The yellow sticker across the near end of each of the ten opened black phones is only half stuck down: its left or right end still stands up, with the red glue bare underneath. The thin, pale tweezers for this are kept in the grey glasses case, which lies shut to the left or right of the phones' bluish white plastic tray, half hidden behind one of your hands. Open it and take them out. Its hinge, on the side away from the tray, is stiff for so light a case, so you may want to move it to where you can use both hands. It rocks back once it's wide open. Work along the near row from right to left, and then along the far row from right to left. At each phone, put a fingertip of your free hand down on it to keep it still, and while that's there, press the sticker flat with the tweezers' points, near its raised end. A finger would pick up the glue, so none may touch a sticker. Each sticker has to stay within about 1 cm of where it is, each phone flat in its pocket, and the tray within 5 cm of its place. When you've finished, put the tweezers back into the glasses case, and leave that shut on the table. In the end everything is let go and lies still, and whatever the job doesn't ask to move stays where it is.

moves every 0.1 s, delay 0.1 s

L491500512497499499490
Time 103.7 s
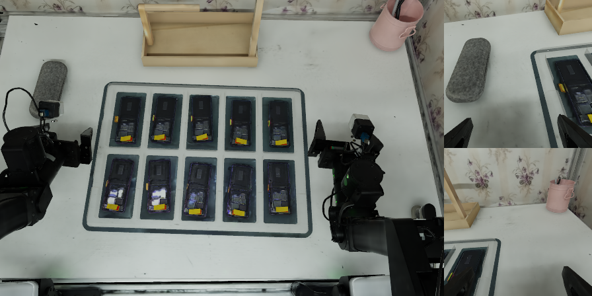C568 R576694344507520598600503492097 L423706345505554584599506490096

L481501523494499499490
L480499528494499499494
L478499531493500499500
L481502530491502498500
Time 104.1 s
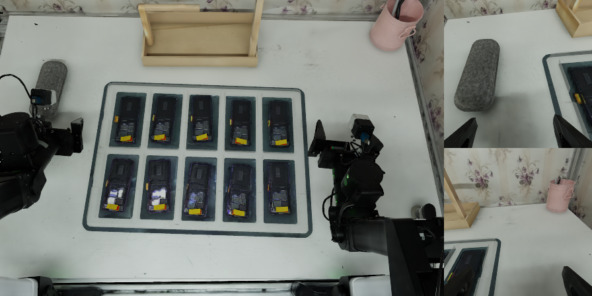C568 R576694344507520598600503492097 L417706352502558582600505494086

L483503527491502498500
L481504527491501498500
L481505526490502498500
L483505525490502498500
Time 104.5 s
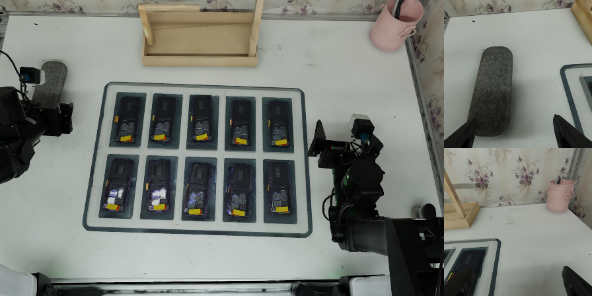C568 R576694344507520598600503492097 L410705362502563577600503495086

L481505525490502498500
L483506523490502497500
L484506522490502497500
L490507513492502498500
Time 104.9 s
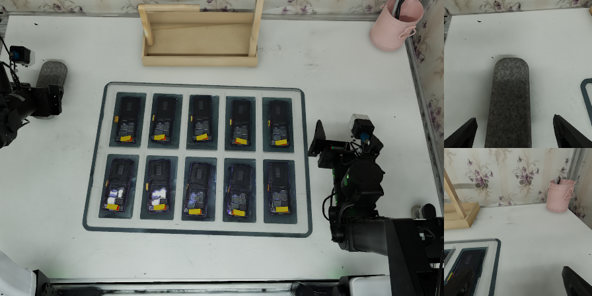C568 R576694344507520598600503492097 L403705372502569572600501496086

L498513507494502498500
L503517504496502498500
L503519507497502499500
L502514509
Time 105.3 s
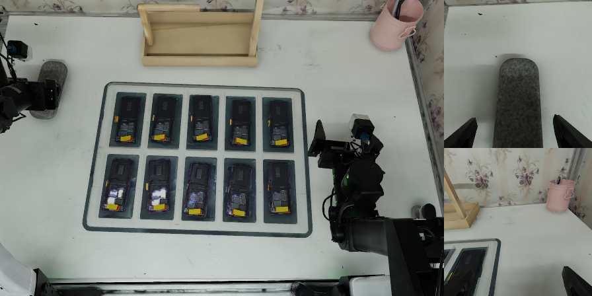C568 R576694344507520598600503492097 L401709374503573568600500496086

L501507511
L500503512503502500500
L501503512503502500500
L501504513503502500500
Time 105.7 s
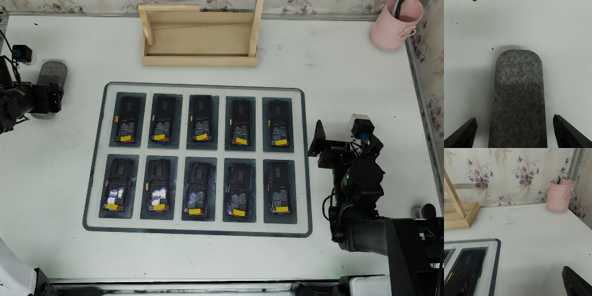C568 R576694344507520598600503492097 L401714374503575566600499496086

L501504512503502500500
L501501512503502500500
L502498510503502500500
L502496510504502500500
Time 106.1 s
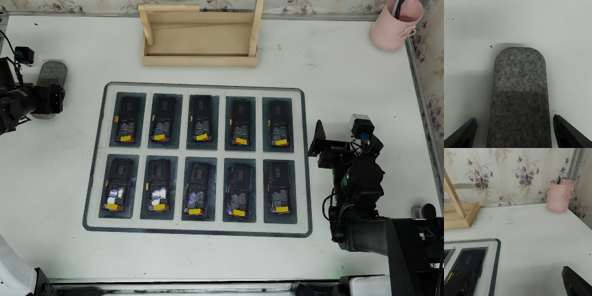C568 R576694344507520598600503492097 L400716375503575566600499496086

L502495510504502500500
L502496509503502500500
L502497508
L502497507
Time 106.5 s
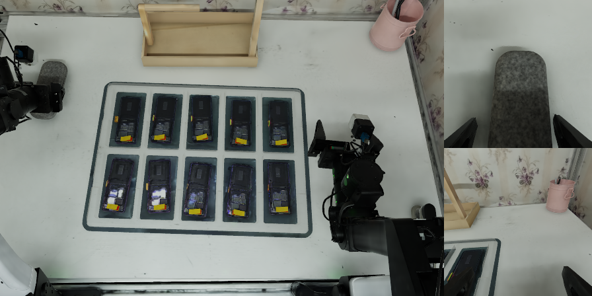C568 R576694344507520598600503492097 L400716376503574567600499496086

L502498504
L502499502
L502500501
hold
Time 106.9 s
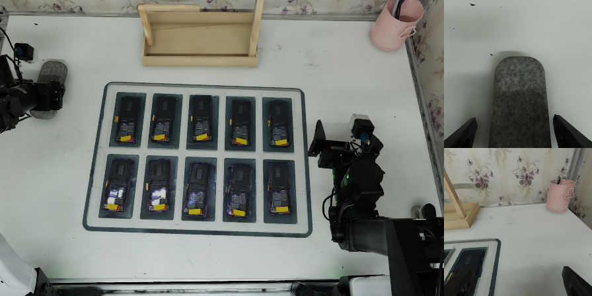C568 R576694344507520598600503492097 L400715377504573568600499495086

hold
hold
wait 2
L502500500500501500495
L504499500500503500495
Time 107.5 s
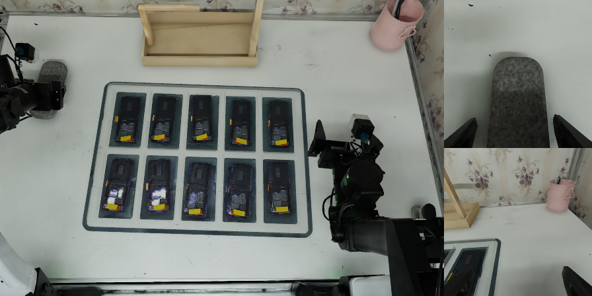C568 R576694344507520598600503492097 L401715378504573568600499494085

L504499500500503500492
L503499499500502500492
L501500499499501500492
L501501498499501500492
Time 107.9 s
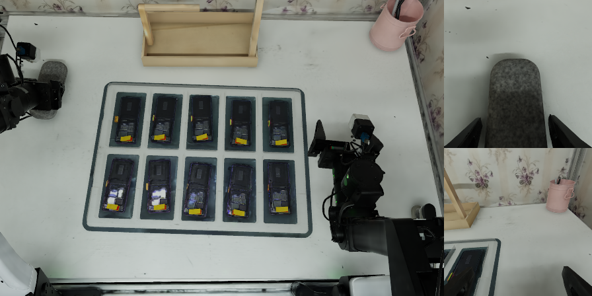C568 R576694344507520598600503492097 L402715378506573568600499492074

L501500498499500500492
L501501497499500500492
L501502497499500499492
L500502497499500499492
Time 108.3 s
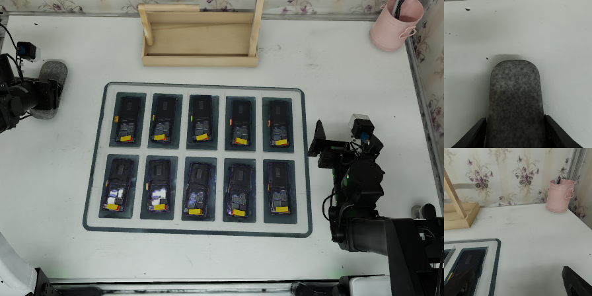C568 R576694344507520598600503492097 L402715378506573568600500492064

L501502497499500500495
L501501498499500500495
L500502497499500499506
L500502497
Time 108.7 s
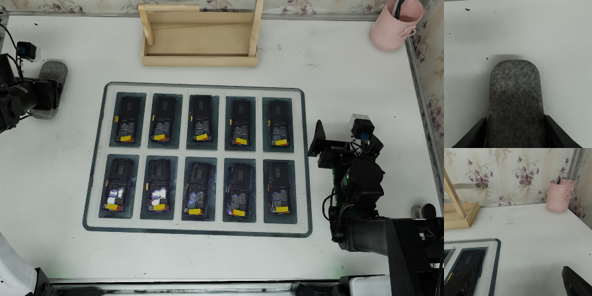C568 R576694344507520598600503492097 L402715378506573568600500492064

L500501498
L501502498
L500501498
L501501498
L500502498
L501502498
L500501498
L500502498
L500502498
L501502498
L501501498
L500501498
L500501498
L500495498
L500489498
L501485498499499496500
L501481498499499491500
L501480500500498487500
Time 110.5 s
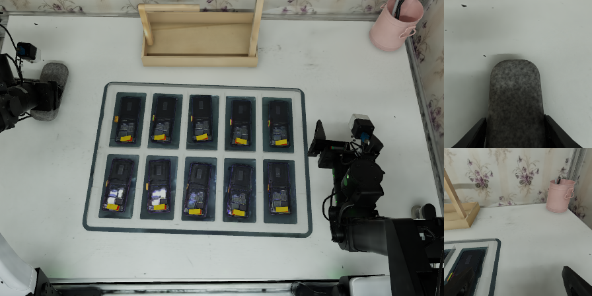C568 R576694344507520598600503492097 L403714377508574567600497491064

L501479502501498485500
L501478504502497485500
L501477506503497484500
L501477508504497484500
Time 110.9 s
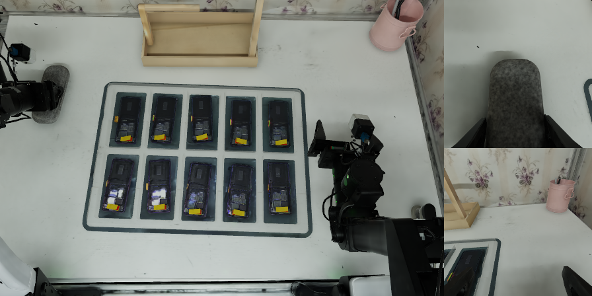C568 R576694344507520598600503492097 L404714374518575563598482493064

L500477509505497484500
L499476511506497485500
L499476512507497485500
L498476514508498485500
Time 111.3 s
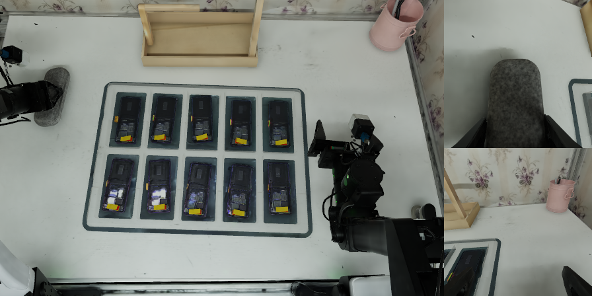C568 R576694344507520598600503492097 L405713372529574561594465498064

L498477515508498485500
L497478515508498485500
L497480515508498485500
L498482515507498485500
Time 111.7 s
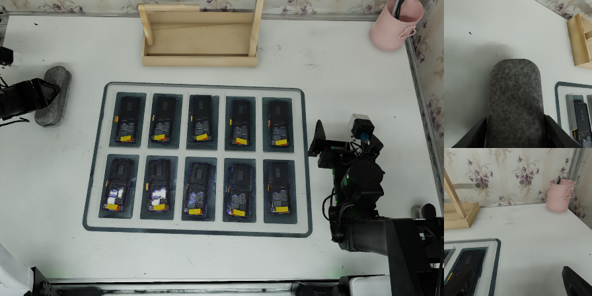C568 R576694344507520598600503492097 L405710371538568562587451501064

L497483515507498485500
L497482515508498485500
L496482515508498485500
L496482515509498485500
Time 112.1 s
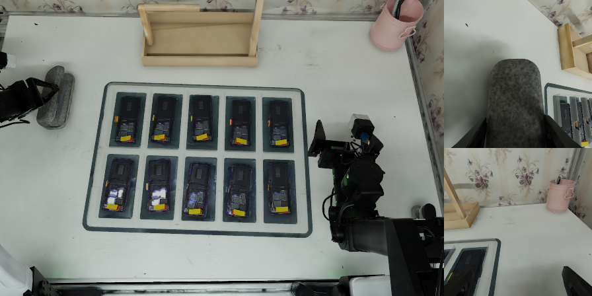C568 R576694344507520598600503492097 L406710371547562562577437504064

L496483514509498485500
L496484514509498485500
L497485512509499485500
L497488510508499484500
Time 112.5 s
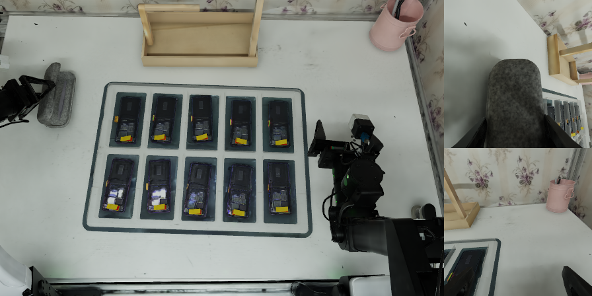C568 R576694344507520598600503492097 L405708372554553565566425507064

L498489508508499484500
L497489508508499484500
L497488507508499485500
L497488508508499485500
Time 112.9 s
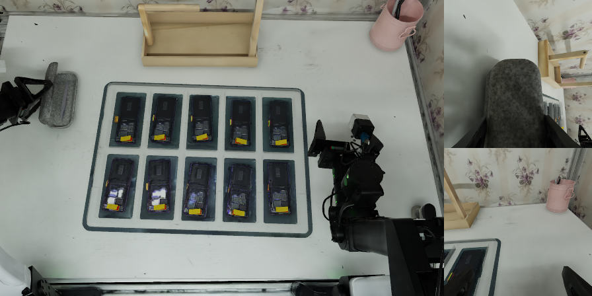C568 R576694344507520598600503492097 L405708371561544567552415509064

L497488507509499485500
L497488507509499485500
L497488507509499485500
L495488507509499486500
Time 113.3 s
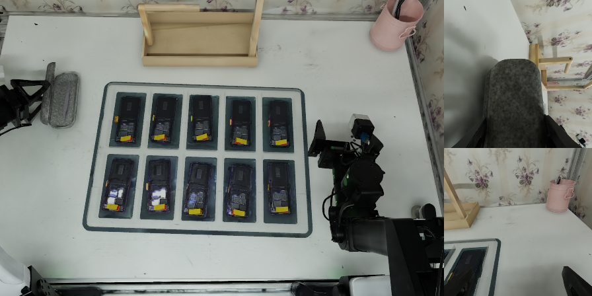C568 R576694344507520598600503492097 L405708371565533569537407510064

L494488508509500486500
L492487508509500486500
L492487507509500486500
L492487506509500486500
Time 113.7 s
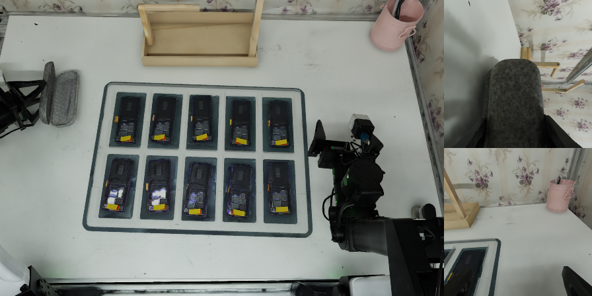C568 R576694344507520598600503492097 L404708371568521570520403510064

L493487505509501486500
L494486505509501492500
L496485504508501497500
L497485504508500501500
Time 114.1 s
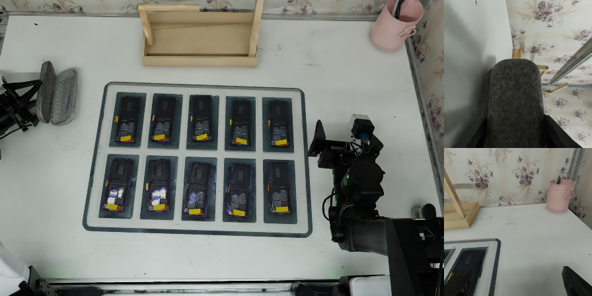C568 R576694344507520598600503492097 L403709372570510571505401509064

L497487503508500502500
L497489503508500503500
L497491503507500503500
L497493503507500504500
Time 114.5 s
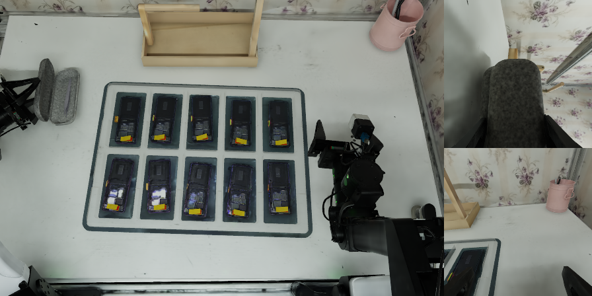C568 R576694344507520598600503492097 L403707372570507571503400508064

L497495503505499503500
L497496502504499503500
L498497502503499502500
L498497502
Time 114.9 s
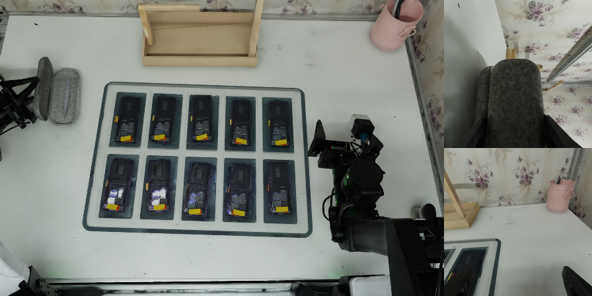C568 R576694344507520598600503492097 L403706372570506571505400504064

L499498502
hold
hold
hold
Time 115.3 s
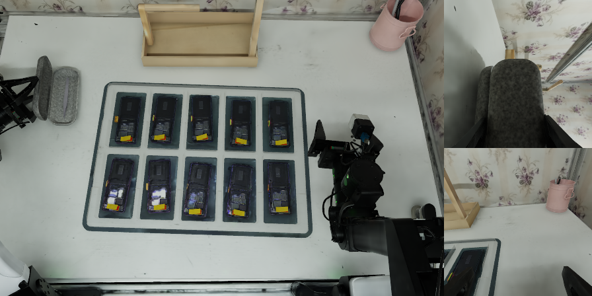C568 R576694344507520598600503492097 L403705372570506571506400502064

hold
hold
hold
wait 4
L503500500500500508514
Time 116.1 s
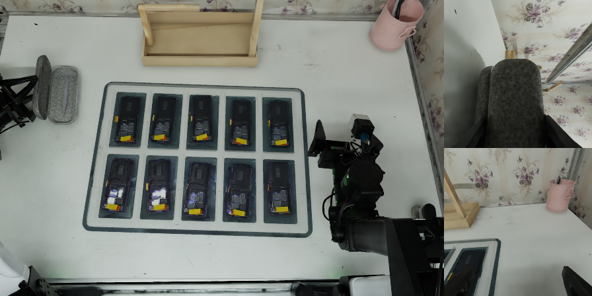C568 R576694344507520598600503492097 L402705373570506572506400502064

L506500500499500516512
L507502500499500522508
L508501499500501525500
L507504498500501525500
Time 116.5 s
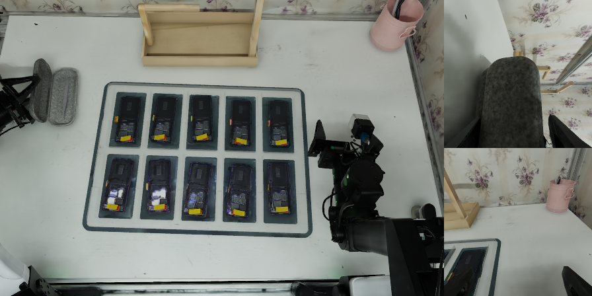C568 R576694344507520598600503492097 L402707373567515572518402504076

L506507497499502524500
L499504496499502524500
L492499496500502526500
L487491495500502528500
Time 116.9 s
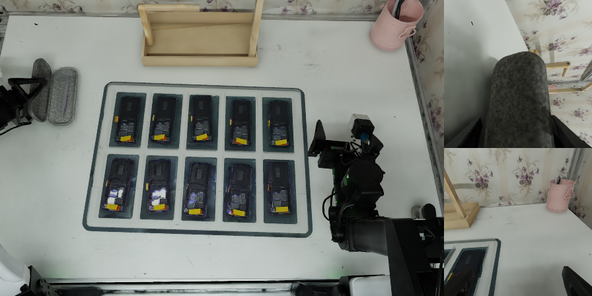C568 R576694344507520598600503492097 L402710373563531571539408505076

L485486494500501529500
L487477494499501529500
L490471493498501529500
L495463494498501529500
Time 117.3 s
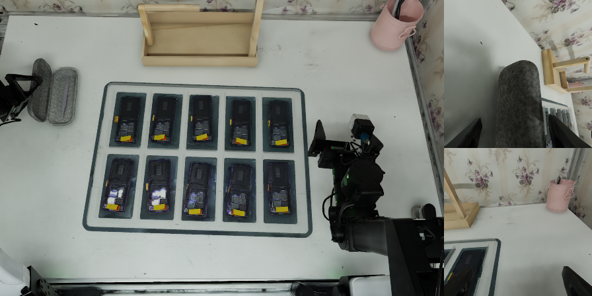C568 R576694344507520598600503492097 L398707374553546571562422504076

L502458494498502529500
L512459493497502529500
L517463493497501529500
L520481486496499529500
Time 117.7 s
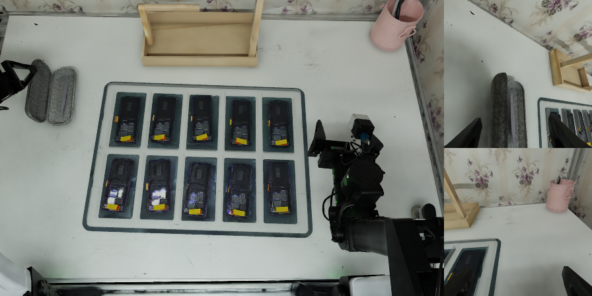C568 R576694344507520598600503492097 L398694374539559571582443503076

L521497482496497528500
L520510476496496528500
L518515476496495528500
L508507485499495522500
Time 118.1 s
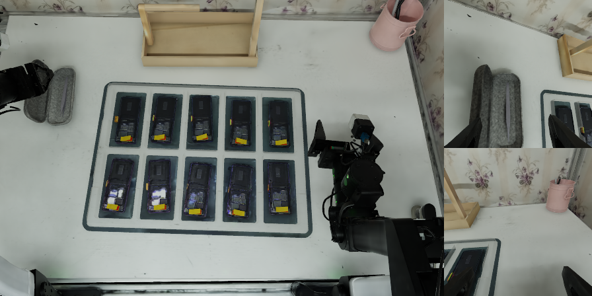C568 R576694344507520598600503492097 L407693370522570568594466504076

L504500489502495521500
L502497490503495520500
L505499488503496519500
L505496491503497514500
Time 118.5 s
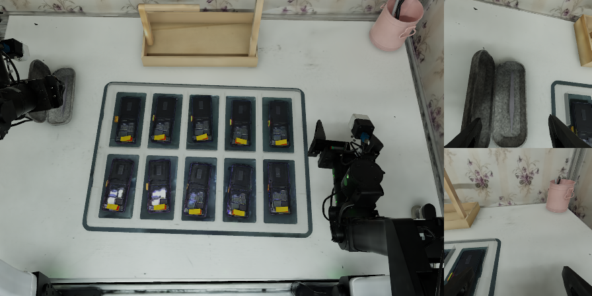C568 R576694344507520598600503492097 L411697366506574567599485508076

L504496493503497512500
L501495493503497511500
L503496492502498511500
L505496491502498510500
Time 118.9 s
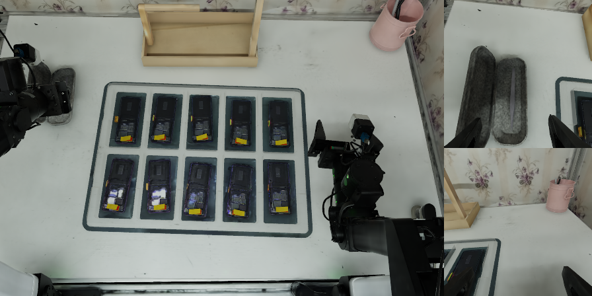C568 R576694344507520598600503492097 L413698364497574568600496509076

L505495492502498510500
L504496491502498510500
L503495492502498509500
L501494493502499506500
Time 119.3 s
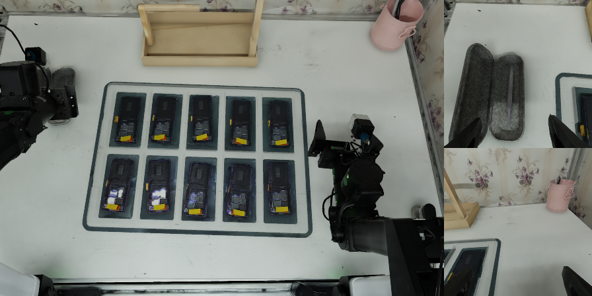C568 R576694344507520598600503492097 L416699363491573567599504509076

L499493495502499504500
L498493495502499503500
L499494495502499503500
L500494495502500502500
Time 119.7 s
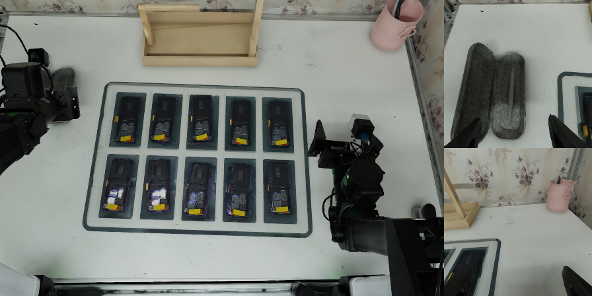C568 R576694344507520598600503492097 L416699363488573567599507510076

L501494495
L501494496
L501496499
hold
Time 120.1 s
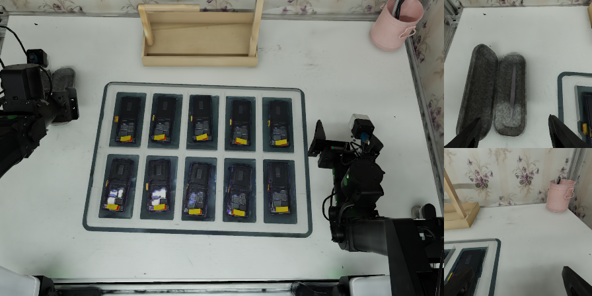C568 R576694344507520598600503492097 L416698362487571569599508511076

L500502499
L500502499
hold
hold
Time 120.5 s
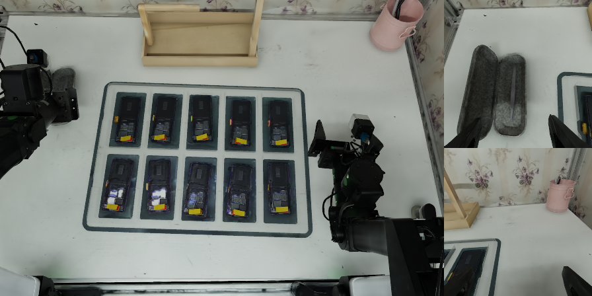C568 R576694344507520598600503492097 L416698361487571569599508510076

hold
L498510506494498499460
L496519512489497499460
L494528518484495498464
L492535518480494497485
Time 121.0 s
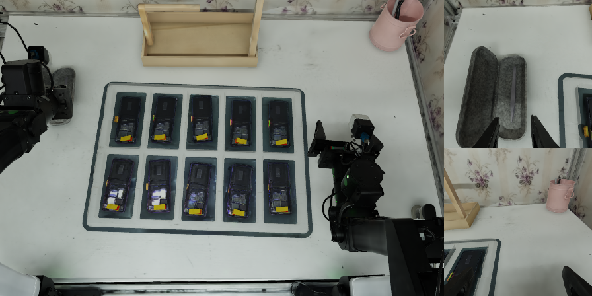C568 R576694344507520598600503492097 L415699364486574566599509510033

L491539514478492497491
L491537510478492497500
L493530503482493497500
L493529496486495498500
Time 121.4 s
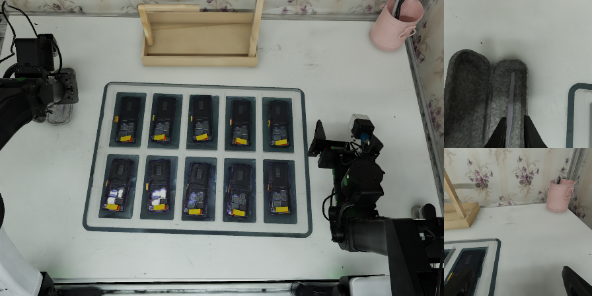C568 R576694344507520598600503492097 L415707373485583554599509513021

L492528493490496498500
L491528496493496499500
L491524498495496499500
L493522500496497499500
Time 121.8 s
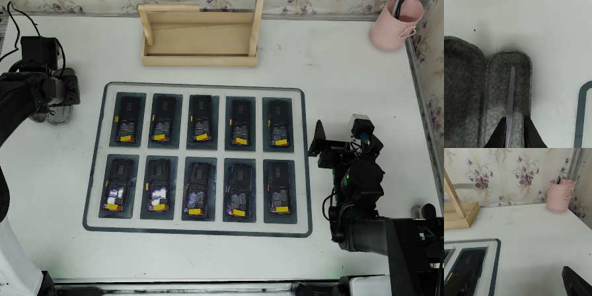C568 R576694344507520598600503492097 L414712372485587547599510513021

L494519501498497499500
L494520502498497499500
L494521500497497499500
L495523499497497499500
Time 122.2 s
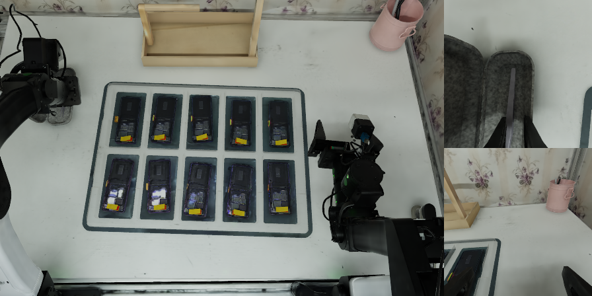C568 R576694344507520598600503492097 L413714373485587547599510514021

L495524498496497499500
L495521497496497499500
L495519496496497499500
L495517496496497499500
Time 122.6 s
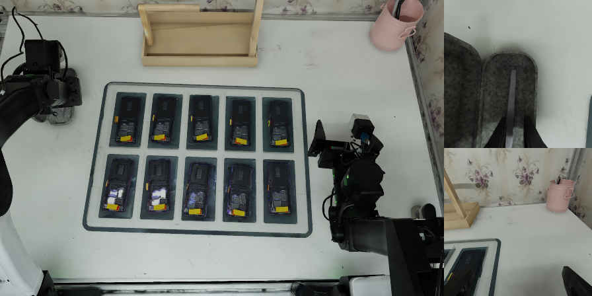C568 R576694344507520598600503492097 L413716373485587547599510514021

L495516496497497499500
L496516495496497499500
L495516495496497499500
L496514495496498499500
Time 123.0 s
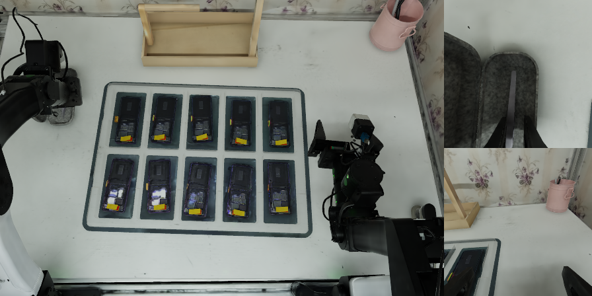C568 R576694344507520598600503492097 L413717374485587547599510514021

L497509496497498499500
L500504497
L501504497
L501504497
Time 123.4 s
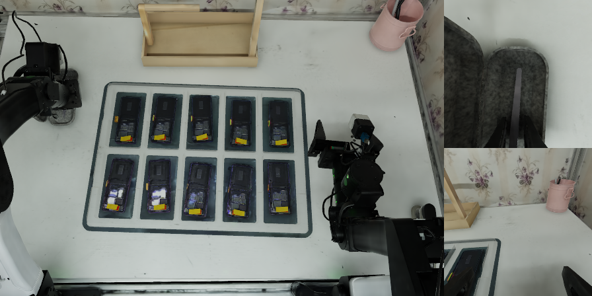C568 R576694344507520598600503492097 L412719373484588545598509516021

L501504497
L501504497
L501504497
L501503498
L501503498
L501503498
L501503498
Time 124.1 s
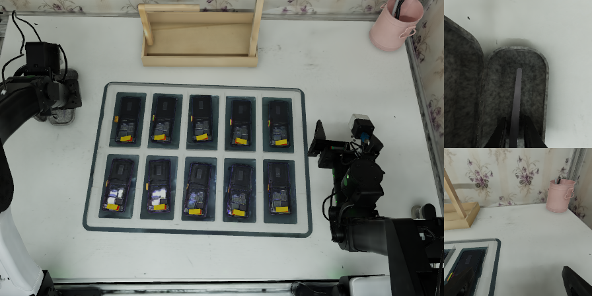C568 R576694344507520598600503492097 L412719373484588545598509517021

L501503498
L501503498
L501503498
L500503498499500500479
L500503498499500500479
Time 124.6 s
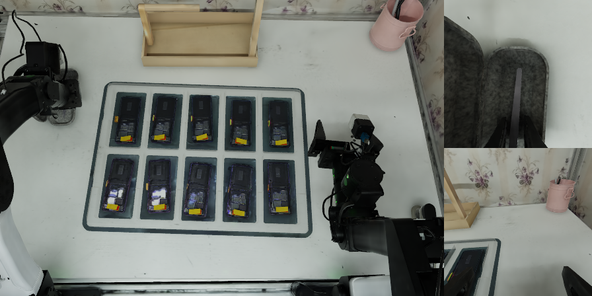C568 R576694344507520598600503492097 L412719373485588545598509516015

L499503497499500501492
L499503497499500501493
L499503497499500501493
L499503497
L499503497
L499503497
L499502498
L499503497
L499502498
L499502497
L499503497
L499479498
L499456499
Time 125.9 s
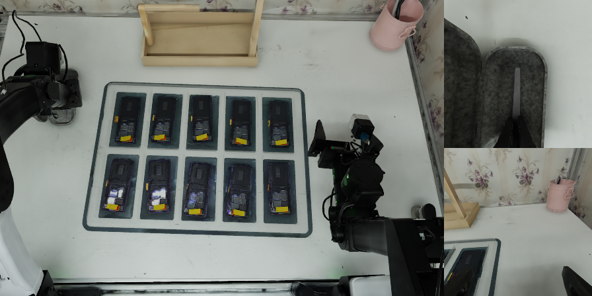C568 R576694344507520598600503492097 L412719373485588545598509516008

L499437497501496500493
L500422496504492500493
L500427503509492500493
L499432503512486500493
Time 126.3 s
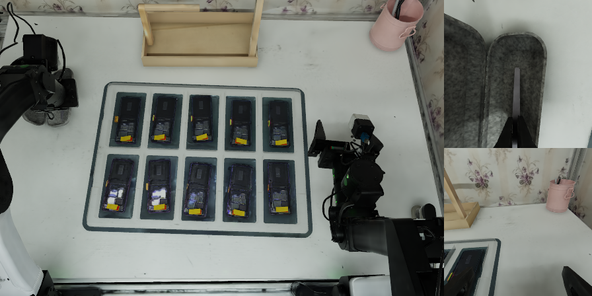C568 R576694344507520598600503492097 L411714368483592534598511519008

L501443499514481500493
L502453494513476499493
L502457492514473500493
L500461491515471500493
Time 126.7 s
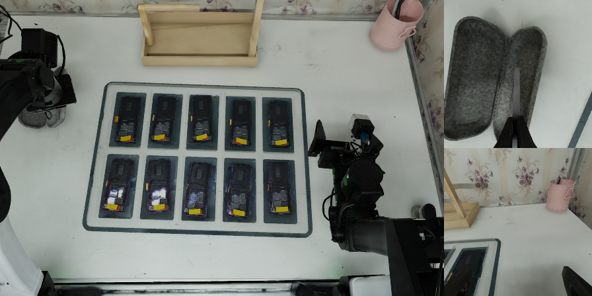C568 R576694344507520598600503492097 L411708364476592531593513535008

L499464490515470500493
L498465490515470500493
L498465490515469501493
L498465489515469501493
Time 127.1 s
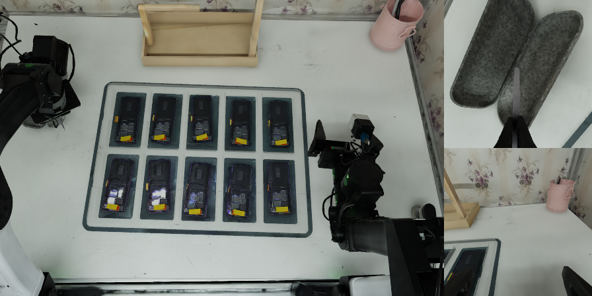C568 R576694344507520598600503492097 L411708357467591524580514558008

L499466488515469501493
L498467487515469501493
L498468487515469501493
L498469486515469501493
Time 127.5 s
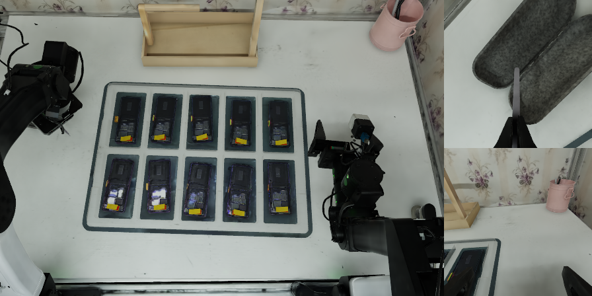C568 R576694344507520598600503492097 L411708351459590515560514578008

L499471485514469501493
L499472485514469501493
L499473484513470501493
L499475484513470501493
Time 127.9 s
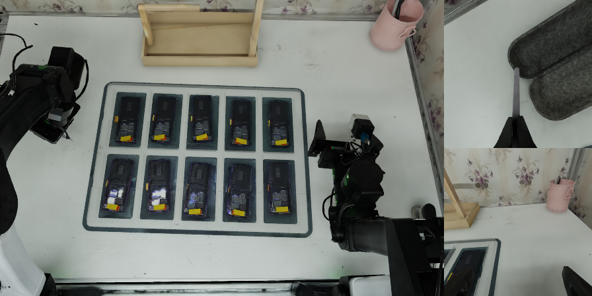C568 R576694344507520598600503492097 L411708344454589505535513593008

L500476484512470501493
L500478483512470501493
L501480483511470501493
L501486483510470501493
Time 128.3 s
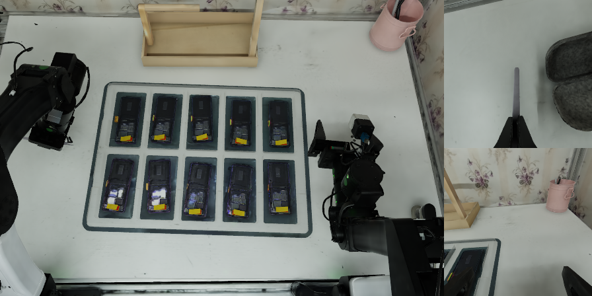C568 R576694344507520598600503492097 L410708337453588495508510599008

L502493481509470501493
L503505487508477500493
L503514491507484499493
L503517498506490499493
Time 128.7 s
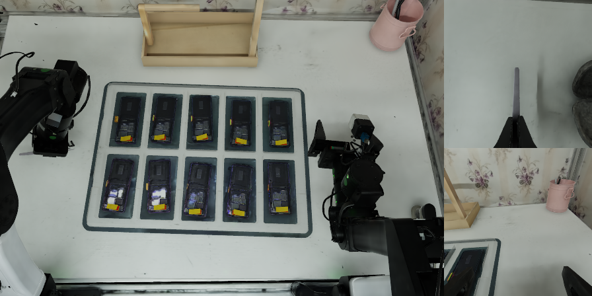C568 R576694344507520598600503492097 L410710330453587486483507598008

L503515506508493499493
L503510511509495499493
L503506512509496498493
L503499512509497498493
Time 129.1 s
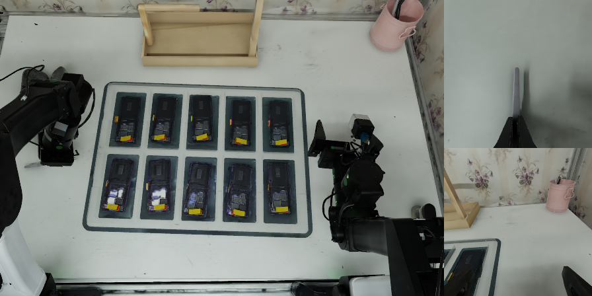C568 R576694344507520598600503492097 L410717327453586482477508597008

L503498512508498498493
L503498511508499498493
L503500510507499499493
L503498510506499499493
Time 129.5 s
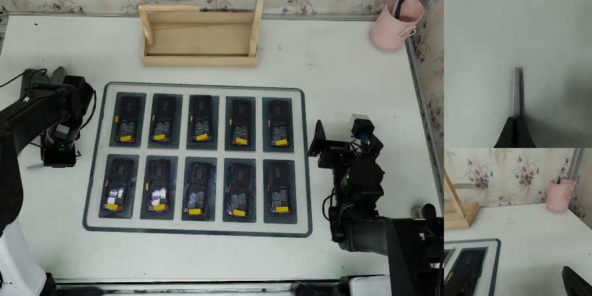C568 R576694344507520598600503492097 L410720328454587483476506597008

L503499510506499499493
L502502510506499499493
L502502510506499499493
L502502510506499499493
L502502510506499499493
L502502510506498499493
L502502510506498499493
L502502510506499499493
L502502510506499499493
L502502510506499499493
L501501505503499499519
L500500500500500500519
L500485500503499499516
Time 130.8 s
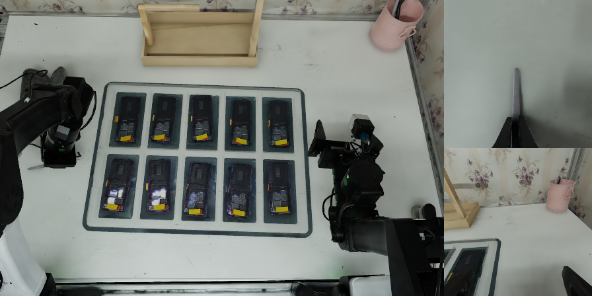C568 R576694344507520598600503492097 L410720327453587482476507597017

L502471504508499498500
L502470505509507497500
L502469506509515497500
L502471509509523497500
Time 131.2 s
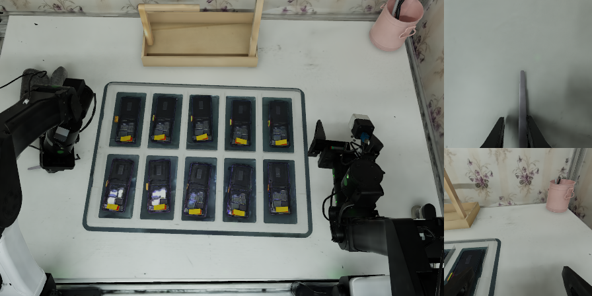C568 R576694344507520598600503492097 L410718325453586483479508597026

L502474514509527498500
L502477517509529499500
L502476520509530500500
L502475522510531500500
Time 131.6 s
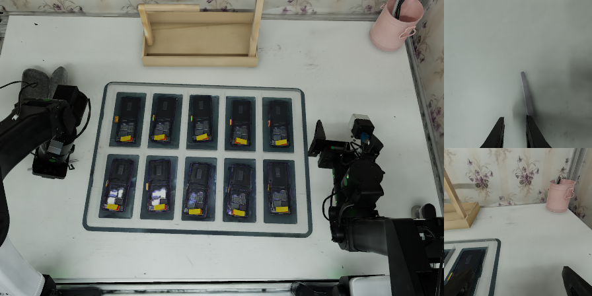C568 R576694344507520598600503492097 L410716323453588492501509600026

L502474523510532500500
L502474523511532500500
L502474524511532500500
L502474524511532499500
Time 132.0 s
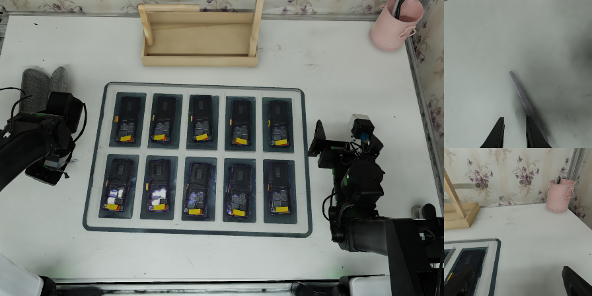C568 R576694344507520598600503492097 L410715323454589505530509595026

L504474524511532499500
L504474524511532498500
L504474524511532498500
L505473524512532498500
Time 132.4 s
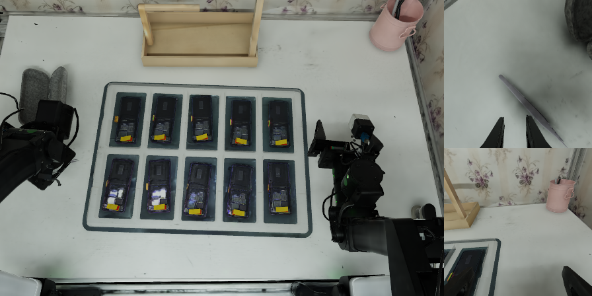C568 R576694344507520598600503492097 L410714323459590517556509582026

L505473524512532498500
L506472524512532498500
L506471525513532498500
L507471525513533498500
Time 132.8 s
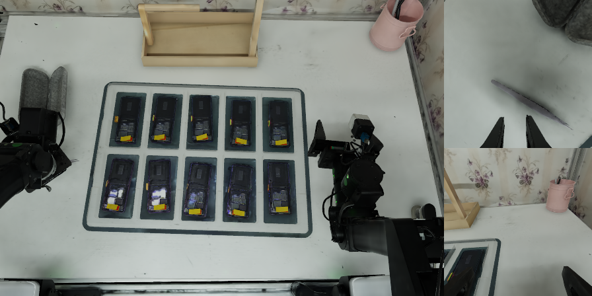C568 R576694344507520598600503492097 L410713323469591527576508564026

L507470524513533498500
L507470525513534498500
L507470524514534499500
L507472523515534498500
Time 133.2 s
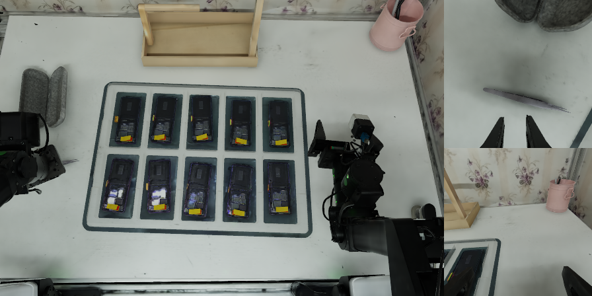C568 R576694344507520598600503492097 L410713323481592533591504540026

L508473523517534498500
L507474524518534497500
L508474525520534497500
L507473525520534496500
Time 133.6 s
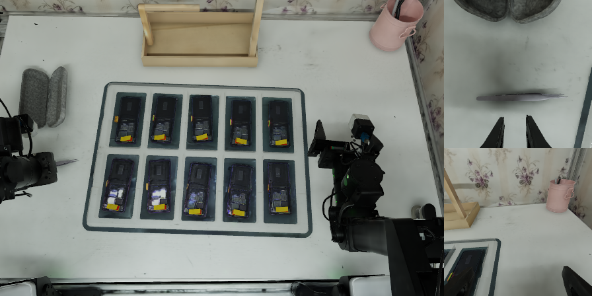C568 R576694344507520598600503492097 L410714323495592538599499515026

L508473525521534497500
L507473524521535497500
L508476523520535497500
L507477522519535497500
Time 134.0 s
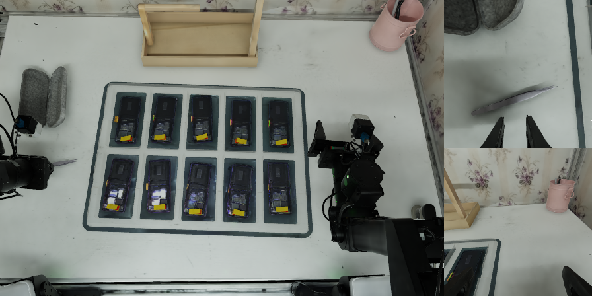C568 R576694344507520598600503492097 L410714323513590542599492487026

L507475523520535497500
L506472524521535497500
L505471524521534497500
L505473521520534497500
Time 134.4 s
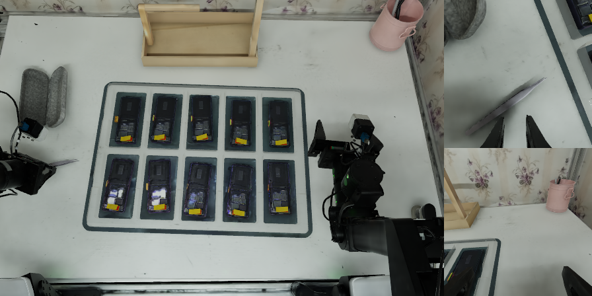C568 R576694344507520598600503492097 L411715324531586540591487460026

L505474519520534497500
L505475517519534497500
L505476515519533496500
L505476514519533496500
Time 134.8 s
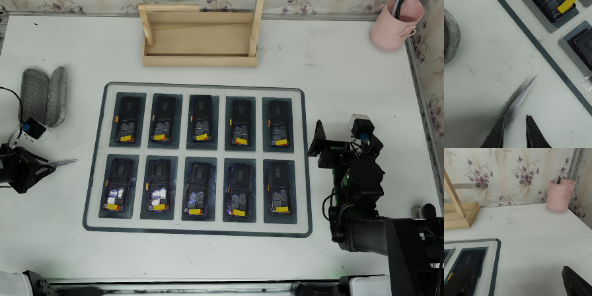C568 R576694344507520598600503492097 L412716326546582535574486435026

L505477512518532495500
L505478511518532495500
L504478510517531495500
L504479508517530495500
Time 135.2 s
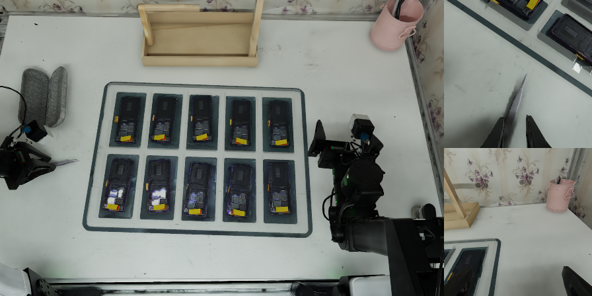C568 R576694344507520598600503492097 L412716327559577524551488415026

L504479507516530494500
L507485507514521495500
L508490508512513496500
L510493508511506497500
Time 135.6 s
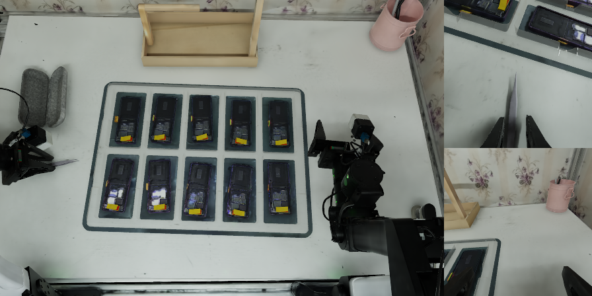C568 R576694344507520598600503492097 L412717327566574512527491404026

L507492511510503497500
L507494513509501497500
L506494515510501498500
L506494515510500498500
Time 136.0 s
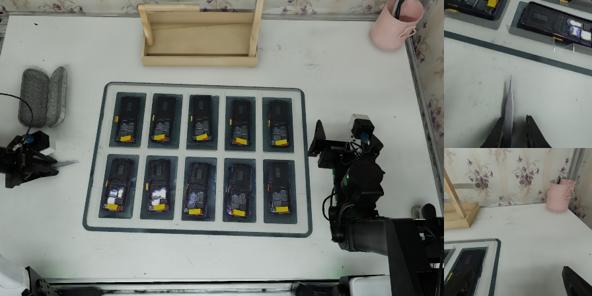C568 R576694344507520598600503492097 L413720325568573510524491403026

L505494514509500499500
L503497514508501500500
L502500513508501501500
L502500512507501501500
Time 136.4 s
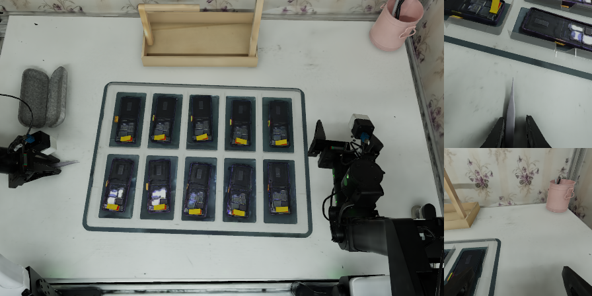C568 R576694344507520598600503492097 L415720326570571513525493403026

L501500512507501502500
L500500511506501502500
L499500511506501503500
L499500510506501503500
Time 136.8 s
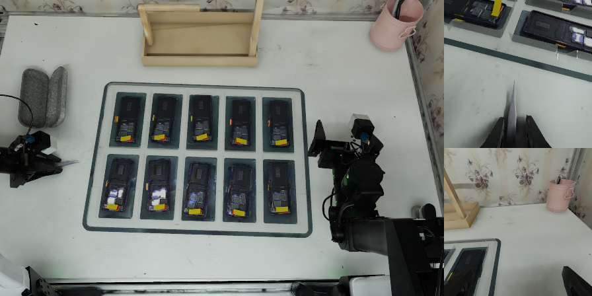C568 R576694344507520598600503492097 L415720327571569514525494403026

L499500510506502503500
L499500510506502503500
L498500510505502503500
L499500510505501503500
L498500510505501503474
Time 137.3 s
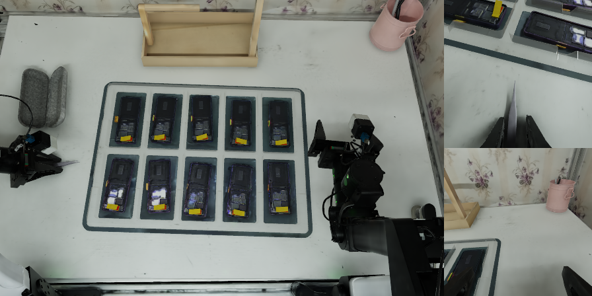C568 R576694344507520598600503492097 L415720327571569514525494403026

L498500510505502504474
L499499507504502503490
L499499506503502503493
L499499506503501503493
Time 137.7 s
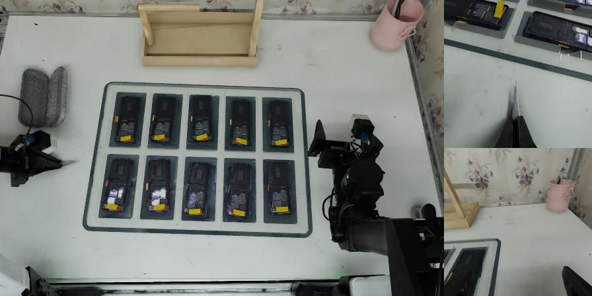C568 R576694344507520598600503492097 L415720327571569515525496403008

L499499506503501503493
L499499507503501503493
L499499507504502503493
L499499506504502503493
L499499506503502503493
L499499507503501503493
L498499507503501503493
L499499506503501503493
L499499506503502503493
R497501499498496498460 L499484506504502503493
R494502497496492496460 L499469506504502503493
R491503496494488494460 L499455506503501503493
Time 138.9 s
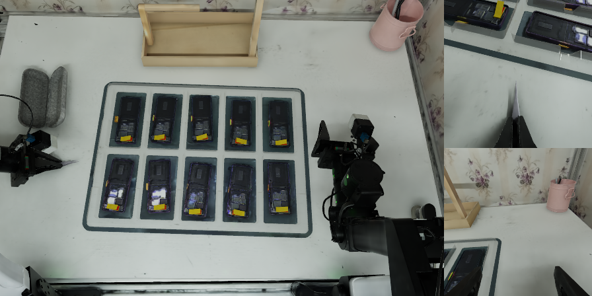C568 R576694344506521598600503493068 L415720327571569514525495403008

R492502496495490495460 L499452507504500502493
R489505496494488494460 L512448506507500503493
R487507495493486493471 L525449502507500504493
R487506495492485492487 L535451498506501504493
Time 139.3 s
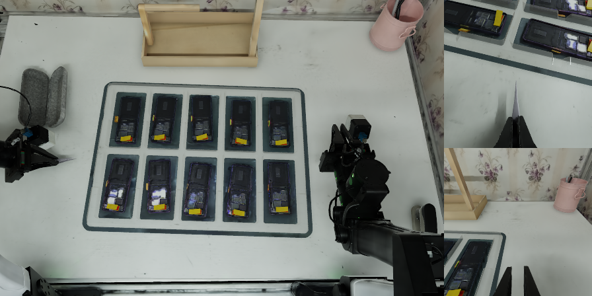C568 R574695342498525597600498503007 L416713327568572512522495403008

R487503496493484492500 L540460496506500504493
R486503496493484492500 L541470496506498504493
R486505496492484492500 L542478496506497504493
R488505496493487494500 L530480504508497503493
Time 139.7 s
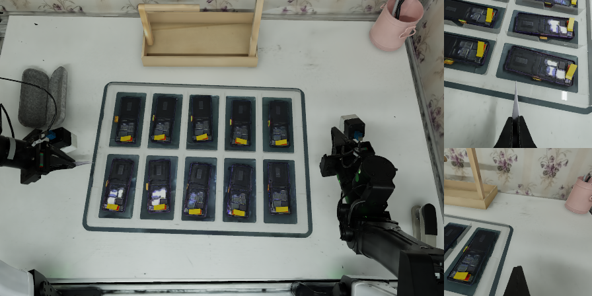C568 R572696341488531594598492516000 L430707322565576508518496402008

R488504496493487494500 L529479508510496504493
R488504495493486494500 L532479508510496504493
R488503495493485494500 L539478505510497504493
R490502496495488495500 L532477508510498502493
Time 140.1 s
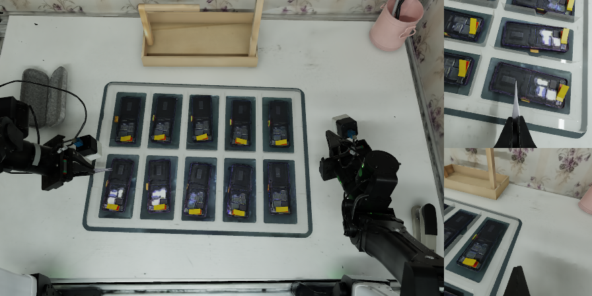C568 R569697340479538590595488527000 L441707319560580507517496401008

R489503495494487495500 L531477509511496502493
R488503494494486494500 L534479508510496502493
R488501494494485493500 L541478504511497503493
R490499495496488495500 L534476508511498501493
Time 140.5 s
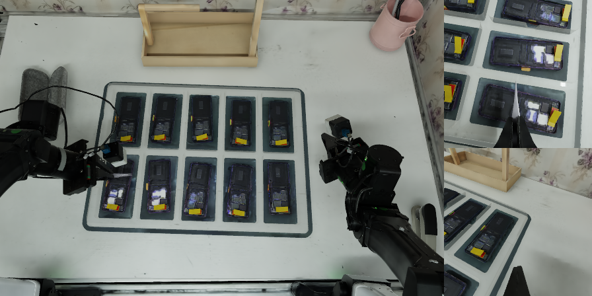C568 R567698339472545585591485538000 L452706316555584507515498401008

R489501494495487495500 L533476509511496500493
R489502493494486495500 L535477509510496500493
R489500493493485494500 L543477505510497501493
R490500494495488495500 L537475506510497499493
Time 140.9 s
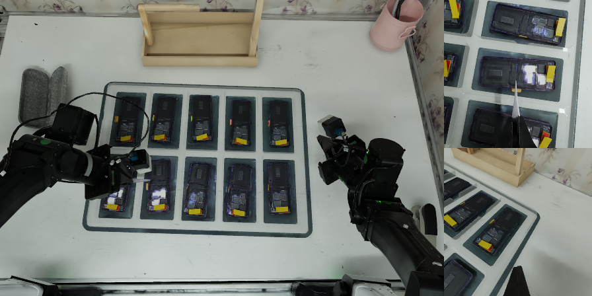C568 R565699338465550579585482549000 L463707313549587507513501401008

R490502492494487495500 L536474509511496499493
R489505490493486495500 L539472510511496498493
R488503491493485494500 L546470509512497498493
R489502493494487496500 L541469512512498496493
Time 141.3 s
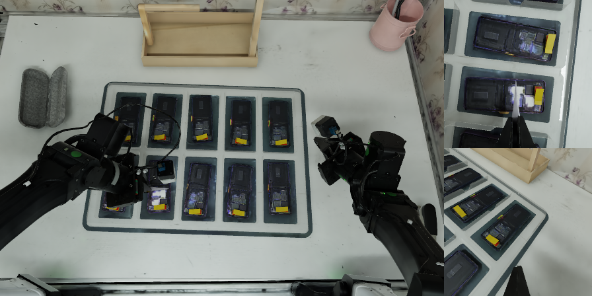C568 R563699336460556573578480559000 L472707309542590507511502401008

R489506491492487496500 L542471514511497496493
R488508490491486496500 L544473512509496497493
R487507489491485495500 L551473509509497498493
R488505490492487496500 L545472508509498496493
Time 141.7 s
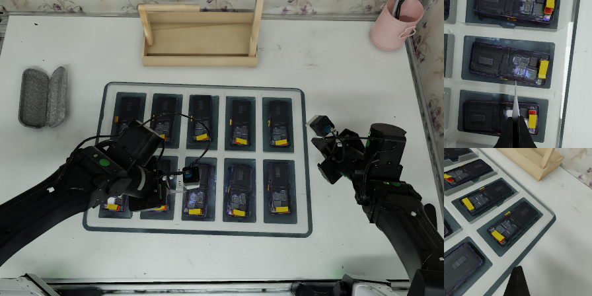C568 R561700336457562566571478567000 L483706307537592509509507401008

R487505489492486496500 L543473508508497496493
R486506488491485496500 L544474506507497496493
R485506488490484496500 L551473504507497497493
R486505488492487497500 L543473503507498496493
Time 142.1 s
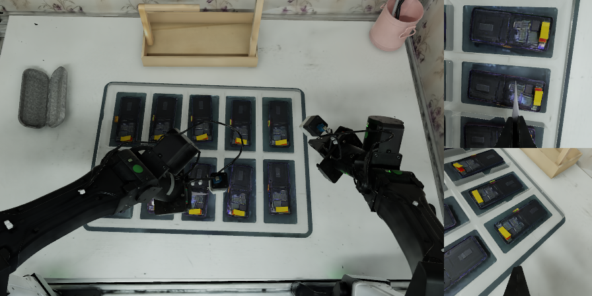C568 R560700335454568558562478575000 L495706306533594512507510401008

R486506487492486497500 L542473502506498496493
R486506485491486497500 L543474502506498497493
R485506487490484496500 L551474501506498497493
R487504488492487497500 L543475500505499496493
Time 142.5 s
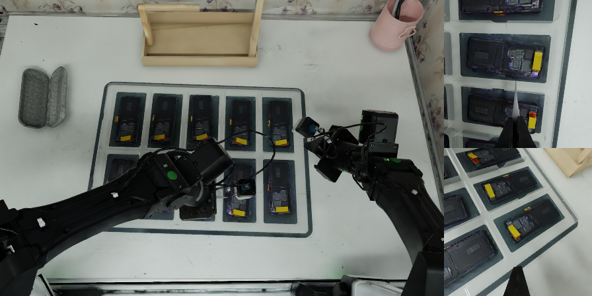C568 R557701333452573548552479583000 L506705304528595514505514401008

R487505486491487497500 L541475498504498496493
R487506485490486496500 L542475499504498497493
R486506486489485495500 L551474499504498497493
R489506487491488496500 L542476497504499496493
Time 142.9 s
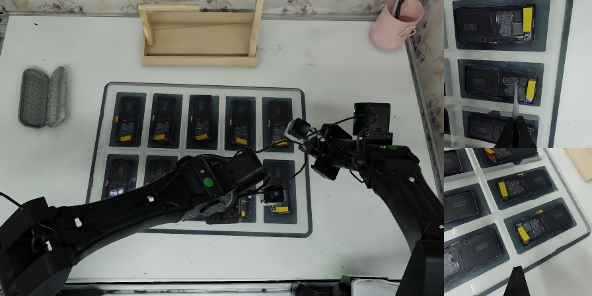C568 R554702332450578539541482589000 L518705302524596516503516401008

R490508485491488495500 L539484497503499495493
R490509484490488494500 L535491500502498495493
R488509486490487494500 L541493504502498494493
R490507487491489495500 L539493505502497493493
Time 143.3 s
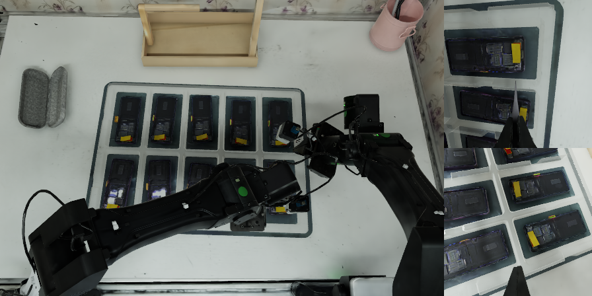C568 R551703331451582529530485594000 L529708300521596517501517401008

R489510486492491496500 L529485502502498492493
R487512486492493496500 L520477502502499491493
R485513488493494497500 L516472503502499491493
R487512490494496498500 L515473504502499491493
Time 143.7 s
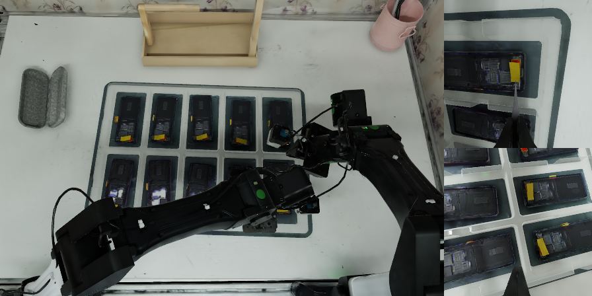C568 R547706329452585522521487597000 L533712299518597517501517401008

R490510493495498498500 L516473504502499490493
R492508494495499499500 L516474504502499490493
R492509494495499499500 L515475504502499491493
R492510493495499499500 L512478504502499492493
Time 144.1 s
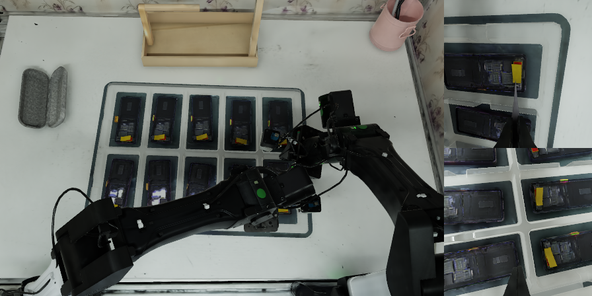C568 R544708329453586519518488598000 L534710300520596517502517402008

R491510493495499499500 L509482503502500494493
R493508493495499499500 L504486501501500496493
R496507493495499500500 L502489500501500497493
R499505493495500500500 L502492500
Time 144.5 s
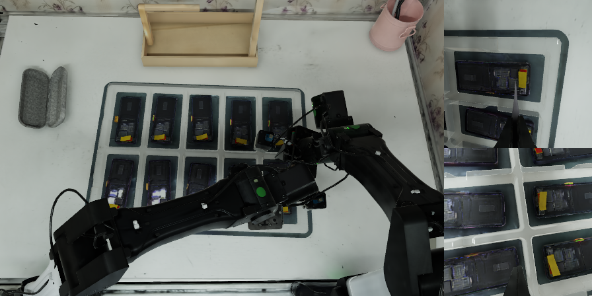C568 R542709329453586518516488598000 L536707301524595519504519402008

R499504493495500500500 L501497500
R499504493495500500500
R499504493495500500500 L499503499
R499504493495500500500 L499503499
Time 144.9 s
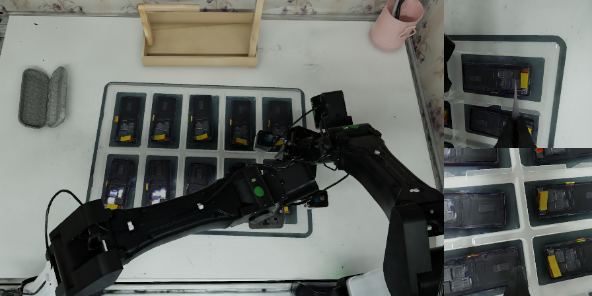C568 R542710329453587517516489598000 L537704301526594520504520402008

R499502494496500500500 L499503499
R499500496 L499503499
R498499498 L499503499
R498498500 L499503499
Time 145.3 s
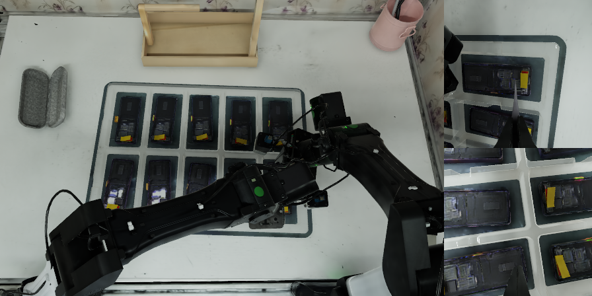C568 R542711327454588514516493598000 L537704301526594520504519402008

R499499501 L499503499
R499499501 L499503499
L499503499
L499503499
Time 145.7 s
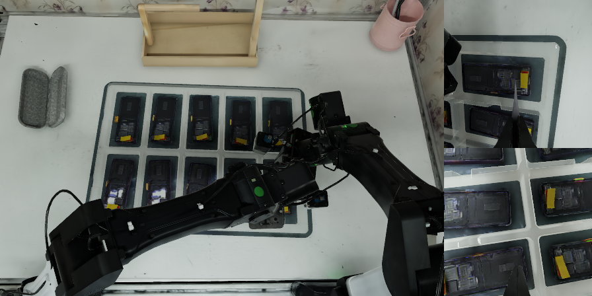C568 R542710327453587514516493598000 L537704301526594520504519402008

L499503499
L499503500
L499503499
L499502499
L499502499
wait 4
R501506497499500502500 L501503498
R503511494498500503500 L503505497499500501493
R503512493498500503500 L503505497
R505515490496500501500 L504505497
R506515490495499499500 L504506498
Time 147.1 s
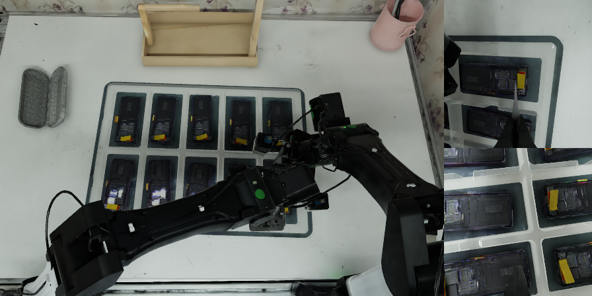C568 R541712326451586512516495599000 L537705300526595519504519402008

R506515491494499498500 L504507498499500502493
R507515490494500497500 L504508499
R506511491496500497500 L504507500
R507509492496500497500 L503506501
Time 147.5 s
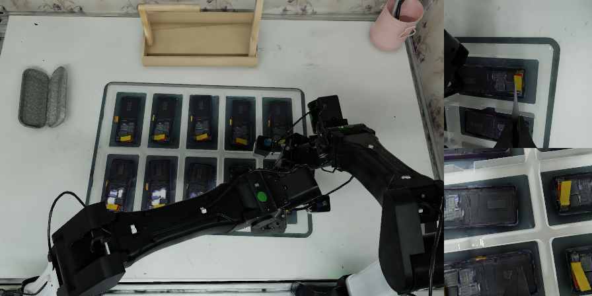C568 R542715325452587508516500599000 L538705299526595519504519402008

R508510491495500496500 L502505501
R509513490494500496500 L502504501
R509511491495500496500 L502504502
R508507494497500496500 L501504501
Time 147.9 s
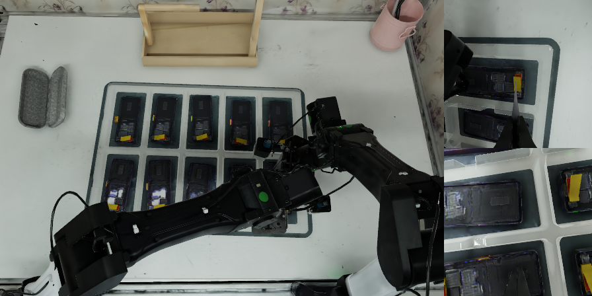C568 R542717323452588505516503599000 L539706299526595519504519402008

R508505496498500496500 L500503501
R508504496499500496500
R508504496499500497500
R508504496499500497500
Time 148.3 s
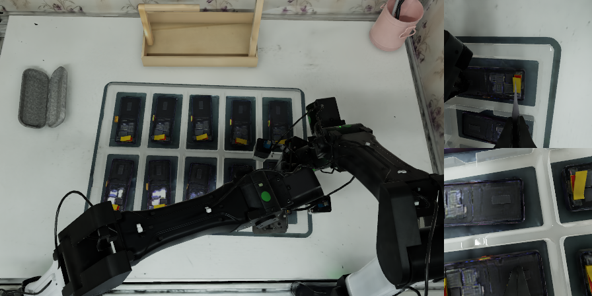C568 R542718323452588504516504599000 L539707299524595518504518402008

R507504497499500497500
R506504497499500497500
R506504497499500497500
R505504497499501497500
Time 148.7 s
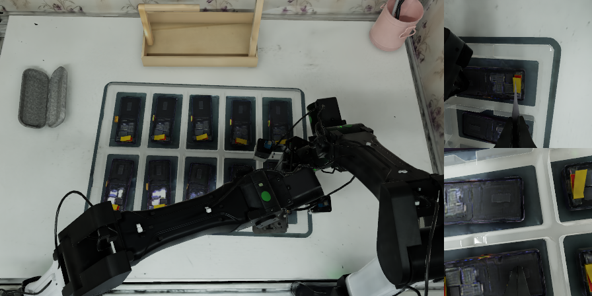C568 R543718323452588504515504599000 L539707299525595518504518402008

R504503497
R504503498 L500503501
R503503498499501498500 L499505501500500501493
R502502498 L499509500500500502493
R502502499499500499500 L499511500500500503493
R502502499 L499509500
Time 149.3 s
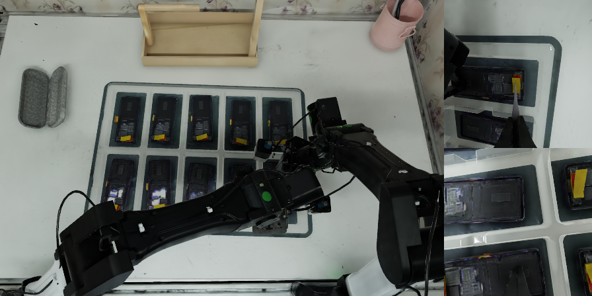C568 R543718323453588504515504599000 L538708299523596518503518402008

R501502499 L499507500
L499506500500500501493
R501501500 L499506500
R500501500500500500500 L498508500499500502493
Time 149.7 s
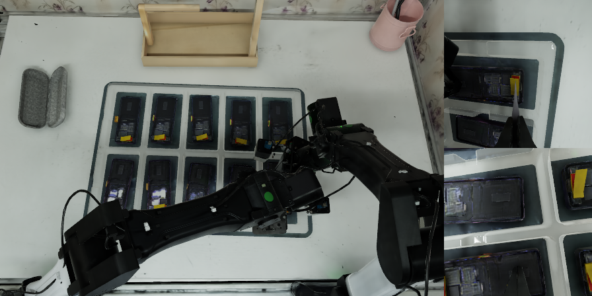C568 R543718323453588504515504599000 L538710299522596517503517402008

R499501500 L498509500
L498508500
L498505500
L498504500
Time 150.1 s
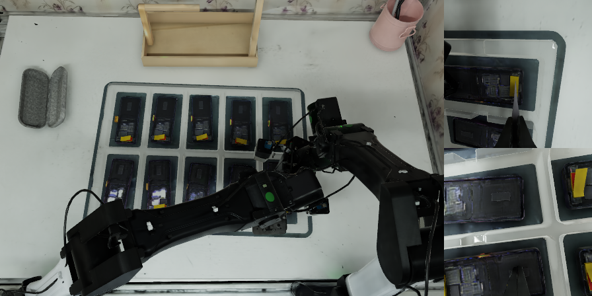C568 R543718323453588504515504599000 L538711299521596517503517401008

L498505500
L498505500
L498504500
L498504500
L498504499
L499504499
L498504499
L498504500
L498504500
L498504499
L498504499
L498504499
L498504499
R498491503504500502500 L499490500501500499493
R497482507508500503500 L501476500502500496493
R495468510513500504500 L501463501503500493493
R493455514518499506500 L502449501504500490493
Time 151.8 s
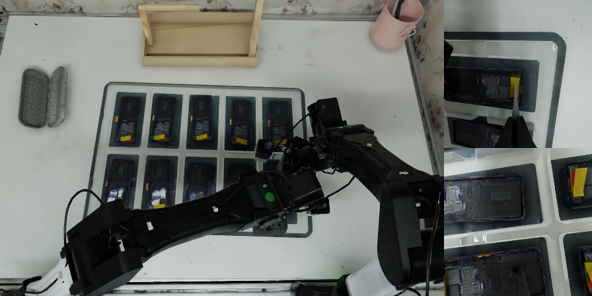C568 R543717323454589505515502599000 L539712299522596517503517402008

R477455514517499508500 L487450500504500491493
R464463511513499509500 L475451499504500491493
R453475506508499509500 L464456499504500492493
R449481503505500509500 L464460503504500492493
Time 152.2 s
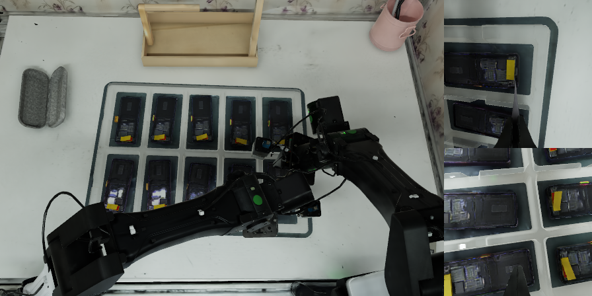C568 R539710324453587514514492599000 L531708296521596517503517401008

R450481505505502510500 L466463506504501492493
R450482507504502510500 L467466505504501492493
R460483508504502510500 L477468503504502492493
R466488508502502508500 L485470502504502492493
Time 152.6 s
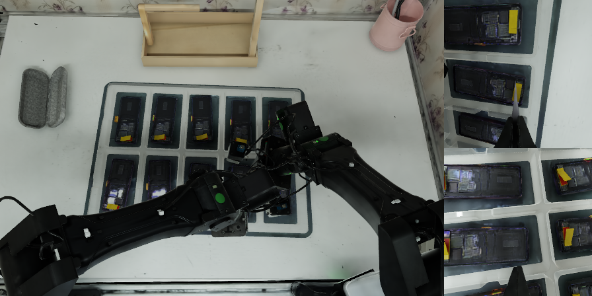C568 R527710322451586514514492599000 L516706297519597518505517402008

R470490509502502508500 L491473502503503492493
R476496507500501506500 L496481502502502494493
R482499507499500505500 L500486503501502495493
R486495509500500505500 L505484503502502494493
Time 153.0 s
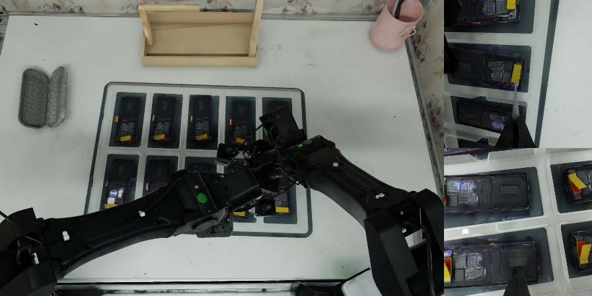C568 R522714321452587511516496599000 L510706296518597517504517402008

R488493509500499504500 L506486502502502495493
R488491508501499504500 L506488502501501496493
R489491507500499503500 L506489503501501496493
R490492506500499503500 L506490503501501496493
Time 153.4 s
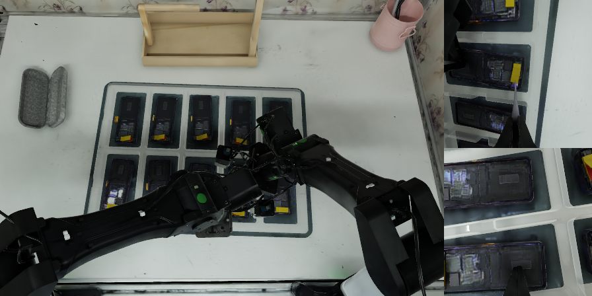C568 R523718320455589508517500599000 L510706296518597517503517401008

R490492505500498503500 L506490502501501496493
R491495504500498502500 L506490503501501496493
R492497503499498502500 L506490502501501496493
R494499502498498501500 L506490502501501497493
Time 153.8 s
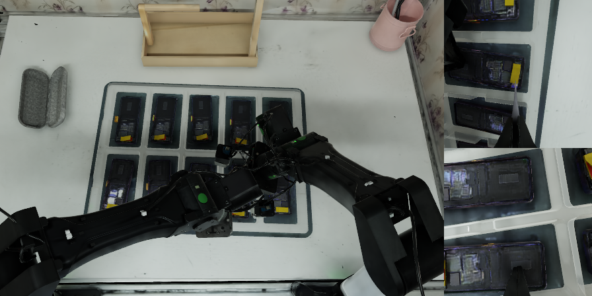C568 R523718320456589506517502598000 L510707296518597517503517401008

R495501501498499500500 L506490502501501497493
R495501501 L506489502501501496493
R494501501 L506487502501501496493
R494501501 L506486502501501495493
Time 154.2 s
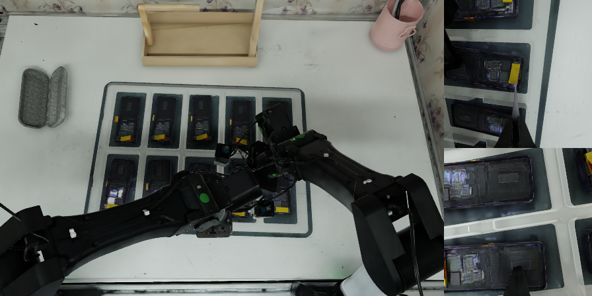C568 R523718320456590505517503598000 L510708296517597516503516401008

R494501501 L506486502501501495493
R494501501 L506486502501501496493
R494501501 L506486503502501496493
R494501501 L505486503502500496493
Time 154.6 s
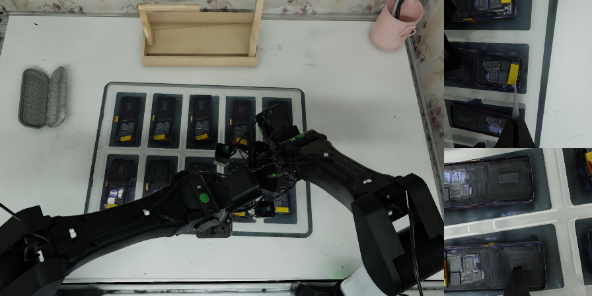C568 R523718320456590505517503598000 L510708296517597516502516401008

R494501501 L504488503502500496493
R494501501 L503490502501500497493
R494501501 L503493502
R494501501 L502498501
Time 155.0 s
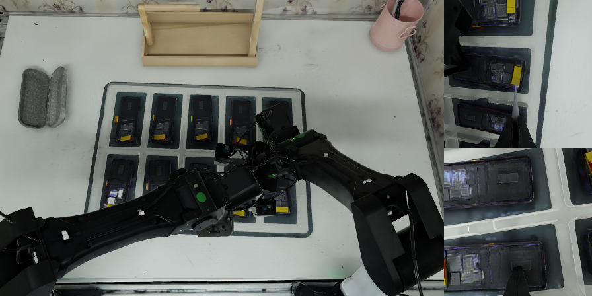C568 R523718320456590505517503598000 L511705297520596517503517401008

R494501501
R494501501 L498502499
R494501501 L499502499
R494501501 L498502499
R494501501 L498502499
R494500501 L499502499
R494501501 L499502499
R494501501 L499502499
R494501501 L498502499
R494501501 L499502499
R494500501 L499502499
R494501501 L499502499
R494501501 L499502500
R494501500 L499502499
R495501501 L497507501499500502493
R496501501 L495511502
R496501500 L494516501498500504493
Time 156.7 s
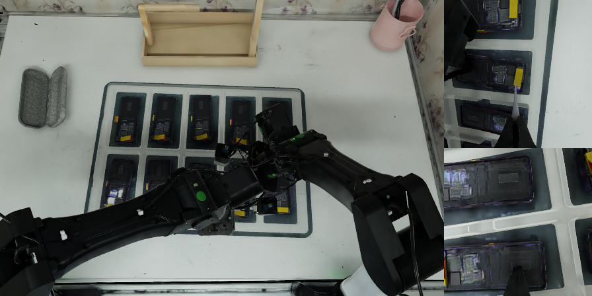C568 R523718320456590505517503598000 L512704297521596517503517402008

R496501500 L495518501498500505493
R497501500 L498518501498500504493
R497501500 L498518500498500504493
R497501500 L498517500498500504493
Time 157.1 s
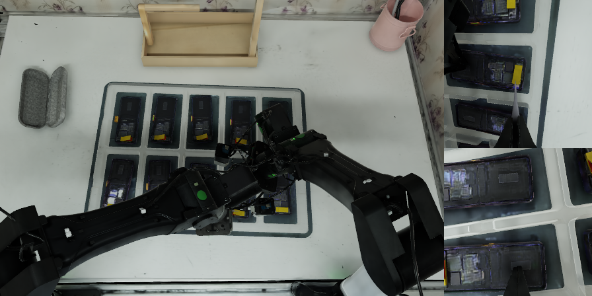C568 R523718320456590505517503598000 L510707297519597516502516401008

R498501500500500501500 L498517500498500504493
L498517500498500504493
R499501500 L498517500498500504493
R500501500 L498515500498500504493
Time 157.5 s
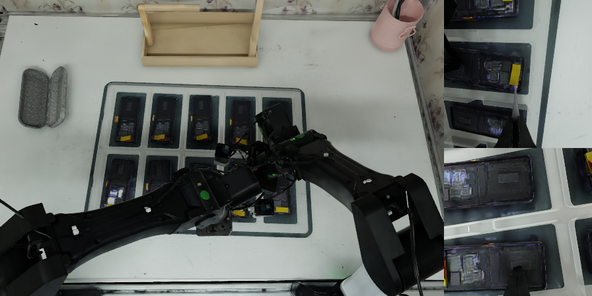C568 R523718320456590505517503598000 L510709297517597515502515401008

L499513500499500503493
L499512500
R498501499 L499511501
R498501499 L499510501
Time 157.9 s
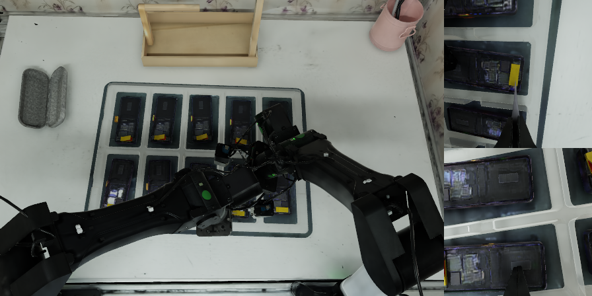C568 R523718320456590505517503598000 L510710297516598515502514401008

R498501499 L499511501
L499509500
L499506500
L498506500
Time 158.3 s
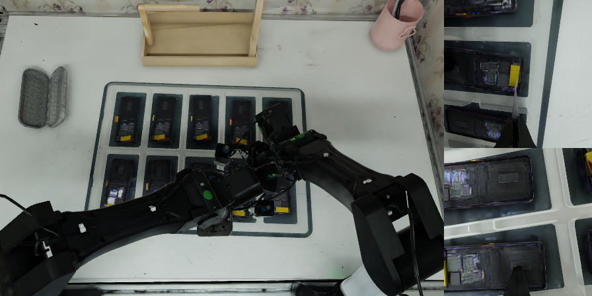C568 R523718320456590505517503598000 L510711297515598514502514401008

L498506500
R496490503504500503500 L500495501501500499493
R493479507508500505500 L502483502503500496493
R491463510513500508500 L502472503504500493493
R489447513517500511500 L503461503506500490493
R471447515515498513500 L491461504506500490493
R456456514512498513500 L480465505506500491493
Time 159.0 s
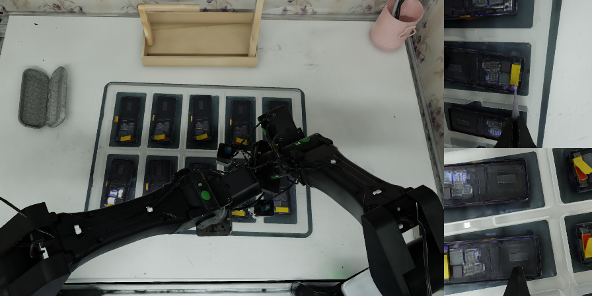C568 R524713321456589512519496598000 L510708297518597516502516401008

R445469512507497512500 L471474505505500493493
R439474514505498512500 L469481504504500494493
R439475517504499512500 L470482503504501494493
R438475517503499513500 L471481503504501493493
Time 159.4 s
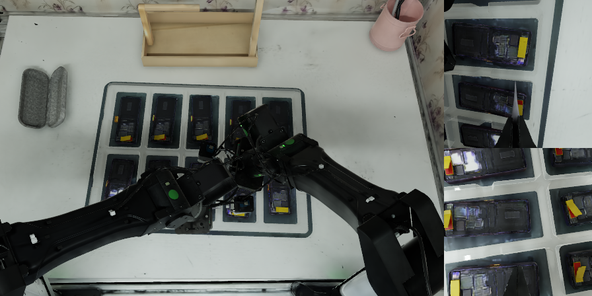C568 R512710321453587513516493598000 L499705298520596518504518402008

R450474515504499512500 L482480503504502493493
R458479513503500511500 L488483503504502494493
R464484511502500510500 L492487501503502495493
R470493509500499507500 L494493500501502497493
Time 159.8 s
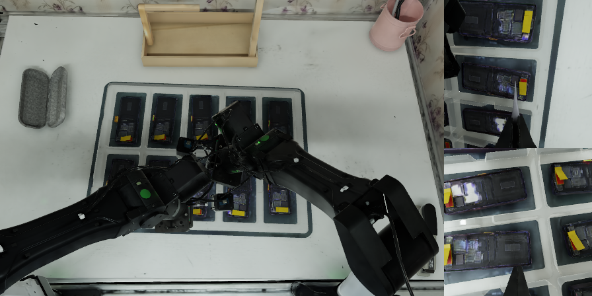C568 R502710323451586513516495599000 L491704299521596520504519402008

R476498507499499506500 L497495500500501498493
R481493507501499507500 L502493500501501497493
R484492506501499505500 L503495499
R485490505501498505500 L502497499500501498493
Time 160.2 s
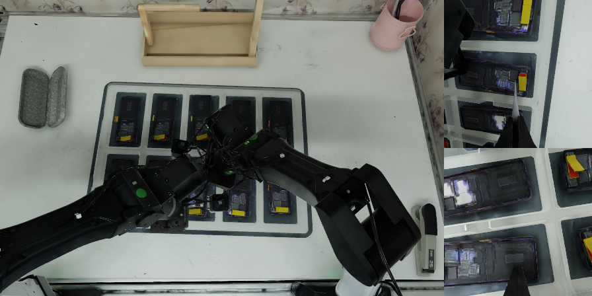C568 R500716323454588509518499598000 L489705299520596519503519402008

R487493504499498503500 L502498499
R487492503499498503500 L503498500500501499493
R487490504500498504500 L503498500
R488492502499497503500 L503497500
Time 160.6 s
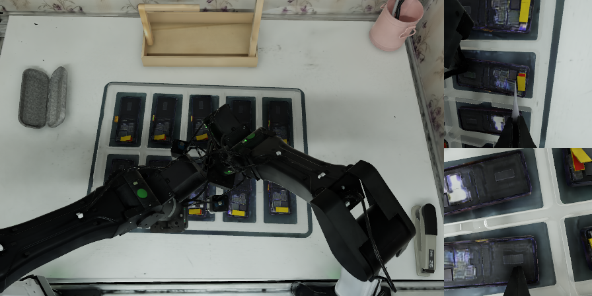C568 R500718323456589508518501598000 L489706299519596518503518402008

R490495501499498503500 L503495500
R491497500498498502500 L503494500500500498493
R493500498498498501500 L503495500
R493500498498498501500 L503495500
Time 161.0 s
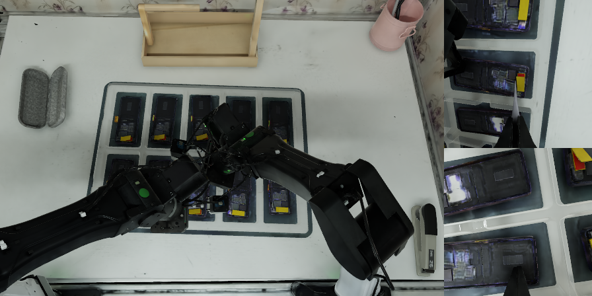C568 R500718323457590507518501598000 L489707299519597518503518402008

R493500498498498501500 L503494500
R493500498498498501500 L503493500
R493500498498498501500 L503493500
R493500498498498502500 L503493500
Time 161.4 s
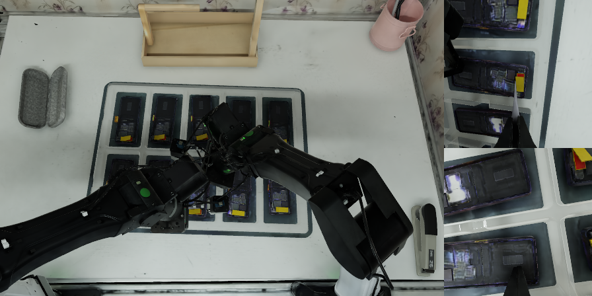C568 R500718323457590506518502598000 L489707299518597517502517402008

R493500498498498502500 L503493501
R492500498498498502500 L503493501
R493500498498498502500 L502493501
R493500498498498502500 L502493501
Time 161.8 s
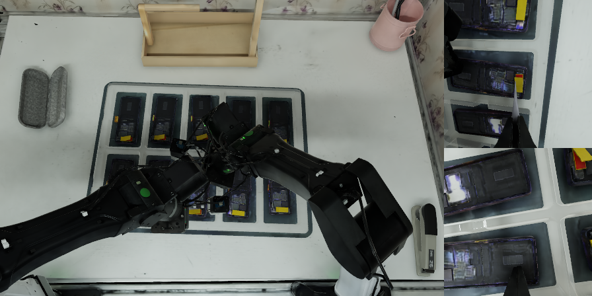C568 R500718323457590506518502598000 L489707298519597517502517401008

R493500498498498502500 L502494501
R493500498498498502500 L502496501
R493500498498498502500
R493500498498498502500
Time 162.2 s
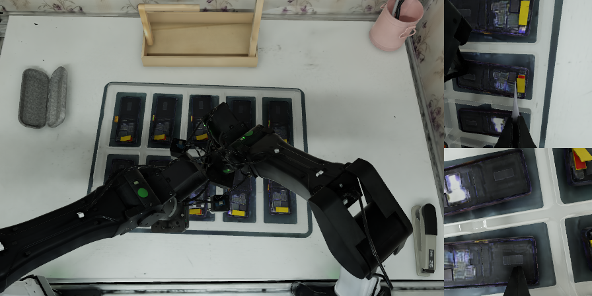C568 R500718323457590506518502598000 L490705299521596518503518402008

R493500498498498502500
R493500498498498502500
R494500499 L499504499499500501493
R495500499499498501500 L498508498499500502493
R495500499 L497512497498500503493
R496500499 L497515497497500504493
R496500499 L496517497496500505493
R496500499 L496517497497500505493
R497500499499499501500 L496517497497500505493
R497500499 L496517497497500505493
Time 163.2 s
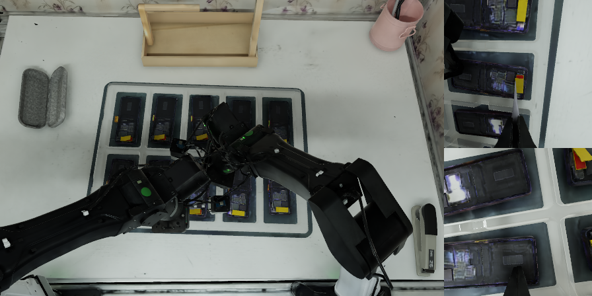C568 R500718323457590506518502598000 L490707299519597517502517401008

R497501499 L495517498497499505493
R498501499 L495516498497499505493
R499501499500500500500 L496515498497499504493
L496513498497499504493
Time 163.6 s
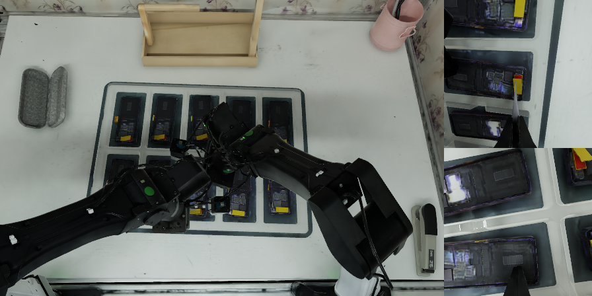C568 R500718323457590506518502598000 L489709298517597515502515401008

L496512498498499503493
L497511498498500503493
L497510498498500503493
L497510498498500503493
L497510498498500503493
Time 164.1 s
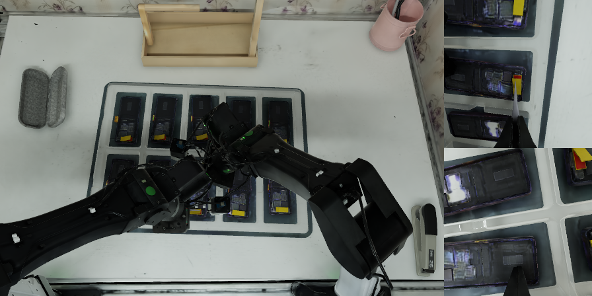C568 R500718323457590506518502598000 L489710298516598515502515401008

L497509498498500503493
L497506499
L498504499
L498504499
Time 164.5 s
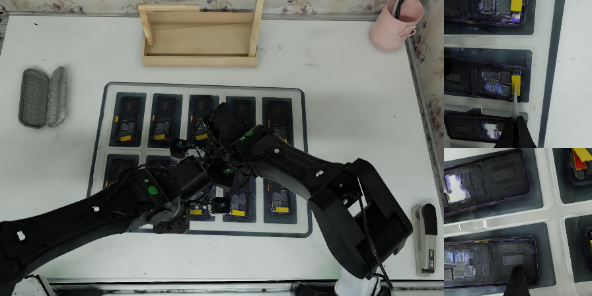C568 R500718323457590506518502598000 L489711298515598514502514401008

L498504499
R496490502503500503500 L500494500502500498493
R493480505505500506500 L502484502504500495493
R491464507509500509500 L502474502506500492493
R488449509512499512500 L503464504508499489493
R471449509511499514500 L492468505508500491493
R454453511510498515500 L480478505507501494493
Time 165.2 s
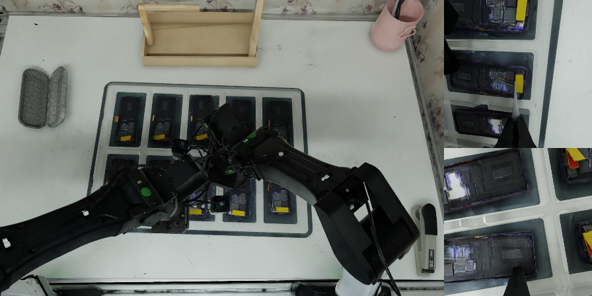C568 R501715323457590510519498598000 L490706299520596518503518402008

R441463510508497515500 L469490505506502497493
R449468511507498514500 L477494504505502498493
R449474511505499513500 L480491505505504498493
R448477511504499513500 L480490506506505497493
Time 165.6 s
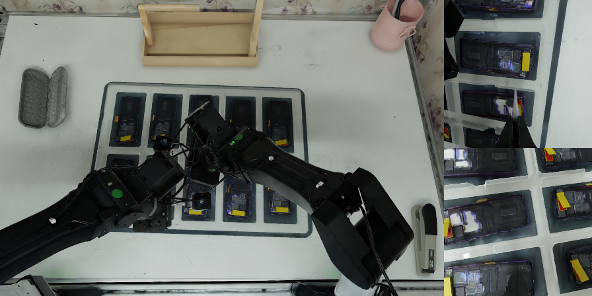C568 R491710324452587514518494598000 L481704300521596521504521402008

R438476513505499514500 L472491507506505497493
R444474510505498514500 L476491506506504497493
R452478508504498512500 L484492504505505497493
R460481509503499511500 L489495502503505498493
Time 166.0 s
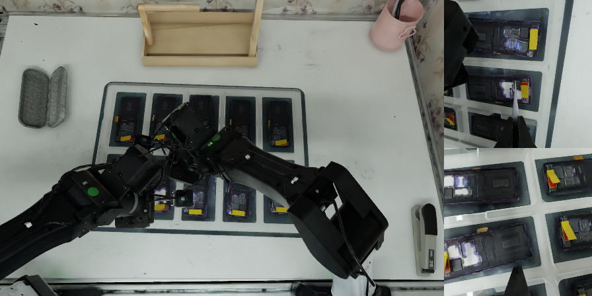C568 R479711325450585515518494598000 L473703302521595524503524403008

R468489508502499509500 L492500500501504499493
R474496505500498507500 L495502500500503500493
R479492503501498507500
R482490503500498506500 L500502498
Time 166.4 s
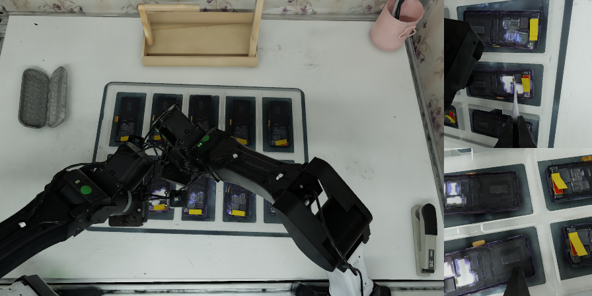C568 R476716326451586514519495598000 L470703302521595523501523403008

R483487503500498505500 L500504498499502500493
R484488502500497504500 L499505498
R486491501499497504500 L500504498499501500493
R487491499499497504500 L500502499
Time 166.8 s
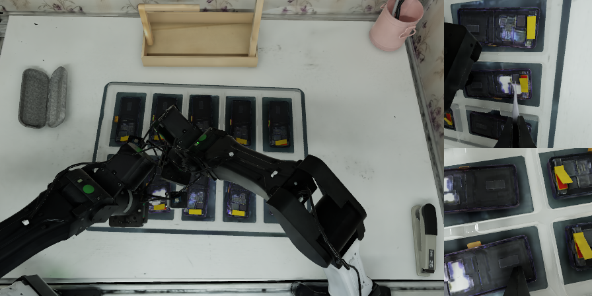C568 R476717326453587513519496598000 L470705302520596522500522402008

R488494498499497503500
R490496498498498502500 L500501499
R491499497497498501500 L500501499500501500493
R492501496497497500500
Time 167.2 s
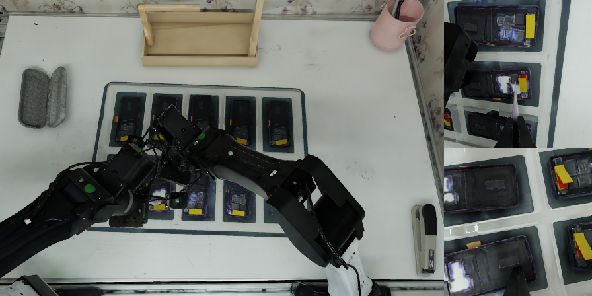C568 R476718326453588512519497598000 L470705302520596521500521402008

R492501496497497501500
R492501496498497501500
R492501496498498502500 L501498500
R492501496498498502500 L501498500
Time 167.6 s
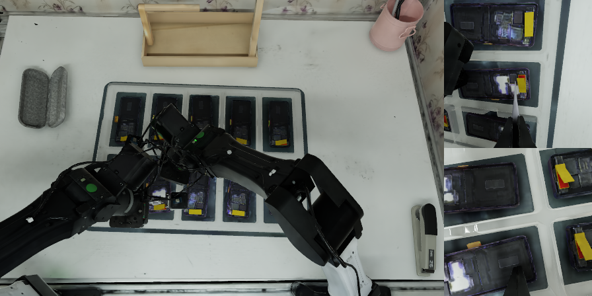C568 R476718326454588511519497598000 L470706302519596520499521402008

R492501496498497502500 L501498500
R492501496498497502500 L501498500
R492501496498498502500 L501498500
R492501496498498502500 L500498500
R492501496498498502500 L500498501
R492501496498497502500
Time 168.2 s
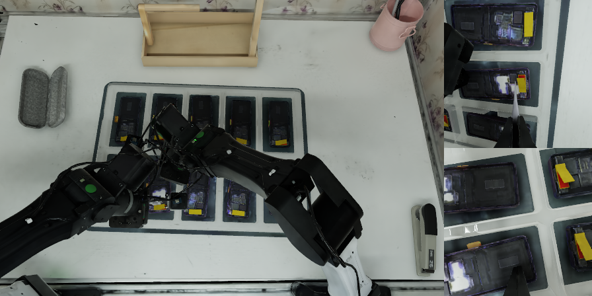C568 R476718326454588511519497598000 L470706301519596521499521402008

R492501496498497502500
R492501496498498502500
R492501496498498502500
R493501497499498502500 L500503499499500500493
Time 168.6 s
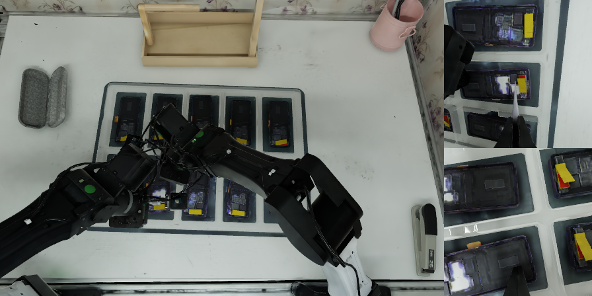C568 R476718326455588511519498598000 L470706302520596521499521402008

R494501497 L500506498498500501493
R495501497 L499510498497500503493
R496501498499499501500 L498512498496500504493
R496501498 L497514498495500504493
R497501498 L497514498496500504493
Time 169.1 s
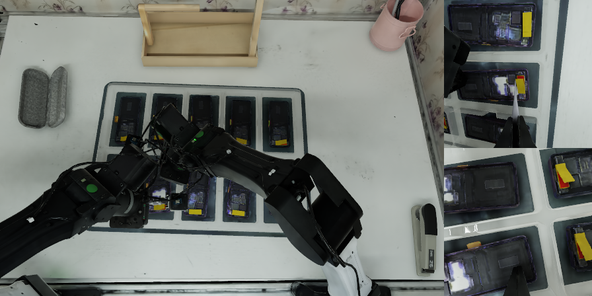C568 R476718326455588511519498598000 L470707301519596519498520402008

R498501499 L498513497496500504493
R498501499 L498511497496500503493
R499501499500500501500 L497510498496499503493
R499501499 L497509498497499503493
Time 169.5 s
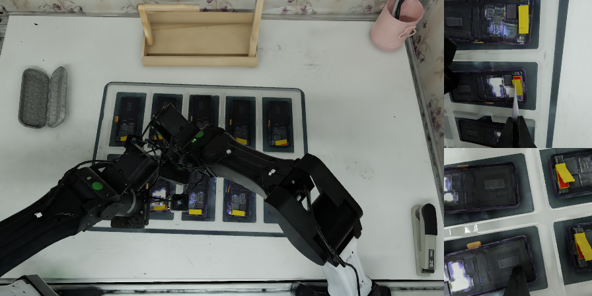C568 R476718326455588511519498598000 L470709301517597517498517402008

R499501499 L498508497497500503493
L498508498497500503493
L498507498498499502493
L498506498498499502493
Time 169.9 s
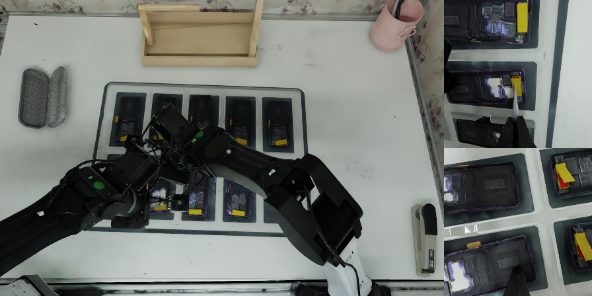C568 R476718326455588511519498598000 L469710301516597516498517401008

L498506498
L498506498498500502493
L498505499498500502493
L498504499
L498503499
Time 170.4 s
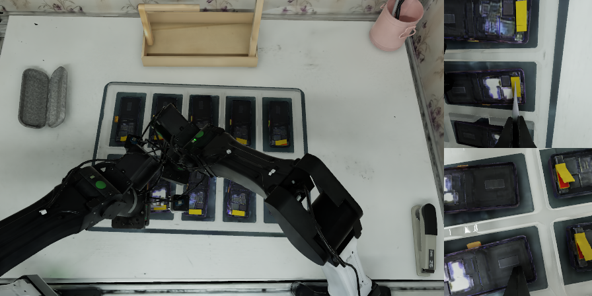C568 R476718326455588511519498598000 L469711301516598515498516401008

L498503499
L499503499
R496489501502499504500 L500493501502500499493
R493477504505499507500 L502484502505500496493
R491460505507499510500 L502474504508500493493
R488443506510500513500 L503466505511500491493
R474442506511499515500 L487471505511501493493
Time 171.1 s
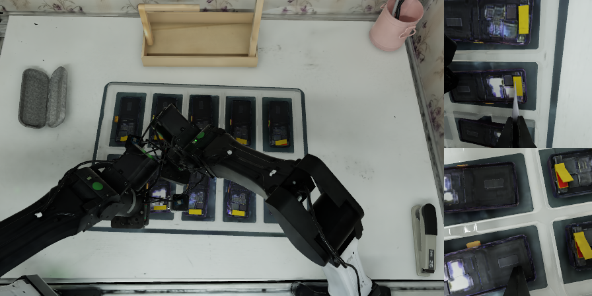C568 R476717326455588512520496598000 L470708301518597519498519402008

R458444506511499517500 L471482503510502497493
R446452504510498518500 L457491502508503501493
R438458505510498518500 L456493501508505502493
R437466507509499518500 L457491501508507502493
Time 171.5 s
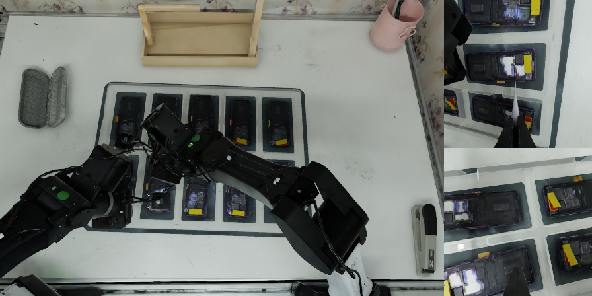C568 R469710326449584518519491598000 L460704303521594527500528404008

R440474507508500516500 L458492500508509503493
R452476506506500514500 L470493499507509502493
R458476507505500513500 L479495498505509502493
R462477507505500513500 L484497498503509501493
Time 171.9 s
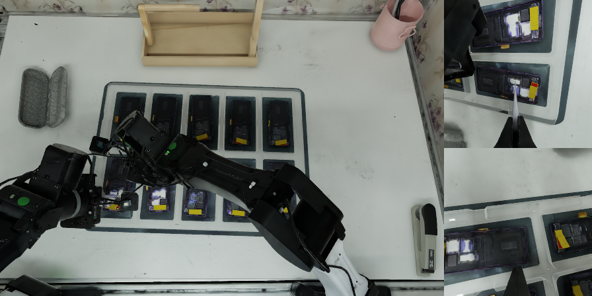C568 R457711325445581521519488597000 L447703304519593533498534406008

R470486507504500510500 L490500498500507501493
R477494505502500508500 L495502497499505501493
R481491504502499507500 L501502496499505500493
R484489504501499506500 L502502497498503499493
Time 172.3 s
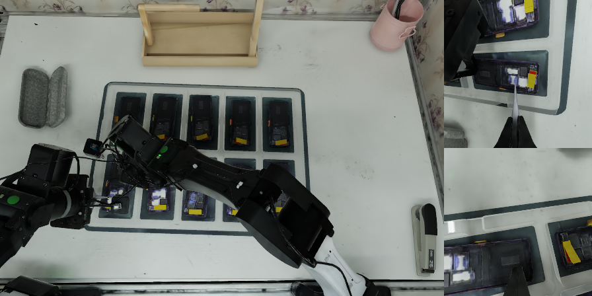C568 R454716326445581521520488597000 L443704303518593531493533406008

R485485503501499506500 L502502497498502499493
R486487502500499505500 L502502497
R489490500499499504500 L502501498499502499493
R489490500499499504500 L502499498
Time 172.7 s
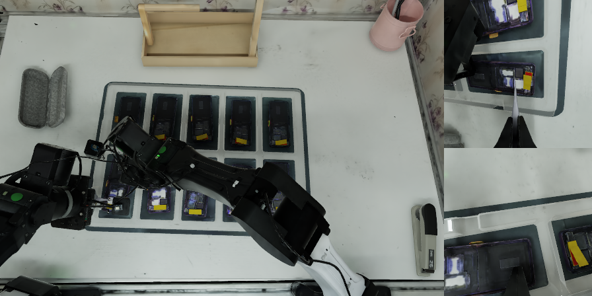C568 R453717326446582521520489597000 L443705303518594528492530405008

R491493499499499503500 L502499499
R492495499499499502500 L502498499
R493498498498498501500 L502498499500501499493
R494500497497498500500 L502498499
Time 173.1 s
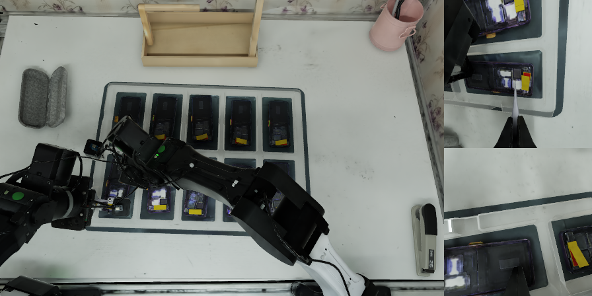C568 R453717326447582520520489597000 L443706302518595527491529405008

R495502497497498500500 L502498499
R495502497 L502497500
R495501497 L502497500
R495501497 L502497500
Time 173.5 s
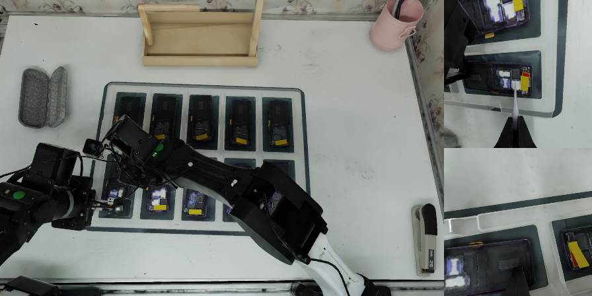C568 R453717326448583520520490597000 L443706302518595527491528405008

R495501497 L501497500
R496501497 L501497500
R496501497 L501497500
R497501497 L500498500
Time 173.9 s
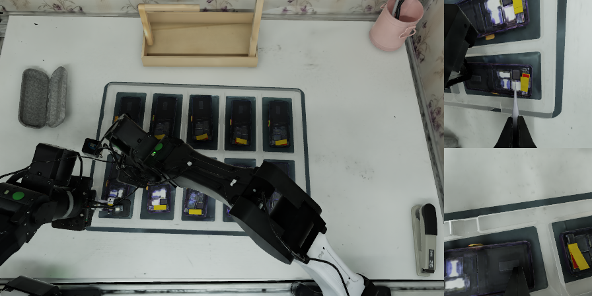C568 R453717326448583519520490597000 L443706302519595527491529405008

R498501496
R499501497
R499501497
R499501497 L500502500498500501493
R499501498499500500500 L499506498497500501493
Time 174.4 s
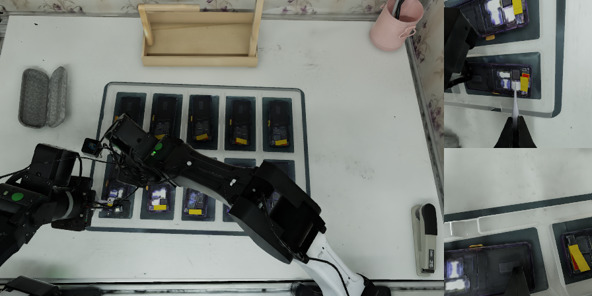C568 R452717326447583519520490598000 L443706302519594527491529405008

R499501498 L499509498495500502493
L498511498494500502493
L498511497494500502493
R500501499 L498510498495500502493
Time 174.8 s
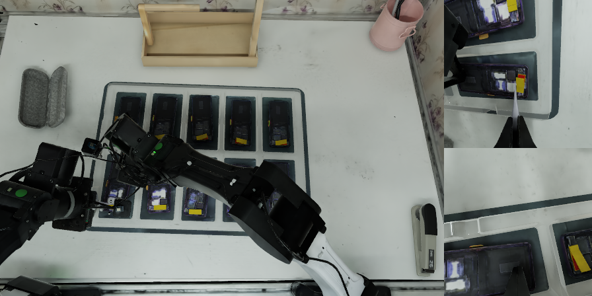C568 R452717326447583519520491598000 L443708301518596523490525404008

L499509497495500502493
L499508498495500502493
R500501500501500499500 L499507498496500501493
L498506499497499501493
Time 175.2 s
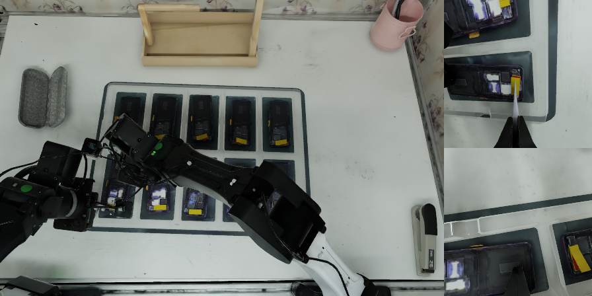C568 R452717326447583519520491598000 L443710300517597519490521403008

L499504499
L499503499
L500503499
L499503500
L499503500
L499503500
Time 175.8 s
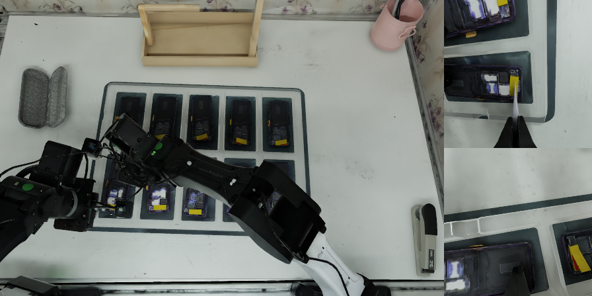C568 R452717326447583519520491598000 L443711300516597518490520402008

L499502500
L499502499
L499502499
L499502499
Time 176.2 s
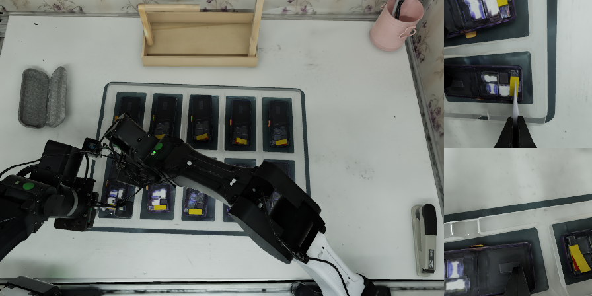C568 R452717326447583519520491598000 L443711300516597517490519402008

R498493502502500501500 L500493502503500500493
R497485503503500503500 L500485504508500498493
R495478504504500505500 L501477506512500497493
R493471505505500507500 L501470508516500496493
R493462505506500509500 L502470507516500496493
R493453506507501510500 L502472505514500496493
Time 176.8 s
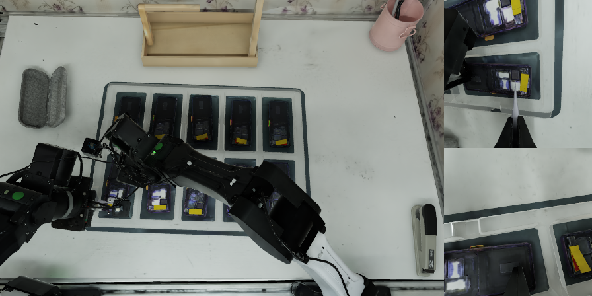C568 R452717326447583518520491598000 L443705302519594528490530405008

R493444507509501511500 L502473504514500496493
R494435508509501512500 L502472504514500496493
R506433515510501512500 L516477508509500494493
R519435521510501512500 L530483512504500493493
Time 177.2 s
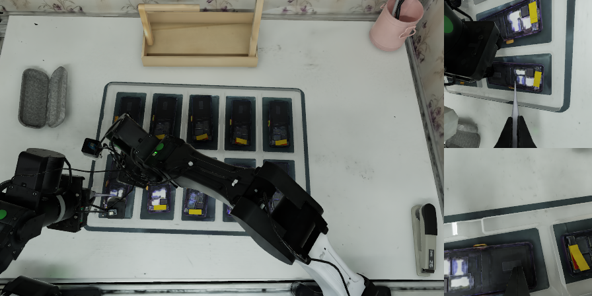C568 R452715326445582518519491598000 L444697303523589540492543410008

R520443521509500510500 L531487513501499493493
R526449529509501509500 L534488519501497493493
R528454531510500509500 L536488522501495492493
R533457527509500508500 L542487525501496492493
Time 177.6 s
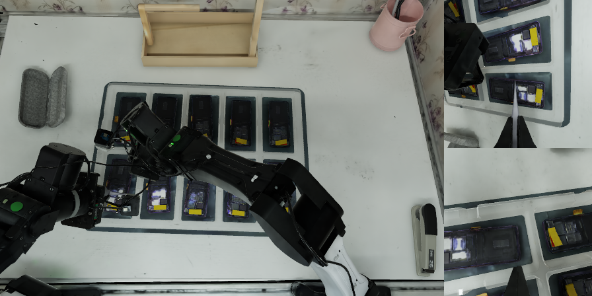C568 R460711329444581518520492598000 L453697304527590535491539408008

R534456528510499508500 L544488527501495492493
R532454530511499508500 L544488527502495493493
R531454529511498508500 L544488526502495493493
R533456528511498507500 L544488526502495493493
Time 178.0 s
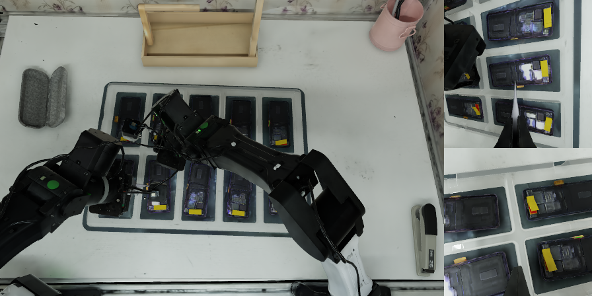C568 R474711335445582517520493598000 L466698309530590530492534406008

R535459527511498506500 L544489527502494493493
R536461525510498505500 L544489526502494494493
R537462525510498504500 L545489526503495494493
R538463524509498503500 L545489526503495494493
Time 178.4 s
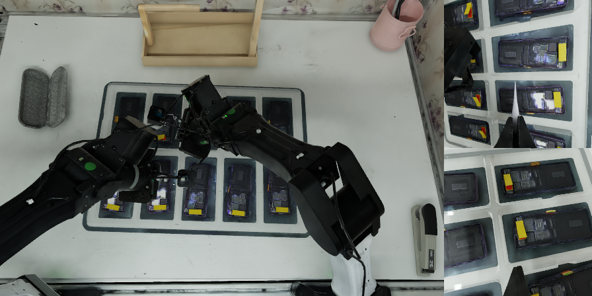C568 R486710342444581518520492598000 L479698315532591527494531405008

R539464523509497503500 L544490526503495494493
R540465523509497502500 L545490525503495494493
R540466522509497502500 L545491525503495494493
R539466522509497501500 L545491524503495494493
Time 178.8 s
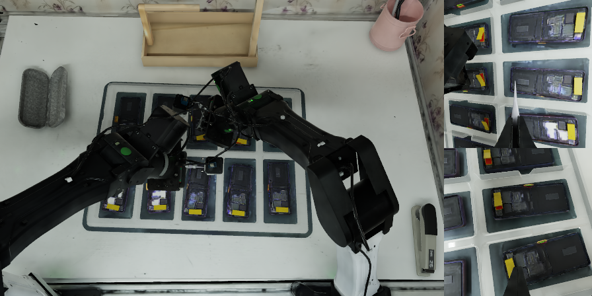C568 R499710348445582517520493598000 L493699320534590526497529404008

R539465523509497501500 L545491524503495494493
R539465524510497501500 L545491524503495494493
R538464526510497501500 L545491524503496494493
R538466527510497501500 L545492523502496495493
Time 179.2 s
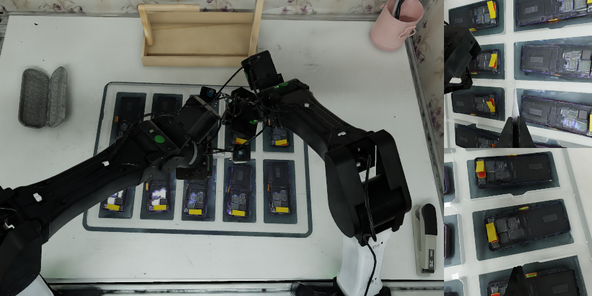C568 R512710353447583516519493598000 L506699326537589527499529404008

R539469526509497500500 L544493522502496495493
R539474525507497500500 L542495520502496496493
R540480523505497499500 L541496519501496496493
R541484521504497498500 L541496519501496497493
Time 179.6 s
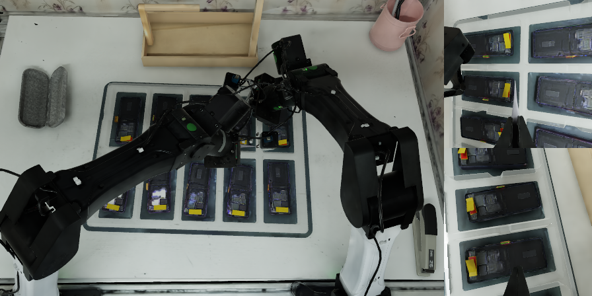C568 R525706360447583518519490598000 L520699332540587527502529404008

R541484520504497497500 L541496519501496497493
R541487519503497497500 L540498518501496497493
R541490519502497497500 L539501517500496497493
R535492515502497498500 L532502514500496498493
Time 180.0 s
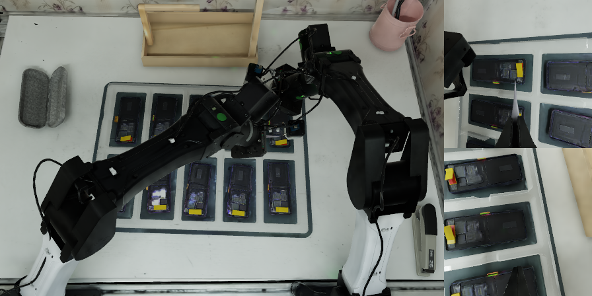C568 R538708366449584516518492598000 L534699338543586528504529404008

R522500507500498499500 L518508508499496500493
R510504501499498499500 L505512502499497502493
R503499501 L500509501499497502493
R502498501500498499500 L501507502
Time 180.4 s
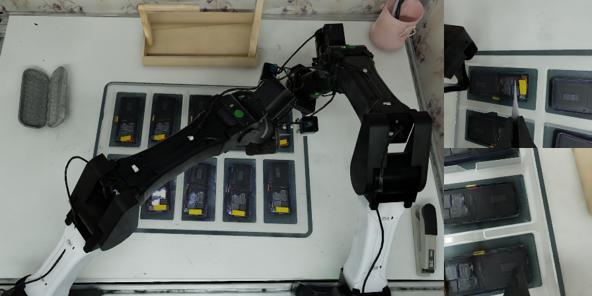C568 R546713367450586512518497598000 L540703340542587527506527404008

R503495501500499498500 L502507503501498501493
R504495501500499497500 L503506503
R505495501500499497500 L503506503501498501493
R505492503501499497500 L503505503
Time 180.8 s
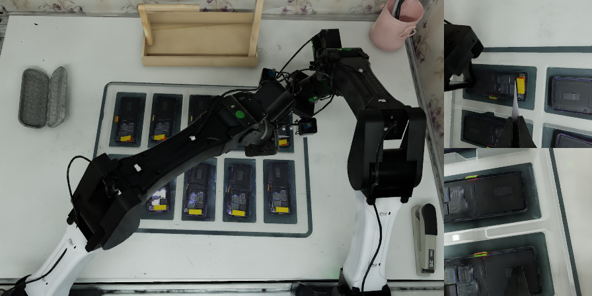C568 R546717365451587506517503599000 L539705340540588526506526404008

R506493503501499496500 L503503503
R507495502501500496500 L504500503
R507498501500500495500 L504499503
R508500500500500495500 L504500503502499500493
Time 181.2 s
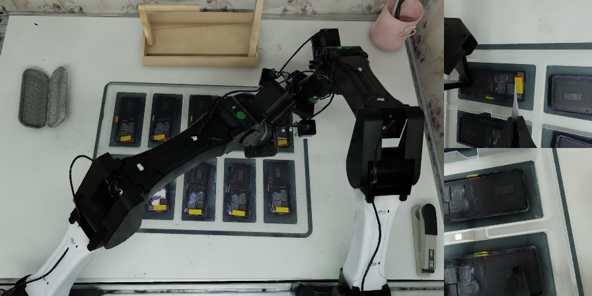C568 R546718365451587504516504599000 L539707340539588525505525403008

R508500501500500495500 L504500503
R508500501501500495500 L504500503
R508500501501500495500 L504498503
R508500501501500495500 L504496503
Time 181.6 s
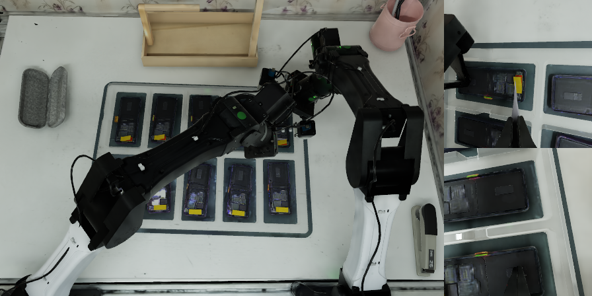C568 R546718365451587504516505599000 L539708340539589525505525403008

R508500501501500495500 L504496503
R508500501501500495500 L503497503
R508500501501500495500 L503498503
R507500501501500495500 L502499502
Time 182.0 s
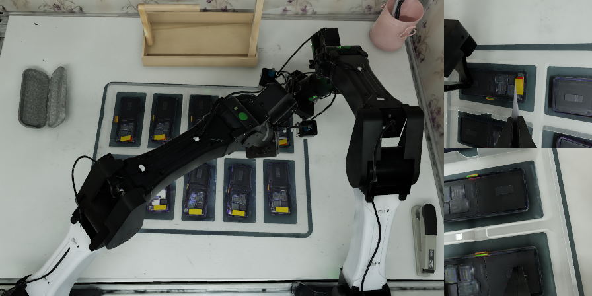C568 R546718365451587504516505599000 L540707340539588527506527404008

R507500501501500496500
R507500501500500496500
R505500500
R504500500
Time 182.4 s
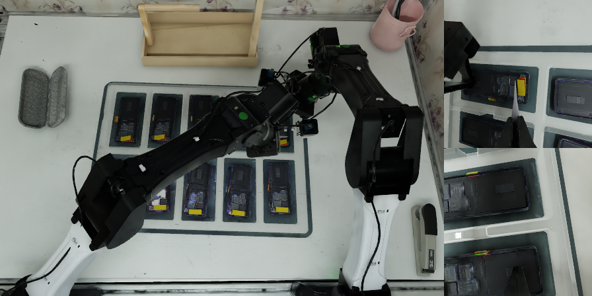C568 R546718365453588504515504599000 L540707341539588527506527404008

hold
hold
hold
L498505498
L496509496498500501493
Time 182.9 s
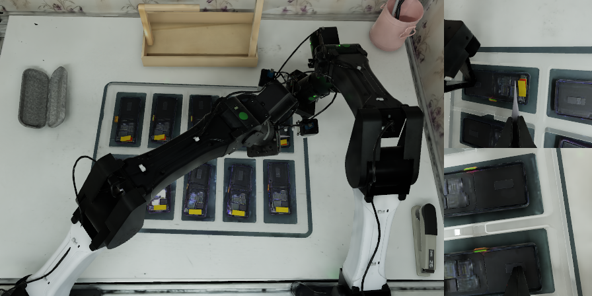C568 R547718365455589504515504599000 L540707341539588528506527404008

R499500500 L495514496
L496511497498500502493
L498508498
L499508499
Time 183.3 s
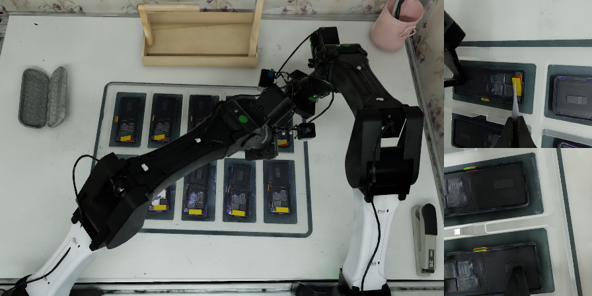C568 R547718365455589504515504599000 L539710340538589526506526404008

L499511498498500501493
L498513498498500502493
L497514497497500503493
L497513497497500502493
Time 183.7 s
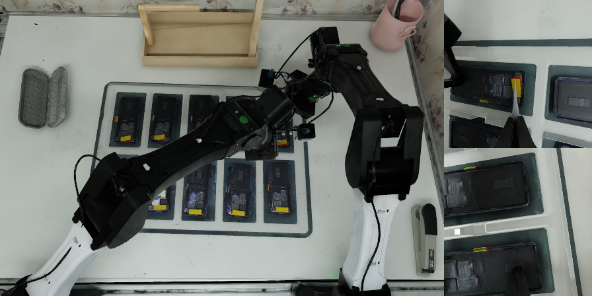C568 R547718365455589504515504599000 L539712340537589526506526404008

L498508497
L498505497
L498505498
L498505497
L498505497
L498505498
L498505498
L498505497
L498505498
L498505498
L498505498
L498505498
L498504498
L498504498
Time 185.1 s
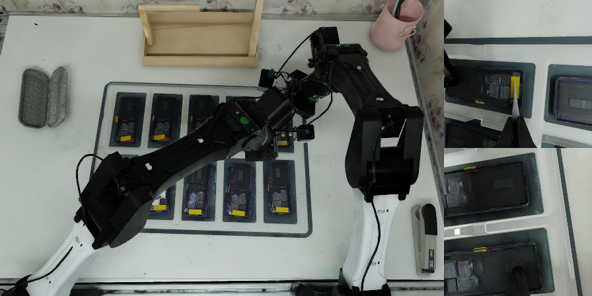C568 R547718365455589504515504599000 L539713340537589525506525403008

L498504498
L497504498
L497504498
L497504498
L497504498
L497504498
L498504498
L498503499
L498503499
L498503499
L499503499
R498490503504500501500 L500487500502500499493
R497479507507500502500 L501471502504500496493
R496463509511500503500 L502455502506500494493
R496447510515500503500 L502440503508500492493
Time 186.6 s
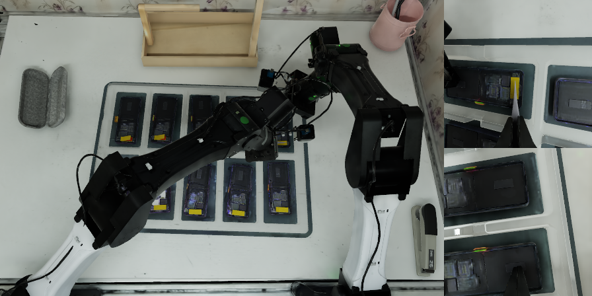C568 R547718365455589504515504599000 L539713340537589525506524403008

R481447510516500505500 L487439504508500494493
R466449510516500507500 L474439507508501496493
R454458510514500509500 L468439511509501496493
R446468507512499509500 L466437518510501495493
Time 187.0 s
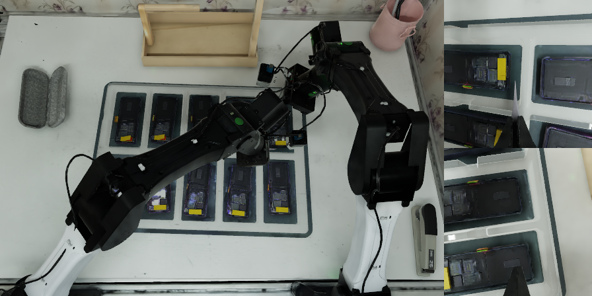C568 R544712367455589511517497599000 L532713336532593521504520402008

R446471507511499510500 L464439520511502495493
R448470508511500511500 L464443518511503496493
R459468510510501510500 L476448515511503495493
R466472508509501510500 L485451513510503495493
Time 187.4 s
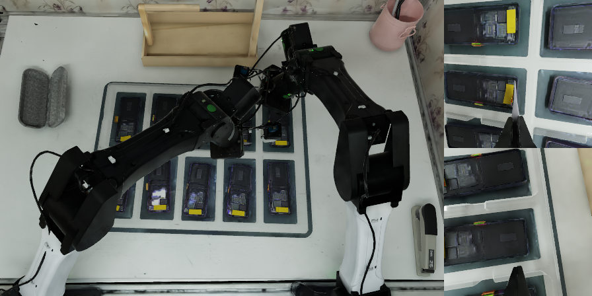C568 R530712367453587513516494599000 L517709338527594520503519402008

R471478507507501509500 L491455513510503495493
R478488505504500508500 L496463511509503495493
R483496503502499507500 L501469511508502494493
R487497502501499506500 L505466513509501493493
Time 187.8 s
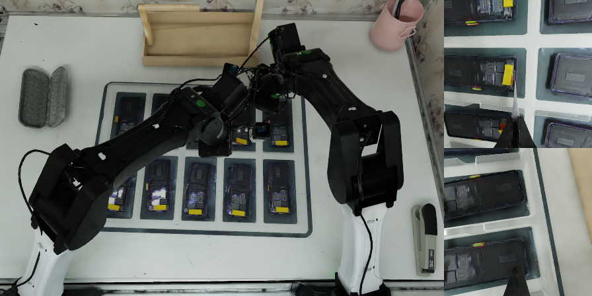C568 R524712368451586516518492598000 L512710338523596517501518402008

R491501499499498504500 L508466513509501493493
R493499498499498503500 L509469513509501493493
R494497497499498502500 L509471513509501493493
R494495498499498502500 L509473514509501493493
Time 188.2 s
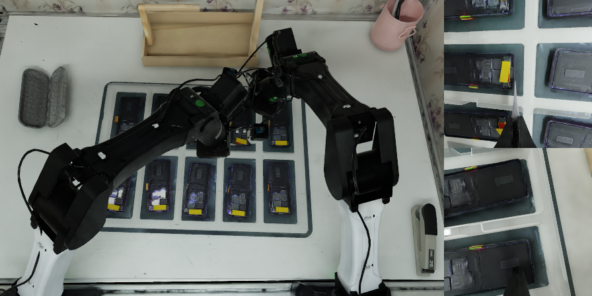C568 R524717367452587512518497598000 L511710338522596517500517401008

R493492500501498503500 L509473514509500493493
R494493500500498502500 L510473514509500493493
R495496498500498501500 L510474514509500493493
R496499497499498501500 L510474514508500493493
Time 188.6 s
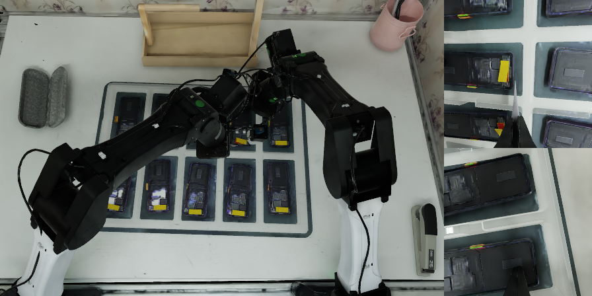C568 R524718366453587510519499598000 L511711338522596516500517401008

R497501496498498500500 L510475514508500493493
R497501496 L510475515508500493493
R497501496 L510475515508500493493
R497501496 L510475515509500493493
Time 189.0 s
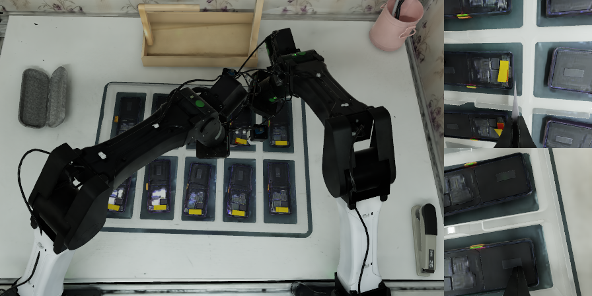C568 R524718366453588509519500598000 L511711338522596516500517401008

R497501496 L510474515509500493493
R497501496 L510474515509500493493
R497501497 L509475514508500494493
R497501497 L507476512507500495493
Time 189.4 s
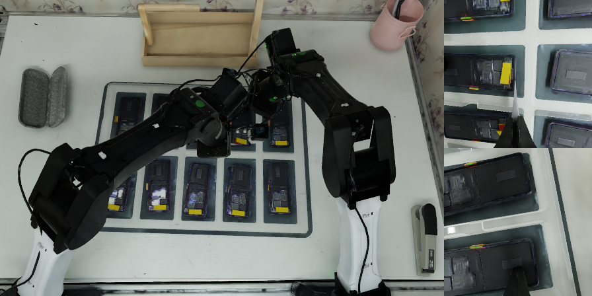C568 R524718366453588509518500598000 L511710338523596517500518402008

R497501498 L506477510506500496493
R497501498 L505479507505500496493
R497501498 L503484504504500497493
R497501498 L501490502
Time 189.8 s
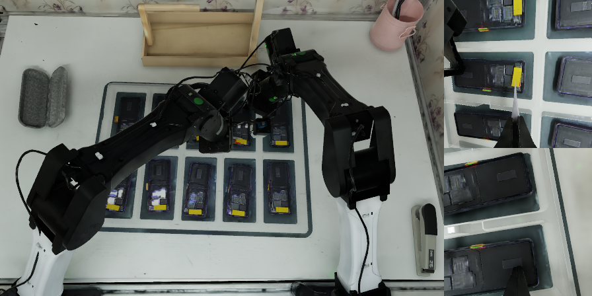C568 R524718366453588509518499598000 L513706341527594521500522402008

R497501498 L499497501
R497501498 L498503499
R497501498 L498505499
R497501498 L498505499
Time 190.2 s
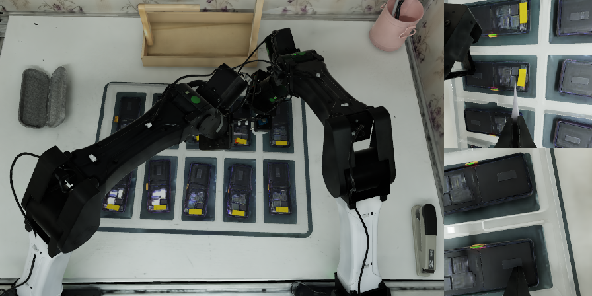C568 R524718366453588509517499598000 L513704341529593523501524403008

R497501498 L498505499
R498501498 L498505499
R498501498 L499505499
R497501498 L499504498
R497501498 L499505498
R497501498 L499504498
R497501498 L499504498
R497500498 L499504498
R498501498 L499504498
R498501498 L499504498
R497500498 L499504498
R497501498 L500503499
R497501498 L500502499
R497501498
R497501498 L500502500
R498501498 L499507500499500501493
R498501498 L497513500498500502493
R498501499 L497518499497500503493
R498501499 L497521499497500503493
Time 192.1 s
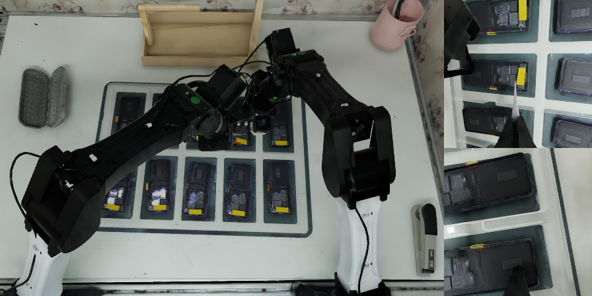C568 R524718366453588509517499598000 L513705341528593523501524403008

R498500499 L497522499497500503493
R499501499 L497517499497500503493
L499513501
L499512501
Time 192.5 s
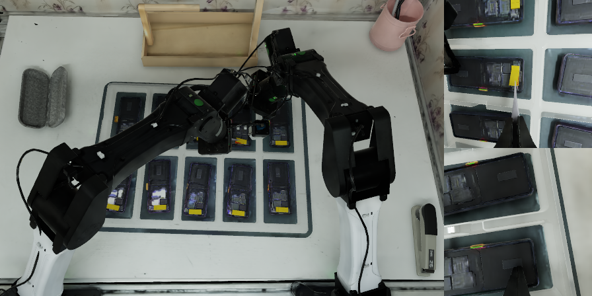C568 R524718366453588509517499598000 L512710340525595520500521402008

L499511501499500502493
R499500500 L499511501
R500501500 L499513501498500502493
L499511501
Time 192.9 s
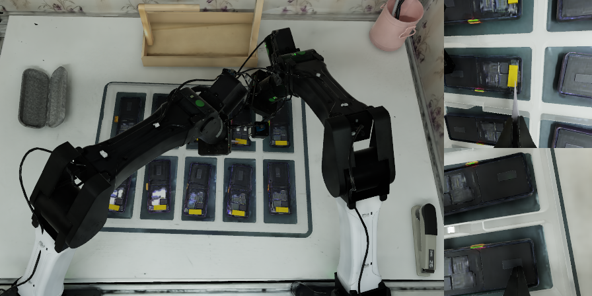C568 R524718366453588509517499599000 L512711340524595519500520402008

L500508501
L500507501
L500507501
L500507501
L499507501
L499507501
L499507500
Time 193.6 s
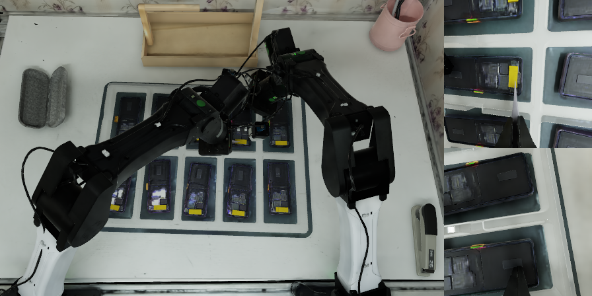C568 R524718366453588509517499599000 L512712341524595519500520402008

L498507499
L497507498
L497507498
L497507498
R498489503504500502500 L498492499501500499493
R496477506507500504500 L500478501504500497493
R495460507511500505500 L500464502506500495493
R494443509514500506500 L500450503508500493493
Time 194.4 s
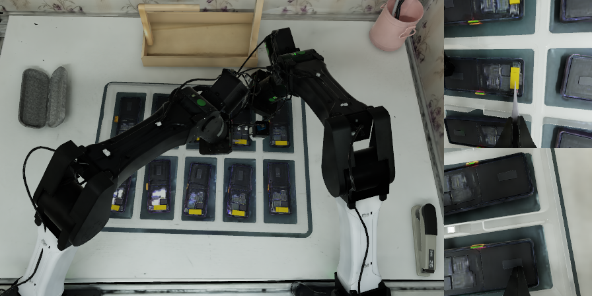C568 R524718366453588509517499599000 L512712341525595519500520402008

R479443511515501508500 L490450504509501494493
R465443516517501510500 L481450506510502495493
R455449517516502511500 L474454508510503497493
R465456516514503510500 L482459509509502497493
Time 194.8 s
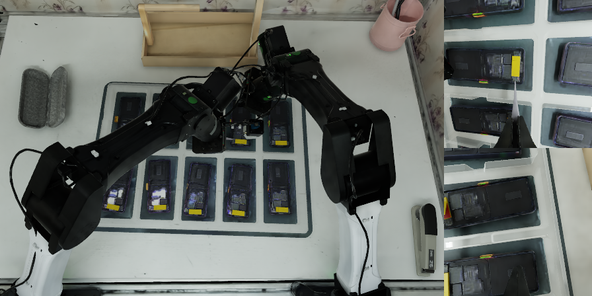C568 R518713366451586512515495599000 L508708341524595520499521402008

R468459519513504510500 L484463508509503497493
R470460522512505511500 L483465505508503498493
R466462523512505511500 L479464504508504498493
R461463524513504512500 L477461508509503498493
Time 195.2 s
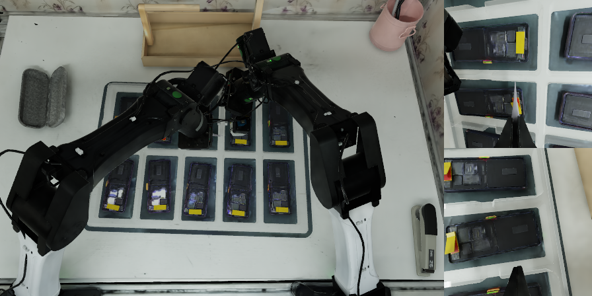C568 R508711365447584515515492599000 L500707343522595521497522402008

R462472522511504511500 L480464507509503498493
R468482521509504509500 L484468505508503498493
R482492520506505507500 L492476502506503498493
R492496520504505505500 L498481502505503498493
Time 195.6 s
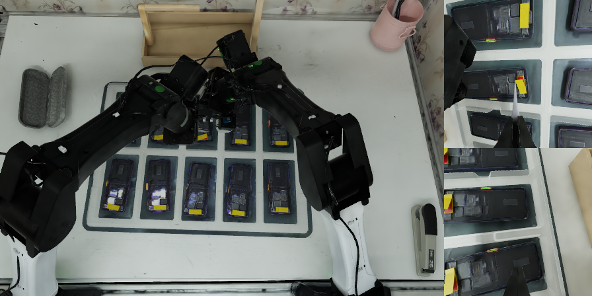C568 R497712366444581517515490598000 L493706344520596521495523403008

R497489520505504505500 L502480502505502498493
R500487518505504503500 L503483501505501498493
R501484517505503502500 L502485501504501498493
R503487515503503501500 L503487501503500498493
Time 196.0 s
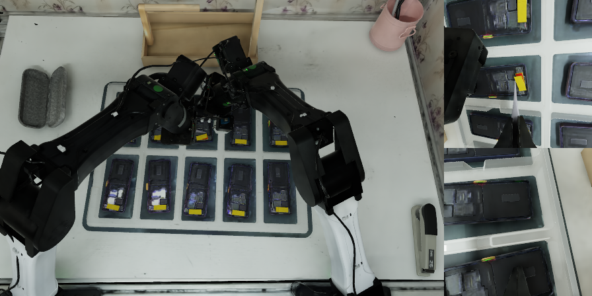C568 R496717366445582515516493598000 L492706345520596521493523403008

R504489513502503501500 L503488501503500498493
R504490511502503501500 L503489501503500498493
R505493510502503500500 L503489501503500498493
R506495509501503499500 L503490501503500498493
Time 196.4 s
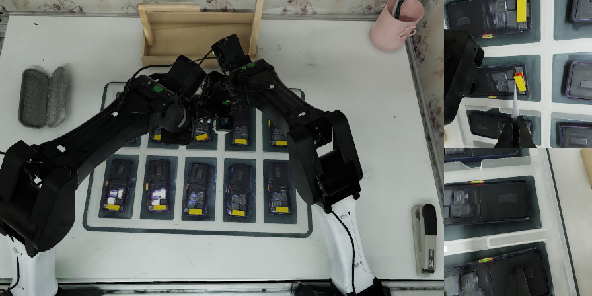C568 R496718367445583514516494598000 L492706344519596521493523403008

R507498508500503499500 L503490501503500498493
R508500507500503498500 L503491501503500498493
R509501506500503498500 L503491501503500498493
R509501506500503498500 L503490501503500498493
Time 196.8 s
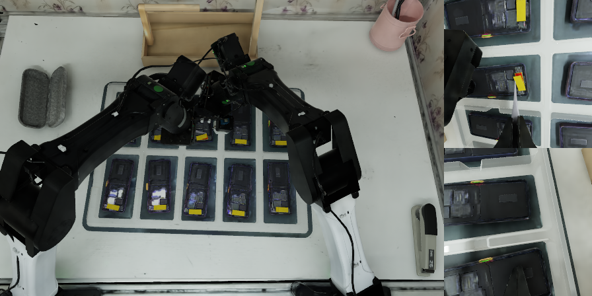C568 R496718367446583513516495599000 L492707344519596521493522403008

R509501506500503498500 L503489501503500498493
R509501506500503498500 L503488502503500498493
R509501506501503498500 L503489502503500498493
R509501506501503498500 L503488502503500498493
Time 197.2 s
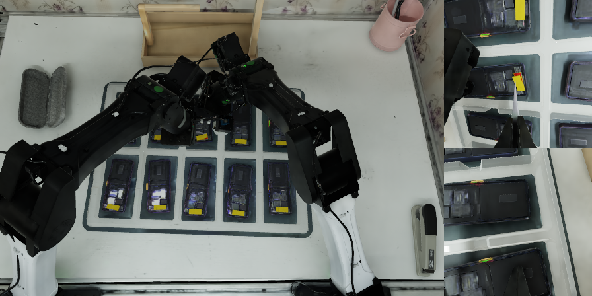C568 R496718367446583513516495599000 L492707344519596521493522403008

R509501506501503498500 L503489502503500498493
R508501506501503499500 L502489502503500498493
R505501504 L502489502503500498493
R505501504 L501490501
R505501504 L501493501
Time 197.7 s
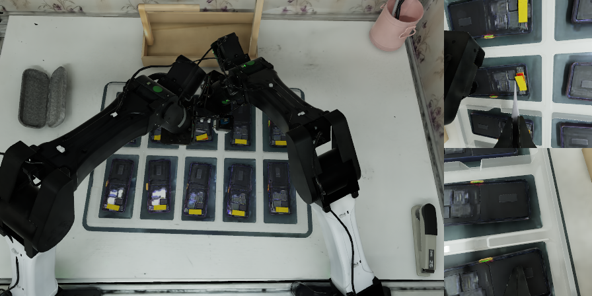C568 R496718367446583513516495599000 L492705345520595522493524403008

R505501504
R505501504
R505501503 L500503499
R505501503 L500503499
R505501503 L500503499
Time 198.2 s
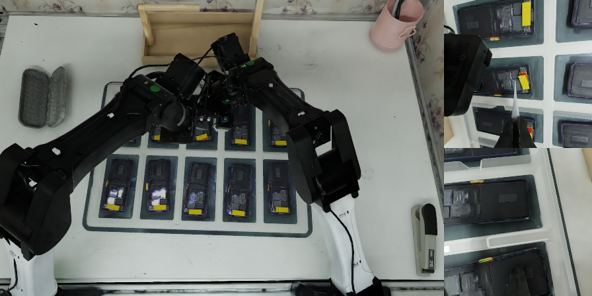C568 R496718367446583513516495599000 L492704345521595524493526404008

R505501503 L500502500
R505501503
R504501503 L499506499498500501493
R504501503 L499511498
R503501502 L499516498497500502493
R503501502500501499500 L499519497496500503493
R503501502 L499520498496500503493
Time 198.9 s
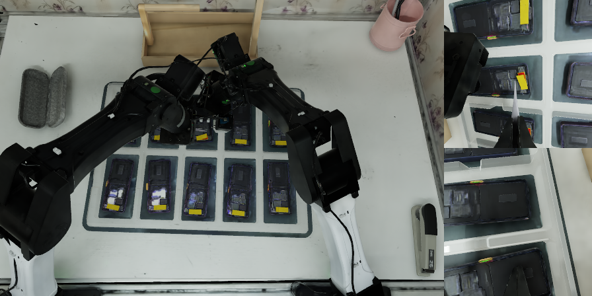C568 R496718367446583513516495599000 L492705345521595523493525403008

R503501502 L499520498496500503493
R502501501 L499522498495500503493
R502500501 L499522498495500503493
R501501501 L499522498495500503493
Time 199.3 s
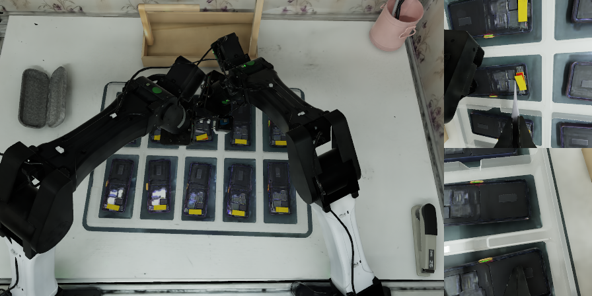C568 R496718367446583513516495599000 L492707345520595522493524403008

R501500500500500500500 L499521498495500503493
R500500500 L499519498496500503493
L499516498496500502493
L500514498497500502493
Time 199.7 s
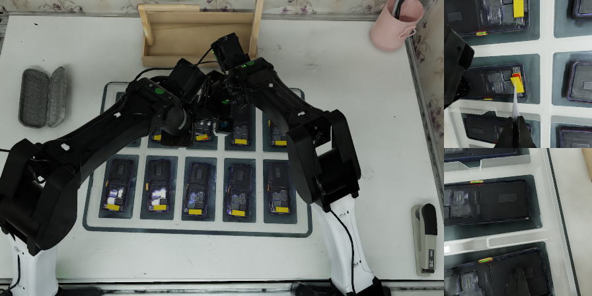C568 R496718367446583513516495599000 L492709344519596520493522403008

L500514498497500502493
L500514498497500502493
L500514498497500502493
L500514498497500502493
L500512499497500502493
L500507499
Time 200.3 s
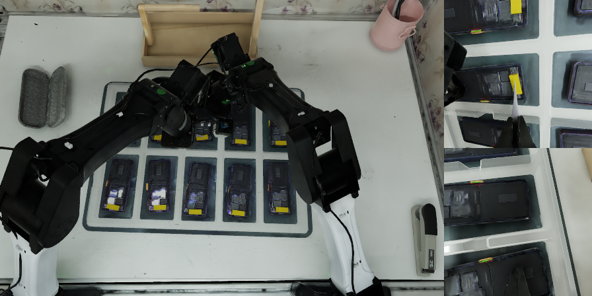C568 R496718367446583513516495599000 L492711344518597519492521402008

L500505499
L499505498
L499505498
L499505497
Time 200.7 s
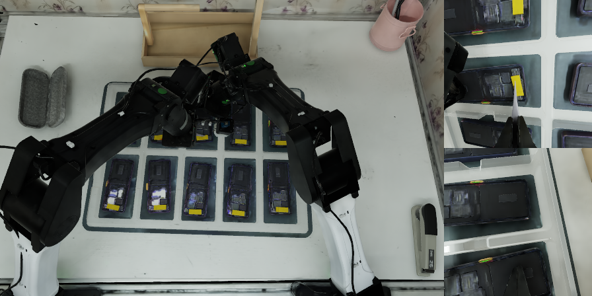C568 R496718367446583513516495599000 L492711345518597519493521402008

L499505497
L499505497
L498505497
R498487503504500502500 L500492498501500499493
R495473506507500505500 L501478500504500497493
R494453508511500507500 L501465501507500495493
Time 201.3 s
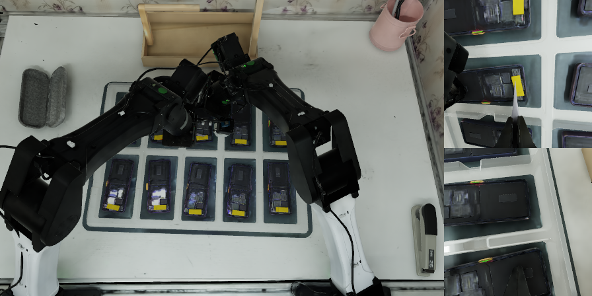C568 R496718367446583513516495599000 L492711345518597519492521402008

R493434510514500508500 L501453502509500493493
R478433510514500510500 L486452502510501494493
R462433510515499513500 L471455502511502496493
R451439508514499515500 L463463501510503497493
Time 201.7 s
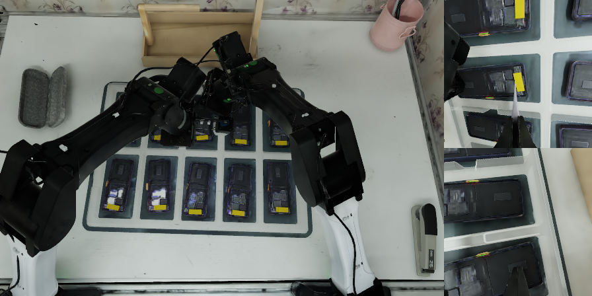C568 R497715368448583518519490598000 L491707344519596521492523403008

R454443507513498514500 L471471506509502497493
R449445508513498515500 L472473507509504498493
R447449510513498515500 L470474506510505498493
R442453512513499516500 L461473504510506498493
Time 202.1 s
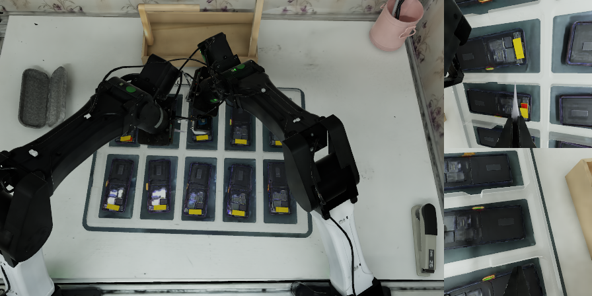C568 R489711368445581523521486597000 L479705344517596523492525403008

R450459509511498514500 L470470506510505497493
R457473505508498512500 L479472508510505497493
R465480504506498510500 L487477505509506497493
R471488505504498509500 L493486501505505497493
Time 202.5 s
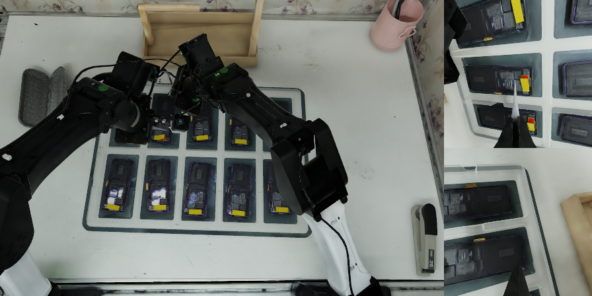C568 R479710369443577528522482596000 L469704345516595526490527404008

R476492506503497508500 L497489501504504497493
R478486504503497508500 L500486504504502497493
R480484502503496507500 L501489503504502497493
R481480500502496507500 L501491502503502497493
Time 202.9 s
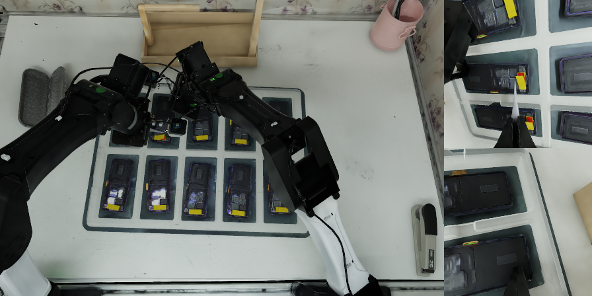C568 R478717369445579526524485596000 L467705344516596525487527404008

R482484499501496506500 L501493502502502497493
R483487497500496505500 L501495502502502497493
R484487496500496505500 L501495502502502497493
R485490495499496504500 L501494502502501497493
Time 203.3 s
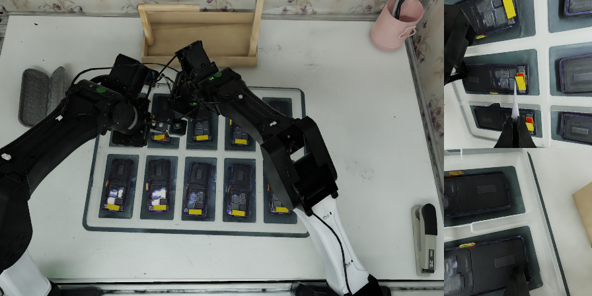C568 R478717370445579526524485596000 L467705344516596524487526404008

R486493494499496503500 L500493502502501497493
R487495493498496502500 L500493502502501497493
R489498492498496502500 L500494502502501498493
R490501491497496501500 L500494502502501498493
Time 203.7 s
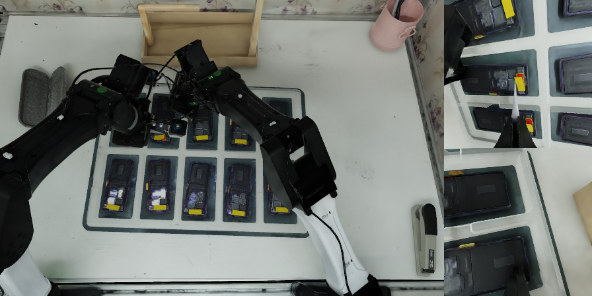C568 R478717370445580526524486596000 L467706344516596524487526404008

R490501491497496501500 L500494502502501498493
R490501491497496501500 L500494502502501498493
R490500491497496501500 L500494502502501498493
R490500491498496502500 L501494502502501498493
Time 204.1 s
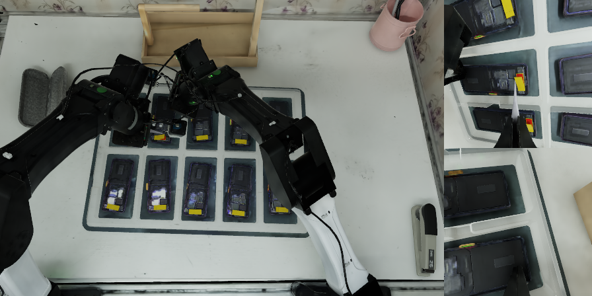C568 R478717370446580525524486596000 L467706344516596524486526404008

R490500491498496502500 L501494502502501498493
R490501491498496502500 L500494501
R490501491498496502500 L500494501
R490500491498496502500 L500494500
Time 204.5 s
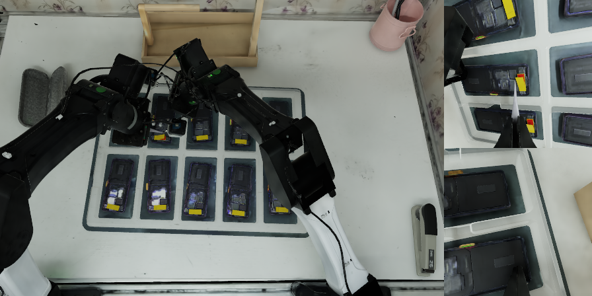C568 R478717370446581525524486596000 L467706344517596524486526405008

R492501492498497502500 L501493501
R494501493498497502500 L501494500
R496501494 L501494500
R497501495 L501494500
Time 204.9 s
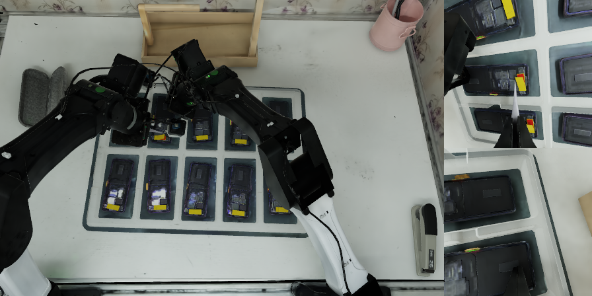C568 R476717369445580523522487597000 L467705344518595524486527405008

R498501496 L500496500
R499501497
hold
hold
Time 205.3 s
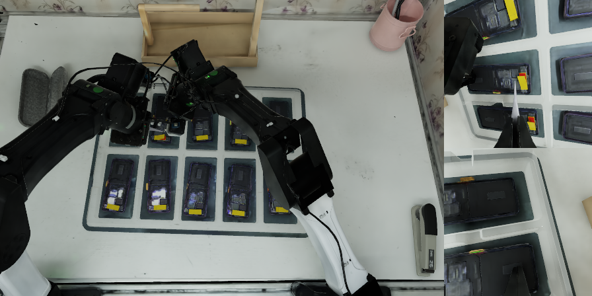C568 R475717368444580522521488597000 L467704344518595525486528405008

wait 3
L499505500
R501500500 L498510500498500501493
R501501501 L498514499497500501493
L498515500496500502493
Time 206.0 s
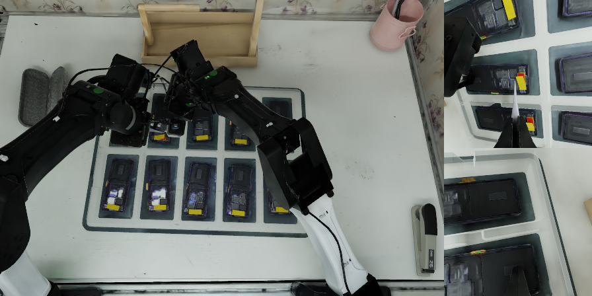C568 R475717368443580521520489597000 L467705344518595525486528405008

L498518500496500502493
L498519500495500502493
L498520499495500502493
L498521499495500502493
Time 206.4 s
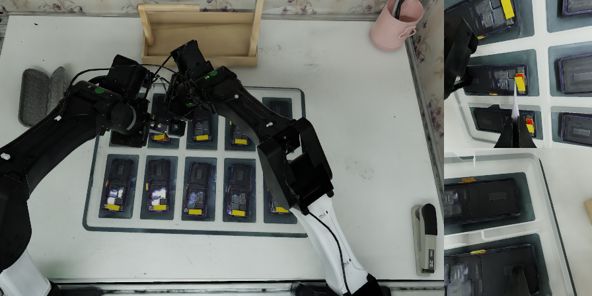C568 R475717368443580521520489597000 L467706344518596524486526405008

L498519499495500502493
L498519499495500502493
L498519499495499502493
L498517499496499502493
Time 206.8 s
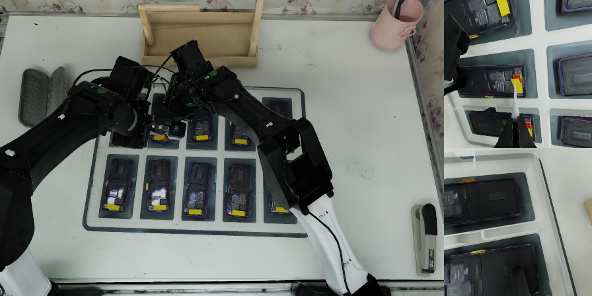C568 R475717368443580521520489597000 L467708344517596522485524404008

L498515500496499502493
L498514500497500501493
L498513500497500501493
L498513500497500501493
L498513499496500501493
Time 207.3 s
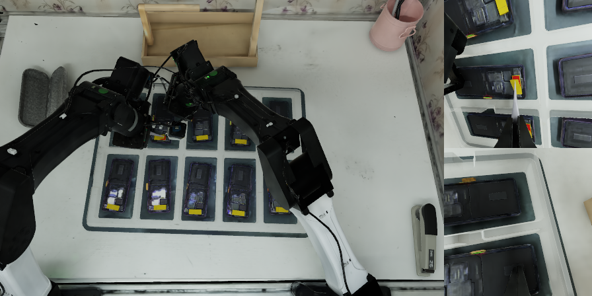C568 R475717368443580521520489597000 L467709344517596521485524404008

L499512499497500501493
L499507499
L500504500
L500504500
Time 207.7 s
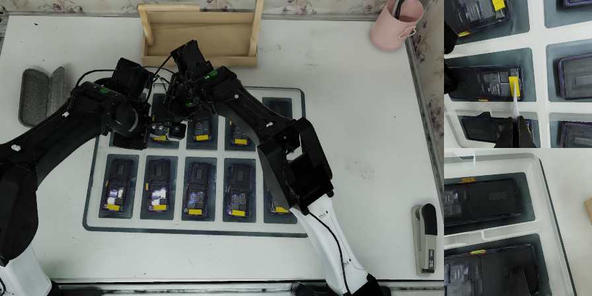C568 R475717368443580521520489597000 L467711344516597520486522404008

L500504499
R498486504503500503500 L500492501502500500493
R495473506506500505500 L501479503505500498493
R494453508509500507500 L501467504509500497493
R492433509512500510500 L501455505512500496493
R477432509514501512500 L488455505513501497493
R463431509516501514500 L475461503512502498493
R465432513517502514500 L476474501509501499493
R474433518517503514500 L486483501506501500493
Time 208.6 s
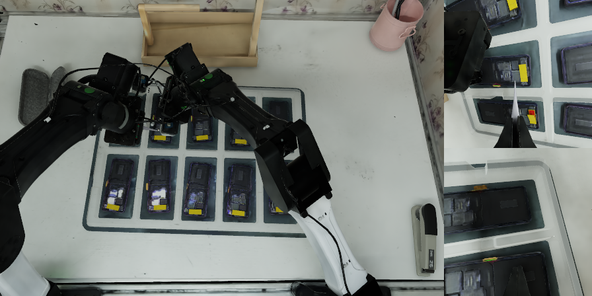C568 R471717364442579520518489598000 L462703345518595527486530405008

R478435526517505514500 L491484501506503500493
R470437529518506515500 L483482500507504500493
R473438529517506514500 L484482500507503499493
R464443527518506515500 L476479500508503499493
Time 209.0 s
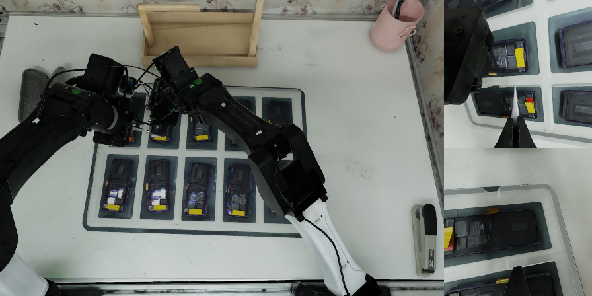C568 R464713364438575522518486597000 L457704344517595527484529406008

R460454522516505514500 L475477502509504499493
R462465522514506513500 L478480501508505500493
R468471522513506511500 L481482501507504500493
R481477523511506509500 L492489501505504500493
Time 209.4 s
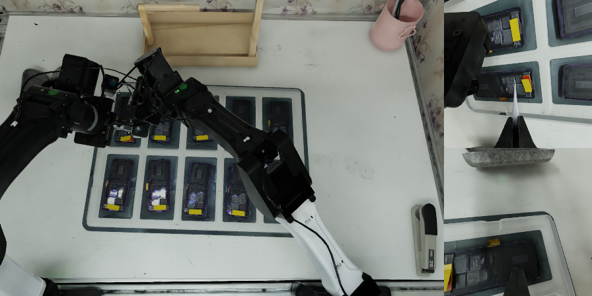C568 R453713364434571526519482597000 L448703344516594529483532407008

R490479525510506508500 L498493499503503499493
R494472526510506508500 L502491500503502499493
R497474524509506506500 L502494500502501499493
R500480521507506504500 L501496500
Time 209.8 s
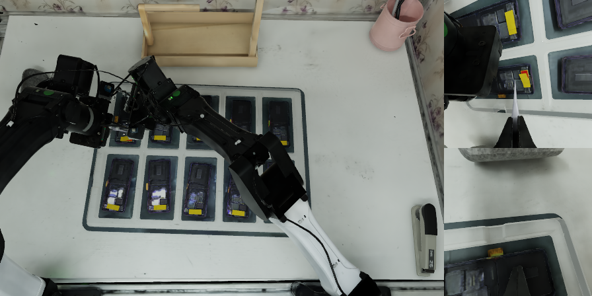C568 R451717363434571526519482597000 L447704344517594529480532407008

R502485520505506503500 L501498500
R503488519505506502500 L501499499501501499493
R503488519505506501500 L501498499
R505491516504505500500 L501497499
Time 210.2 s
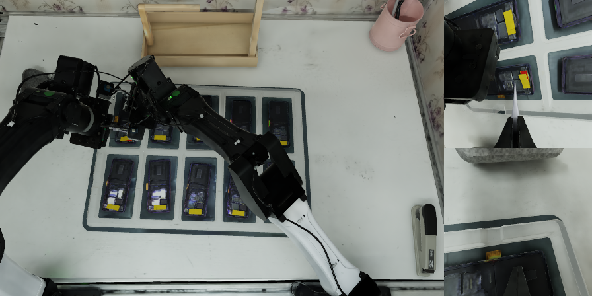C568 R450717364434571526519482596000 L447705344517594528479531407008

R507494516503506499500 L501496500
R508496514502505498500 L501496500
R509499513501505498500 L501497500
R510502512501505497500 L501497499500500499493
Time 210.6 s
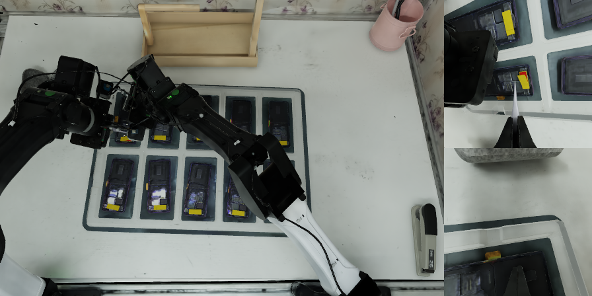C568 R450717364435571526519482597000 L447705344517595528479531407008

R510502512501505497500 L500497499
R510502512502505497500 L500496500
R510501512502505497500 L500496500
R510501512502505498500 L500495500
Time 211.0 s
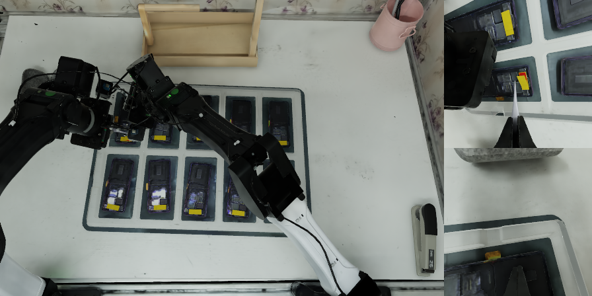C568 R450717364435572526519483597000 L447706344517595528479531407008

R510501512502506498500 L501495500
R510501512502506498500 L500495500
R508501510502505498500 L500495500
R508501509502504498500 L500494501
R508502509502504498500 L500494502
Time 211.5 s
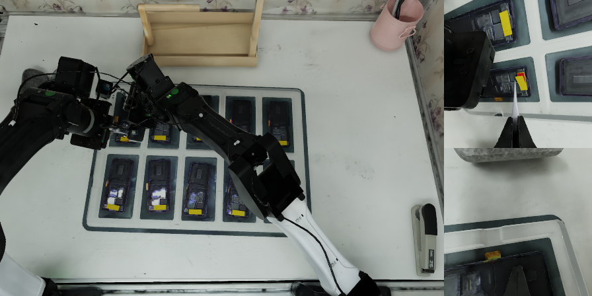C568 R450717364435572526519483597000 L447706344517595527479530407008

R508501509502504498500 L501494502
R507501509502504498500 L501495502
R508501509502504498500 L501495502
R508501509502504498500 L501496501
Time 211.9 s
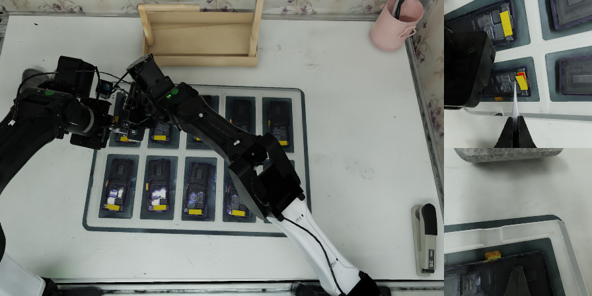C568 R450717364435572526519483597000 L447705344517595527479530407008

R508502509501504498500 L501496501
R508501509502504498500 L500497501
R508501509502504498500 L500497501
R508501509502504498500
R507501509502504498500
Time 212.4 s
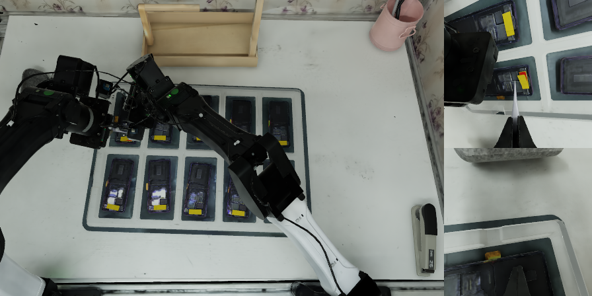C568 R450717364435572526519483597000 L447705344518594528479531407008

R508502509502504498500
R507501508501504498500 L500504500
R506501507501503498500 L499508500498500501493
R505501506501503499500 L499512499497500501493
R504501505 L499516498496500501493
R504501505 L499518498495500501493
R504501505 L499518498495500501493
R503501504501502499500 L499521497494500501493
R503501503 L499521497494500501493
R503501503500501499500 L499521497494500501493
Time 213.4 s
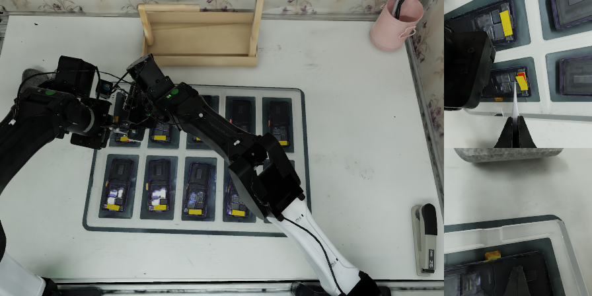C568 R450717364435572526519483597000 L447706344517595526479530407008

R502501503 L498520497495500501493
R501500502500500500500 L499519497495500501493
R501500501 L499517497495500501493
R502501502 L499517497495500501493
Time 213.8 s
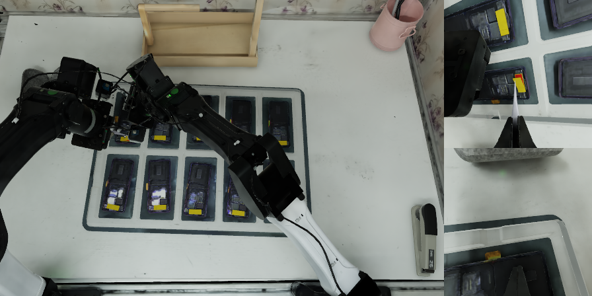C568 R450717364435572525519483597000 L447708344517595525479528406008

R502501502 L499516498496500501493
R502501502 L499514498496500501493
R502501503 L499514498496500501493
R502501502 L499512498497500501493
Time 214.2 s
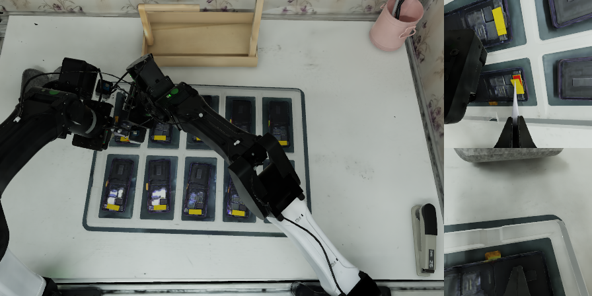C568 R450717364435572525519483597000 L447709343517596523479526406008

R501501502 L499507499
R501501501 L499503499
L499503499
L499503499
L499503499
L499503499
L499503499
L499503499
L499503499
L499503499
L499503498
R502478501 L497480501505499499493
R504456501 L496457504510499498493
R517439501 L481440502506499499493
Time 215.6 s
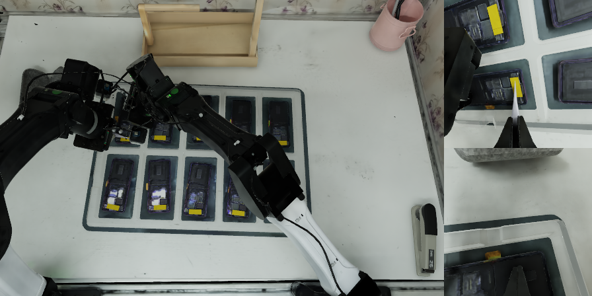C568 R451717364436573525519484597000 L447711343517596522479525406008

R527422504503500502500 L468425499501498499493
R522424508505500505500 L473437499
R512423510508500508500 L486461491
R497428510510499511500 L501483482497503499493
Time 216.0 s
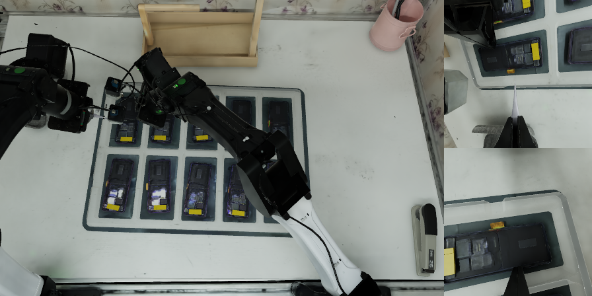C568 R460715362443580520519489598000 L437695348515595527484529406008

R504430504509499511500 L502485486499498497493
R515426500508500510500 L497482494502493494493
R511423502510500511500 L496481497503493494493
R500419510512499513500 L499481496503494495493
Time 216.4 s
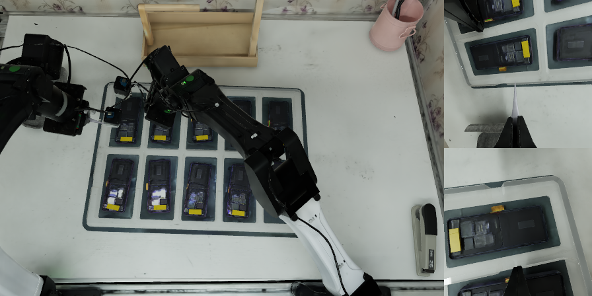C568 R466714360446582518521492598000 L436695346515596523484525404008

R491427513513499514500 L502481496503496496493
R500430509511499513500 L499480497504493495493
R514431503510501512500 L496481500506488493493
R512430505511501512500 L497481499506489494493
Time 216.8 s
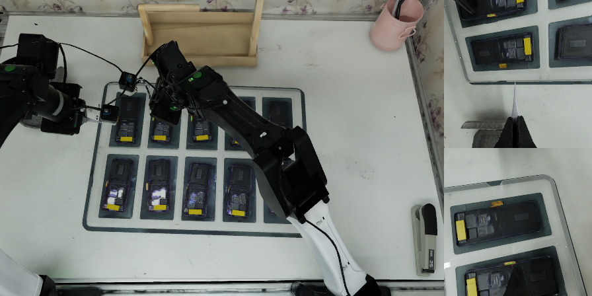C568 R470711360446582519522492597000 L434695346515596523490525404008

R502426511513501514500 L500481500506492495493
R488426516515499515500 L504480501506496496493
R500434508512501513500 L501481502507493494493
R515437502510503511500 L499482504508489493493
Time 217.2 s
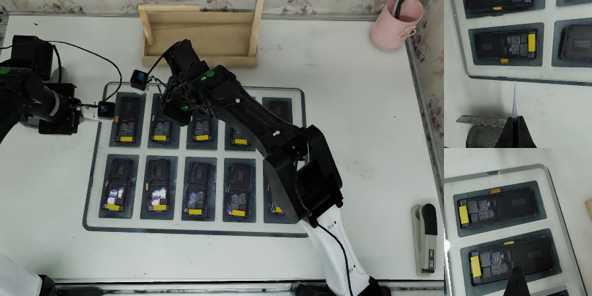C568 R475708359447582520525493597000 L433695346515596525497526403008

R512436502510502511500 L499482503507489493493
R516430507512504513500 L498481505508487493493
R519431508512505513500 L498481507509486492493
R529438501510506511500 L496482507510484491493
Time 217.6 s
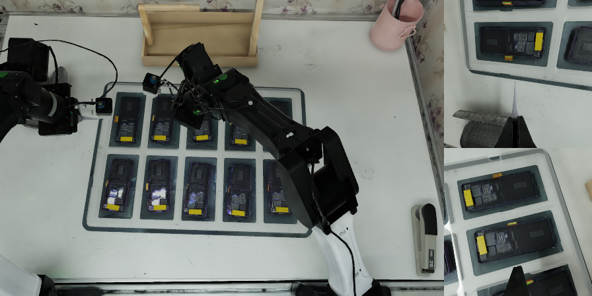C568 R484707356449584519528495596000 L431696347516595528507527404008

R516438507511505511500 L498481507510487492493
R516439508512505511500 L498480508510486492493
R519441506511506511500 L498479510511485492493
R529445500509507510500 L496480510511483491493
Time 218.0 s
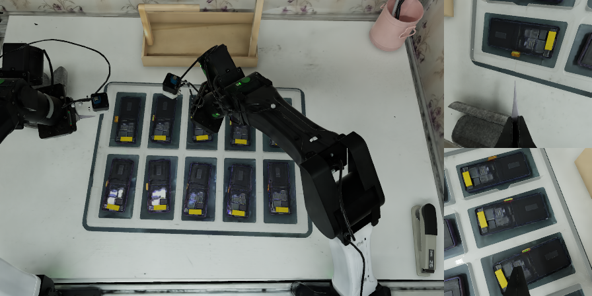C568 R494705353451585521533496594000 L429697348516593533520530407008

R519444506511506510500 L497480508510487493493
R519443508511506510500 L497479510511487493493
R521447505511505509500 L497479511511486493493
R530450500509506508500 L495480511512483492493
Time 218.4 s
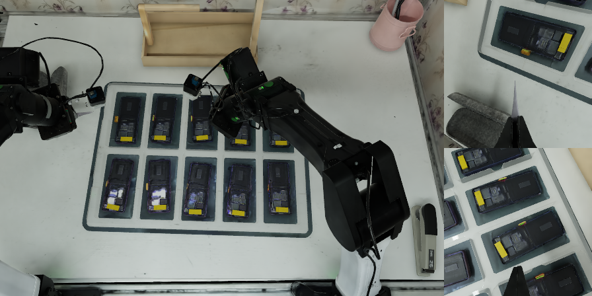C568 R505703350453585522540498592000 L427698349515591538533532411008

R520450503510505508500 L496479509510487493493
R522450504510505508500 L495478510511486493493
R523453501510505508500 L494477512512485493493
R531456496508506507500 L493479512512483493493
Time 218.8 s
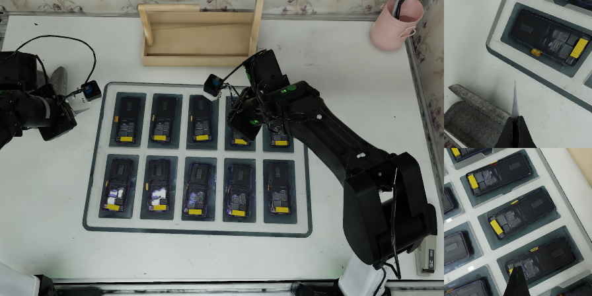C568 R515701348455586524546499589000 L426699351515589543546532417008

R522455500509504507500 L495478510511486494493
R522454502510504507500 L494478512511485495493
R523457499510503506500 L492478512512484494493
R531460494508504505500 L490478512512482494493
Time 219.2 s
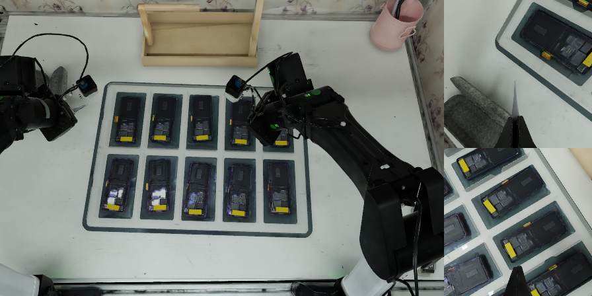C568 R526699345458587525553501585000 L425700353513587547557532425008

R522459499509503506500 L492477510511486495493
R522459500510503506500 L492476512512485495493
R524461498509502505500 L491476513513484495493
R532463494508503505500 L489478513513482494493
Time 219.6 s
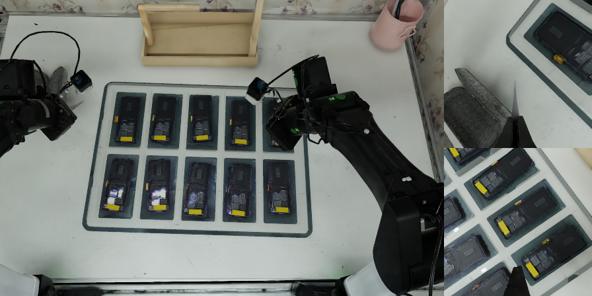C568 R537698342461588526558502581000 L423701354510585551568532434008

R523462499509502505500 L491477512512486496493
R523463498509502504500 L491475513512485495493
R524465497509502504500 L491476513512484495493
R531465494509504504500 L489478513512482494493
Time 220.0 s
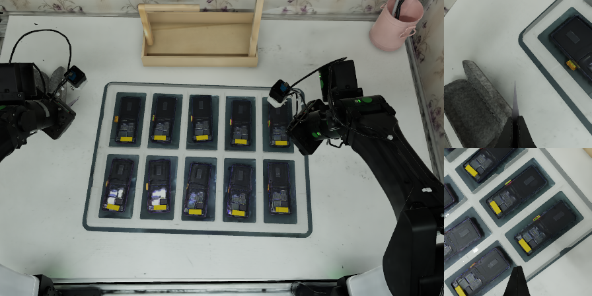C568 R548697339463589525563504577000 L421702356506583556577531444008

R524466498510503504500 L491479511511485496493
R523466497510502503500 L490479512512485495493
R522467498509501503500 L490480512512485495493
R525468496509502502500 L490481512511484495493
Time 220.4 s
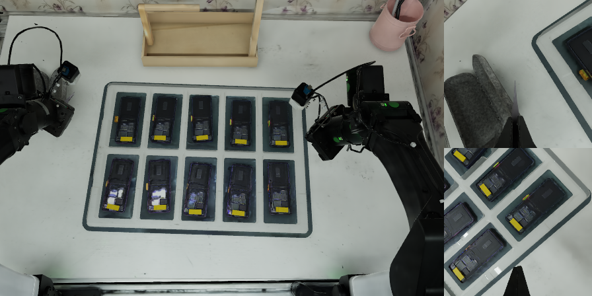C568 R558696335465590525568506573000 L419702357502581559585530456008

R525468498509503502500 L491480512511485496493
R512468501511500502500 L488482514512482494493
R502469504512498502500 L487485514512478493493
R496469506512497503500 L486487515512476492493
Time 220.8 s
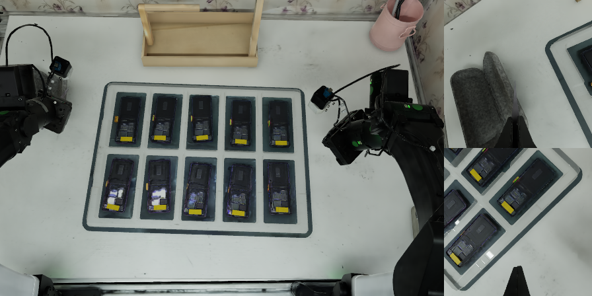C568 R567695333467591524571508569000 L416701359497578563591529470008

R495470508512498503500 L486488515512477492493
R495469508513498503500 L487489513511478493493
R495469509513499503500 L490487510510484495493
R496471509512499502500 L491486510510485495493
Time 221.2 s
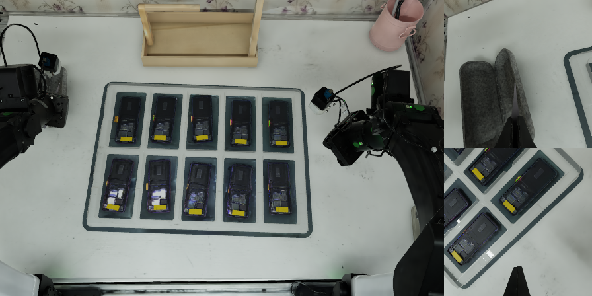C568 R566694332466591525571507570000 L413702362489575565597523489008

R497479509510499502500 L492487511510486495493
R499487509506500501500 L491488511510484495493
R500493508504500500500 L492489511509485495493
R500495505 L495486509509489497493
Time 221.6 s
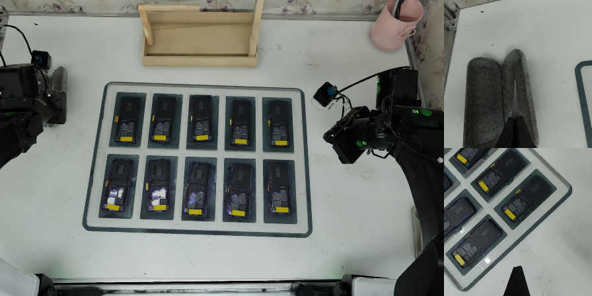C568 R565688333464588531570503572000 L410703363484574566598520502008

R501498503 L498483509508493498493
L499481509508496499493
L500482508508497500493
L500482508507498500493
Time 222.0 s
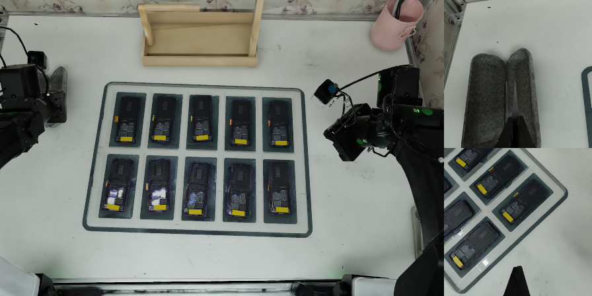C568 R565688334464587533570502572000 L409704363481573565598518508008

L500482508507498500493
L501484506506498500493
L500485505506499500493
L500487504505499500493
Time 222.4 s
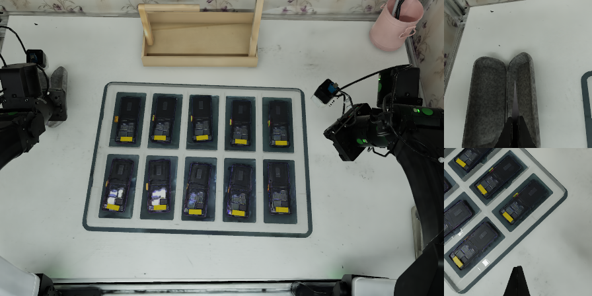C568 R565687334464587533570502572000 L409703365480572567598517510008

L499488503504500500493
L499491501
L500495500
hold
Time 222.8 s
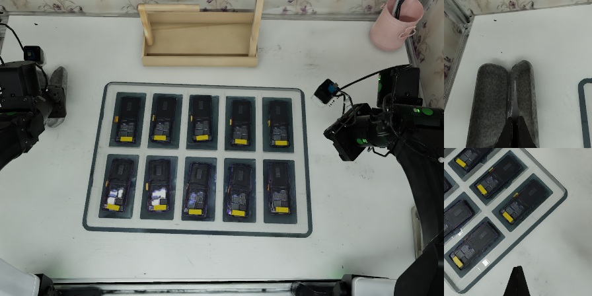C568 R565687334464587533570502572000 L409699366480569570598517511008

L500502499
L500502499
L500502499
L500502499
L500502499
L500502499
L500502499
L500502499
L500502499
L500502499
L500502499
L500502499
R500500500500500500540 L499511511499498500493
R500500500500500500540 L497520523499496500493
R500500500500500500540 L497521526499495500493
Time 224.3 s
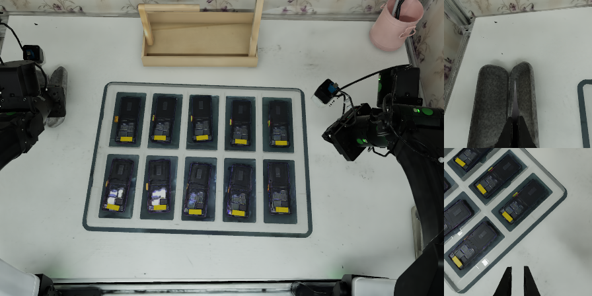C568 R565688334464587533570502572026 L409700367480569570598517512008

R500500500500500500540 L497525525500496500493
R500500500500500500540 L499524520501497500493
R500500500500500500531 L503524518503498500493
R500500500500500500514 L506524515503498500493
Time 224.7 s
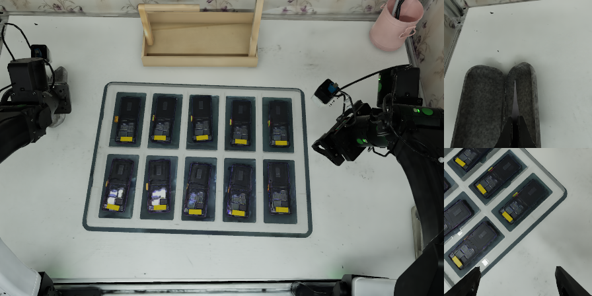C568 R565688334464587533570502572086 L408708371478571567598517513008

R500500500500500500506 L507518512503498500493
L508515509
L507516506
L507518504
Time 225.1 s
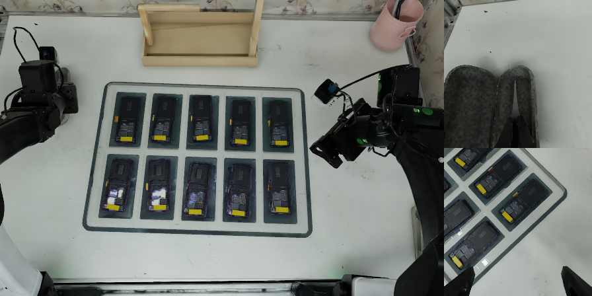C568 R565688334464587533570502572095 L410712374478569569598517514008

L507520502
L506518501
L505519500
L504520499
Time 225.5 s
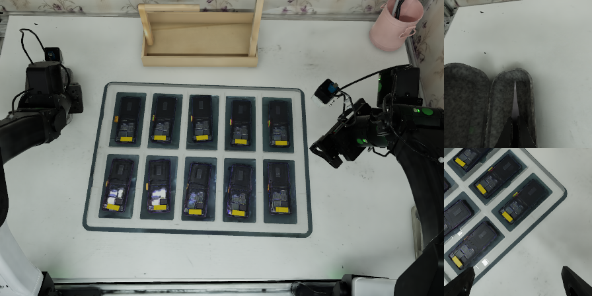C568 R565688334464587533570502572095 L412714376478568570598517514008

L503522499
L503521498
L502518498
L502514498
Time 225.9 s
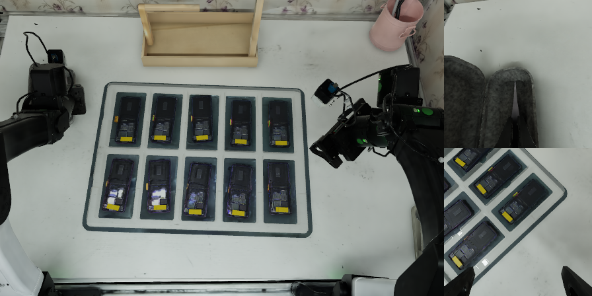C568 R565688334464587533570502572095 L413716376478568570597517514008

L501513498
L501513498
L501512498
L501508498
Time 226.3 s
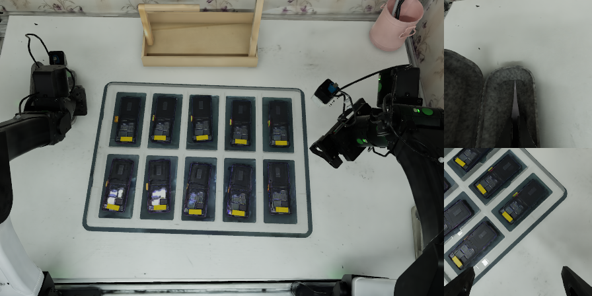C568 R565688334464587533570502572095 L413718376477568569597517515008

L500503499
L500503499
L500503498
L500503498
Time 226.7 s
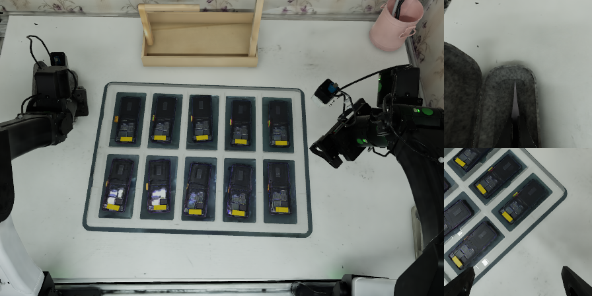C568 R565688334464587533570502572095 L413719376477568569597517516008

L500503498
L500503498
L500503498
L500503498
L500503498
L500503498
L500503498
L500503498
L500503498
L500503498
L500503498
L500503498
L500502498
L500503498
L500503498
L500502498499501500514
L500502498499501500510
L501503498499501500507
L502503498
L502503498
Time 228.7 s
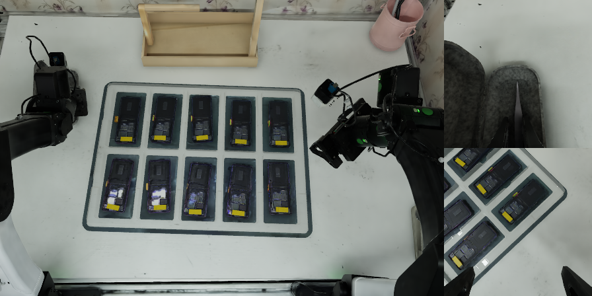C568 R565688334464587533570502572095 L413719376476567570597517517017

L502503498
L502503498
L503479498
L504455499
L506432490
L507413485
L505416496509499501500
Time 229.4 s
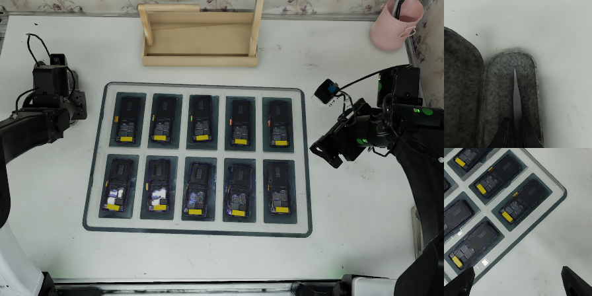C568 R565688334464587533570502572095 L414716370478575562598518513016

L502431507512499501500
L498454513511498501500
L496467513510497501500
L497464516512497501500
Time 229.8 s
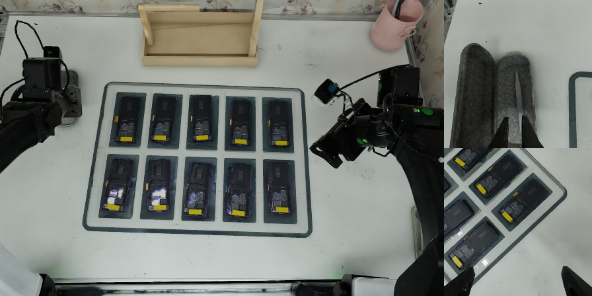C568 R565688334464587533570502572095 L416706366479576561598518511016

L496462519513497501500
L497463519513497501500
L497467516512498501500
L498476510509498500500
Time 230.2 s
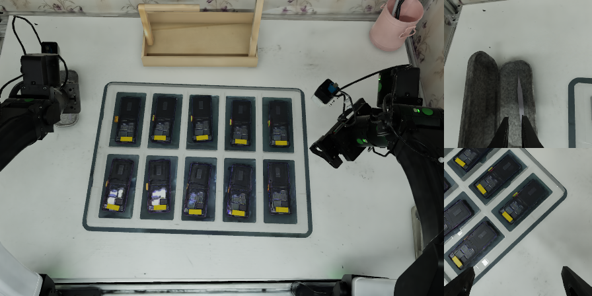C568 R565688334464587533570502572095 L415702369478573564598518513016

L499487505505499500500
L500496502
hold
L501503500
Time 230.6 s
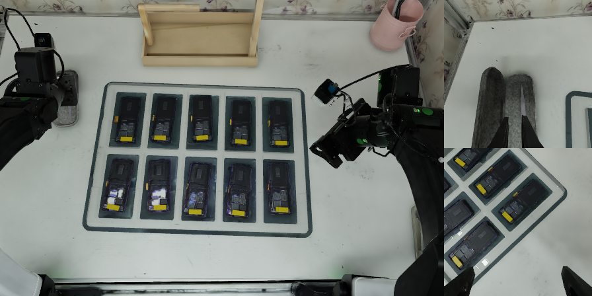C568 R565688334464587533570502572095 L415696371477569569597517516016

L501502500
L501502500
L500502500
L500503500
L500503500
L500503499
L500503499
L500503499
L500503499
L500503499
L500503499
L500503499
L495503494499501493540
L489504488498501486540
L485504482498501481540
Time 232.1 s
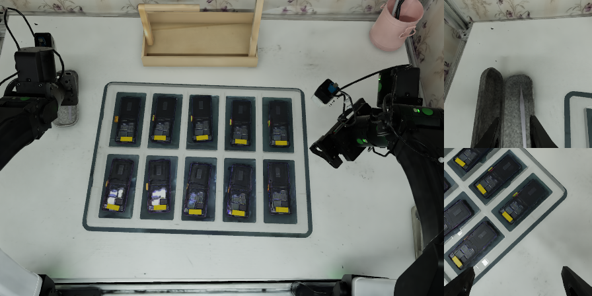C568 R565688334464587533570502572095 L415696371479569569598515514045

L482503477497500478540
L487501475498501476532
L492500476498503475512
L503517481498503481500
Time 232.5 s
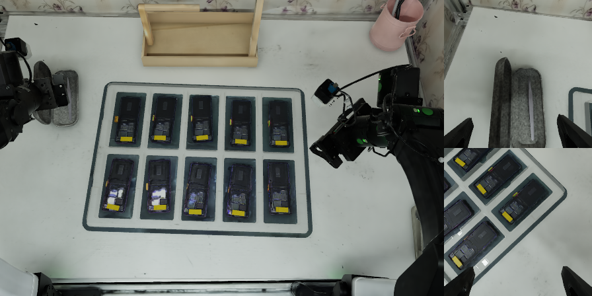C568 R565688334464587533570502572095 L407697366491573568598496517095

L512531487498503487500
L517535492498503493500
L519534498500503496500
L516530502501502497500
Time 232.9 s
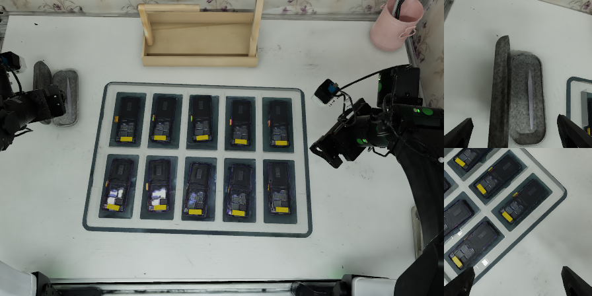C568 R565688334464587533570502572095 L407704362500575566598485516095

L514528501
L510524502
L507521501
L505519500
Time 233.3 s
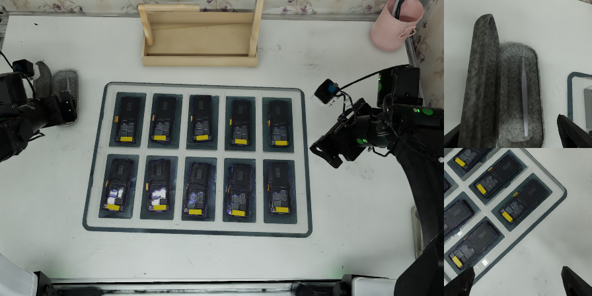C568 R565688334464587533570502572095 L411711363503575566598484515095

L504518498
L504517497
L504517496
L503516496498499505500
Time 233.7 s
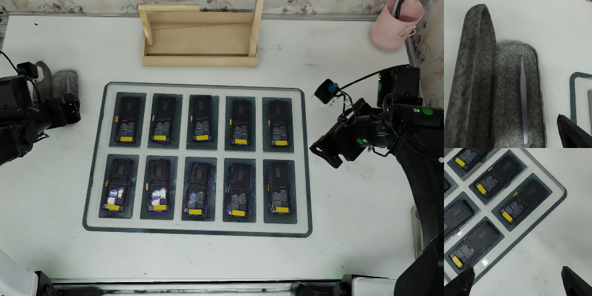C568 R565688334464587533570502572095 L412713364503574568598483514095

L502515495497499510500
L501515495496499514500
L498515494496499516500
L496514494496499512500
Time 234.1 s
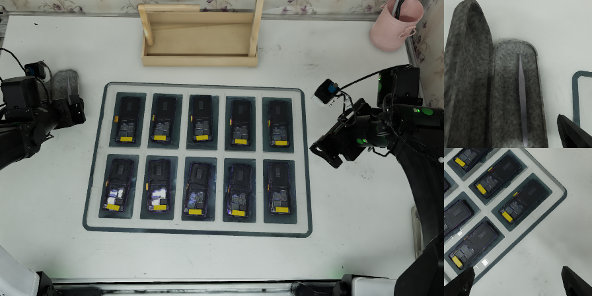C568 R565688334464587533570502572095 L413715364497574567598491515095

L495512494497500508500
L495511493497500505500
L497511494497500504500
L498511493497500503500
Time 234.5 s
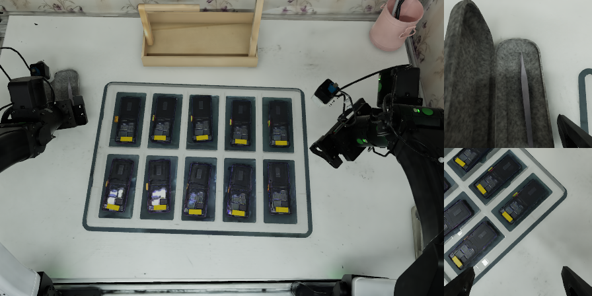C568 R565688335464587533570502572095 L413715364492574567599497515095

L498511494497500502500
L499510494
L500506496
L500502498
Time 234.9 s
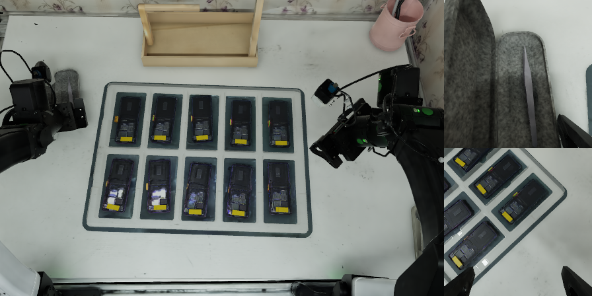C568 R565688335464587533570502572095 L412718363491576565599499515095

hold
hold
hold
L501500500500500500475
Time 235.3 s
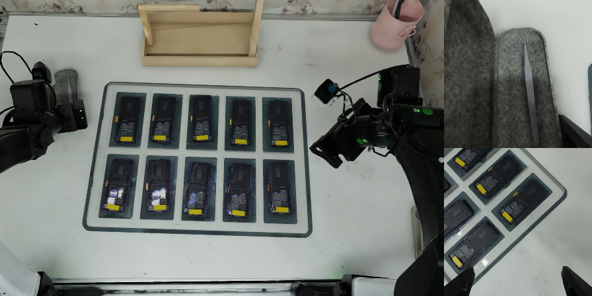C568 R565688335464587533570502572095 L412718363490576565599500515095

L501500500500500500475
L501501499500500500485
L500504496
L500504497
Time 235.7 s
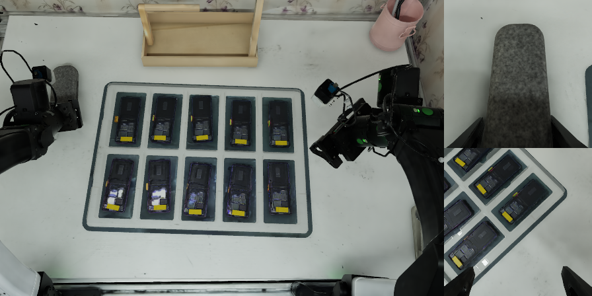C568 R565688335464587533570502572095 L412717363490575566599500515070

L500502498
hold
L500476500
L500452500
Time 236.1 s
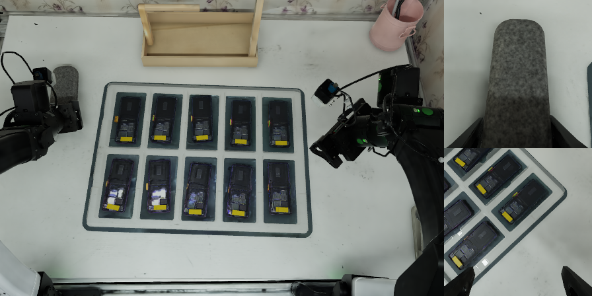C568 R565688335464587533570502572095 L412718362490576564599500515070

L509449509
L517450520505500500500
L518469517504500500500
L516492510
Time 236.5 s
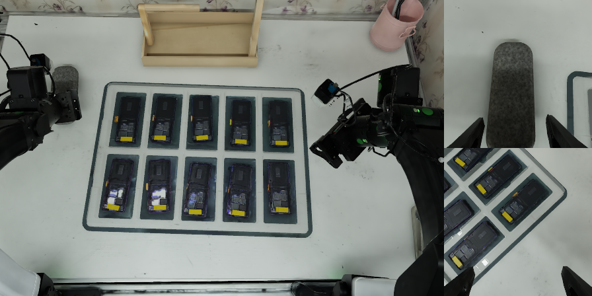C568 R565688335464587533570502572095 L416708365491576565599501513070

L510502508
L508503511501497499500
L508500513502498499500
L504497513504498499500
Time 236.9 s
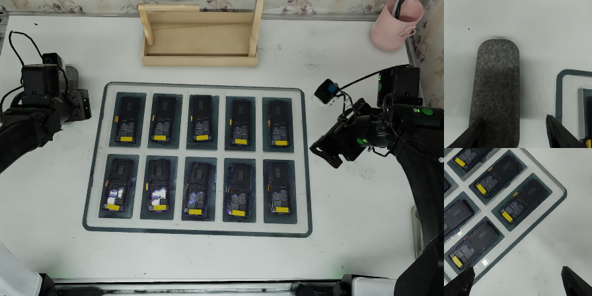C568 R565688335464587533570502572095 L420711366491578562599501513070

L501496512505498499500
L500499511504498499500
L500502509503498499500
L500505508503498499500
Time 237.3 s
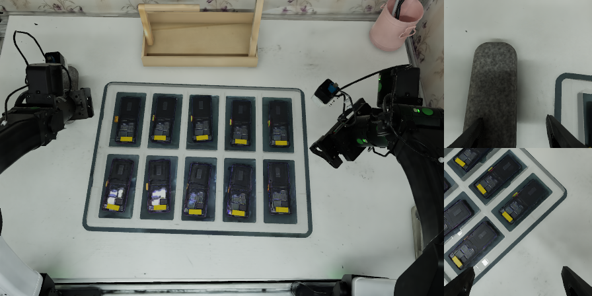C568 R565688335464587533570502572095 L420711367490577564599501513070

L501505506
L501505503
L502505501
L502505500
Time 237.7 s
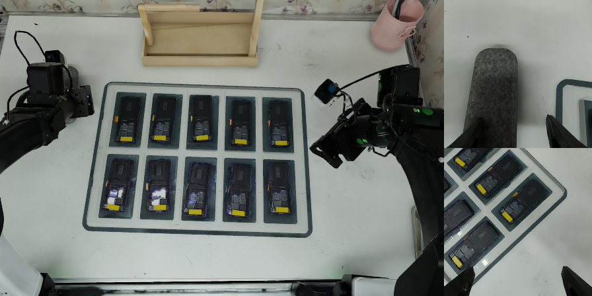C568 R565688335464587533570502572095 L420711369490575566599501514070

L502505500
L502505500
L502505499
L501504498
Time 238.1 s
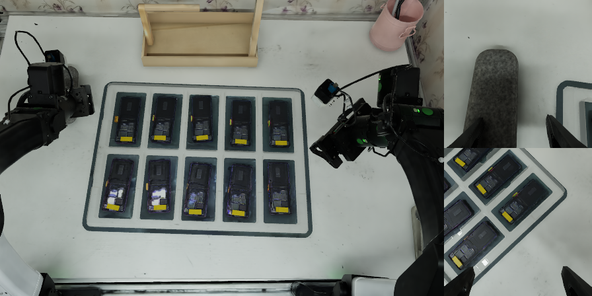C568 R565688335464587533570502572095 L420711370489574566599501515070

L501505498
L501505498
L501505498
L501505497
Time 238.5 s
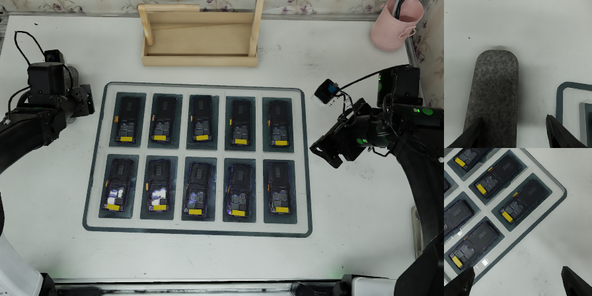C568 R565687335464587533570502572095 L420711370489574566599501516070

L501505497
L500481494
L499458492
L494451480
L490447475
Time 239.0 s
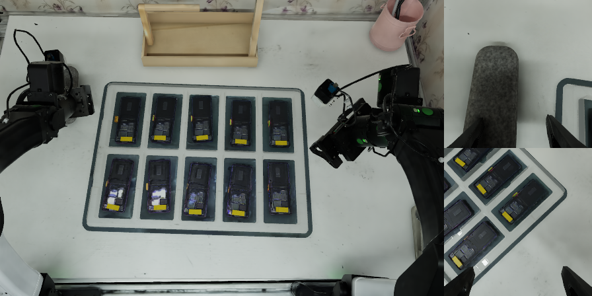C568 R565687335464587533570502572095 L420710368489577562599501515070

L487447477505501500500
L487459480505501501500
L488471482504501501500
L491476485504502502500
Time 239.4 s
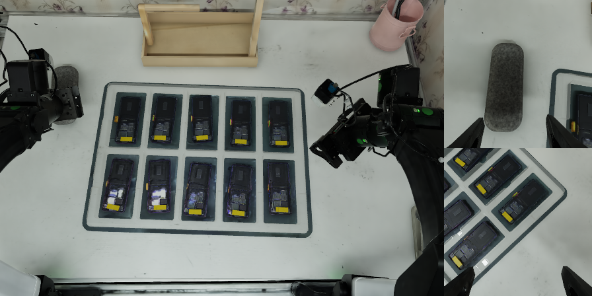C568 R565687335464587533570502572095 L418701360491578562599499516070

L492475488505502502500
L491471493507502503500
L492470495508502503500
L492470496508502503500
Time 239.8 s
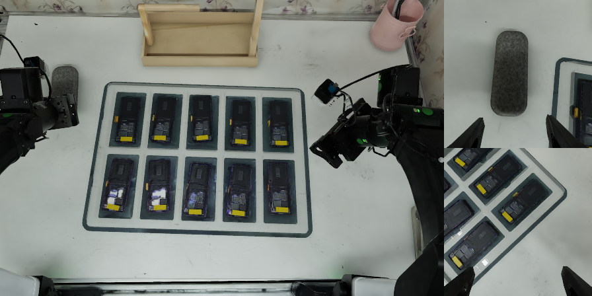C568 R565687335464587533570502572095 L417701355491580559599499516070

L492471495507501503500
L492472496507501503500
L493473497507501503500
L494475499508502503500
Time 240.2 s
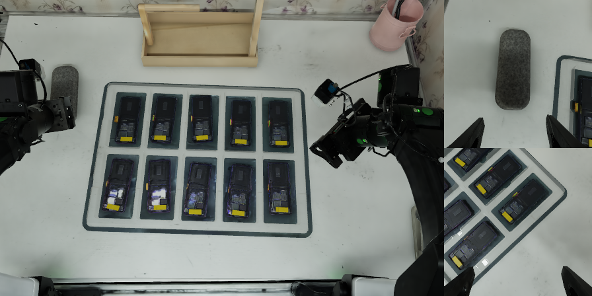C568 R565687335464587533570502572095 L415699353491580559599499516070

L494475502508502503500
L495476503508502503500
L495474505508501503500
L495474505508501503500
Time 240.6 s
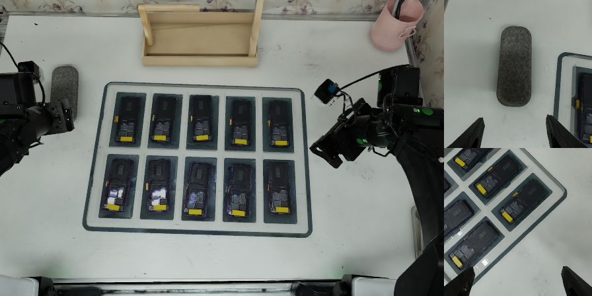C568 R565687335464587533570502572095 L415700352491580559599499516070

L495474505508501503500
L496476505508501502500
L497483505506501502500
L498492504503501501500
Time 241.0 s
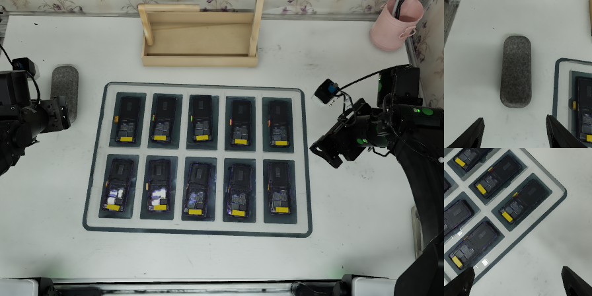C568 R565687335464587533570502572095 L414694352491577563599500515070

L499497504
L500499503
L500499503
L501499503
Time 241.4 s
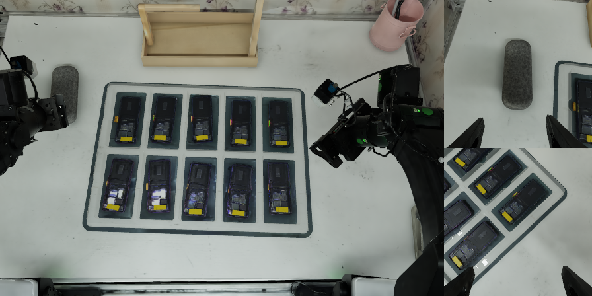C568 R565687335464587533570502572095 L414693352490576564599501514070

L501499502
L501499502
hold
hold
hold
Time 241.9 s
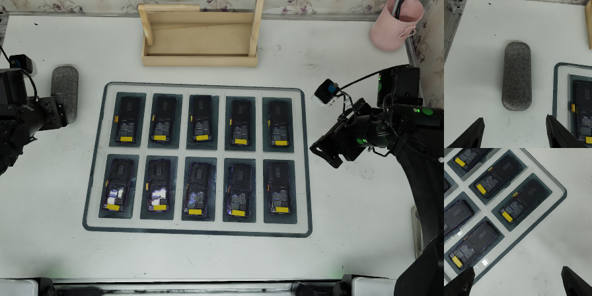C568 R565687335464587533570502572095 L414693353491575565599500514070

L500503500
L500503500
L500503500
hold
hold
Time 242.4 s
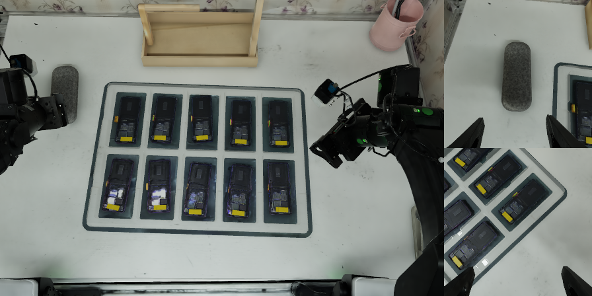C568 R565687335464587533570502572095 L414693353491576565599500514070

hold
hold
hold
hold
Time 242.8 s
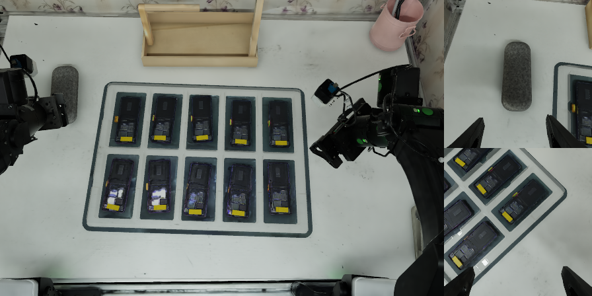C568 R565687335464587533570502572095 L414693353491576565599500514070

hold
hold
hold
hold
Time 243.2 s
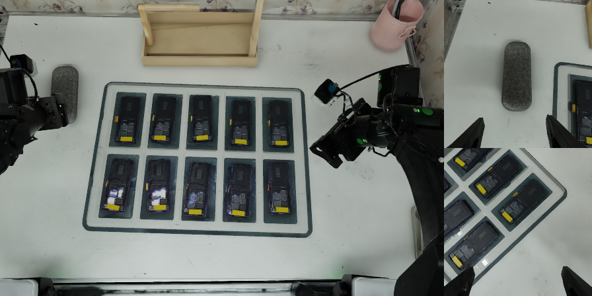C568 R565687335464587533570502572095 L414693353491576565599500514070

hold
hold
hold
hold
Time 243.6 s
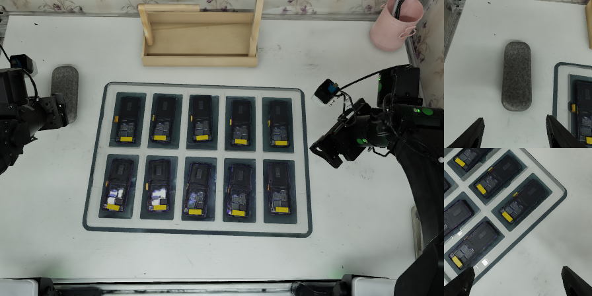C568 R565687335464587533570502572095 L414693353491576565599500514070

done
